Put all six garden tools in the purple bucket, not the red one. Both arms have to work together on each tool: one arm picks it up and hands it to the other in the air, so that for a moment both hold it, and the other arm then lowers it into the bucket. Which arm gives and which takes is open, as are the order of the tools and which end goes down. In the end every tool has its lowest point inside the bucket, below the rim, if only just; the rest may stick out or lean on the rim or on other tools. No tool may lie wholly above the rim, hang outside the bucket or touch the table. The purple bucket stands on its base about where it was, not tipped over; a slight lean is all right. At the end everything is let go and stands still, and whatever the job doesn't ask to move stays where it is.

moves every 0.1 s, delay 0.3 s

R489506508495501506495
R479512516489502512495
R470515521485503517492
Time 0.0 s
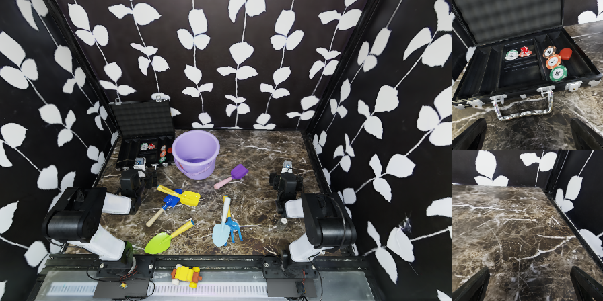C551 R578700377530541586595482475092 L409700380487542590598519505093

R468519519481505519495
R467525510477507520492
R466528504475508520495
R464526500474509520492
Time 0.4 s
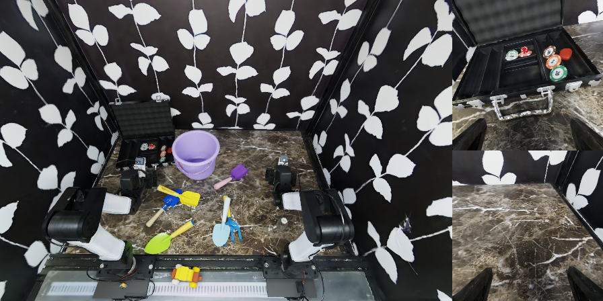C551 R571701384525549584597490477084 L409700380487542590598519505093

R464524497474510519495
R463521494474511519492
R462519491474511518495
R462516487473511518492
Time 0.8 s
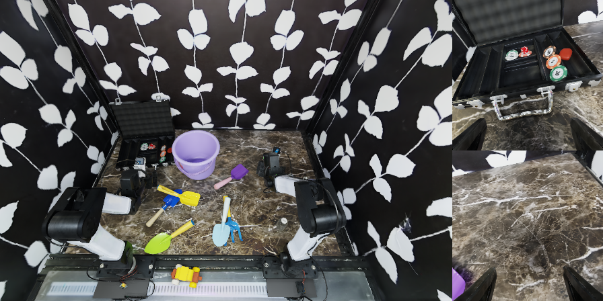C551 R559705389518568571596504473075 L409700380487542590598519505093

R461514485473512517494
R462510482473512517492
R462508479473513517495
R463504475473513516492
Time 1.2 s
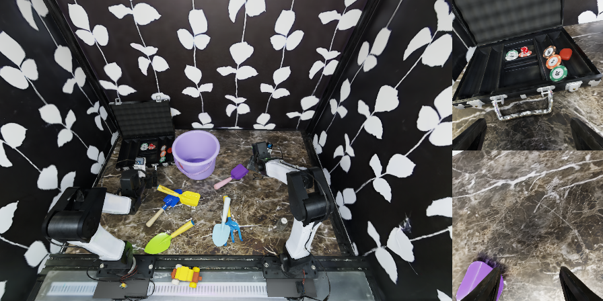C551 R546707392509583555592514463065 L409700380487542590598519505093

R464501472472513516495
R464498468472513515492
R465496465471513514495
R469495463472513512492
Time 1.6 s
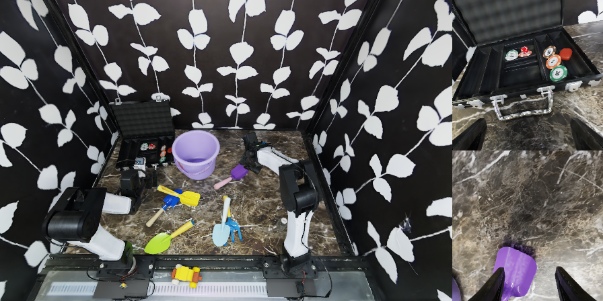C551 R532706390496594534583522449055 L409700380487542590598519505093

R473496465474512510495
R479497467476510508500
R487499473481507505500
R490499476484506503495
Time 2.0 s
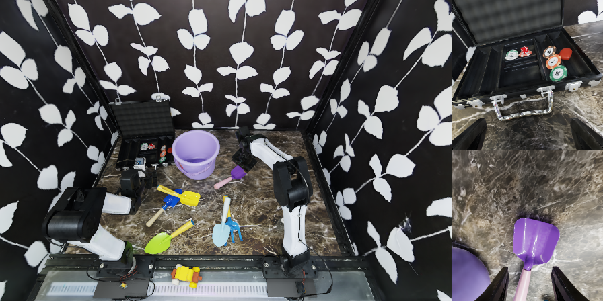C551 R520703385485597516574522437045 L409700380487542590598519505093

R491499479485505502495
R490498481487505502500
R491498483488504502500
R492499482488504501500
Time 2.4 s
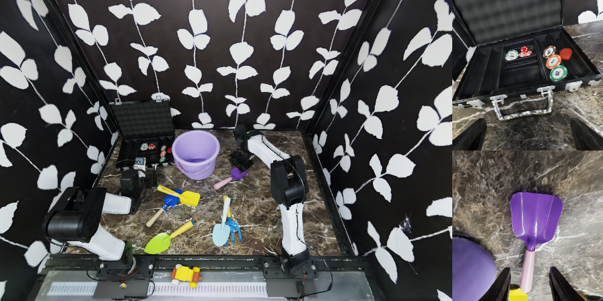C551 R517702381480598506569519430042 L409700380487542590598519505093

R492499484489503501500
R492499485489503501500
R494500485490503501500
R497500487491502500500
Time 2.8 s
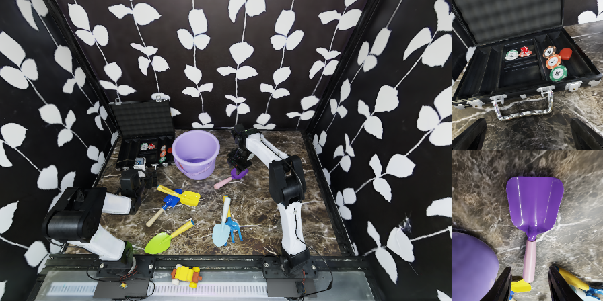C551 R514700379477597501566516427041 L409700380487542590598519505093

R499501488492501499500
R500501490493501499500
R500502490494501498500
R501502490494501498500
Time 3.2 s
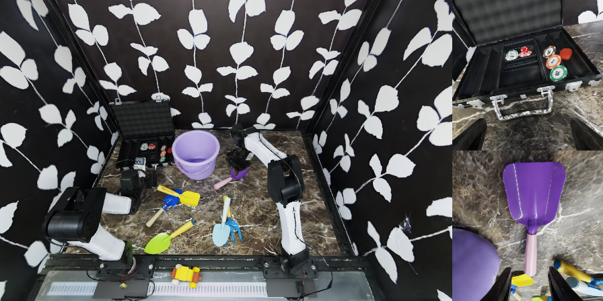C551 R512700378475597497564514425041 L409700380487542590598519505093

R501502492496500498500
R501501495
R501500497
hold
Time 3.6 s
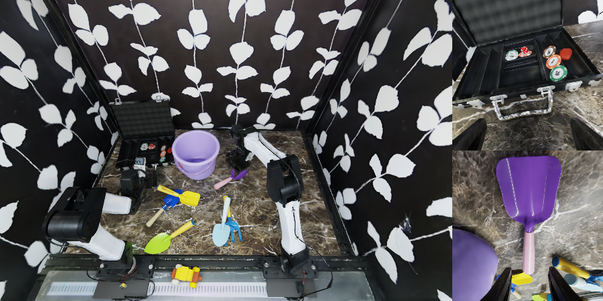C551 R512700376475597494564511424041 L409700380487542590598519505093

hold
hold
hold
R495514501502501500500
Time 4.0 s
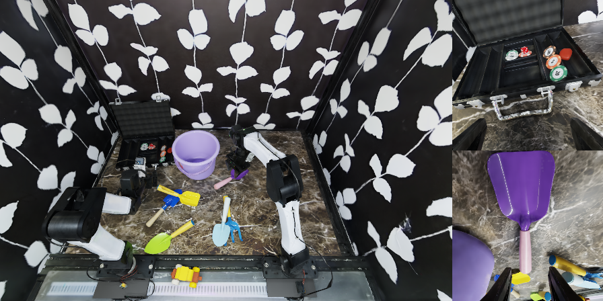C551 R512700375476597492564509424041 L409700380487542590598519505093

R490528501504501500500
R487539500503501500500
R487540501504501501500
R490534507505501501500
R493530507504502501500
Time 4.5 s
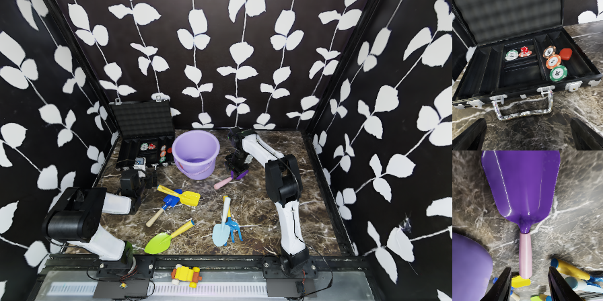C551 R510704374476597491564509424041 L409700380487542590598519505093

R495523507503501501500
R496518505
R498512503
R500509501
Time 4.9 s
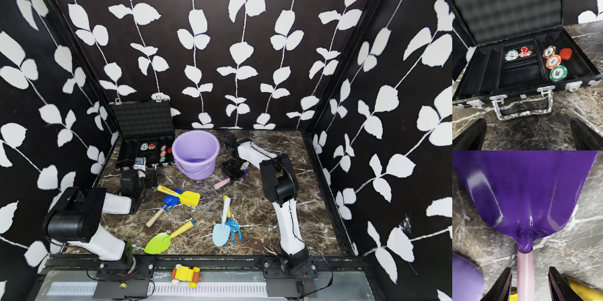C551 R507714374476597493564510424041 L409700380487542590598519505093

R501507499
R502507498
R502506498
R502506498
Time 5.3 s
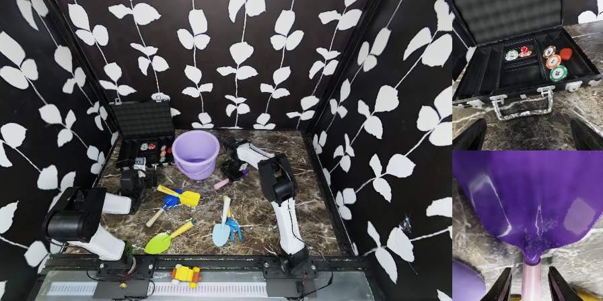C551 R506716375475597495563512424041 L409700380487542590598519505093

R502504499
R501503500
R501501500501501499491
R501501500501501499491
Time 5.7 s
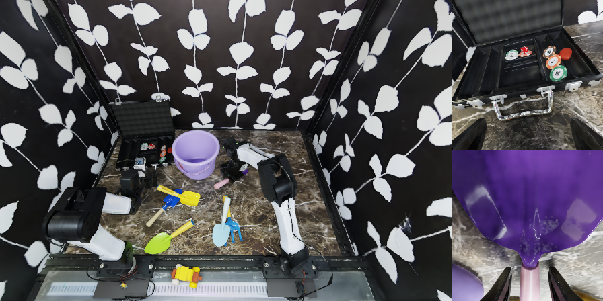C551 R506718374475597494563512424041 L409700380487542590598519505093

R500501501501500499463
R500501501501500500467
R501490501501500500481 L512490496499502500495
R502480501501500500481 L525480492497503501495
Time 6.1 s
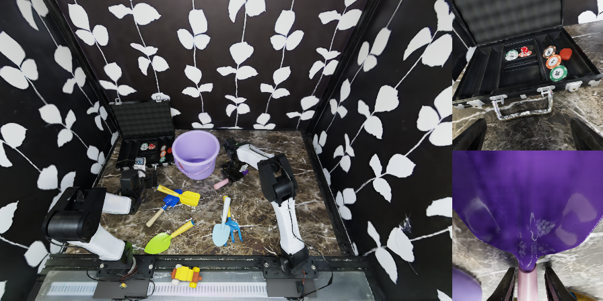C551 R506718374475597494563511423026 L409700380487542590598519505093

R504465500501498502481 L538467486497505502492
R507450499502496504490 L541460483496505502494
R507432498504494507490 L538462478494503502492
R506418498506492510490 L535468474491502503494
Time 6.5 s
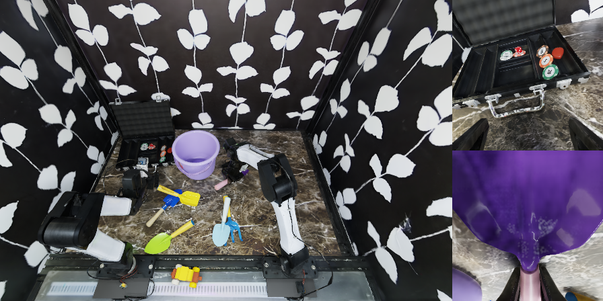C551 R507718373476597493563510423020 L416695378492542590598520499086

R503409496507492512490 L532471469489502503492
R499409493507492513490 L530471466489502504495
R493412487507491514490 L527470463490503504492
R488414484507491515490 L526469462490503504495
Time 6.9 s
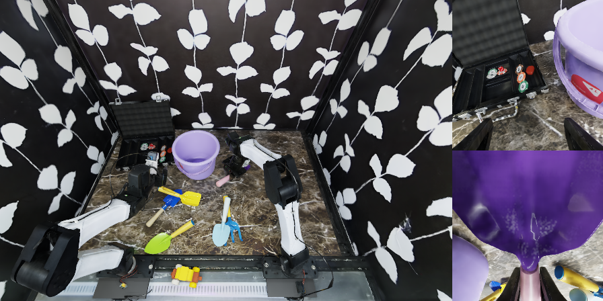C551 R508704374473596495566515426020 L431681373500542591597521490077

R480416484508491517490 L523468461491504505492
R472417485509491519490 L522465461491504505495
R460424488510490522490 L520464461492504505492
R448432488509488523490 L519463461493504505495
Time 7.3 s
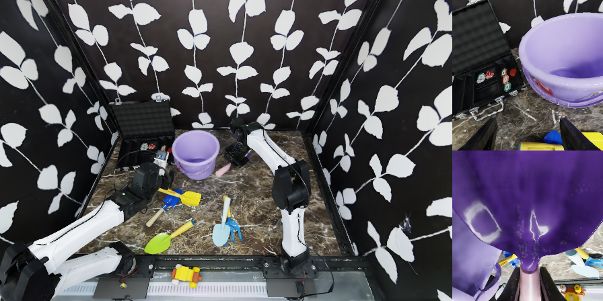C551 R506682373462593500568528432020 L444668363508547588595522479068

R445446489507488523490 L515468466494504505492
R447458492505489521490 L511473471495503505494
R452475496502491518490 L508480477495502506500
R464484500501493514490 L503488484496500505500
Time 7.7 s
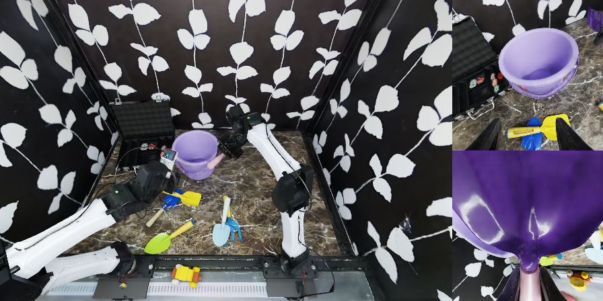C551 R494664371447585505567545441020 L456654351518552584592522467059

R469485498500494513490 L503489492497498505495
R473482496500494513490 L502489499498496505495
R474480495501494513490 L505487502499497504500
R475482495501494512490 L504487502499497503500
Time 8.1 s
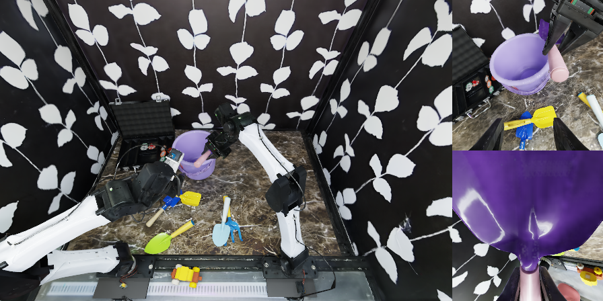C551 R481660369437577500566554447020 L462646344521555580589524460054

R479483496501494511490 L502488501500497502500
R482484497501495510490 L501489501500497502500
R484484498501496509490 L501490501500497502500
R484483497501496509490 L500491502501497502500
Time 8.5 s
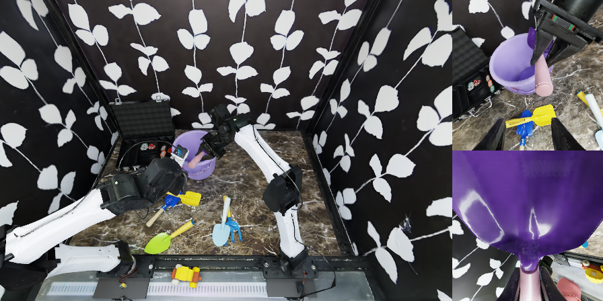C551 R475659367432573496564557449020 L465644345519558579588526460050

R484483497501496509490 L501490502501497502500
R484483497501496509490 L500491501501497501500
R488484499502496508490 L499492501
R491483500502497508490 L497494501
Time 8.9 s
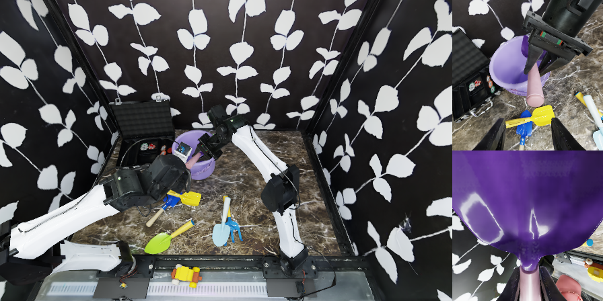C551 R472659366430571493564558449020 L467642345518559579588527460050

R493483501502497507490 L496495501
R494483501502498507490 L497495501
R494484500502498506490 L497494501
R495485499502498506490 L497494501
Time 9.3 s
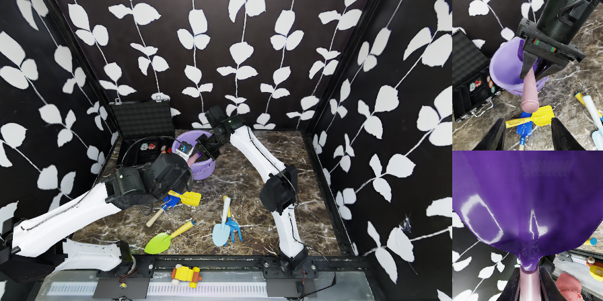C551 R470659365429570491564559450020 L468641345517559579588527460050

R496486500502498505490 L497495501
R497489500502499504490 L498498500
R498492501502499503490
R500498500
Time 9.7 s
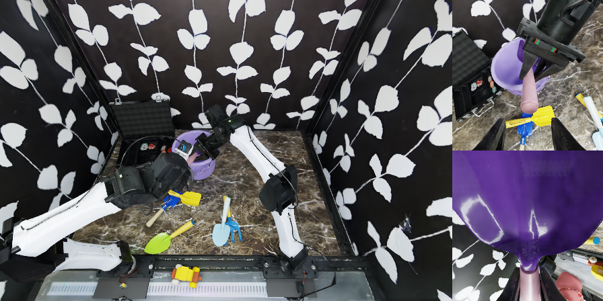C551 R469657365427567491562561451020 L468639346516559579588527462050

hold
hold
hold
hold
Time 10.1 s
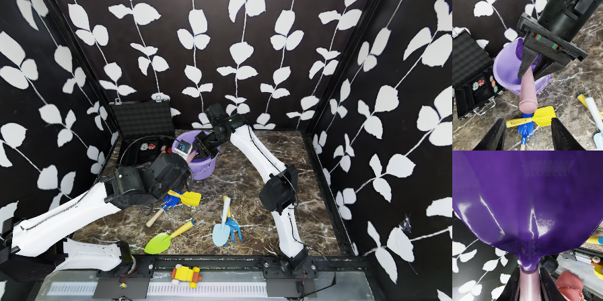C551 R468655366425565491561563452020 L467639346515558580588528463050

L501508512501500500500
L503516524502498500500
R501498499 L505521529
R501497500 L508523529
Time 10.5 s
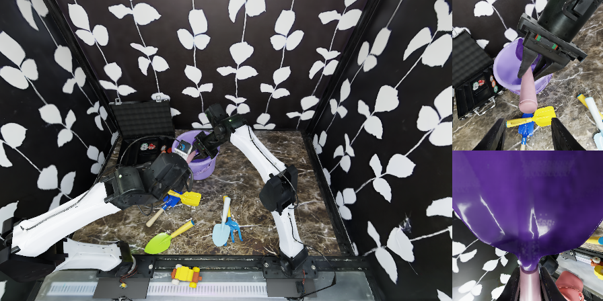C551 R468655366425565491561563452020 L467639346515558580588528463050

R501497500 L510517522501503499500
R501496500 L510511517501504498500
R501497499 L509506510501504498500
R501497499 L507505506501503498500
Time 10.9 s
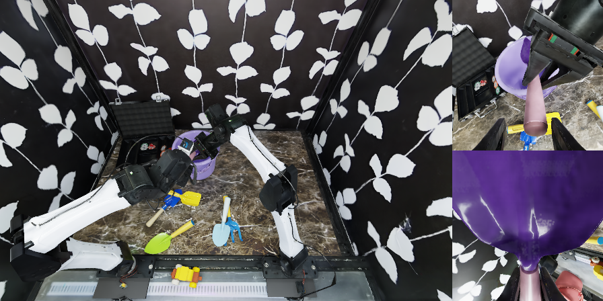C551 R468656365425566491561563452020 L467646354511558581590530467050

R501497500 L505506504500503499460
L503507503500503499460
L503506502499502500467
L499506503500501501475
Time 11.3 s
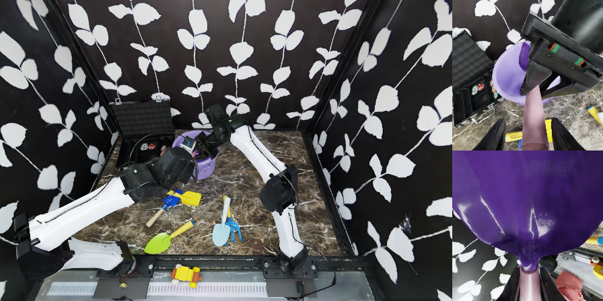C551 R468655365425565491561563452020 L468646356513556582590529466041

L499505501499501501475
L499505501499501501475
R500500497 L498504500
R499500497 L497504499
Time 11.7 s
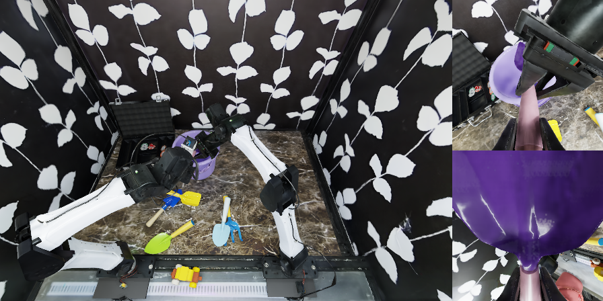C551 R468655366425565492561564453020 L470646357515556581589528465025

R499500497498499500521 L497503499
R499499497498499500521 L497503499
R506492497499499500518 L497503499
R513489502 L502497499
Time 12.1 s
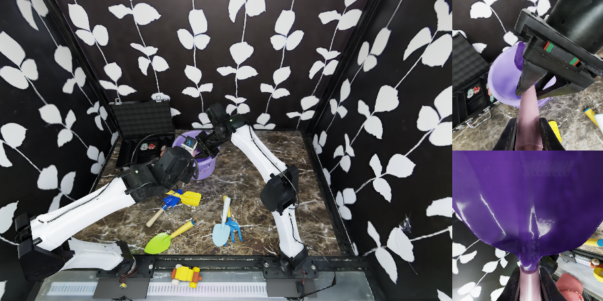C551 R469655367425566493561564453020 L470646357516556581589527464025

R523485505 L504494500502500497490
R530481507502502498500 L505494500502500497490
R531490506507505493500 L504494500502500497490
R528501502512507488500 L503494501502500497490
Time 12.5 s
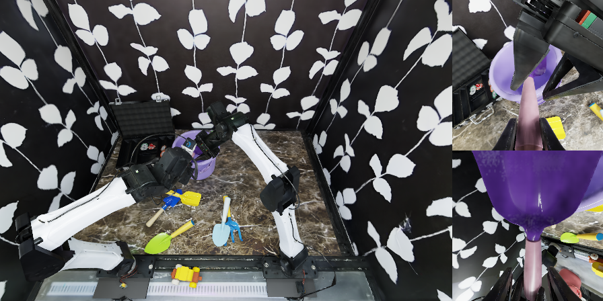C551 R470651364425565491561564454039 L468649357513559580588530464025

R526514489514507482500 L503501509495498498490
R526519482516506478500 L503508517488495498490
R518517490514505483500 L503509516488496498490
R517522493513504482500 L500515515485495499490
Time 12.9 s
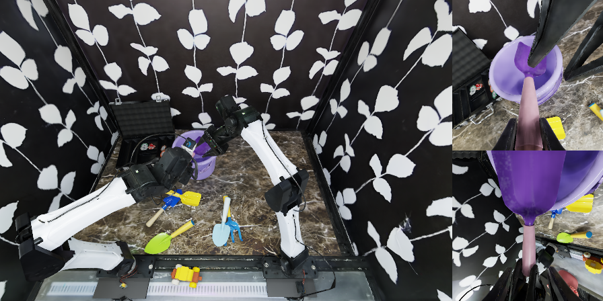C551 R479646364428569496563564455039 L468649357513558580588530464025

R518529494512504481500 L498519511483496499490
R519531491510504481500 L499516513483496499490
R519529486512504481500 L498519514482496499490
R520526485514504481500 L497522512480496499490
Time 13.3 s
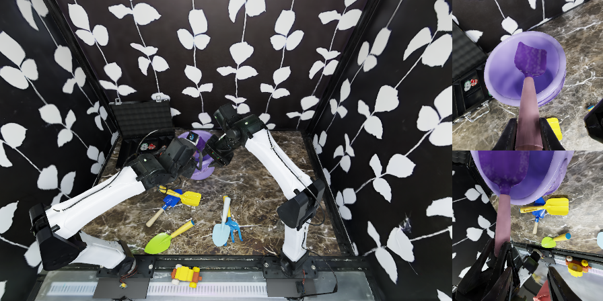C551 R484650354440580504572557461039 L469651363510566574590525465025

R520525487514504482500 L497521511481496499490
R520526487513505482500 L497522511481496499490
R520528488513506481500 L497524511480496498490
R520529488513506481500 L497523511481496498490
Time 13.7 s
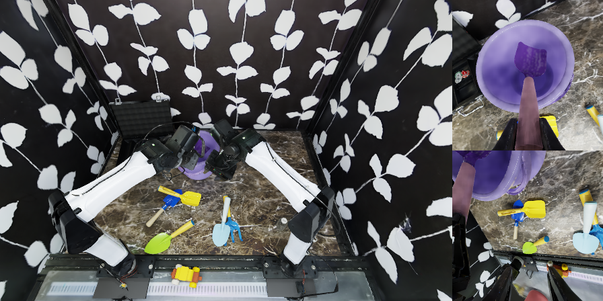C551 R490658344454588508583546467039 L469656370508577564592519467025

R520530488513506481500 L497526512480495498490
R520531488514506481500 L497529512478496497490
R518527491514506482500 L497527509480496497490
R515530492515505481500 L497530509480496497490
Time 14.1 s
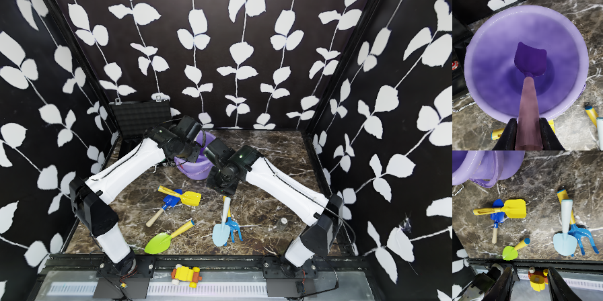C551 R494666334469594515590534474039 L469661376506585552594512469025

R513532493516506479500 L498531507480496497490
R512527498514506482500 L500525504484497497490
R509531500514506480500 L500526501486498498490
R508538501514506477500 L499525497486498499490
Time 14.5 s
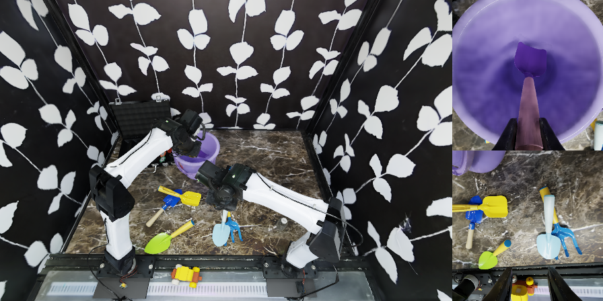C551 R498675325485596523596520479039 L469669383507592538596504472025

R509535504512507479500 L500518497489498499490
R508537501512505478500 L499517498490498499490
R509537502514505477500 L497516496491498500490
R510530504513505480500 L497512496493498500490
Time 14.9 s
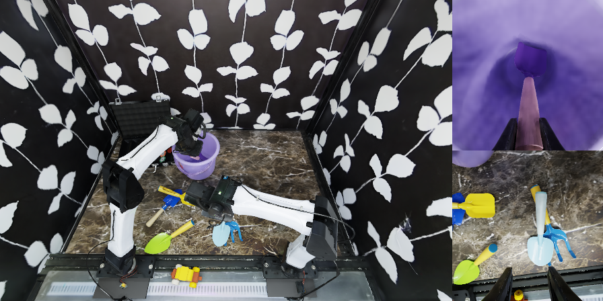C551 R497683320499595531598507482039 L470676386508595529596500474025

R509534501514504478500 L497509495494499500490
R510532503515504478500 L497507494494499500490
R510529504515503479500 L497507495494499500490
R509518506513502485500 L496507495494499500490
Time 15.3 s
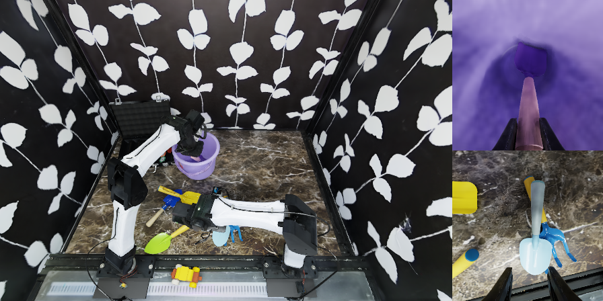C551 R496693317515592536598491482039 L470679387508596525597498474025

R508504511511503492500 L496507495495499500490
R508497513510503495500 L496506495495499501515
R509498512509502495500 L497504496497499501515
R509499511508502494500 L498494495498499501514
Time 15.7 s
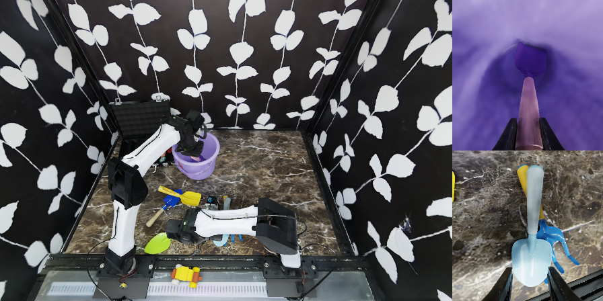C551 R497702314528587541596478481039 L470679387509597524597497475025

R509499511508502494500 L498486495
R508500510506501494500 L499485496
R506500507505500496500 L499485496
R503500504503500498500 L498490494
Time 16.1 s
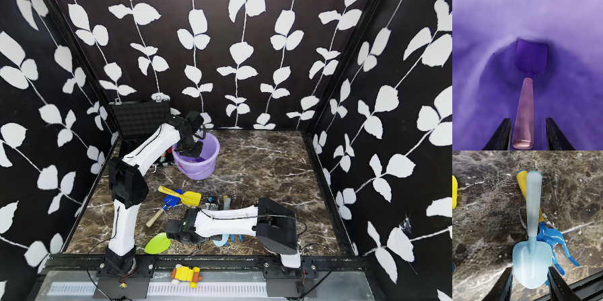C551 R497701315529585543595478479039 L469679386508597521597497476039

R502500502 L499491495
R502501501 L498492494
R501501500 L499493495
R501502499 L499494495
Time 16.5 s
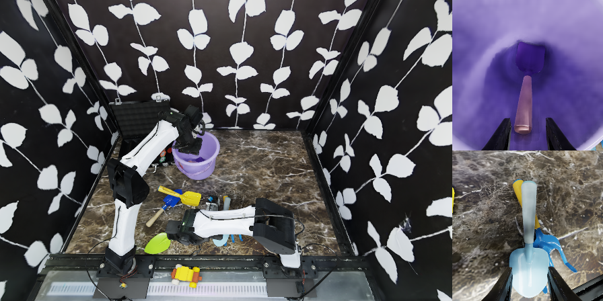C551 R499701317532582547594476477039 L469673386509597523597497476039

R501502499 L499493496
R501502499 L500495496
R501502499 L500497496
R501502499 L500500496
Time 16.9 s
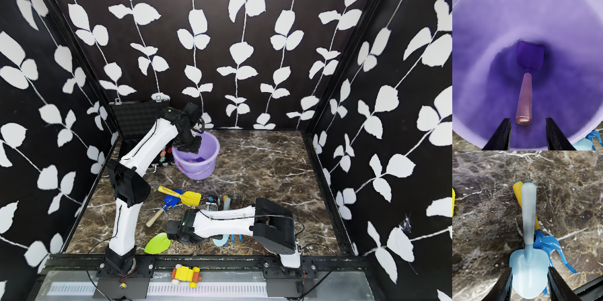C551 R499701318532582548594476477039 L468670385509597522597497476039

R501501499 L500502497
L501502498
L501502499
L501502499
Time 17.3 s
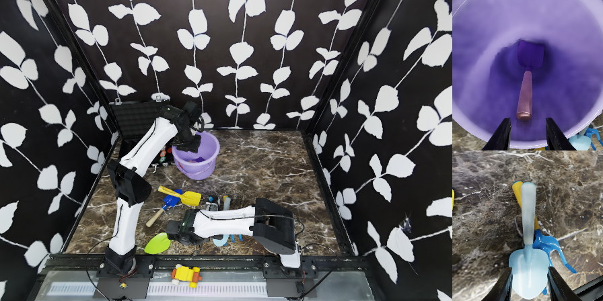C551 R499701318532582548594476477039 L468669384508597521597497477039

L501502499
L501502499
hold
hold
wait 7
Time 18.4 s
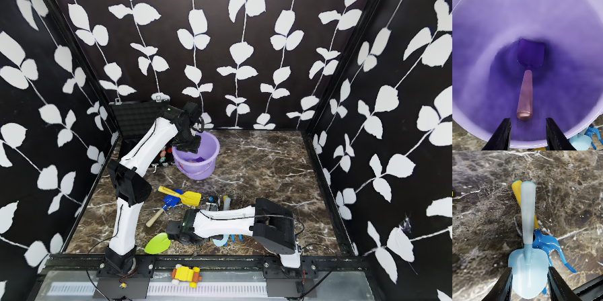C551 R499701317532582548594476477039 L468669384508597521597497477039

R501510509498502492500
R503519517496504485500
R506525521496505485500
R510522518496503489500
R510514513498501494500
R505508508499499497500
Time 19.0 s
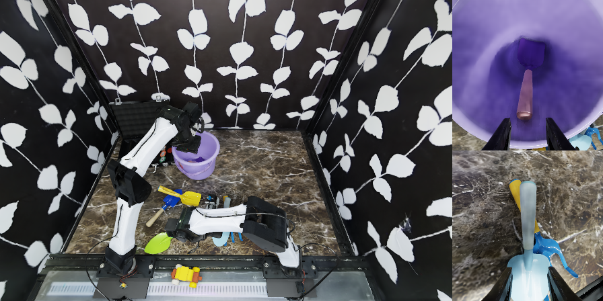C551 R500706320541580545591467475039 L468669384508598521597497477039

R504511507
R504511507
R504511507
R503510508
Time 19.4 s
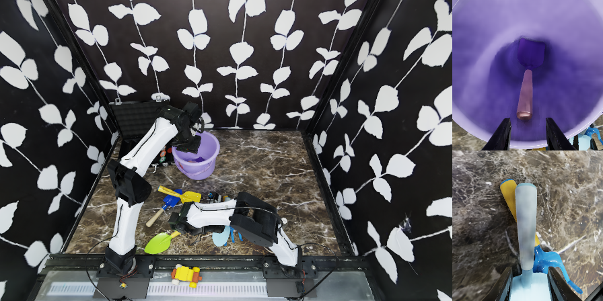C551 R503710324548578541588460474039 L468669384508598521597497477039

R501508507
R501508508
R501507508
R501506508
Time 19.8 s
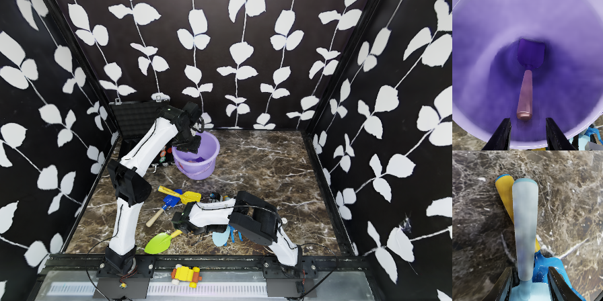C551 R505713325549578540587458475039 L468669384508597521597497477039

R500504507
R499502505
R499501505
R499501505
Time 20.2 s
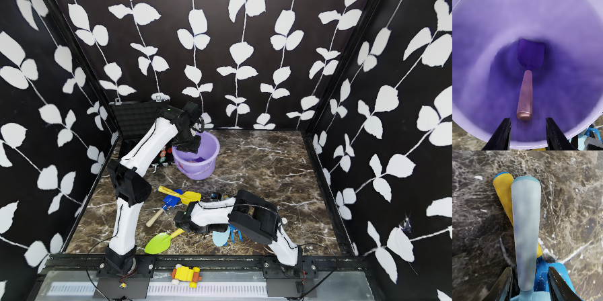C551 R506715326548578539588459475039 L468669384508597521597497477039

R499501504
R500500504
R500500503502500499493
R500500502501500499493
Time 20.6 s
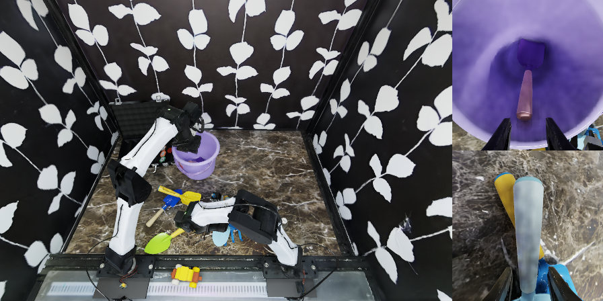C551 R506716327548578540588459475039 L468669384508597521597497477039

R500500501500500500463
R500499500500500500467
R499499500500500501483
R499499500500500501483
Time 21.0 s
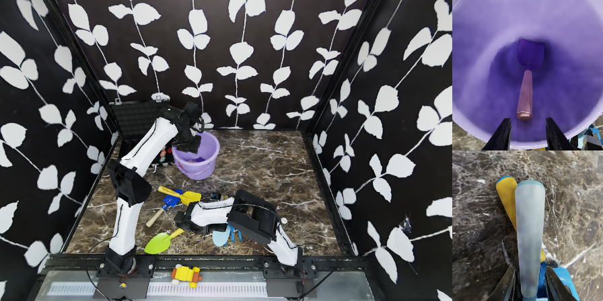C551 R506716327548577542587459475025 L468669384508597521597497477039

R500498500500500500483
hold
R498489499 L494493501501504498500
R496479497 L489487503502508496500
R494472497496494499490 L484481503503512495500
R493467496492488497490 L479473504505513493500
R491464498489482497490 L478468502507514492500
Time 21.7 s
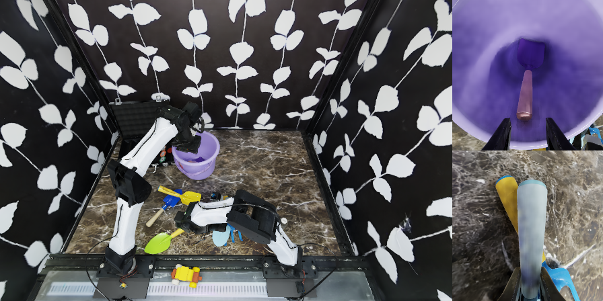C551 R506716327549577542587458475018 L468670384508598520597497475039

R487463500488478497490 L480463500509515492500
R481465504488476498490 L482461499510516491500
R476467507488474499490 L483463499510516491500
R471468510489472501490 L482467498510516491500
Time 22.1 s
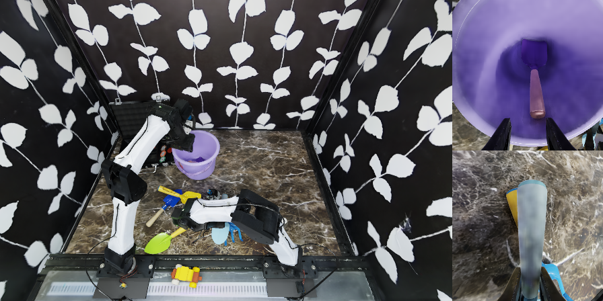C551 R503709328546578542588455486018 L462668386514597519594493466039

R469468512490472503490 L483468497510516492500
R467468513491472505490 L484468497511516492500
R464469513492471507490 L485467497512516491500
R463470511493471508490 L485467496512516491505
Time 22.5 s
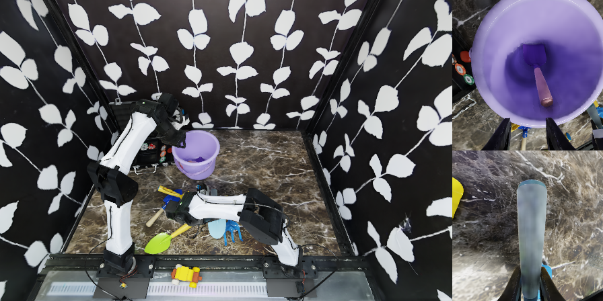C551 R496701331537581545588453512018 L456661386523595522588489454039

R463470509493470508490 L484467496512516491505
R464469509494470509490 L485468495512516491500
R465467509495470510490 L486469494513516491500
R466465511496470511490 L486468492513515492500
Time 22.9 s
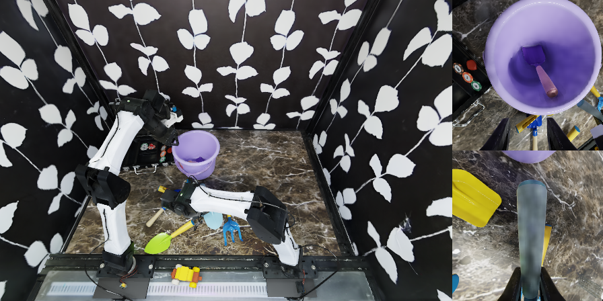C551 R488694336524585547581456538018 L450656386532591525581487443042

R465462514497470512490 L487468491513515492500
R464460517499470513490 L488468491514515491500
R464458519501469514490 L488470490513515491500
R464455520503469514490 L488471488513515491500
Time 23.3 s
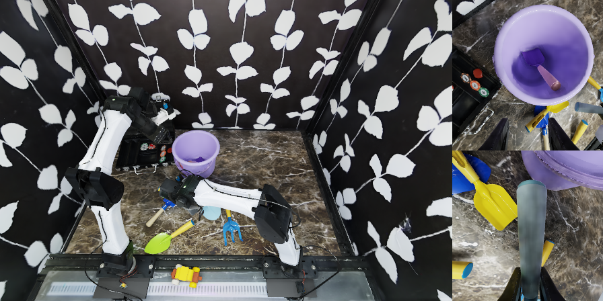C551 R481688340508589545567462563018 L443651386542586528572487431043

R463452521504469515490 L489472487513515491500
R464449523506469516490 L490472486514515491500
R466448524507468517490 L491473485514515491500
R470449528509469517490 L493473486514514491500
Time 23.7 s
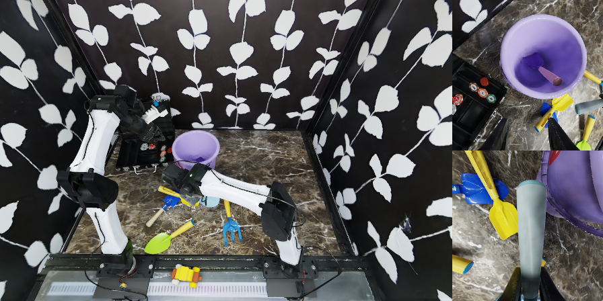C551 R476682347494590544553465577018 L439647386549582530564489424043

R471447532510470517490 L494474486514513491500
R473451525510476516490 L497477487511511493500
R472453527512478516490 L498478487511510493500
R473458529512478515490 L499478487511510493500
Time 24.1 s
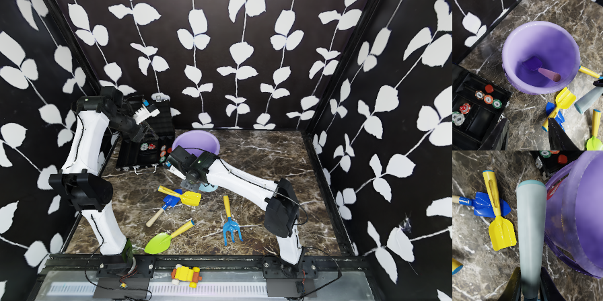C551 R471675356478588542534466588018 L434644385558575532555493417043

R473461531512479515490 L499478488511510493500
R471463539514480516490 L498479488511510492505
R468469541515479516490 L499480488511510492505
R466474536514480515490 L501481489510509492500
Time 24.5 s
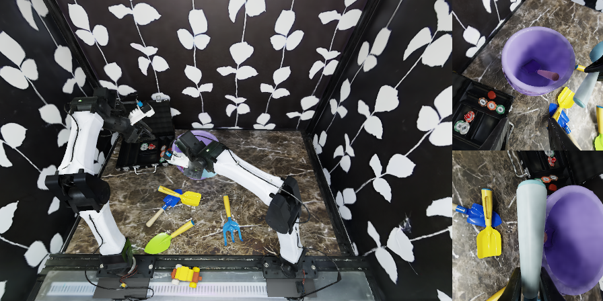C551 R469666365464582544522462590018 L432643384563571532548497412043

R462475533514480516490 L502483489509509492500
R461472529514480516490 L503485490509509492500
R460471525514481517490 L503486491509508493500
R466472519512484515490 L503488492507507494500
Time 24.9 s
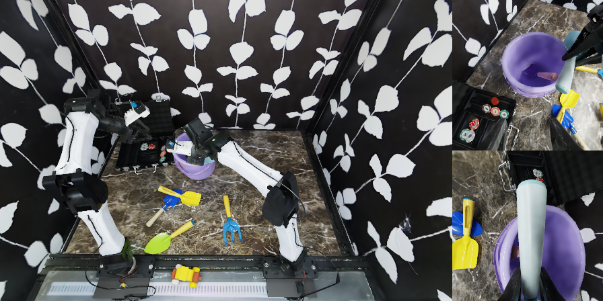C551 R466663378453576546513455588018 L430641383568565532541502409048

R469474514511485515490 L503487492507506494500
R470474512510486515490 L503487493506505494500
R471474511510487514490 L502488493505504494500
R473474510510488514490 L502489494504504494500
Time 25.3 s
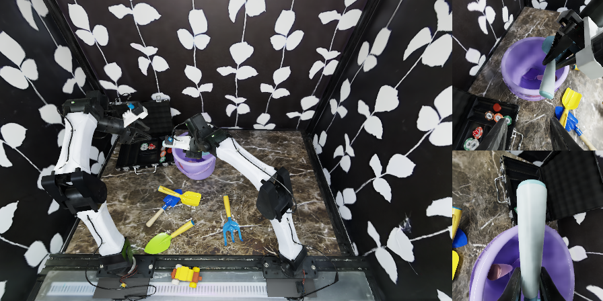C551 R460662385443569544505449586018 L430640383572561532535506407048

R474475509509489513490 L502490494504504494500
R475475508509490513490 L502491494504504494500
R476475508509490513490 L502492494503503494500
R478476508508490512490 L502493495502503494500
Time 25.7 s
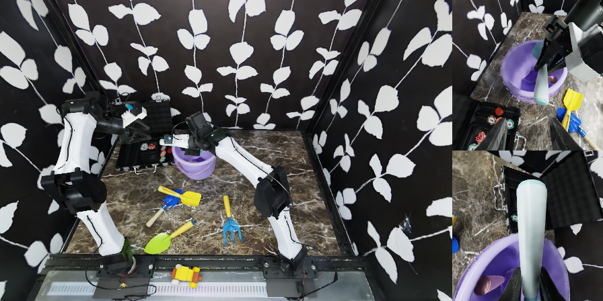C551 R457662388437565543502446584018 L430640383574559531532510406048

R480475506508491511490 L501492495502502494500
R482476504507493511490 L501491495502502495500
R484476501506494510490 L501492495501501495500
R485477501505494510490 L501493496500501496500
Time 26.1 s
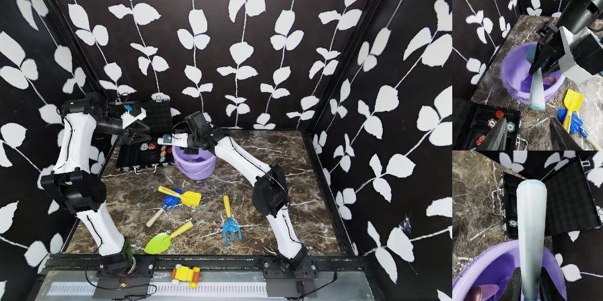C551 R454661391433561541499443582018 L430640382576557531530512405048

R485478500505494509490 L501494497
R486478500505494509490 L501496498
R487480501505495508490 L500497499
R490484501504497506490 L500498501
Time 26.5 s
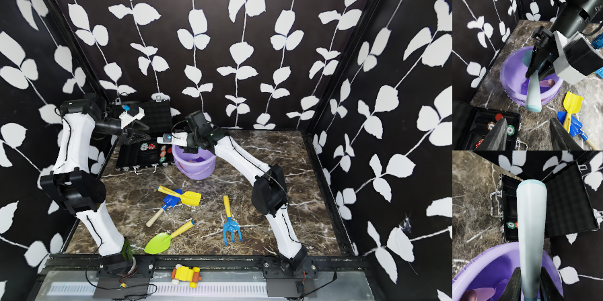C551 R453660391431560541499443582018 L431638381579554530529510405048

R494490501503498504490 L499498501
R497496501
hold
R500503500 L500502501
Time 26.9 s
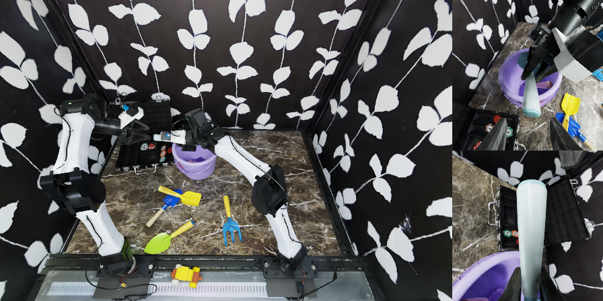C551 R450656391426554541500440580018 L431638381579553530529510405048

R501504500 L500502501
R501504500 L500502501
R501503500 L500502501
R501503500 L500502501
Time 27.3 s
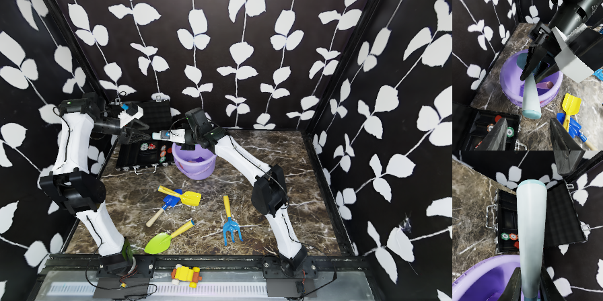C551 R449655391425552540500439579018 L431637381579553530529511405048

R501503500
R501503500
R501503500
R501502500
R501503500 L509510502500499500500
R501503500 L518518504501498500500
R501503500 L522519506
R501502499 L524506508506498502500
R501502499 L516494510508498502500
R500502499 L510492508507497502500
R500502499 L505492504506498502500
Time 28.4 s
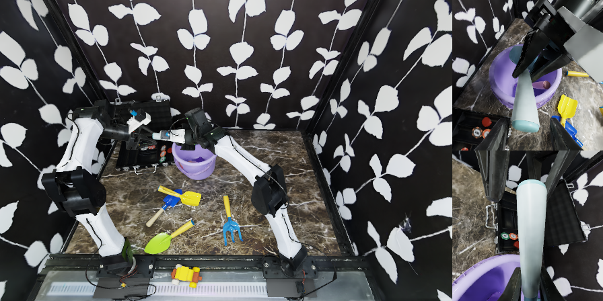C551 R449655391425552541500438579018 L436646382580553527529503404048

L502493500505498502500
L501491498504499502460
L501490497504499502460
L501490496504499502470
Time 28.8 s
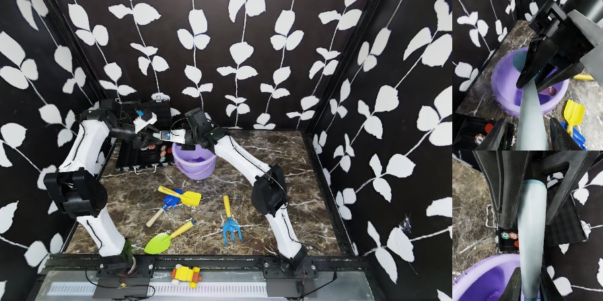C551 R450655391425552541500439579018 L439647385580553529530506405048

L500490498505499502476
L500491498505499502476
R501502499 L501491499505500502476
R502503499 L501493499504501501490
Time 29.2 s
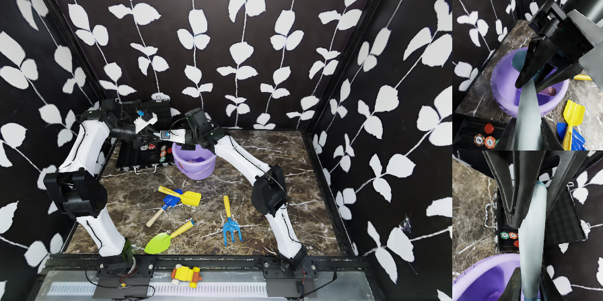C551 R449655392425552541501439579018 L439647384579553530531506405024

R503504499 L502495500503501500490
R503505499498501498518 L502496500503502500490
R503505499498501498518 L502496500503502500490
R510499494498501498516 L502496500503502500490
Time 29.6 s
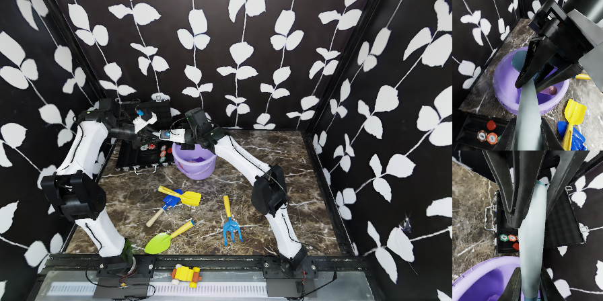C551 R449654392424550541500438578018 L439646384578554531533508406024

R515490492 L500497499
R526481486 L506502502494495502490
R535474483 L512506505489490506490
R543474482499499498500 L512509510488485509490
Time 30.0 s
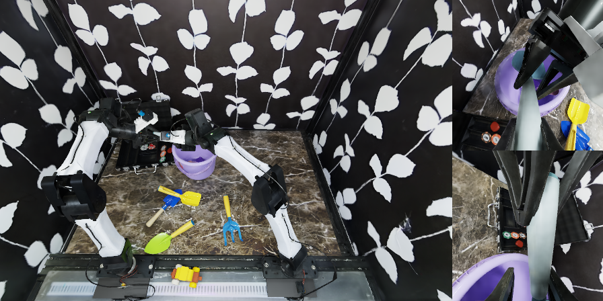C551 R450656390426554540499439580035 L440646384578555531530512405024

R543475481499498497500 L509511513488482511490
R537478480499497497500 L505513514489482511490
R536482478499496497500 L505516512488481510490
R536484476498495497500 L506518510488481510490
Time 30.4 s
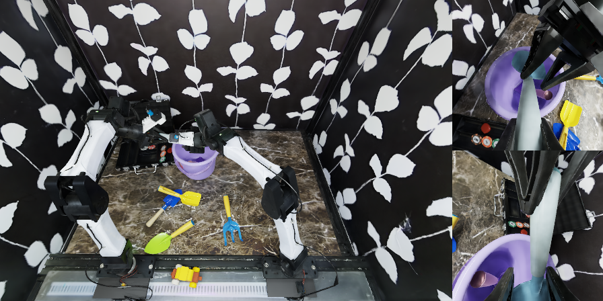C551 R461655387430558540499442582035 L446647383574560530533506406024

R538485475498495497500 L506520510488481510490
R536486471497495497500 L506522509488480511490
R533489467497494497500 L507523509488480511490
R530492465496494497500 L507523509489480511490
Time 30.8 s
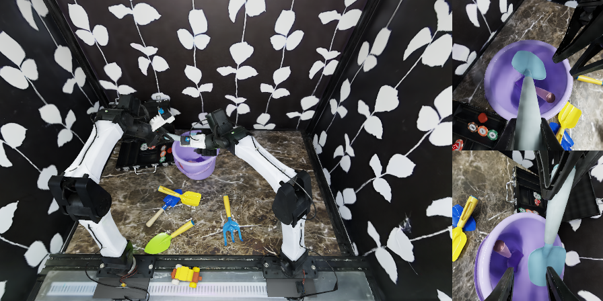C551 R474656381435567536493448585035 L450649385564569533545501411024

R518499463494492496500 L507525510490479510490
R508505462493491495500 L506529512490478511490
R499510461492491495500 L506532513490478511490
R493514460491491494500 L507536513489478511490
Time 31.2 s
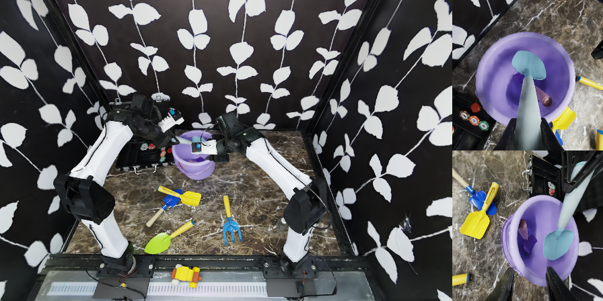C551 R487658371440575528486456589035 L456653384553578534557497418024

R488513459491491494500 L507539514490477511490
R486512462491492494500 L507539514491477511490
R483517466491494493500 L506539514492478510490
R480522468490495492500 L505541515493478510490
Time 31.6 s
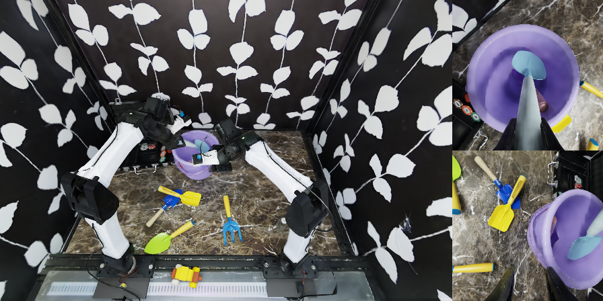C551 R486665359447583514474468591035 L461658385541584535569496428024

R478526471489496491500 L504542515493478510490
R476525473490497491500 L501541515494480509490
R474520475491498492500 L499539515495483508490
R473517475492498493500 L496536515496485508490
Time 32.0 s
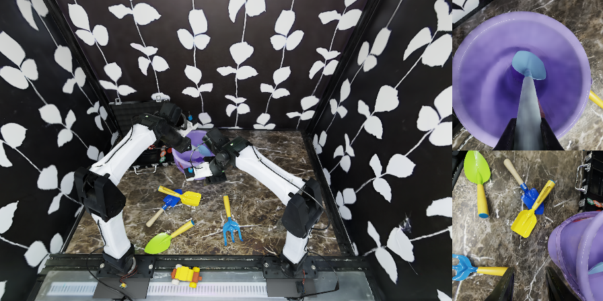C551 R482672348454589502465479591035 L465664386532588535578497438024

R473517474492498493500 L496534513496487507490
R475519473491498492500 L496532511496489507490
R476519472491498492500 L496530510496490506490
R475519472491499492500 L495526509497492506490
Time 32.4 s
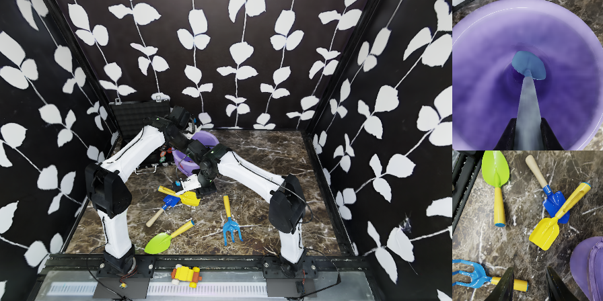C551 R475682339465593491458493591035 L467671388525590535585497447024

R474519472492499493500 L495523508498494506490
R473519473492499493500 L495521507498495506490
R473520472492499493500 L495520506498495506490
R473520472491499493500 L495521506498496506490
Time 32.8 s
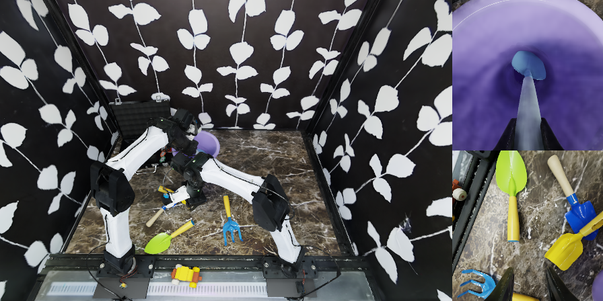C551 R467691329477595480454507588035 L468674389522591534588497452024

R475519472491500493500 L494521506497496506490
R482511478492501496500 L495518505497497505490
R490503485494502498500 L496512502498497503517
R495496491495502500500 L497502501500498501517
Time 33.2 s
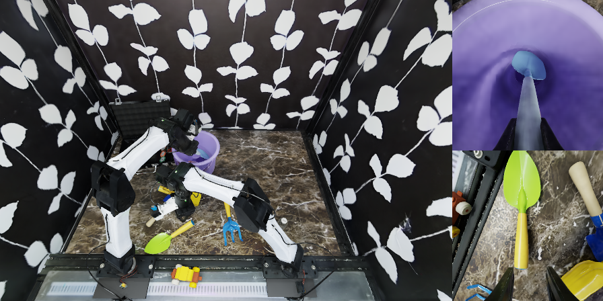C551 R460698322486596475452516586035 L468675389520592535588499453024

R494493495497502502500 L497488498501499500516
R494494496497501503500 L497481495
R494496496497501502500 L498480494
R495496496497501502500 L497480492
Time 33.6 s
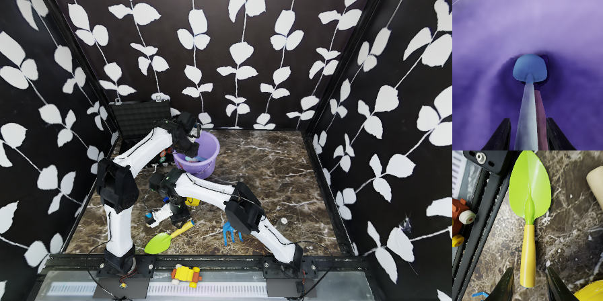C551 R458701317491596472452521585035 L467680391515593533590501456040

R495496497497501502500 L496483489
R497498498 L496483488
R498500499 L496482489
L496482489
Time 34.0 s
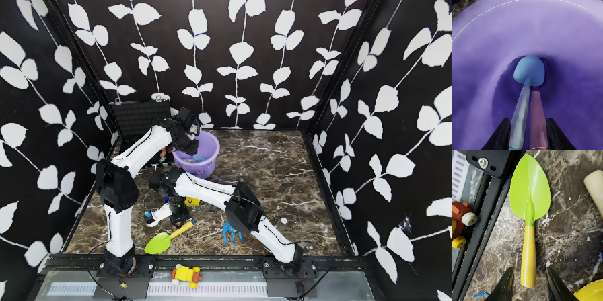C551 R457701317490595471453521586035 L467676391516592535590501456040

L496483489
L496484489
L497485490
L497487491
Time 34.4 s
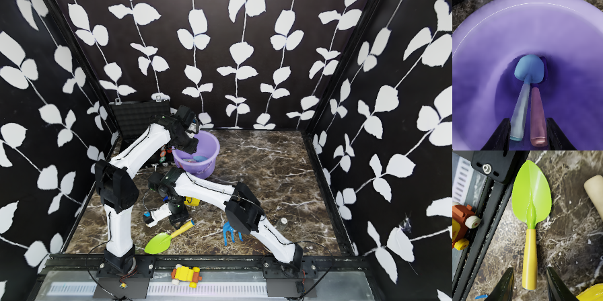C551 R456700316489594469453523585035 L466673390515593534590501456040

L497489491
L497492491
L498493492
L498492492
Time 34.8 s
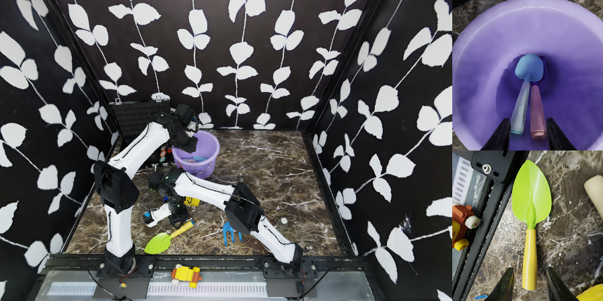C551 R456700316489594469453523585035 L466670390515593534590501456040

L498492492
L498492493
L499492495
L500493497
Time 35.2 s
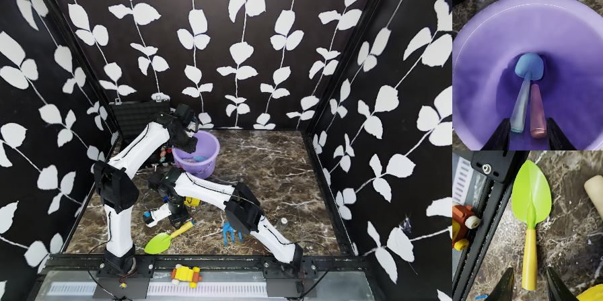C551 R456700316489594469453523585035 L466671389515593533590501456040

L501497499
hold
L501502501
hold
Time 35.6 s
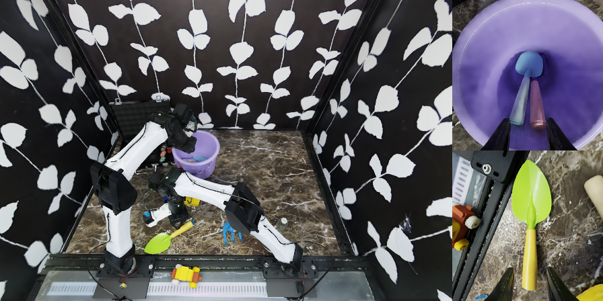C551 R456700316489594469453523585035 L465668388515593534590501456040

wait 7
R499506496506499503500
R498513492512499507500
R497522490517499509500
R487517491520498514500
R477513499517499516500
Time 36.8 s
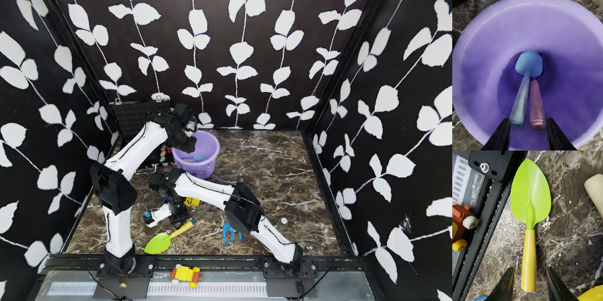C551 R457703316490595470453522586035 L465668388515593534590501456040

R475514505513501514500
R478513508509502511500
R483513506506502508500
R488511504504501505500
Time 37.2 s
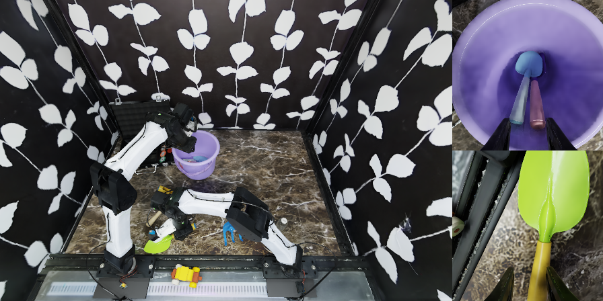C551 R459713310487597481449510585035 L465668388515593534590501456040

R492512502502501503500
R496511500
R499509499
R500507499
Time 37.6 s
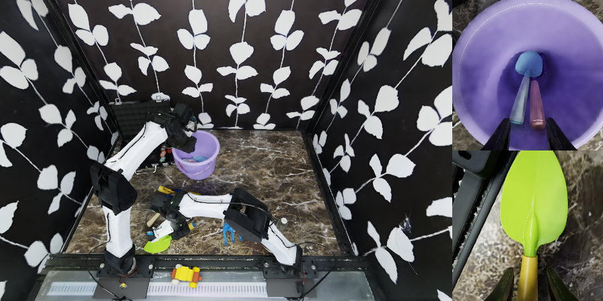C551 R454716312480597487450501587035 L465668388515593534590501456040

R501506498
R501506498
R501506498
R501505499
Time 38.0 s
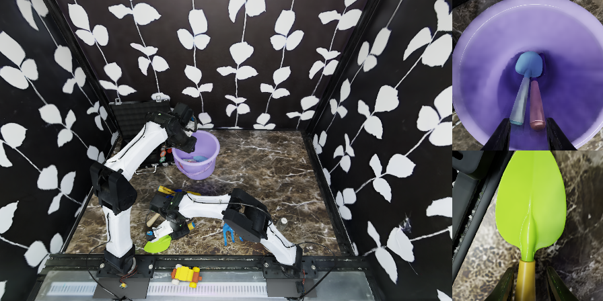C551 R453717312479597487450501587035 L465668388515593534590501456040

R501503500
R500502500
hold
R500501500500500500464
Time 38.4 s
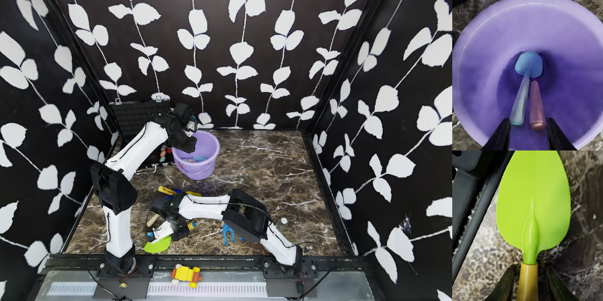C551 R454719312480597487450501587035 L465668388515593534590501456040

R500501500500500500464
R501491500500500500481 L495488498502499500500
R502481500500500500481 L489476495504499500500
R495468505501503502481 L483463492506498501500
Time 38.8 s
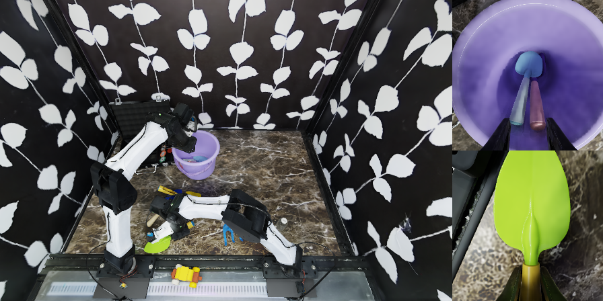C551 R454719312479597488450501587020 L465668388515593534590501456040

R488456509501506504490 L477453487508497501500
R479442516502511509490 L470442482510496501500
R476435519503514511490 L466436479512495501500
R478429521502517512490 L465436478513495502500
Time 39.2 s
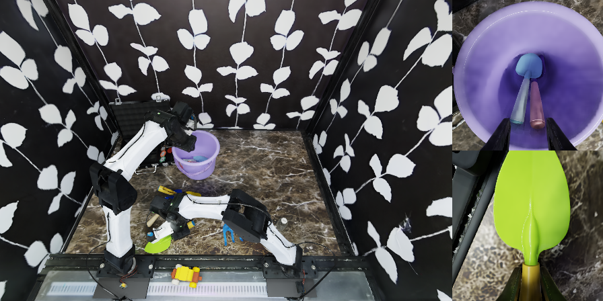C551 R454717312480597488451501587020 L465665388516592536590502456040

R480422523502519513490 L466440477512494502500
R484417527501521515490 L466445477512494503500
R488415529500522517490 L466448477512494503500
R494416530499523518490 L466448475512494503500
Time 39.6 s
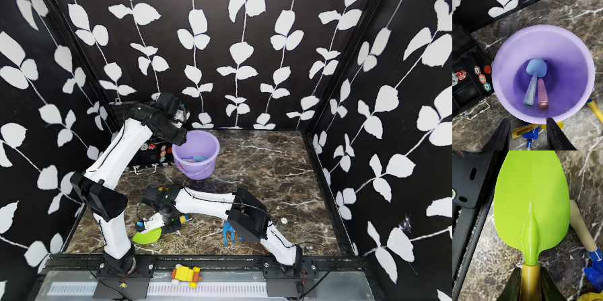C551 R446703316472596492462496592020 L458648384516587547591505459040

R498432522500517514490 L473462480509495503500
R499431522499517515490 L473461480510494502500
R502432524498518516490 L472461478511493503500
R505427529497521518490 L468454475513492502500
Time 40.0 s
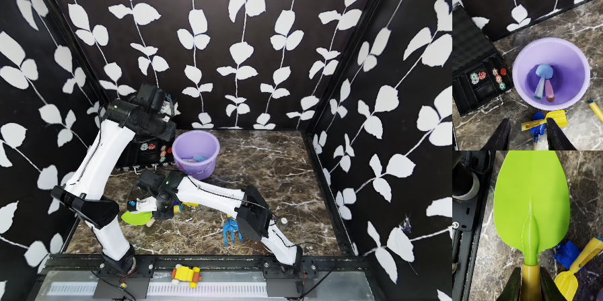C551 R441686323460592499482493598020 L451632380514580558593510464040

R511428533495523519490 L468447470516492502500
R513429533494523519490 L468445467517491502500
R515436530492522518490 L473450464517491502505
R515444528492520517490 L479456464515491502505
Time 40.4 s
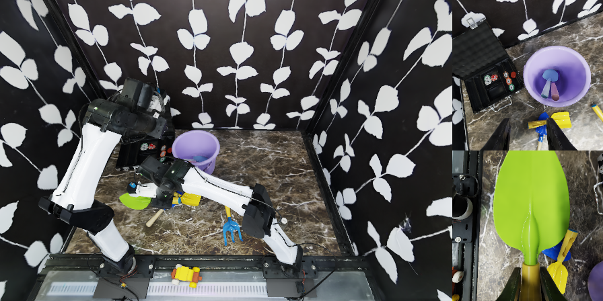C551 R441674332451587505504496600020 L445620374510572568594515470040

R512453520493516514490 L486469469511493502500
R513457520493515514490 L492475468510493502500
R513459521492516514490 L497480465510492502500
R512459519494513513490 L498484468509493501500
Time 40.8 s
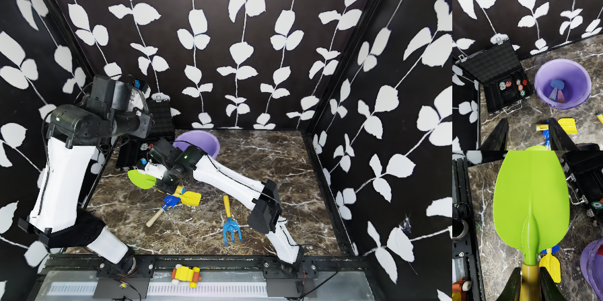C551 R445666341446584509523504597020 L441606366507561579595520476044

R514460522494515513490 L502494470508492502500
R514461522493515513490 L506504474506490503500
R511462518495513513490 L508507480505491503500
R513463519494514512490 L510512486505490504500
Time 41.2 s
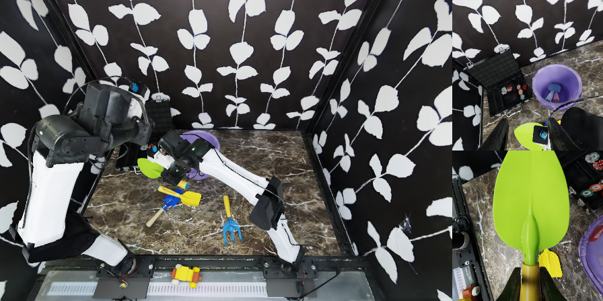C551 R449664347444583510538515591020 L445600356507554584595523478044

R513464518493515512490 L509516488505488505500
R511465515495513511490 L507514489505490504500
R513467515494514510490 L509516490506490504500
R515469514492515509490 L510521493506489506500
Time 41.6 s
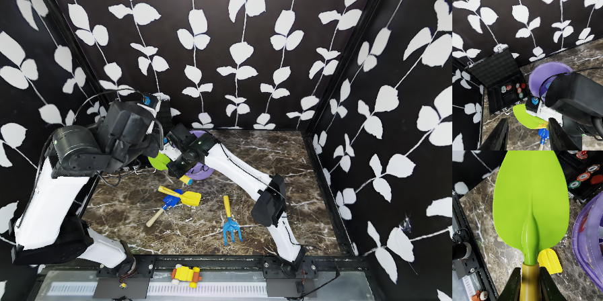C551 R453664353443582511551525582020 L453604350504552585594528479044

R513470511494513509490 L509519494506490506500
R515473512493514508490 L512521494507491506500
R516477510491514507490 L512523494509491506500
R515477508492512506490 L509519494508492505500
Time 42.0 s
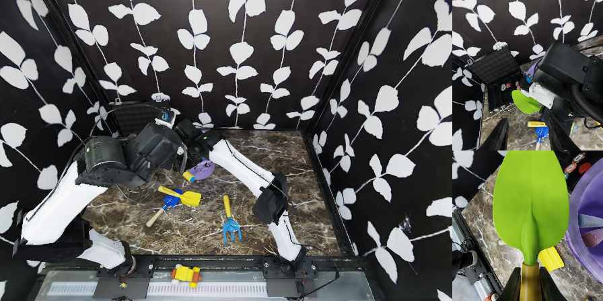C551 R457663358443582511562534571020 L461611346499550587593533483044

R516478508492513506490 L512520495510493505500
R516478509492515506490 L513522496511492505500
R514480507493513505490 L510519495510494505500
R516480507492514505490 L513521496511494504500
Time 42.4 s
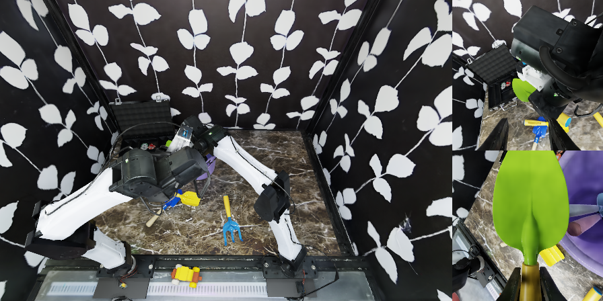C551 R462663360444583510571541557020 L468619343493547588591539486044

R517480506491515505490 L512523497513494504500
R514478505493513505490 L509519498512494504500
R514478504492514505490 L511522499513495504505
R512478502493513505490 L510520499513496504505
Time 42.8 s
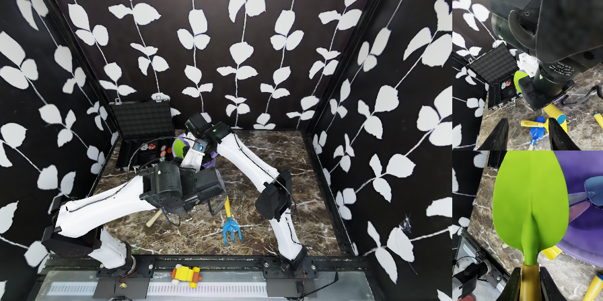C551 R467664362447584509579546539020 L475629341487541590589545492044

R512480501493512505490 L508520498513497504500
R509480502496509505490 L504510499511498503500
R508479501497508505490 L502508500510498502500
R507479500497507505490 L500505500510498502500
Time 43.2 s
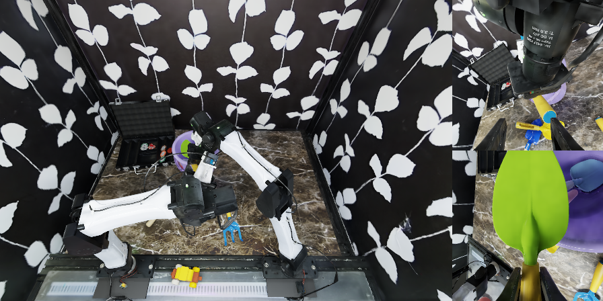C551 R471664363448585507584549523020 L481639340483534592587549497049

R507479499498506504490 L500507500510499504500
R507478500499506504490 L501508500509499505500
R506478501500505505490 L499506500508500505500
R506478502500505505490 L499503500508500504500
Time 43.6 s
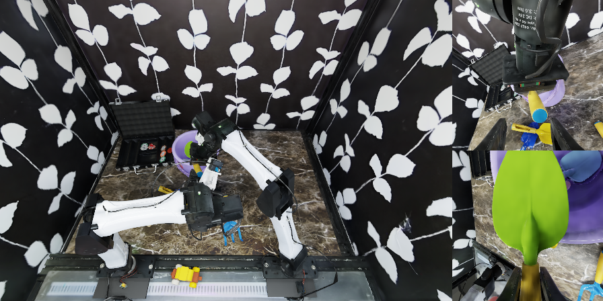C551 R472664362449586505586550515020 L483642340482531594587549501049

R506478502501504505490 L498503499508500504500
R506478501501504505490 L499503499508500504500
R505478501501504505490 L499503499507500505500
R504478501502503505490 L498501499506500505500
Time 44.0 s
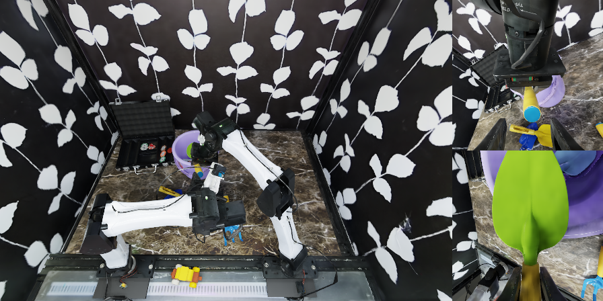C551 R473664362450587504586550508020 L484646340481528594586550502049

R504478501503502505490 L496498500506500504500
R504478502503501505490 L494496500506500505500
R504478502504500505490 L493494500505500505500
R504478502504500505490 L493495500505501505500
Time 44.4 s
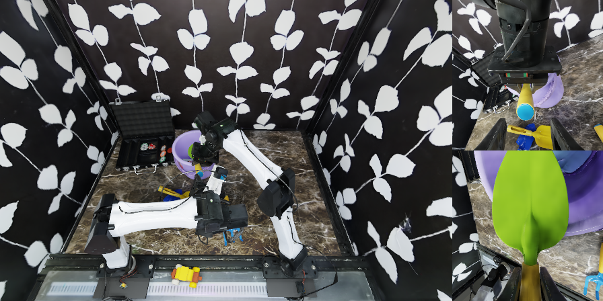C551 R474665362450587503587549504020 L486648340481526595587550504049

R503478501504500504490 L494495499505501506500
R501480500504499504490 L494495499504501505500
R500485499503499503490 L496493499503500503500
R500494499 L496495500
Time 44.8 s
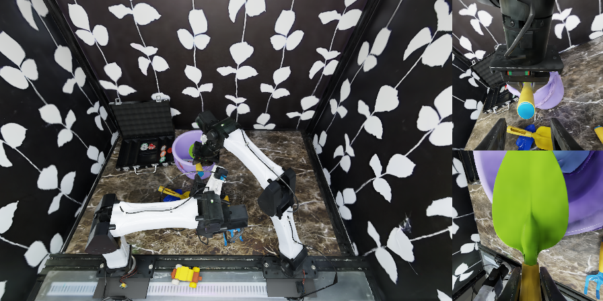C551 R475663362450586503586550503020 L485649340481524595586550505049

L497497500
R499504501
R499504501
R499504502
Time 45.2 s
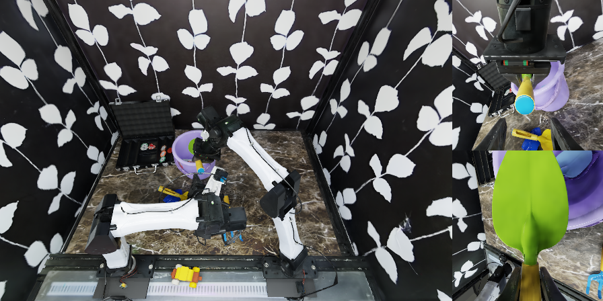C551 R475658362446584506584554505020 L484647340480520596584554506049

R499504502
R499504501
R499505501
R500505501
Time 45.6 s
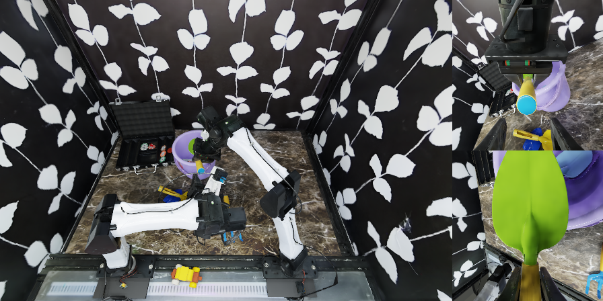C551 R475658362446584506584554506020 L484647340480520596584554506049

R500505501
R500505501
R500505501
R500505501
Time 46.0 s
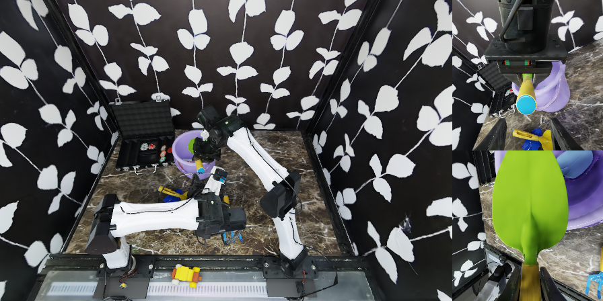C551 R475657362446584506584554506020 L484647340480520596584554506049

R500504501
R500503500
hold
hold
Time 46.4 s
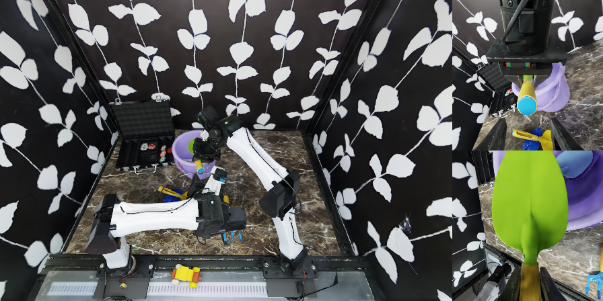C551 R475658362446584506584553506020 L484647340480520596584554506049

hold
L497501513500501500500
L493501525501501500500
L491501531
L495496532502501497500
R500498501 L505496524502502497500
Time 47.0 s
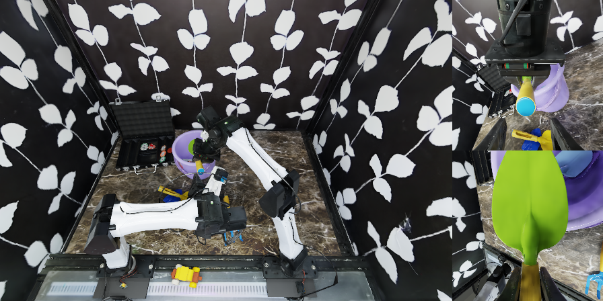C551 R475659362447585505585553505020 L484648341480520596583555506049

L508499518501503497500
L508499511501503497500
L504497506501502497500
L502495504501502496460
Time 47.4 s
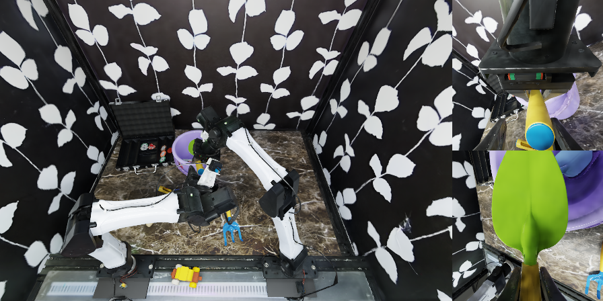C551 R475659362447585505585553505020 L480649350479519596582556507049

L500496503501501496460
L499497502500501496468
L498497501501500497475
L498497501501500497475
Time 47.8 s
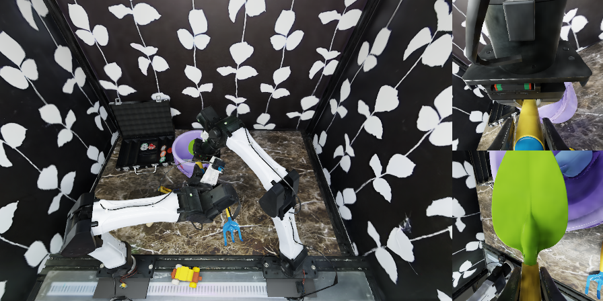C551 R475659362447585505585553505020 L482649351481519596582557505029

L498497501501500497475
L498497501501499497490
R499498499 L498497501501499497490
R499499499501499500521 L498497501501499497490
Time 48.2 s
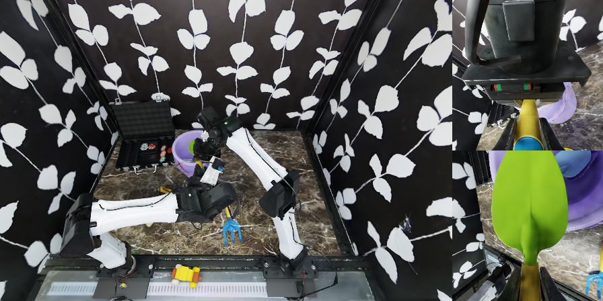C551 R475659362447585506585553504020 L482649352482519597582556504025

R499498499501499500521 L498497501
R504491499501499500518 L498498500
R509485498
R517478497 L503504499
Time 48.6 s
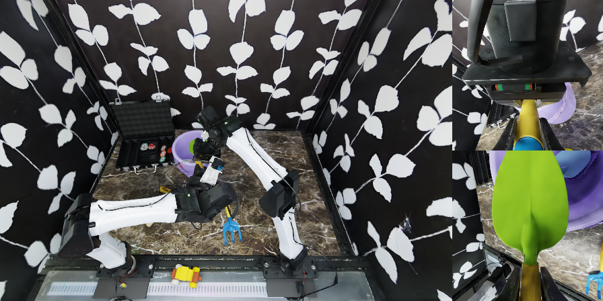C551 R475659363447585506585553505030 L482649352482519597583555505025

R524477496496502498500 L503504499499501503490
R532486503495505498500 L503504499499501503490
R538498509494507498500 L502504499499500503490
R535508509494507498500 L502504500499500503490
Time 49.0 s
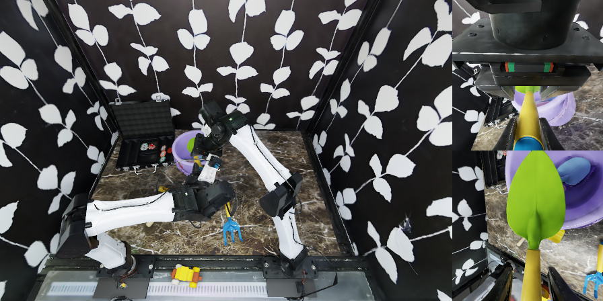C551 R478649364444582511583555509039 L481647352482519597585552506025

R537506508497507499500 L502503500499500503490
R537498505501506500500 L502502500
R536492505504506502500
R531502499505503499500 L499500508495501499490
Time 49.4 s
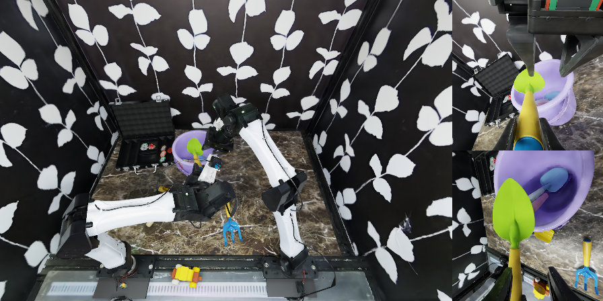C551 R489651369448585510585552500039 L481648352482519596584553506025

R524517490504500495500 L497503516489503498490
R518526485503498493500 L497505520486504497490
R516528483504498492500 L494508524483505497490
R515528481506499492500 L496509523481507497490
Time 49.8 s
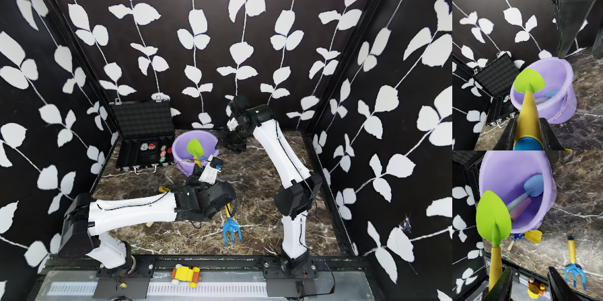C551 R501653368450586514586550497039 L481649353482522596584554503025

R514526479506499492500 L497509522481508497490
R512525478507499492500 L497510521481509497490
R511527479508499492500 L498513521481511497490
R511529480507499492500 L499514519481511497490
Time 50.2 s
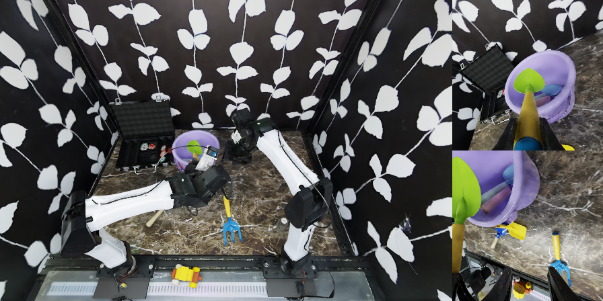C551 R507664361458590512591542500039 L477651362485538591586551494025

R510530479507499492500 L499514520481511496490
R509530479507499492500 L500513520481512495490
R509529478507499492500 L500513519482512495490
R509530478507500492500 L499514518482513495490
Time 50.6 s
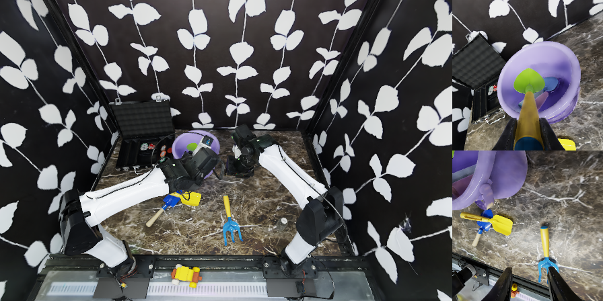C551 R510673353464592513593535505039 L474654368490552585587546482025

R510530478507501492500 L500515518483514494490
R511530478506502492500 L501515517483514494490
R508530477506502491500 L500515518484514493490
R505530476506502490500 L501515518484515492490
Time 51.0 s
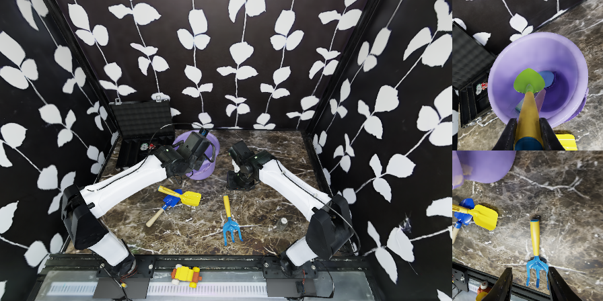C551 R512684344473595516596526512039 L471658376498568573587537467025

R503530476506502490500 L500515517485514491490
R497526475507502488500 L502518518485515491490
R491522475509502486500 L503520518485515490490
R489517479509502487500 L505518515488514491490
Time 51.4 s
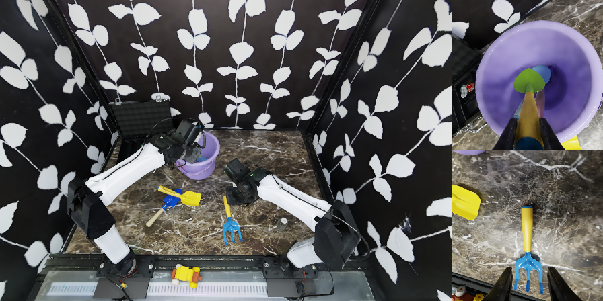C551 R513693336480596518597517517039 L468663382506578562586528457025

R499515489506505490500 L508520511490513491490
R508510499504508493500 L511520508491513492490
R512506504503509496500 L513517507493512493490
R510505502502507496500 L511517505494510494490
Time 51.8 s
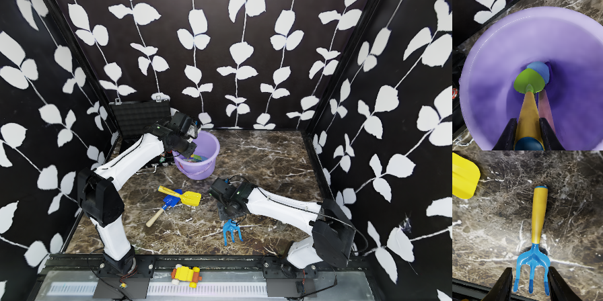C551 R507698326489597523596505526039 L465670389515586549583516447025

R509506501502506497500 L508513500495508496490
R509506500501505497500 L507509497496506497490
R508506500501504497500 L505507496496505497490
R506505499500503498500 L504507495496504498490
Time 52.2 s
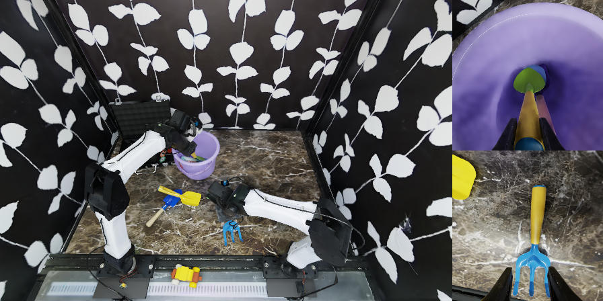C551 R508699327492596525597502523039 L467674392523587544580509441025

R504503499 L504507495496504498515
R502502499 L504507495496504498515
L501498493496503498514
L498487495
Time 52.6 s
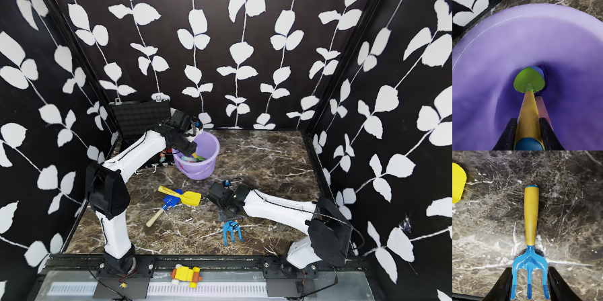C551 R510700327495596527598500519039 L467675392524587543579508439026

L497481498
L498478499
L497480498
L497480497
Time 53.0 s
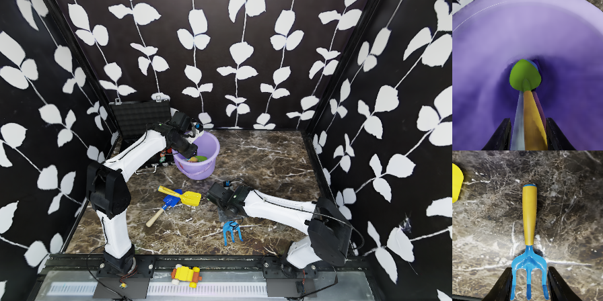C551 R510700327495596527598500518039 L468676390526589538577504436039

L497479498503500499500
L497478498504500499500
L497477499504499499500
L497477498504499499500
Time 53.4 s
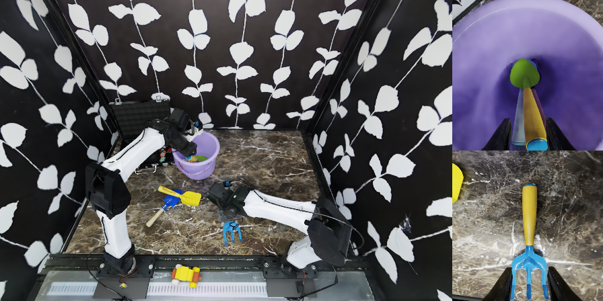C551 R510700327495596527598500518039 L467673389526589536577504436039

L497476499505499498500
L497479500505499498500
L497481500505499498500
L498481501505499498500
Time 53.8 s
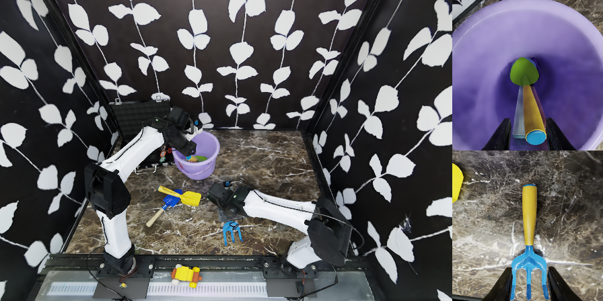C551 R510700327495596527598500518039 L467671388526590536577503436039

L498480501505499498500
L498480501505499498500
L499480502506499498500
L499483501505499498500
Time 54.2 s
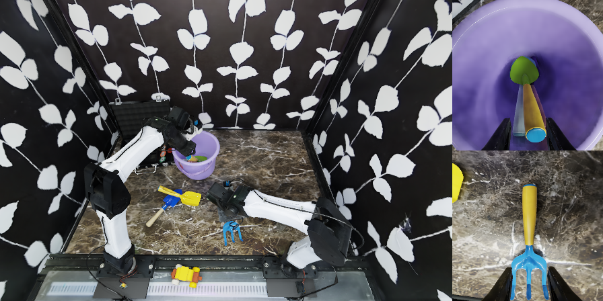C551 R510700327495596527598500518039 L466671387526590535577503436039

L499486501504499499500
L499492502503500499500
L500498503
L500502502
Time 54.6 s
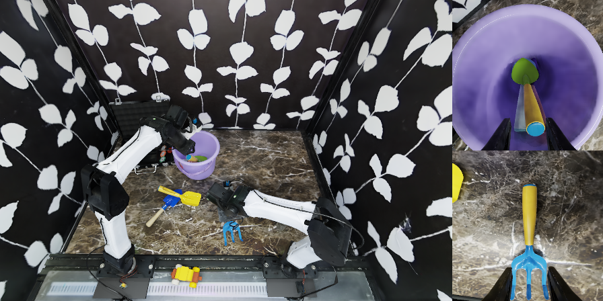C551 R510700327495596527598500518039 L466667387527589538577504436039

L500502502
L500502502
L500503501
L500503501
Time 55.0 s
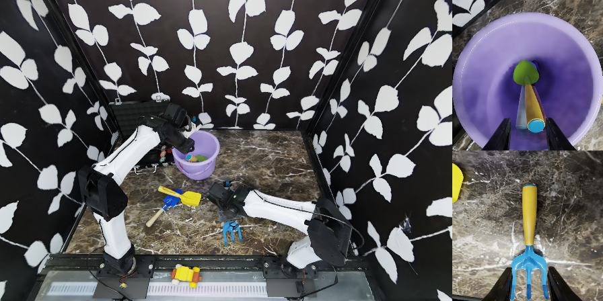C551 R510700327495596527598500518039 L466665387527588539577504436039

L500503500
L500503500
L500504499
L500503499
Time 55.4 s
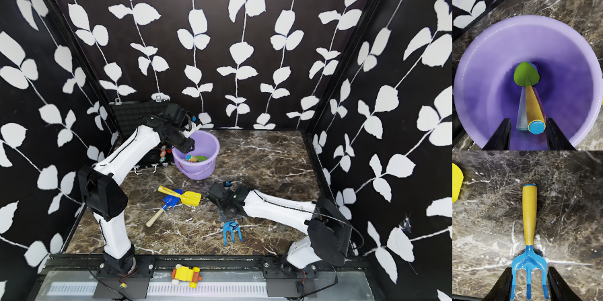C551 R510700327495596527598500518039 L466665388528587540577505436039

R500514505499500499500 L500504499
R500528511497501499500 L500503499
R500526510 L500503499
R498526511 L500502500
R494524511501499503500 L500502500
R494527512502500503500 L500502500
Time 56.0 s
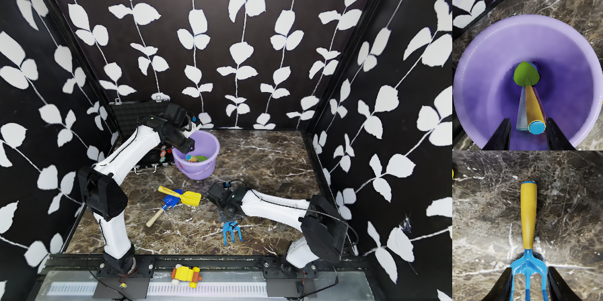C551 R511705328498597524598497518039 L466665388528587540577505436039

R495527511
R494518510502500503500
R493511510502500504500
R495505508502500503500
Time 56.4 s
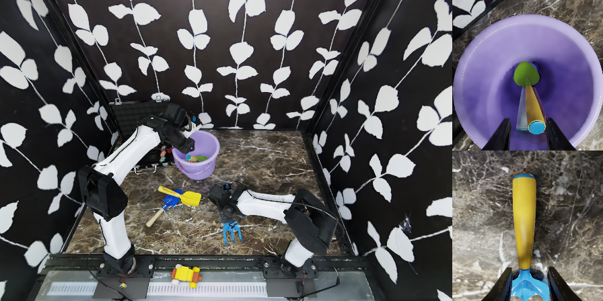C551 R511714330499598522598497518039 L466665388528587540577505436039

R497503505
R498502503
R499502502
hold
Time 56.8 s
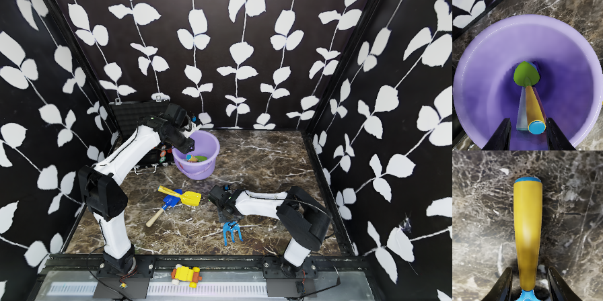C551 R510718332497597523598498518039 L466665388528587540577505436039

hold
R501501501500500501492
R501501501500500500492
R501500500500500500464
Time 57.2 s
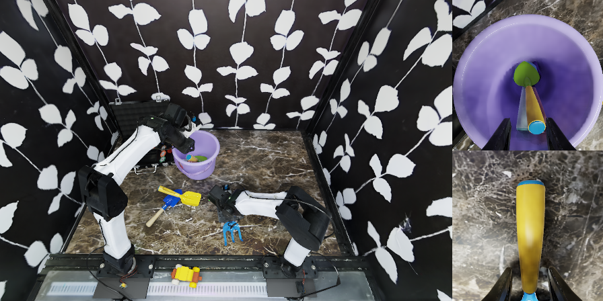C551 R509718332497597524598499518039 L466665388528587540577505436039

R501500500500500500468
R501490499500500500483 L497497499
R501480498500500500483 L494493498500501500500
R499466499502494500483 L491489496500502500500
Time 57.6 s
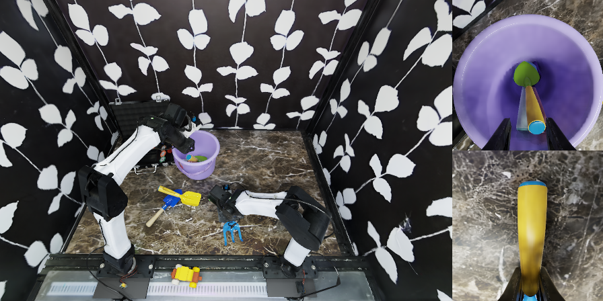C551 R509719332496597524598499518017 L466665388528587540577505436039

R495453501504487500490 L490484496501503499500
R489444505506481502490 L490478495502503498500
R487443507508477502490 L492473494503504497500
R492458505506482500490 L495473494504504497500
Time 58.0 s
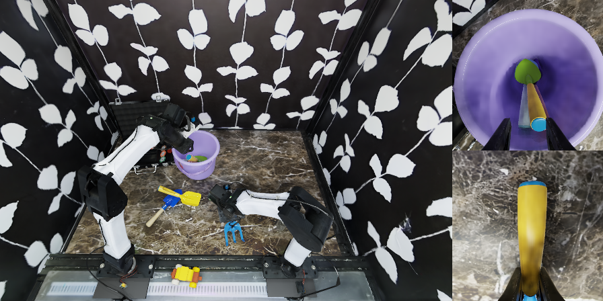C551 R510714332496597523598498522017 L464666387526589538576505436039

R490460506507482501490 L495470493504504497500
R487459508508481502490 L494467492505504496500
R485460509508483504490 L494467492505503496500
R481454513510483506490 L492466491505503496500
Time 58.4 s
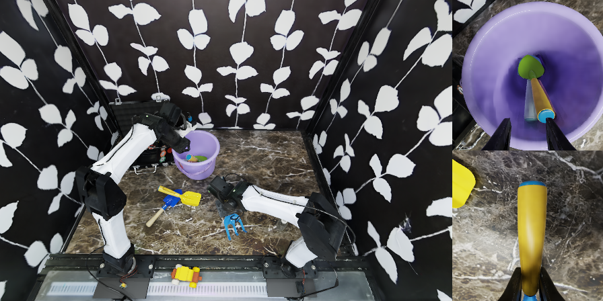C551 R507702334491596527593498537017 L461665387526589537575505434039

R479452514511482507490 L492465490505504496500
R480457512510484507490 L494467491505504495500
R479454515511483508490 L493466490506504495500
R478452517511482508490 L493465489506504495500
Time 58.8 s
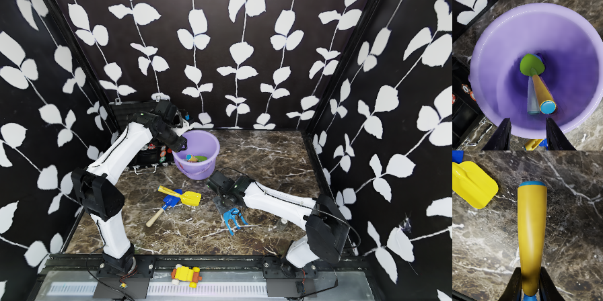C551 R503693337484593532584496554017 L458661386527589537573506432039

R479455516511484508490 L494467490505504496500
R477453518512484508490 L494466490505504496505
R477455519512483508490 L493467489505504496505
R478457520511484508490 L494470489505504496500
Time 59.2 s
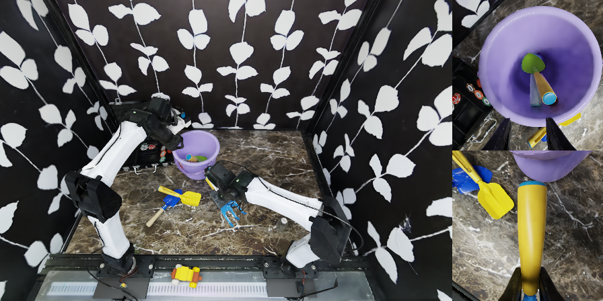C551 R498683342474590536575495566017 L455657385529588538572506431039

R476458524512484508490 L493469488505504496500
R473460525512483508490 L493467488506505496500
R473463524512484508490 L494467488506504496500
R472459527514483510490 L493467487506504496500
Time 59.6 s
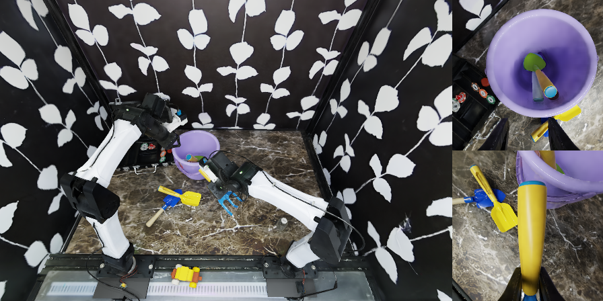C551 R494674347466585539567492574017 L453654384531587538571506429043

R471457529515483510490 L493467487506504495500
R472459527514484510490 L494469487505504495500
R470457529515483511490 L494468487506505496500
R470457528516482511490 L494467486506505496500
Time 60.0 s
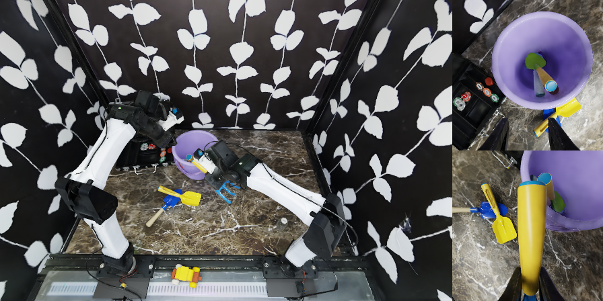C551 R489667354457581541556488582017 L450650383532586539569507428043

R473460525514484510490 L495469486506505496500
R471458526516483511490 L494468485506504496500
R470456527517481512490 L494467484506505495500
R474461522515484511490 L496470486506504495500
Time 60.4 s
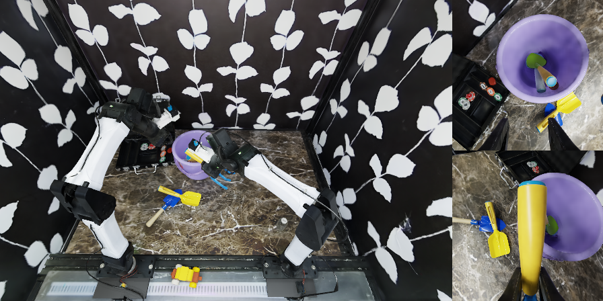C551 R483660363447574542545482588017 L447645382534585540567508426043

R473459524516483511490 L495469485506505495500
R471458525518481512490 L495468483506505496500
R467456530520478513490 L495464483507506495500
R467458531521477514490 L495464482508506495500
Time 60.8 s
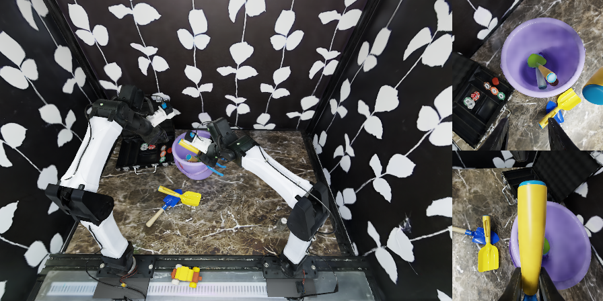C551 R477654371438567541534475591017 L445641380536584541566509425043

R466463527521476514490 L496464481508507495505
R466466521521476514490 L498465480508507494505
R472469512517481512490 L501469483507506495500
R474471507516482512490 L503472485506506495500
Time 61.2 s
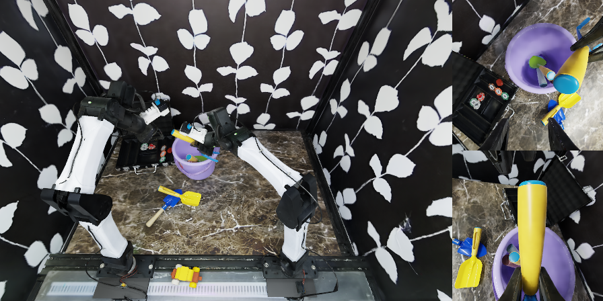C551 R470648381426556538520465592017 L442635378539581544563511423044

R475472505516483512490 L504473487506506495500
R476473505516483512490 L504474488506506495500
R481476504513487510490 L504482491504505495500
R484478502511488509490 L505487493503504496500
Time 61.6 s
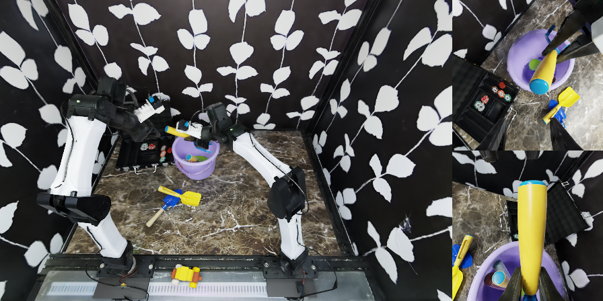C551 R461647387416546529506455589017 L440628376543577547560514421048

R485477501511489509490 L505488495502504496500
R485477501511490509490 L505487496503504496500
R486479501510490509490 L505487496503504495500
R486481501510490508490 L505489496502504495500
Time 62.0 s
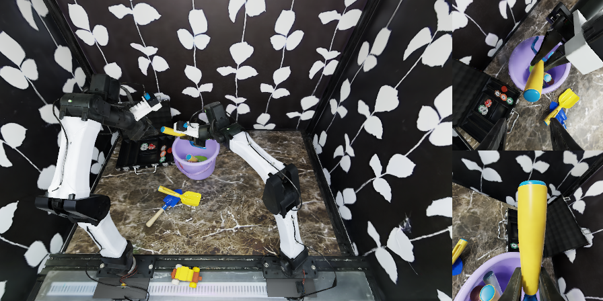C551 R457647388412541524500450586017 L440625375545575548558516420048

R487480501510490508490 L505488496503503496500
R490480500508492508490 L505489497503503496500
R493480499507494507490 L504491496502503497500
R495479499506496506490 L504491496502502497500
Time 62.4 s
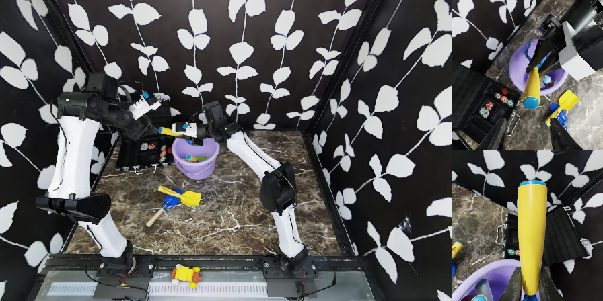C551 R454647389409537519496445584017 L441623375547574548557516420048

R495480499505497505490 L504491496502502497500
R496481499505497505490 L504493496501502497500
R496481499504497505490 L504493496501502497500
R497485499504497504490 L503494497501502497500
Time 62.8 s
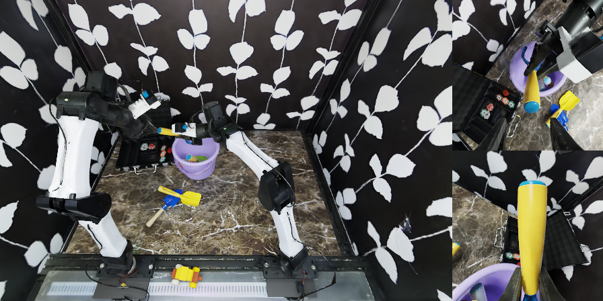C551 R453647389408535517494443582017 L441622375548573549557517419048

R498490500502498503490 L502496498
R499496500 L501498499
hold
R500502501
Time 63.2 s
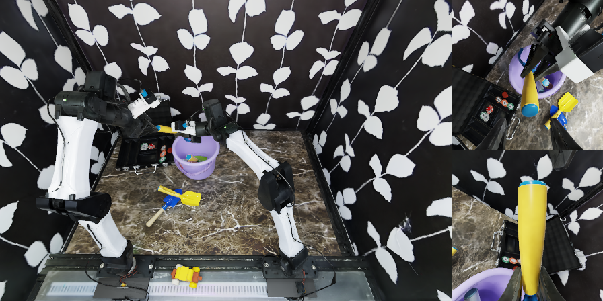C551 R452642389406531516494440580017 L441621374550572549556516419048

hold
L499502501
hold
hold
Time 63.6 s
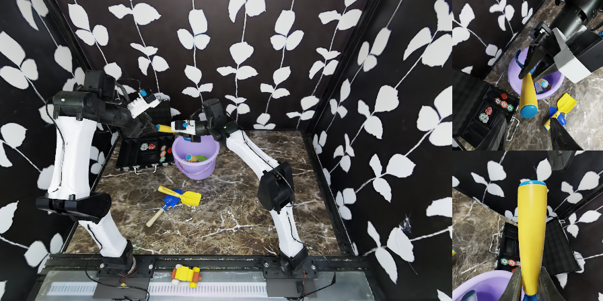C551 R452642389406530515494439579017 L442620374551571549555516418048

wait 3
L505511507499497501500
L511521513499494502500
L513522516500494502500
L514512517505495501500
L509498516508495500500
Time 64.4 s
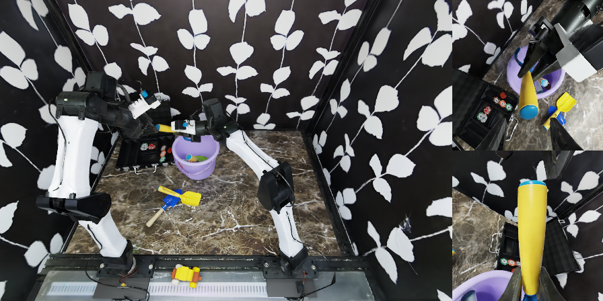C551 R452642389406529515494439579017 L442624375550573546556513418048

L505493513509496500500
L503488508508497500500
L501488504506497500500
L501488501505498500460
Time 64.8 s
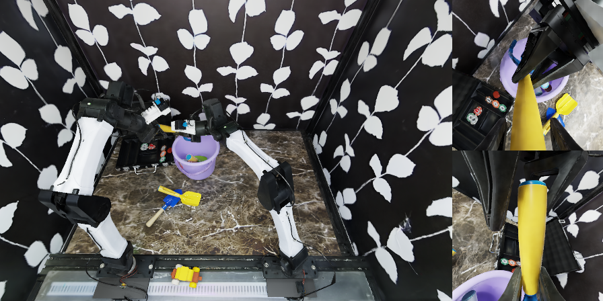C551 R452642389406530515494440580017 L446634379548576544557511419048

L501489499505498501460
L501489499505498501470
L499489500505497501478
L499490500504498501478
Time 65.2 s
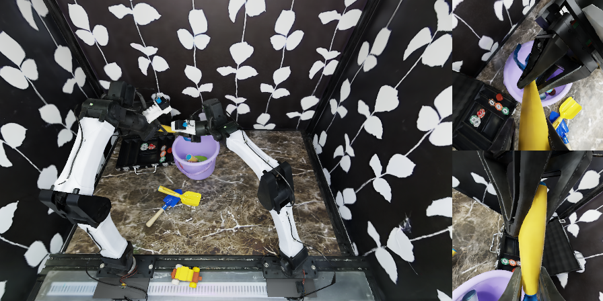C551 R452642389406530516494440580017 L447633381548574546558512419026

R500502499 L499491501504498501478
R500504500 L499493501503499500490
R500504500 L499494502503499500490
R501505500499501499523 L499494502
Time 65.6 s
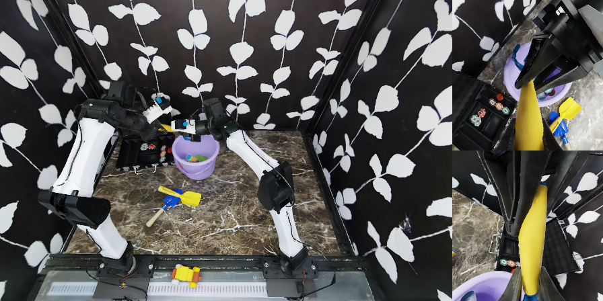C551 R452641389405529515494439579017 L447633380547574547559514420022

R501505500499501499523 L499495502
R510502498499501499520 L500495502
R517497495 L501499499
R530490493 L506506501494497496490
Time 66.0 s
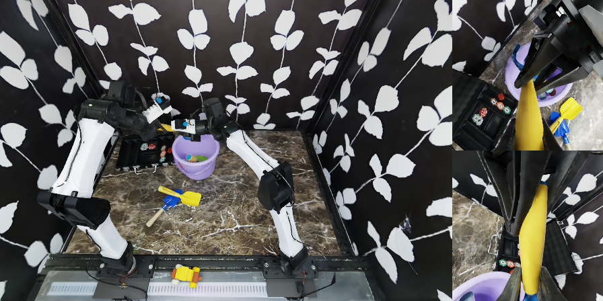C551 R452641390405529516495439579029 L447632380546574549559516421022

R540484492 L509511505490492492490
R545482487498504499500 L511516507487488491490
R545480481496507498500 L512522507485486491490
R534478479497507499500 L512525506485488493490
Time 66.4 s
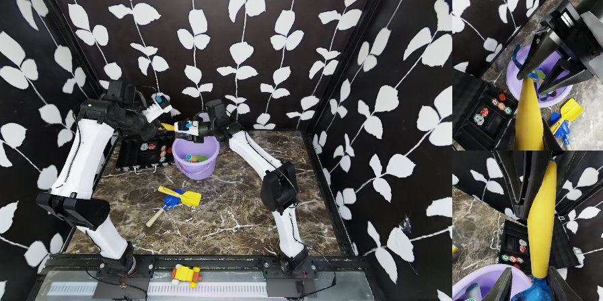C551 R458643390407531518496441581040 L447631380546573550562513423022

R528485474496508498500 L512531506483488494490
R525498471493509497500 L512535506481487495490
R523508471491509495500 L512536505482488496490
R515511468491508495500 L513538504481487497490
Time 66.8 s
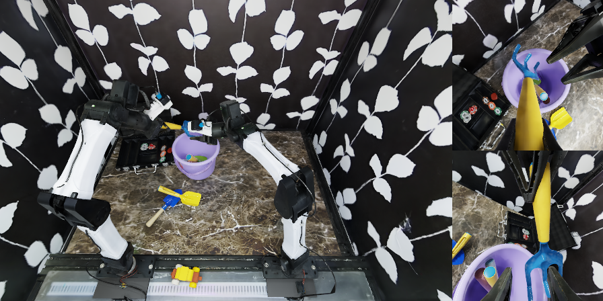C551 R470641386409535522499445583040 L450631381547572551571503430022

R509512466492508495500 L512537503482487497490
R505515464492507496500 L512536503483487497490
R499517464492506496500 L512538503482486498490
R496518468493506496500 L512539503482485498490
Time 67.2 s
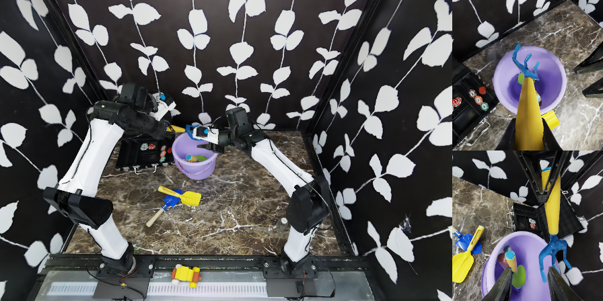C551 R477646377414544527504453588040 L454635382545575548579491439022

R494518471493506496500 L512539503483486499490
R491520473494506496500 L511541503483485499490
R489521476494507497500 L511542504484485499490
R487520478495506497500 L510542505484485499490
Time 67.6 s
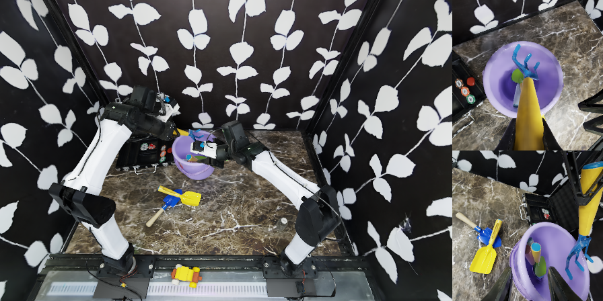C551 R477656364420555526505463593040 L458641382542579544586480453022

R484520481496507498500 L510544507485484500490
R482519484496507499500 L509545509485484500490
R482521487496507499500 L508545508486484501490
R481526492496508499500 L507547508486485501490
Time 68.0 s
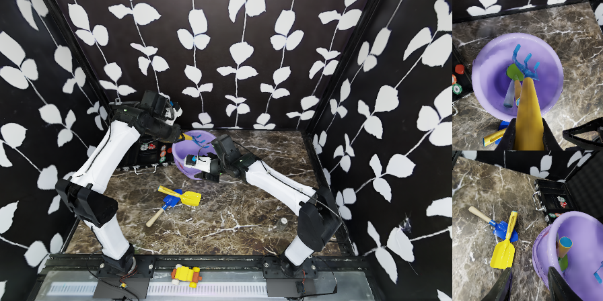C551 R474666356426563524506470595040 L461647383540581542590474465022

R479533495496509498500 L506548508486486502490
R479536497495509498500 L505547508487487502490
R479536499495509498500 L503546506488489503490
R480535503496509499500 L502544504488490503490
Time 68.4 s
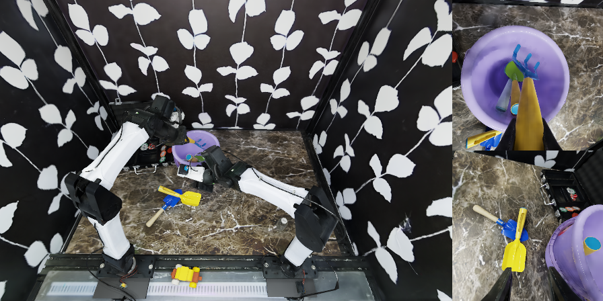C551 R470675350431568525509475596040 L464654386536584541593469481022

R480533505497509500500 L501541503489492503490
R480535505497509500500 L501537502491494504490
R479536505498510500500 L500536502492495504490
R480534505498509501500 L500533501492496504490
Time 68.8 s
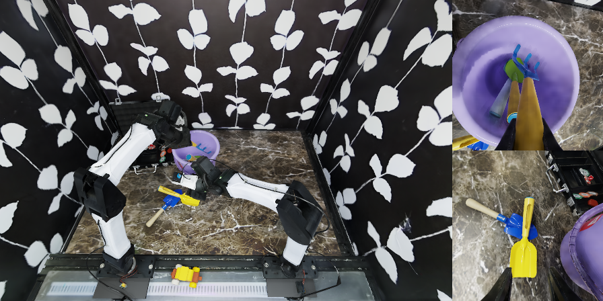C551 R465688349437574525515480597040 L465661388533586538594467493022

R483521505499507502500 L499530501493497504490
R488506505501504504500 L498528500493498505490
R490494505502503505500 L498526500494499505490
R490491504502501505500 L498525499494500505490
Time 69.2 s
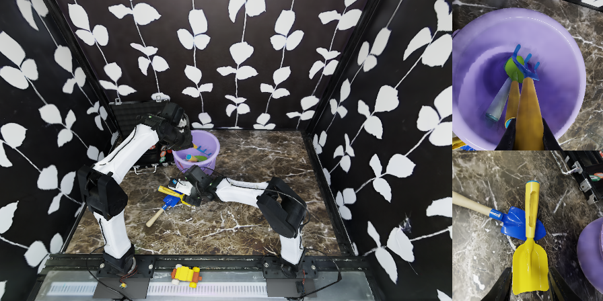C551 R461702349444578527522483596040 L466665389532587537594466499022

R491492502502500504500 L498525499494500505490
R491492501502500504500 L497524499494500505518
R491493501501500504500 L497522499495500504518
R493495501501500503500 L496506495496500503517
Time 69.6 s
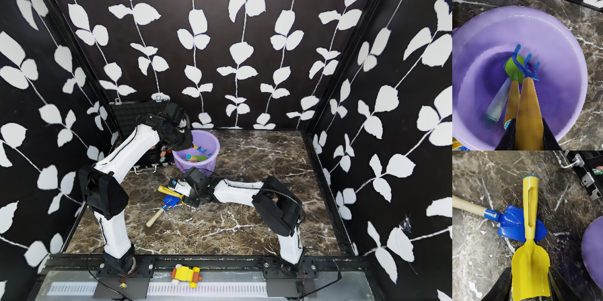C551 R460704350444578528525484595040 L466666389531588537594466501022

R496496502 L495492492497501502500
R498497502 L495486492
R499499501 L495483491
L495485490
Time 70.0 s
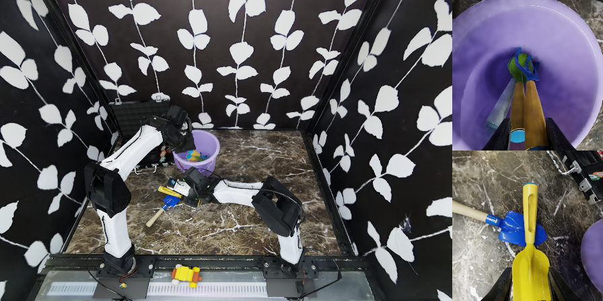C551 R459702350442576529526483595040 L466671389528590534595469502039

L495486489497501501500
L495486490
L495487490
L495488490
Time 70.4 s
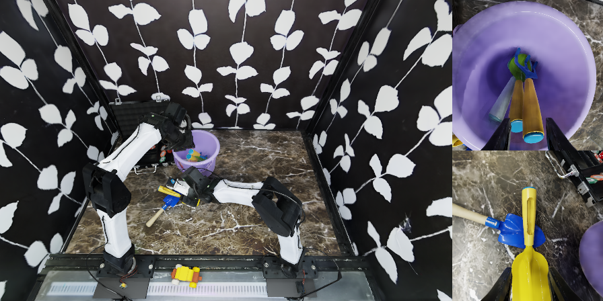C551 R458702350441576530526483595040 L465666389528590535595469502039

L495488491
L495489491
L496492492
L496496492
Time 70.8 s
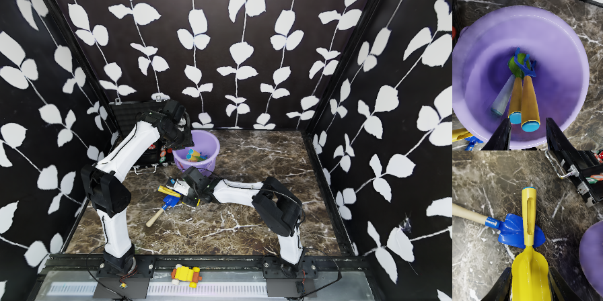C551 R458702350441576530526483595040 L465663388528590535595469502039

L497498493
L497498494
L497498494
L497498495
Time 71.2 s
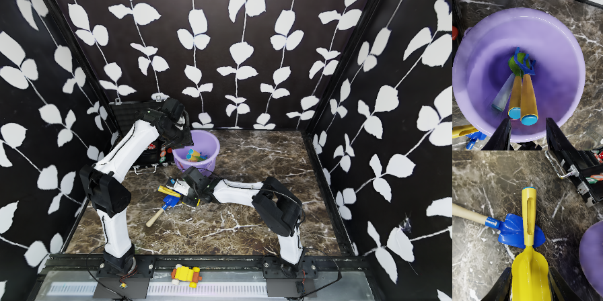C551 R458702350441576530526483595040 L465661387528590534595469502039

L498498495
L498499497
L499500498
hold
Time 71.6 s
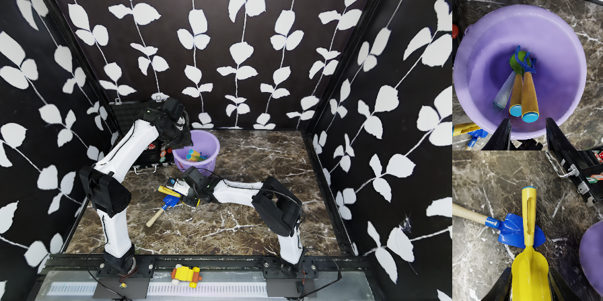C551 R458702350442576529526483595040 L464661386528590533595470502039

hold
hold
hold
hold
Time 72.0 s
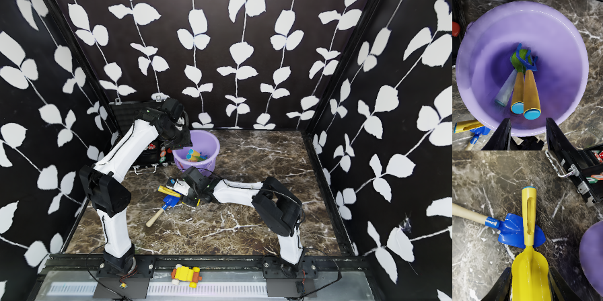C551 R458702350442576529526483595040 L464661386527591532596471502039

R492509507493497499500
R483518513486495498500
R476526513486495498500
R481531508488496498500
R486529498492496498500
R486523497494497500500
R488514497497497501500
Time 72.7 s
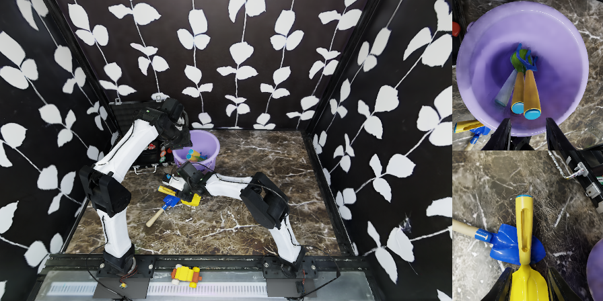C551 R451707356442578522524491597040 L464661386527591532596471502039

R489507499498498502500
R491501498
R492498498
R494499497
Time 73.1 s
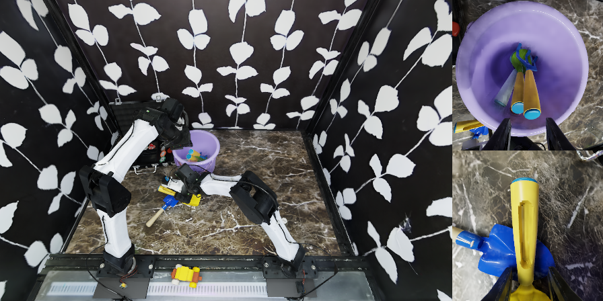C551 R449716356444581517523495597040 L464661386527591532596471502039

R494499496
R494499496
R495499496
R496499497
R497499497
R498500499500500500492
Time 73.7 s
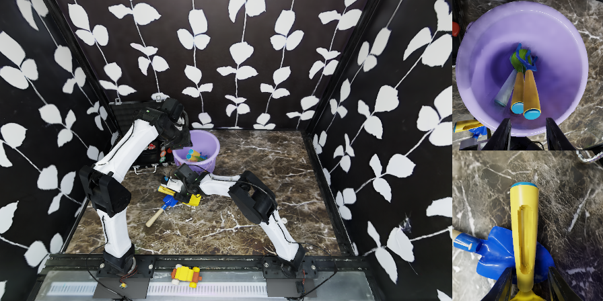C551 R448716356443580517522496597040 L464661386527591532596471502039

R499500500500500500492
R500500500500500500463
R501500501500500500467
R503491500500500500482 L494492499503503501500
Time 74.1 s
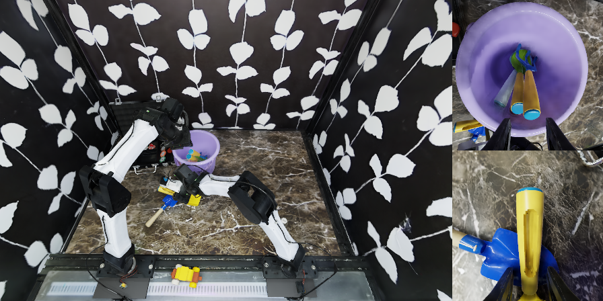C551 R447716356442580516521496598035 L464661386527591532596470502039

R506481500500500500482 L488484499505506501500
R507467497500500498482 L482475498508510502500
R508454493500499496490 L479466495510512503500
R507440491502498496490 L480460492511513503500
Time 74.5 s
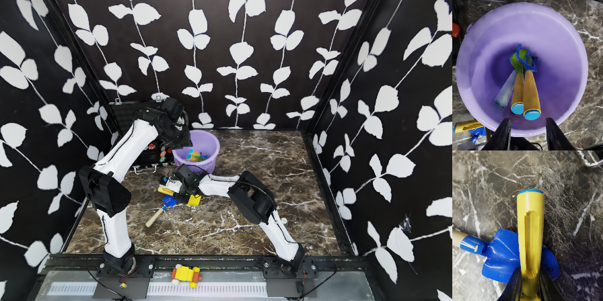C551 R446716355442580515521497598018 L463661386527591533596471501039

R506430490504497497490 L482459489511513503500
R507436489504497497490 L485466488509512503500
R509441488505496496490 L485472487508511503500
R511446488505495495490 L486474488507511503500
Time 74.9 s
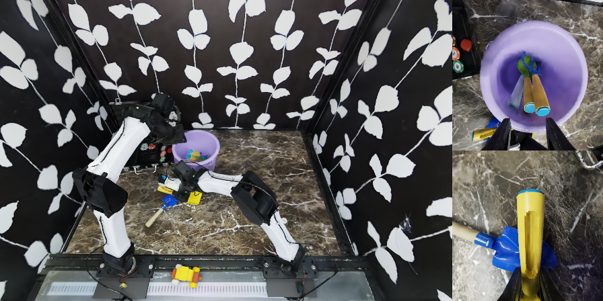C551 R447709354445582513521498598018 L457655388528588537596473491039

R511446489505495496490 L486473488507511503500
R510441490507494497490 L486471488508511503500
R511437491508493499490 L486471487509511503500
R511436492508493500490 L487471486509511503500
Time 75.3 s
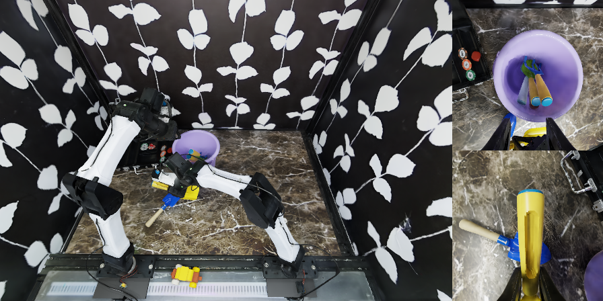C551 R446694351446583513517495598018 L453648387530586541595477481039

R515436496509492501490 L487471486509511503505
R518437500510492501490 L488471487509511502505
R520440502510492501490 L488473486509511502500
R522442508511491503490 L489474486509511503500
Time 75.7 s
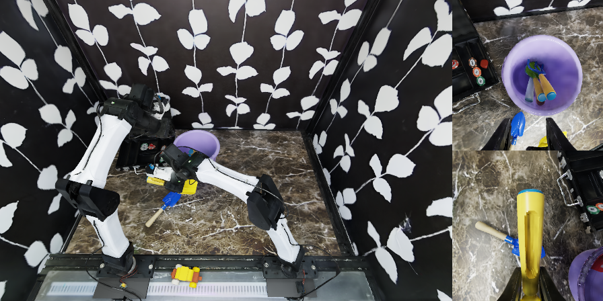C551 R446680350445582514511491599018 L448642386531584545594481471040

R525445517512491504490 L490473485509511503500
R527448522512491505490 L491473486509511503500
R525453528512490507490 L491474485509511503500
R522458530513489508490 L492475484509510503500
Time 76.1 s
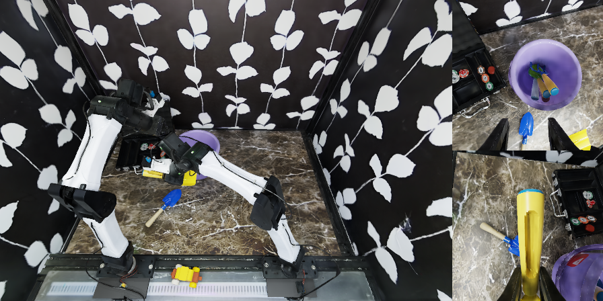C551 R447666352442580516503483598018 L444636385533581549592486463044

R519464531513489508490 L494476484509510503500
R515469534513489509490 L496476484509511503500
R510473536514489511490 L497477484510511503500
R506481539513489511490 L497478484509511503500
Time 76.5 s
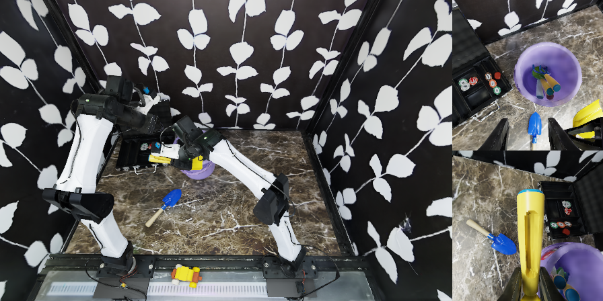C551 R453656363436574520499473596018 L440630383534578552589492455044

R501486541514489513490 L498480483509512504500
R496484541515488515490 L500482484509512505500
R494481531514489514490 L501485485507511504500
R489477526514488516490 L502487486507511505500
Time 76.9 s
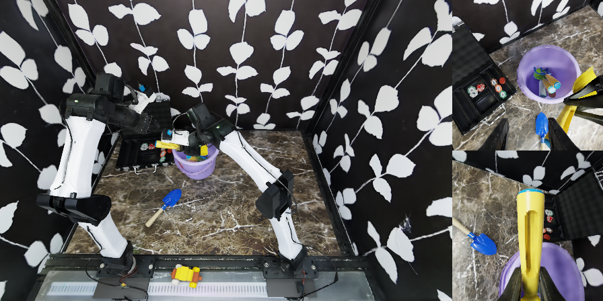C551 R457650377427565523495462592018 L438625381536574556584499446044

R486475520513488517490 L502488487507511505500
R487475517512489516490 L502489488507510505500
R488478514511489515490 L503490489507510504505
R489479511510489515490 L503492490506510504505
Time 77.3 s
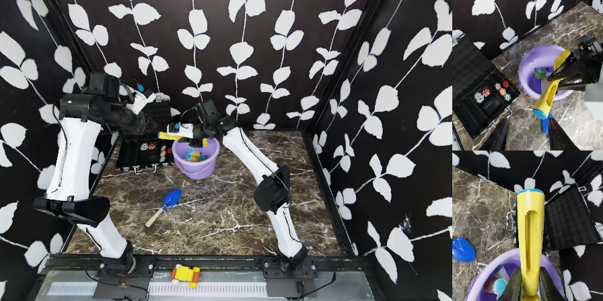C551 R455648387417552521493452588018 L438623379538573557579507439044

R490481508509489514490 L503494491505510504500
R492482506508491512490 L503496493504509504500
R493484505508491512490 L503497493504508504500
R493484504508490512490 L503498494504508504500
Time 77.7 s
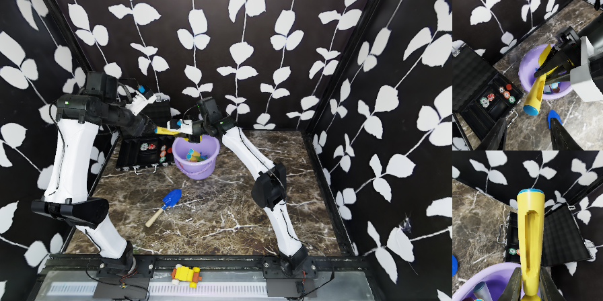C551 R451646390411542517491447584018 L438621378539572557574513434048

R493485503508489512490 L503498494504509504500
R494489503507490511490 L503498494504509504500
R497490502506493508490 L503497494503507502500
R500488501505496506490 L503497494502505501500
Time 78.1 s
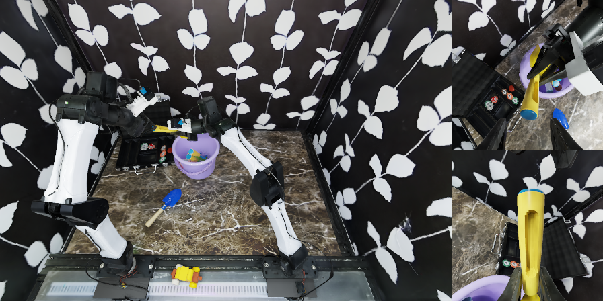C551 R447644391406531510490442581018 L438622378539572557569518430048

R503488501504498504490 L502497494502503500500
R504490502503499503490 L502497494
R504492502 L502497495
R505493503 L502494496
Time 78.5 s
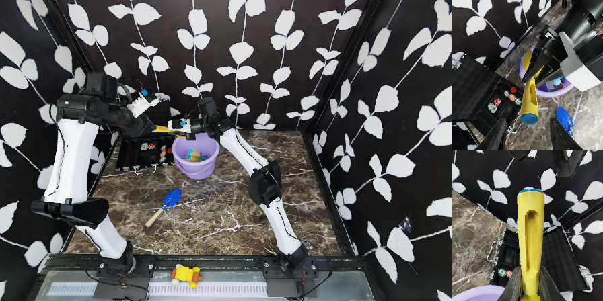C551 R445643391403524505488438578018 L439622377540572557565522427048

R504494503 L502495497
R503496502 L501497499
R501496500
R500497499
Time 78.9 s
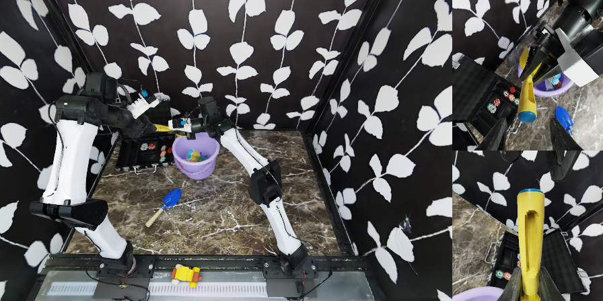C551 R445642392403523504489438577018 L439621376541572556564522426048

R500497498 L500502501
R500497498 L500502501
R500497498
R500497498
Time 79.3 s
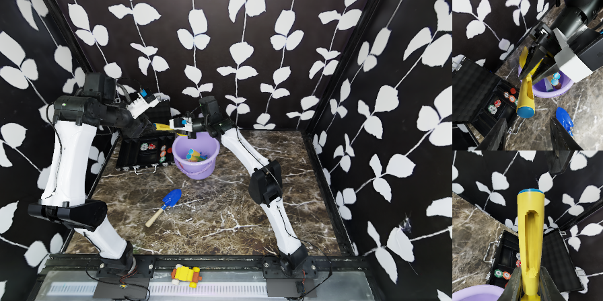C551 R446642392403523505489437577018 L439621376541571557563522426048

R500498499
R500498499
R500498498
R500498499
R500498499
R500498499 L501511508
R500498499 L502523515501501499500
R500498499 L506528520
R501498499 L510522522503501499500
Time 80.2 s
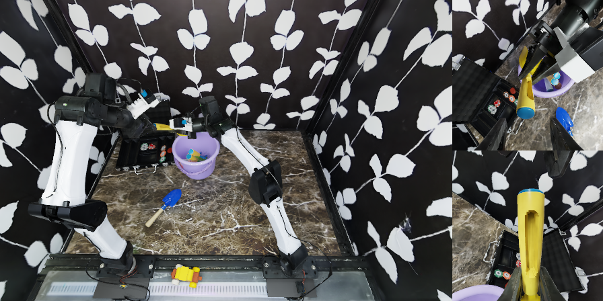C551 R446642392403523505489437577018 L439621376541571557563522426048

R501498499 L510509521505501499500
R501498499 L509505516505501499500
L507501510503500499500
R501498499 L504502506
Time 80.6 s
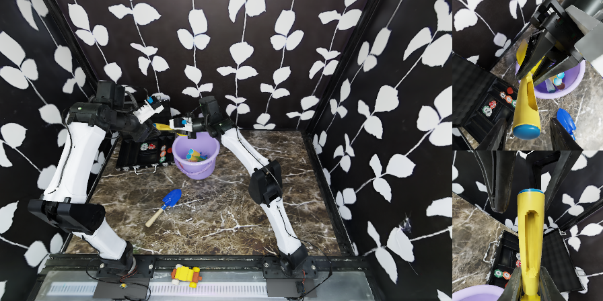C551 R446642392403523505489437577018 L440631381542572555563520425048

R501498499 L503501503500499499460
L503502502500499500460
L502503502499499500470
L500502503500499501476
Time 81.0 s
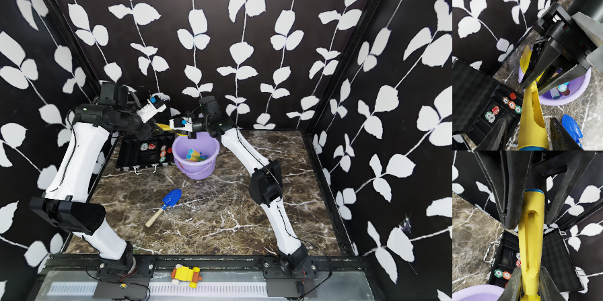C551 R446641392403523505489437577018 L442631383543570557562523425030

L500502503500499501476
L500502503500499501476
L499502503
L499502503
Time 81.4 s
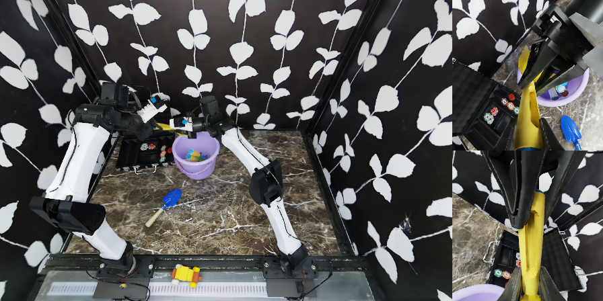C551 R446641393403523505490437577018 L442631383544570557562522425025

R500500500500500500522 L499502502
R500500500499500500522 L499502502
R509498500499500500519 L499502502
R518498500
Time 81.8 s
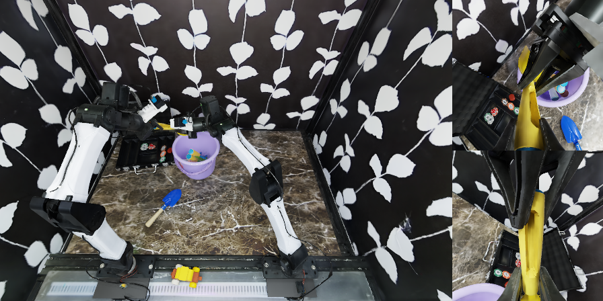C551 R447641393403523505490437577020 L443631383543570557562523425025

R528497499 L503504501495496494490
R537494502499502499500 L504507501490491490490
R534495504496509498500 L506509501486487486490
R527497503493515496500 L507509501484485485490
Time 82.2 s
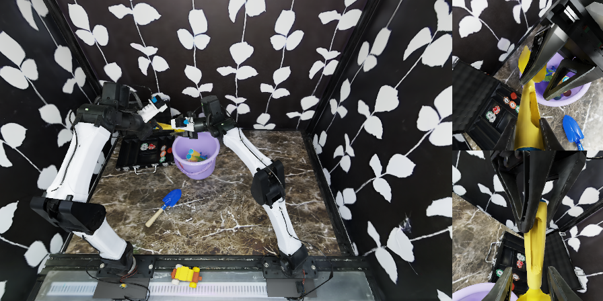C551 R449640391403523504489437577039 L442632384541570558563523426025

R517500499490520494500 L509507499484484484490
R513500499488524494500 L510504496484483484490
R510501496487526495500 L511503494483483484490
R510502494486528495500 L511503493483483484490
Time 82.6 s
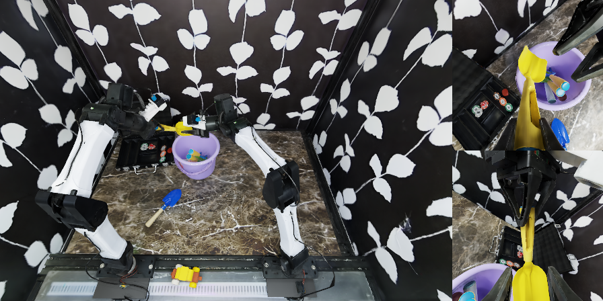C551 R460636390404524511494439579039 L442636386541573555574508434025

R510503493487529496500 L512505494482482485490
R510503494487530497500 L512507493481482485490
R511507493487531498500 L513506493481482486490
R512509493487532499500 L512506492481482487490
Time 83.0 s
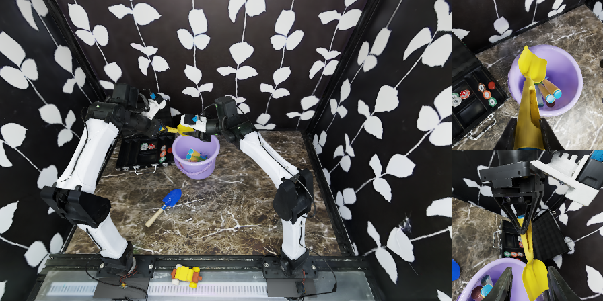C551 R464632384409530528508447584039 L445638387542575551585488448025

R514511490487533499500 L513506492481481487490
R515509489488533500500 L513507492481481487490
R517510488488533501500 L512508494481480488490
R520512488489534501500 L512510496481480489490
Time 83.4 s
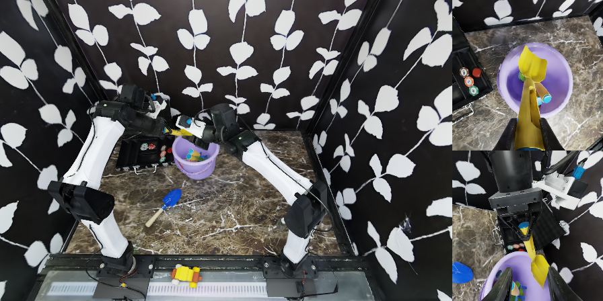C551 R466630377418535546528454584039 L448641387542578546590470468025

R522515487489534501500 L512511498481480490490
R523516486490535501500 L511512499481479490490
R525516484491535502500 L510514501482478491490
R527517483492535503500 L508515502482478492490
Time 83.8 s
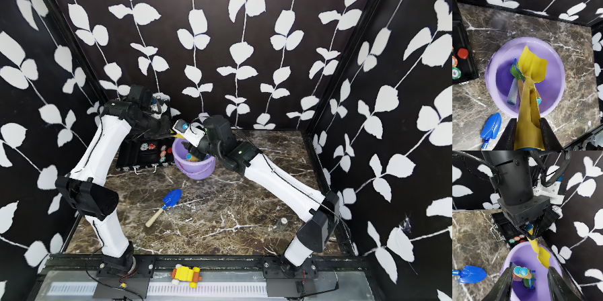C551 R470629366433538563551463577039 L452645388543581540589455495025

R530517482494536504500 L508519504483478494490
R531517481496536504500 L508522507483477495490
R525514490498528502500 L507530507482478497490
R520511501499521500500 L507534509483479498490
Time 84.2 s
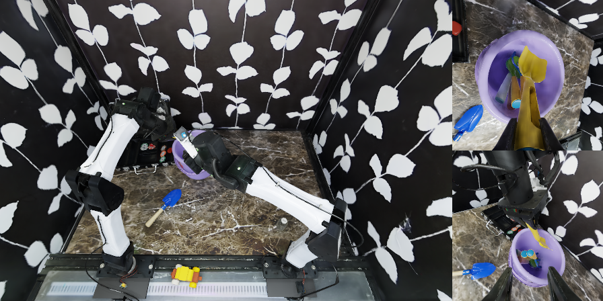C551 R474631358447541574568469566039 L455650390543583535584449518025

R515509508500515499500 L505533508486482500490
R511508509500511499500 L504529506488485501490
R507508507500508498500 L503522503491489502490
R505508507500506498500 L502519501492492502490
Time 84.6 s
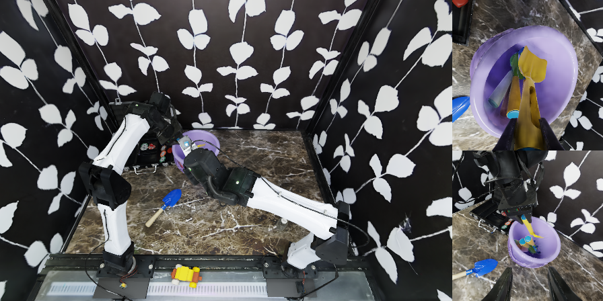C551 R478633351460541582581474552039 L458661393538588528577453543025

R503508506500505498500 L500512499495495502490
R501508504500503498500 L499505498497497501490
R499508503499502498500 L499501496
R498508503 L499501495
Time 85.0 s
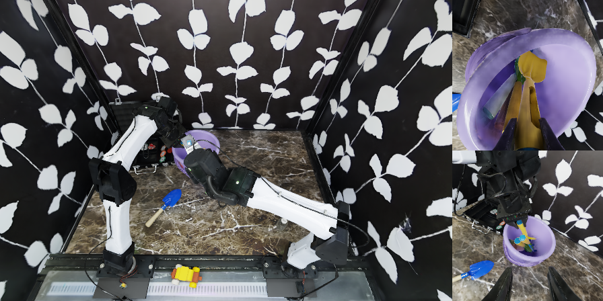C551 R480633352465541584584474547039 L459669395535590525571457556025

R497505502 L498501494498500502516
R498501501 L498501494497500502516
R499498500 L496492492497500502514
R499497499 L494485491
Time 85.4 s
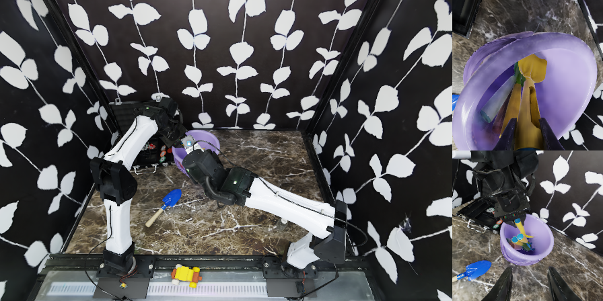C551 R481635353468542585585473545039 L460669396535590525570457557025

R499497500 L495485493
R499497499 L494488493
R499497499 L493494492496500502500
R499497500 L493495493496500501500
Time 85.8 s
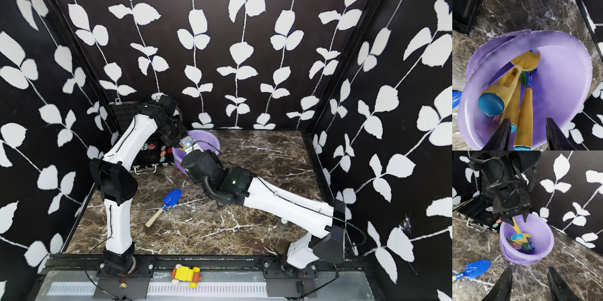C551 R481635353469542585585473545039 L459666395535590526570457557039

R499497500 L494495493496501501500
R499497500 L495495494497501501500
R499498500 L494496495497501501500
L493497495497501502500
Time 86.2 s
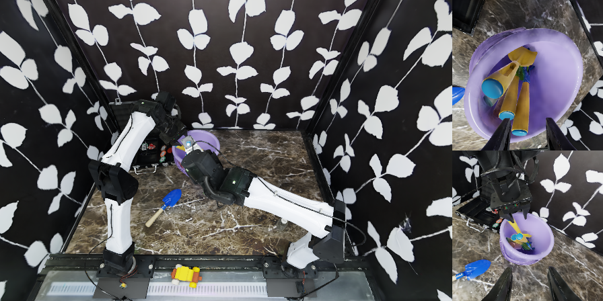C551 R481635353469542585585473545039 L459661394535590526570457557039

L493497496497501502500
L494499496497501501500
L494503496497501501500
L494505496497500501500
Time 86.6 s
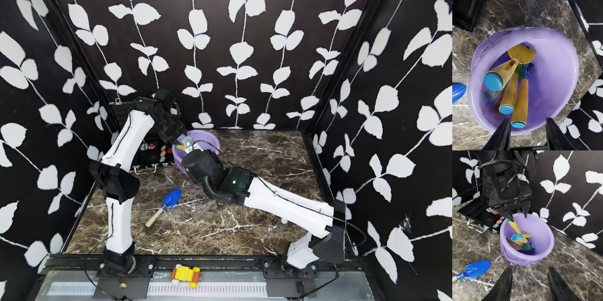C551 R481635353468542585585473545039 L459658393535590526570457557039

L494504497497500501500
L494504498
L494502498
L495502499
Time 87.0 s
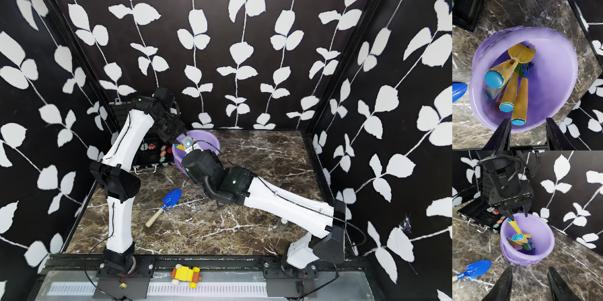C551 R480635353468542585585473546039 L458658393534590525570457557039

L498502499
hold
hold
hold
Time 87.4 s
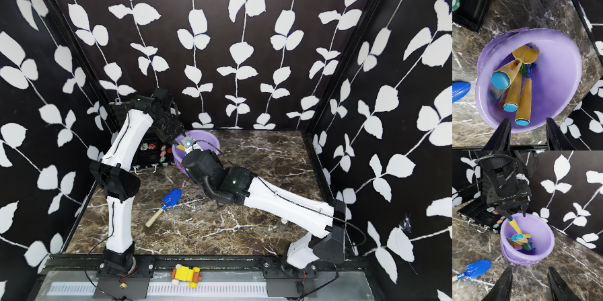C551 R480635353468542585585473546039 L457658392533591524570459558039

hold
hold
hold
L494495488501506503500
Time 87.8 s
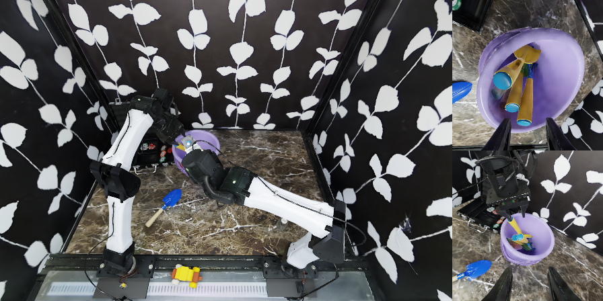C551 R480635353468542585585473546039 L457659392533591523571460558039

L487491475502511505500
L486490473502511505500
L482485465504513505500
L479481462507516506500
L480485464506515506500
L480491466507517506500
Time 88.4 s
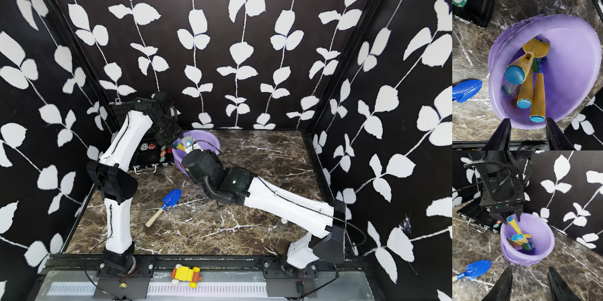C551 R480635353468542585585473546039 L455661387532593518577464553039

L480500466506519507500
L482504471504516507500
L483506472505517507500
L483510472506518507500
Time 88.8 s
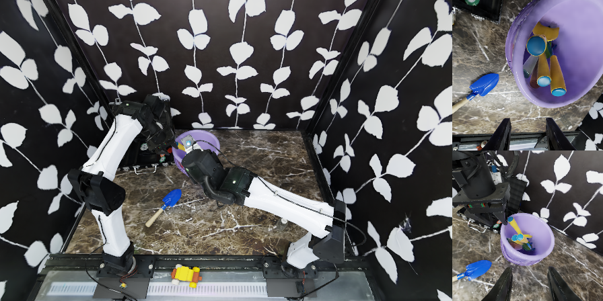C551 R480635353468542585585473546039 L450659375529594515586467539039

L484510473505516506500
L484511474506517506500
L484513475507518506500
L485514477505516506500
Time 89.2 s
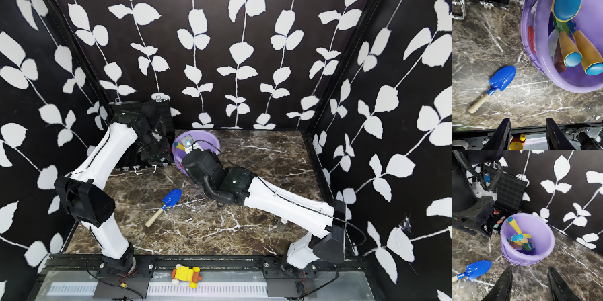C551 R480635353468542585585473545039 L445664365525596509593474524039

L485516477505517506500
L485519477506519506500
L487518479505516505500
L488519479505518506500
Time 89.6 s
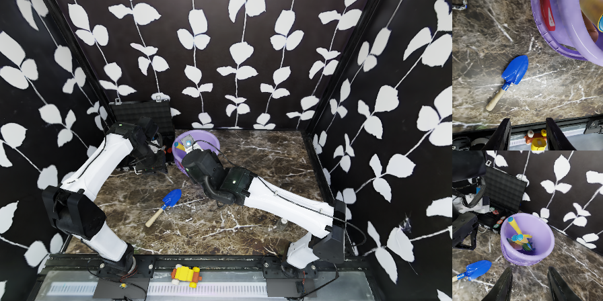C551 R480635353468542585585473545039 L441669356521598506597479508039

L488522480506520506500
L490519484505516506500
L492522484504518506500
L494523487505520506500
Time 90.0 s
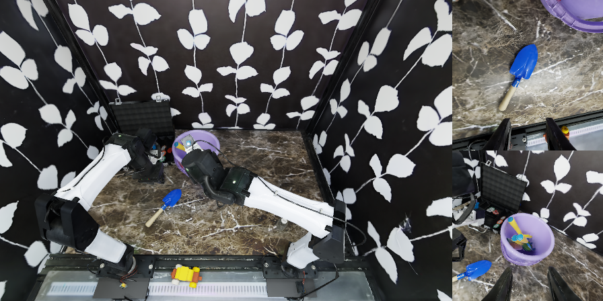C551 R480635353468542585585473545039 L437677348517599504598484491039

L496520488504517505500
L499519492504517505500
L501517497505516505500
L501519496504516505500
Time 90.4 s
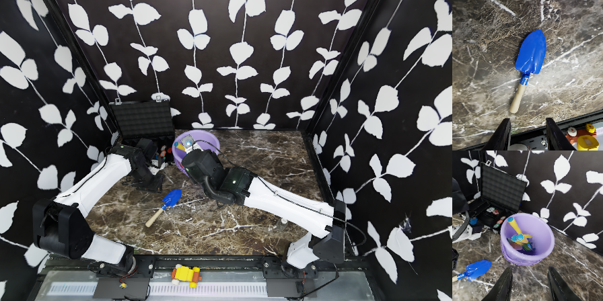C551 R480635353468542585585473545039 L435685342511599501596489474039

L500513497503511504500
L501511500503510503500
L502510501503509503500
L502513498501508503500
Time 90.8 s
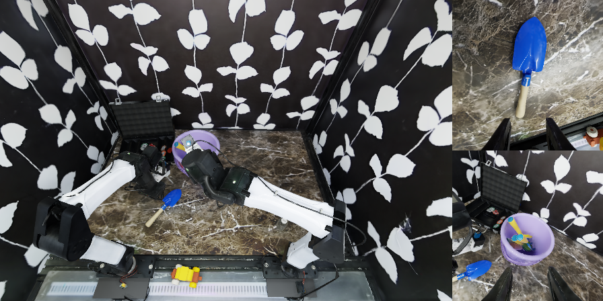C551 R480635353468542585585473545039 L435692340506600500590494458039

L501513497500507503500
L501513498500507503500
L501512498500507503500
L501512498500507503500
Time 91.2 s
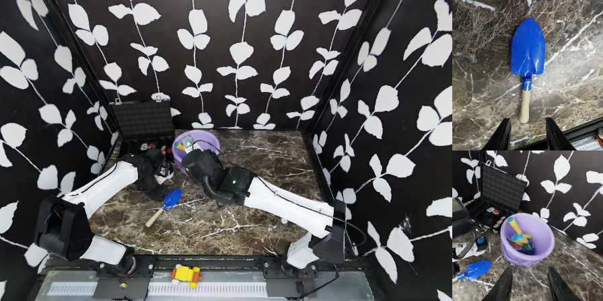C551 R480635353468542585585473545039 L436694341504600502587497451039

L500510497500505502500
L500507497500503501500
L499505496
L499504496
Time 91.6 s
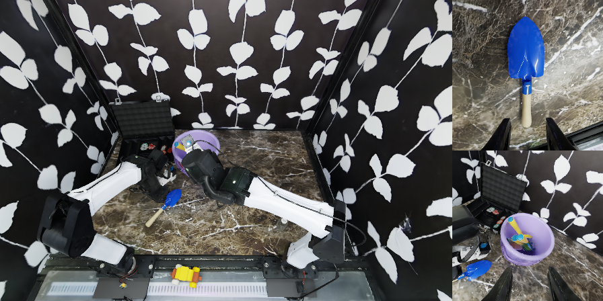C551 R480635353468542585585473545039 L437697341503600501584498446039

L499504496
L499504496
L500503496
L500501498
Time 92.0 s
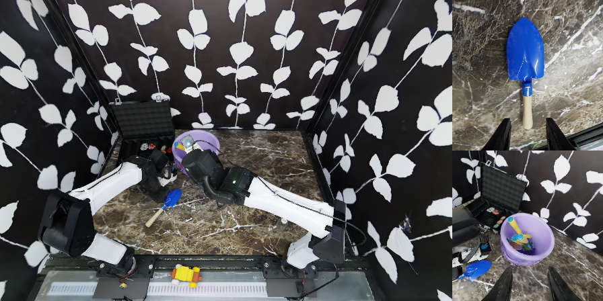C551 R480635353468542585585473545039 L437698341503600501583499445039

hold
hold
hold
hold
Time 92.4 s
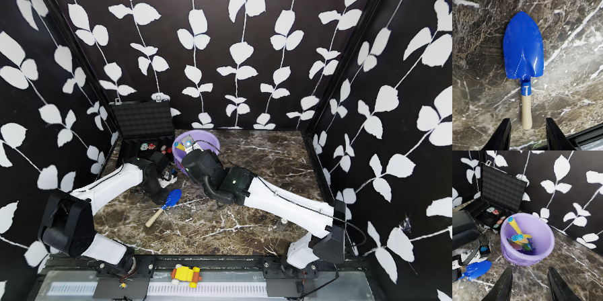C551 R480635353468542585585473545039 L437699340502600500583499444039

hold
hold
hold
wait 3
L498515500499500498500
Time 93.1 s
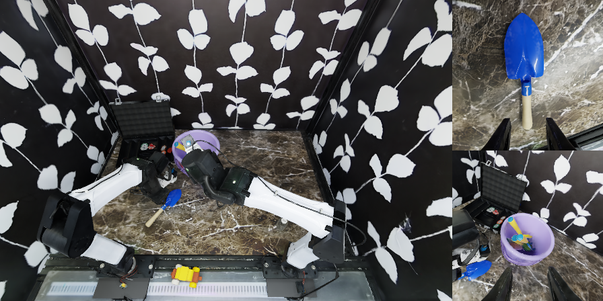C551 R480635353468542585585473545039 L437698340502600501583499444039

L497530501498499496500
L497528501498499496500
L501529505499499496500
L505531507500500496500
L505534505500501497500
L505532504
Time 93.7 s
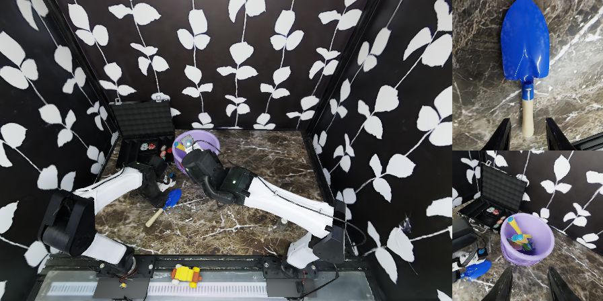C551 R480635353468542585585473545039 L435705339503600500583498445039

L505524506501500497500
L505518507501500497500
L505512505
L504508503
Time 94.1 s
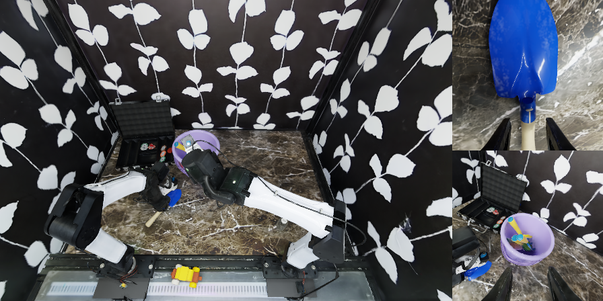C551 R480635353468542585585473545039 L435714339503600499583497445039

L503506501
L502505499
L502505498497500498500
L501505498
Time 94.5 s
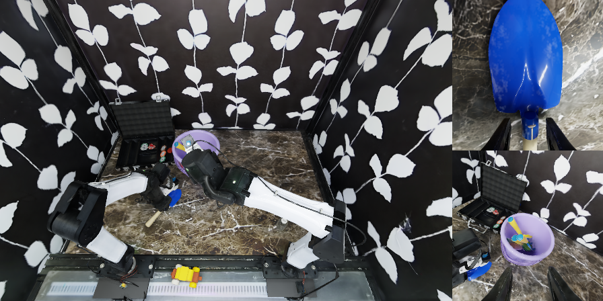C551 R480635353468542585585473545039 L436716341504600502583497445039

L501503499498500499492
L500501500500500500492
L500500500500500500463
L500500500500500500468
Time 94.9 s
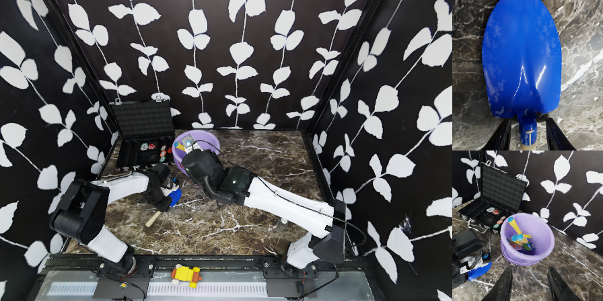C551 R480635353468542585585473545039 L436717340506600500583495445038

R501500499 L499490500500500500482
R502500498 L499479500500500500482
R502500498 L498465499499494497482
R503500498501500499500 L497452500499489494490
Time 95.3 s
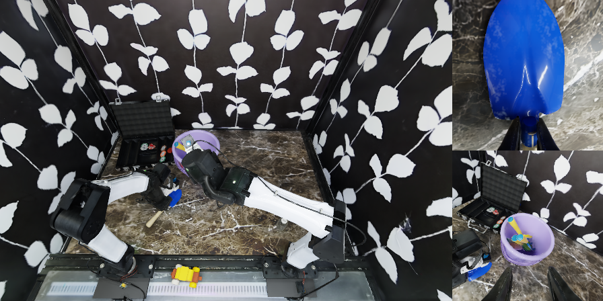C551 R480635353468542585585473545039 L436718340506600499583495445018

R503500497 L498459500500490494490
R504501497 L498459497498487493490
R504501497 L498459493496485491490
R505500497 L498460494496485492490
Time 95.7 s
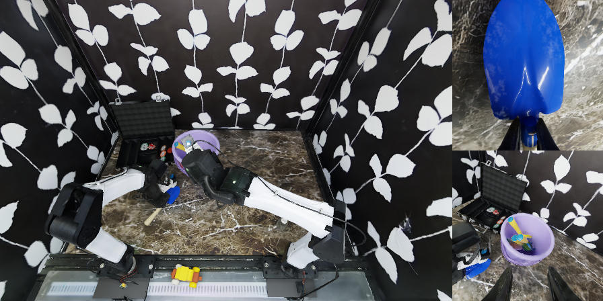C551 R480635353468542585585473546039 L436710341509600500586492449018

R505499496 L498454498498483490490
R506498496502501500500 L500451499498482489490
R506499496 L499457499498484490490
R506498497501501501505 L501454501499484490490
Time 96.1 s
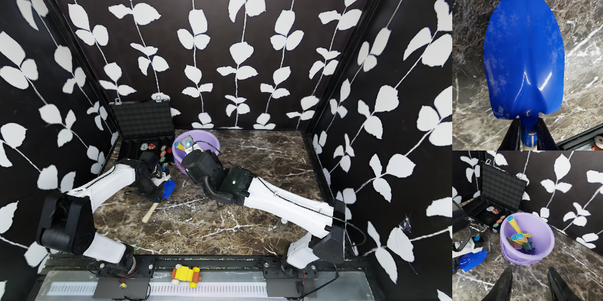C551 R481635353468542585585473546039 L434700341516599499591485461018

R505498496501501501505 L503453501498483489490
R504498496 L503457502498484490490
R505499496 L505455505499484488490
R505499495 L508454506499483487490
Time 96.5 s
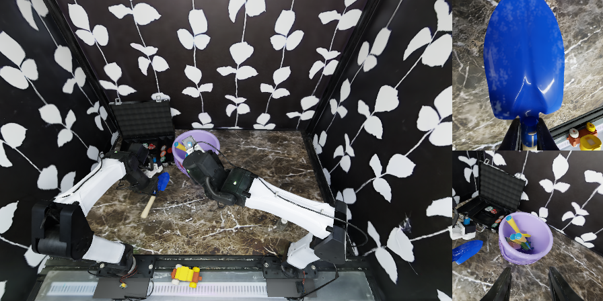C551 R481635353469542585585472545042 L433688343525597502594476476018

R505499495 L508458506499485488490
R505498495502501501500 L512459510499485487490
R504499495 L516461513497485485490
R504499494 L516465514496486486490
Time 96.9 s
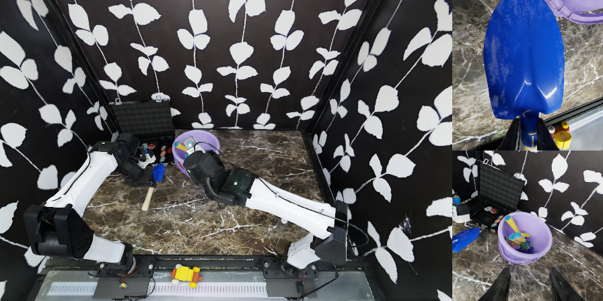C551 R482635353469541586585472544043 L433674348536593508593465492018

R504499495 L520467519496487485490
R504498495 L524469521495487484490
R504498495 L527469524495488483490
R504499495 L532471525495489483490
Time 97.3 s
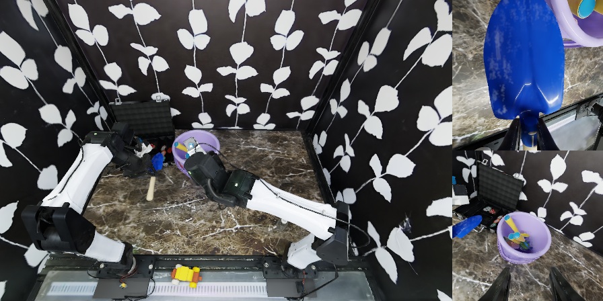C551 R483636353470541586586472543043 L437664353545588512589454504018

R504500494 L536472525495490483490
R504500494 L539473526494491483490
R504499494501501500500 L540474529495491483490
R504499495 L540476531495492483490
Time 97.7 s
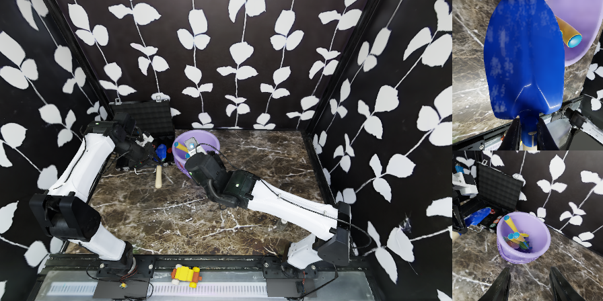C551 R483636353470540586586472543043 L443658360554583513582444515018

R504499495 L540477531495492483490
R505500495501501501505 L543478529493493482490
R505500495501501501505 L544479525493493482490
R505500495 L542480521493494483490
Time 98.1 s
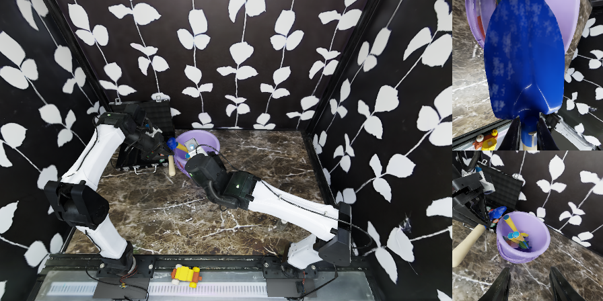C551 R484636352470540587586471543043 L453654369564576512572435525018

R504499495 L533482515495496486490
R503500496 L529482511495497488490
R503500496 L526484507495498490490
R503500496 L526485504496499491490
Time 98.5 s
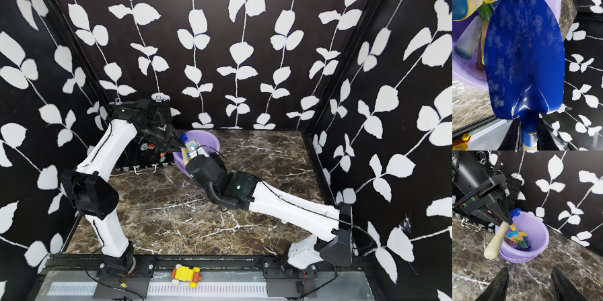C551 R484636352471540587586471542048 L465652377574567509560429537018

R502499497 L524487503496500492490
R502499498 L520487503497500492490
R501500499501501501500 L518487504498500493490
R500502500 L517488503499500493490
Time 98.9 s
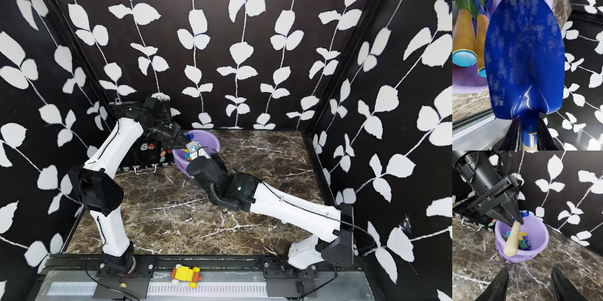C551 R485636351471539587586471542048 L471651378577563506555428543018

L517487502499501494490
R500501500 L517488502499501494490
L514489502500501494490
L511490501500501495490
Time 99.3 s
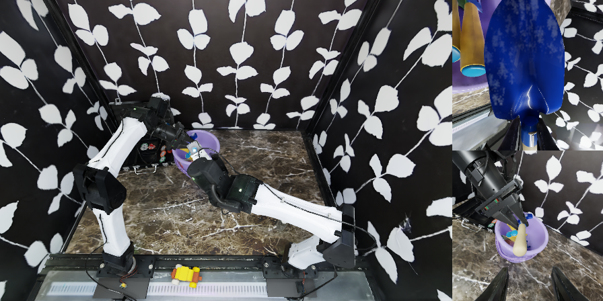C551 R485636351471538588587471541048 L474650378580560504552428546018

L509490501501501496490
L508491501502501496490
L507490501502501496490
L507490501502501496490
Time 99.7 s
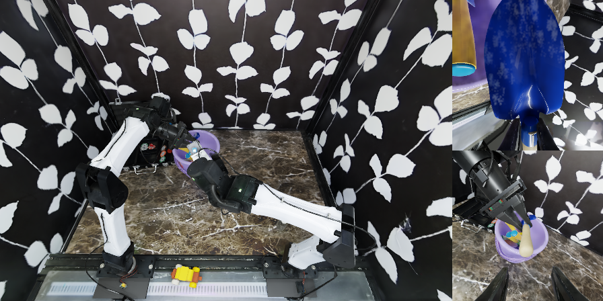C551 R485636351471538588587471541048 L476650379581559504551428547018

L506492500502501497490
L504493501
L502495501
L501497501
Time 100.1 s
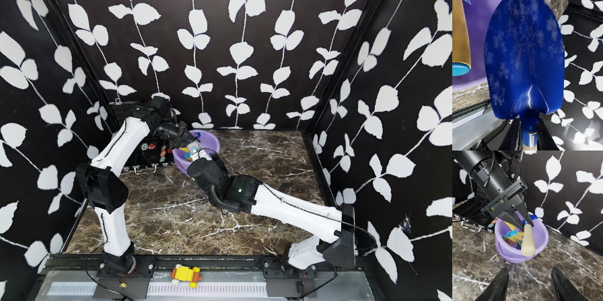C551 R485636351471538588587471541048 L477649379582557503549427547018

hold
hold
hold
hold
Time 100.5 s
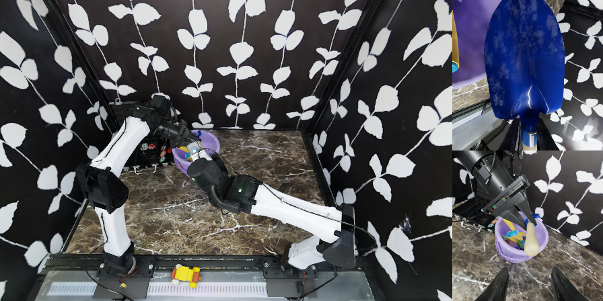C551 R485636351471538588587471541048 L478647379583556504548425546018

R498503514499500499500
R495507528498501499500
R491510534
R486513535
R483510524499497499500
R484504518500496500500
R488499512500496501500
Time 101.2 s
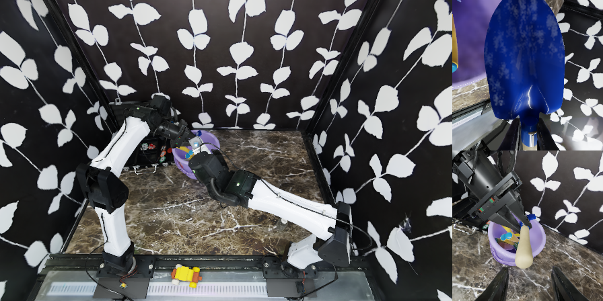C551 R486638357475539588588471538048 L478647379583556504548425546018

R491497509500497501500
R492497507500498501460
R492498506500498500460
R493499506500498500471
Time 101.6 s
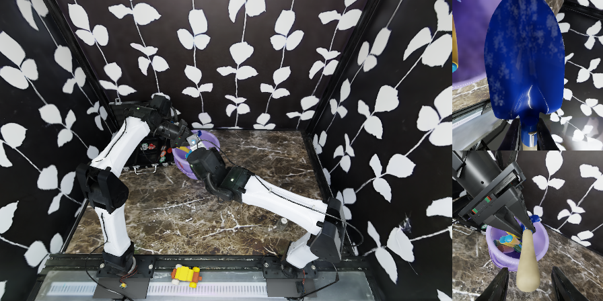C551 R484641361474540588587471539048 L478647379583556504548425546018

R494499507500499500479 L499501500
R495499506500499500479 L499502499
R496499505500499500479 L500502498
R497499503 L501502496
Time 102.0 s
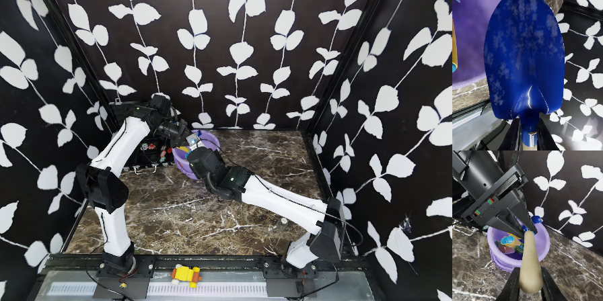C551 R483641362473540587587471540021 L478647379583556504548425546018

R498499502 L502502495
R498499501 L502501495499502501522
L502501495499502501522
L494496495499501500519
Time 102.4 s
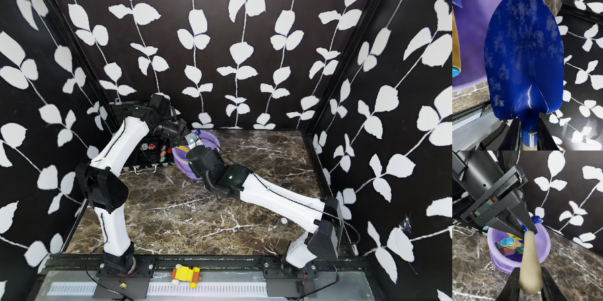C551 R482641363473541587587471541021 L477647380583556506547425546018

R501498498 L482489501
R501499502497505507490 L469480505501498499523
R501501506493509512490 L461473506501497499523
R501503510491512515490 L456481509502496500530
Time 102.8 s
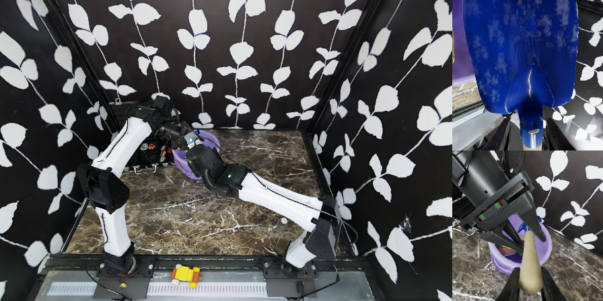C551 R481642364472541587586471542021 L479648377582557501550426545039

R503509511489513515490 L453493509501496501518
R505513507489511512490 L459502509500496502510
R504515507488512513490 L473503508
R503515508486513514490 L486502505
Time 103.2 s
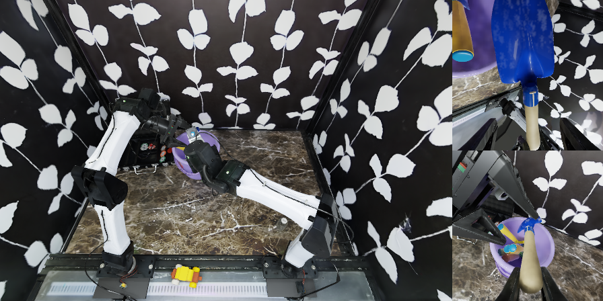C551 R480640366473541587591482537021 L469640379582556506549424543074

R502515511485514516490 L492500504
R503517511485515517490 L494499505
R504518510484515517490 L494499506
R504518509484516517490 L496500505
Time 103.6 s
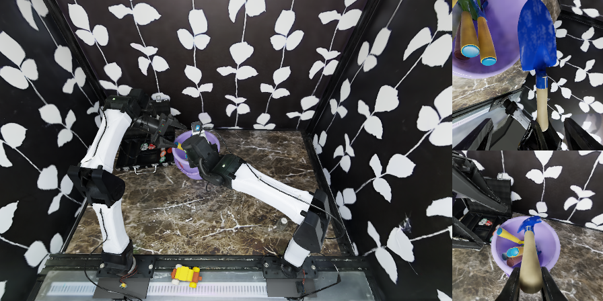C551 R479641370476546586596499528021 L461640380581558507549425544078

R503519509484516517490 L496500505
R503522509483516517490 L496500504
R503524509483516516490 L498500503
R503524510483516516490
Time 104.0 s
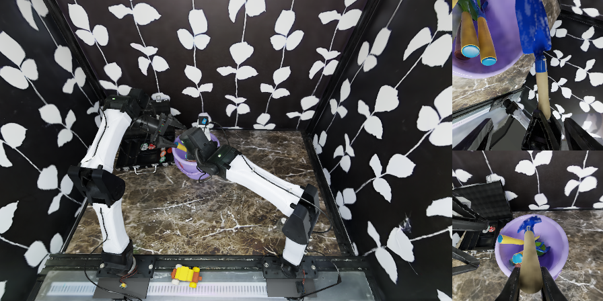C551 R479644375478552583597519513021 L461640380581558507549425544078

R503530511482516515490
R502535512481516514490
R502544511480514510490
R501550508480513507490
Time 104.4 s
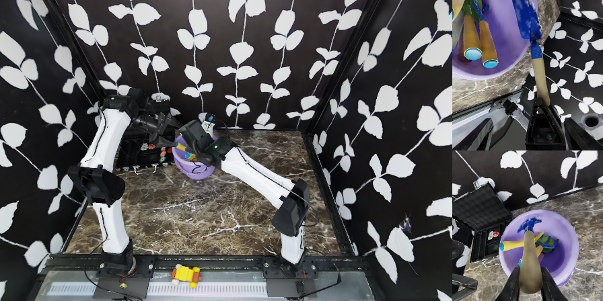C551 R477648381480560578592540494021 L460640381581558508549425544078

R503549504482511504490
R505544503485510502490
R506533500488507501490
R505525499490506500490
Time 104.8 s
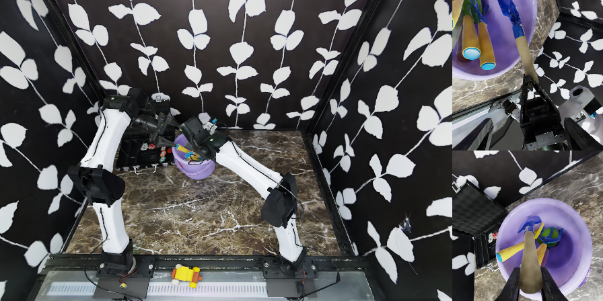C551 R476658385481569570586547478021 L460640381581557508549425544078

R505516497493504499490
R506512496495503498490
R507510494495502497490
R508510495496502497490
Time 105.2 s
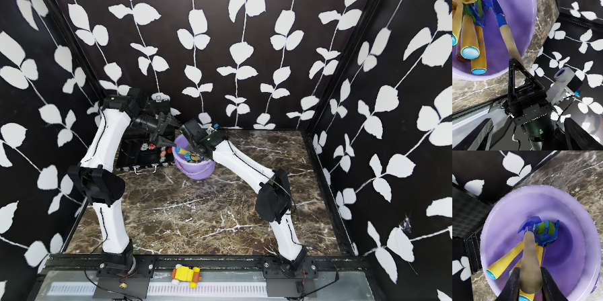C551 R476666387482575564583547468021 L460640381581557508549425544078

R508509495496502497516
R508509495496502497516
R508501491497502497514
R508491488497502497500
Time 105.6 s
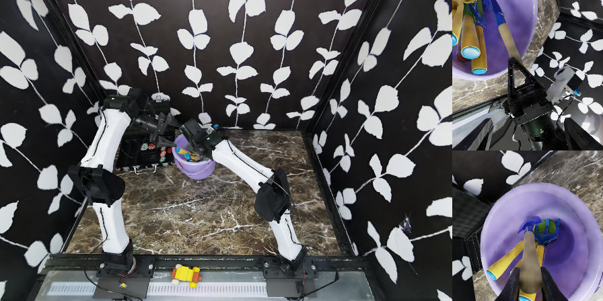C551 R475667387482575563582547467021 L460640381581557508549425545078

R507478483498501497500
R506469482
R507475483
R507482481499500496540
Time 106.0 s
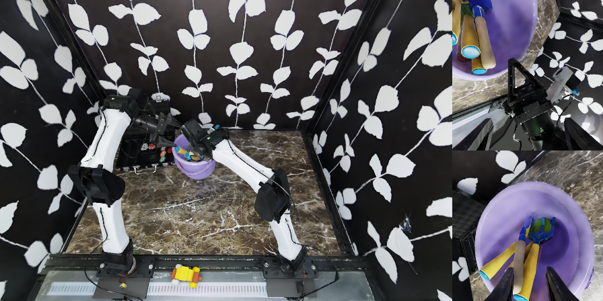C551 R477666386484577562582545465035 L460641381581557508549425545078

R508485482498500496540
R507483484499500497525
R506482487500501498505
R506487488
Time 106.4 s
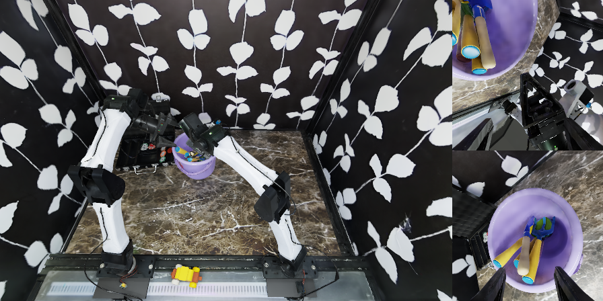C551 R478658383484577562582545465064 L460641381581557508549425545078

R505491488500500497500
R504494489499500496500
R504493490500500497500
R503490491
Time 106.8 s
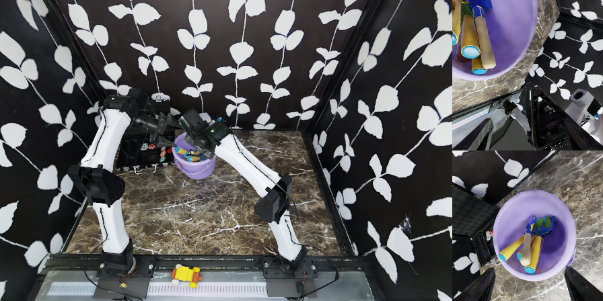C551 R479653380484577562581546464079 L460641381581557508549425545078

R503498492499500497500
R503498493500500497500
R501501495500500497500
R501503496500500497500
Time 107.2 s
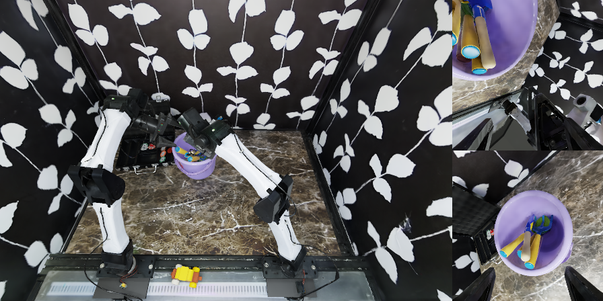C551 R479650379484577562581546464079 L460641381581557508549425545078

R501503496500500497500
R501503496500500497500
R501503496
R501503497
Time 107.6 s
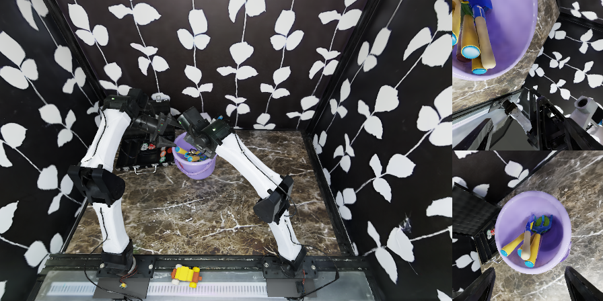C551 R480649378484577562581546464079 L460641381581557508549425545078

R502502499
R502502500
hold
hold
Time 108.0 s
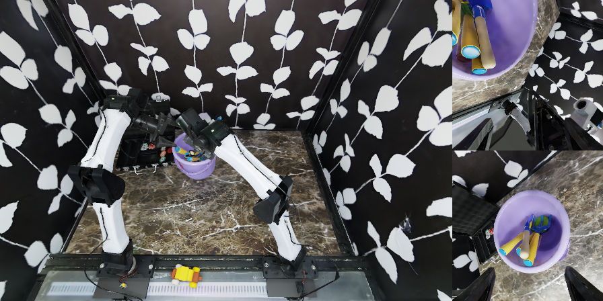C551 R480650377485577562582544465079 L460641381581557508549425545078

hold
hold
hold
hold
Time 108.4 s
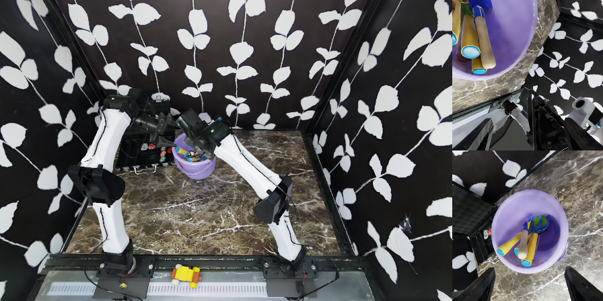C551 R480650377486578562583543464079 L460641381581557508549425545078

hold
R500498500
R500498500
hold
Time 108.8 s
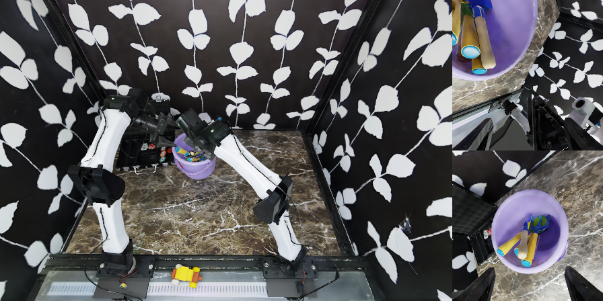C551 R480650377486578562583543464079 L460641381581557508549425545078

hold
R499498499
R499498499
hold
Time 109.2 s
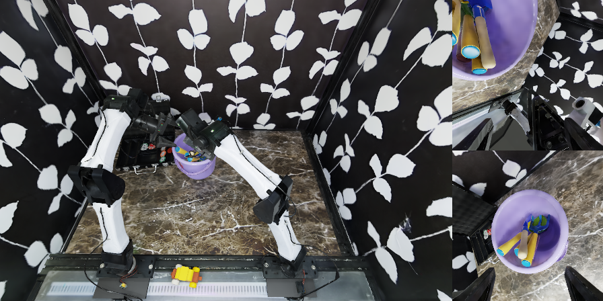C551 R480650377486578562583543464079 L460640381581557508549425545079

hold
hold
hold
hold
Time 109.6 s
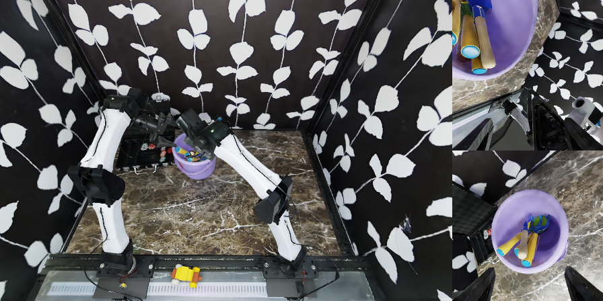C551 R480650377486578562583543464079 L460640381581557508549425545079

done
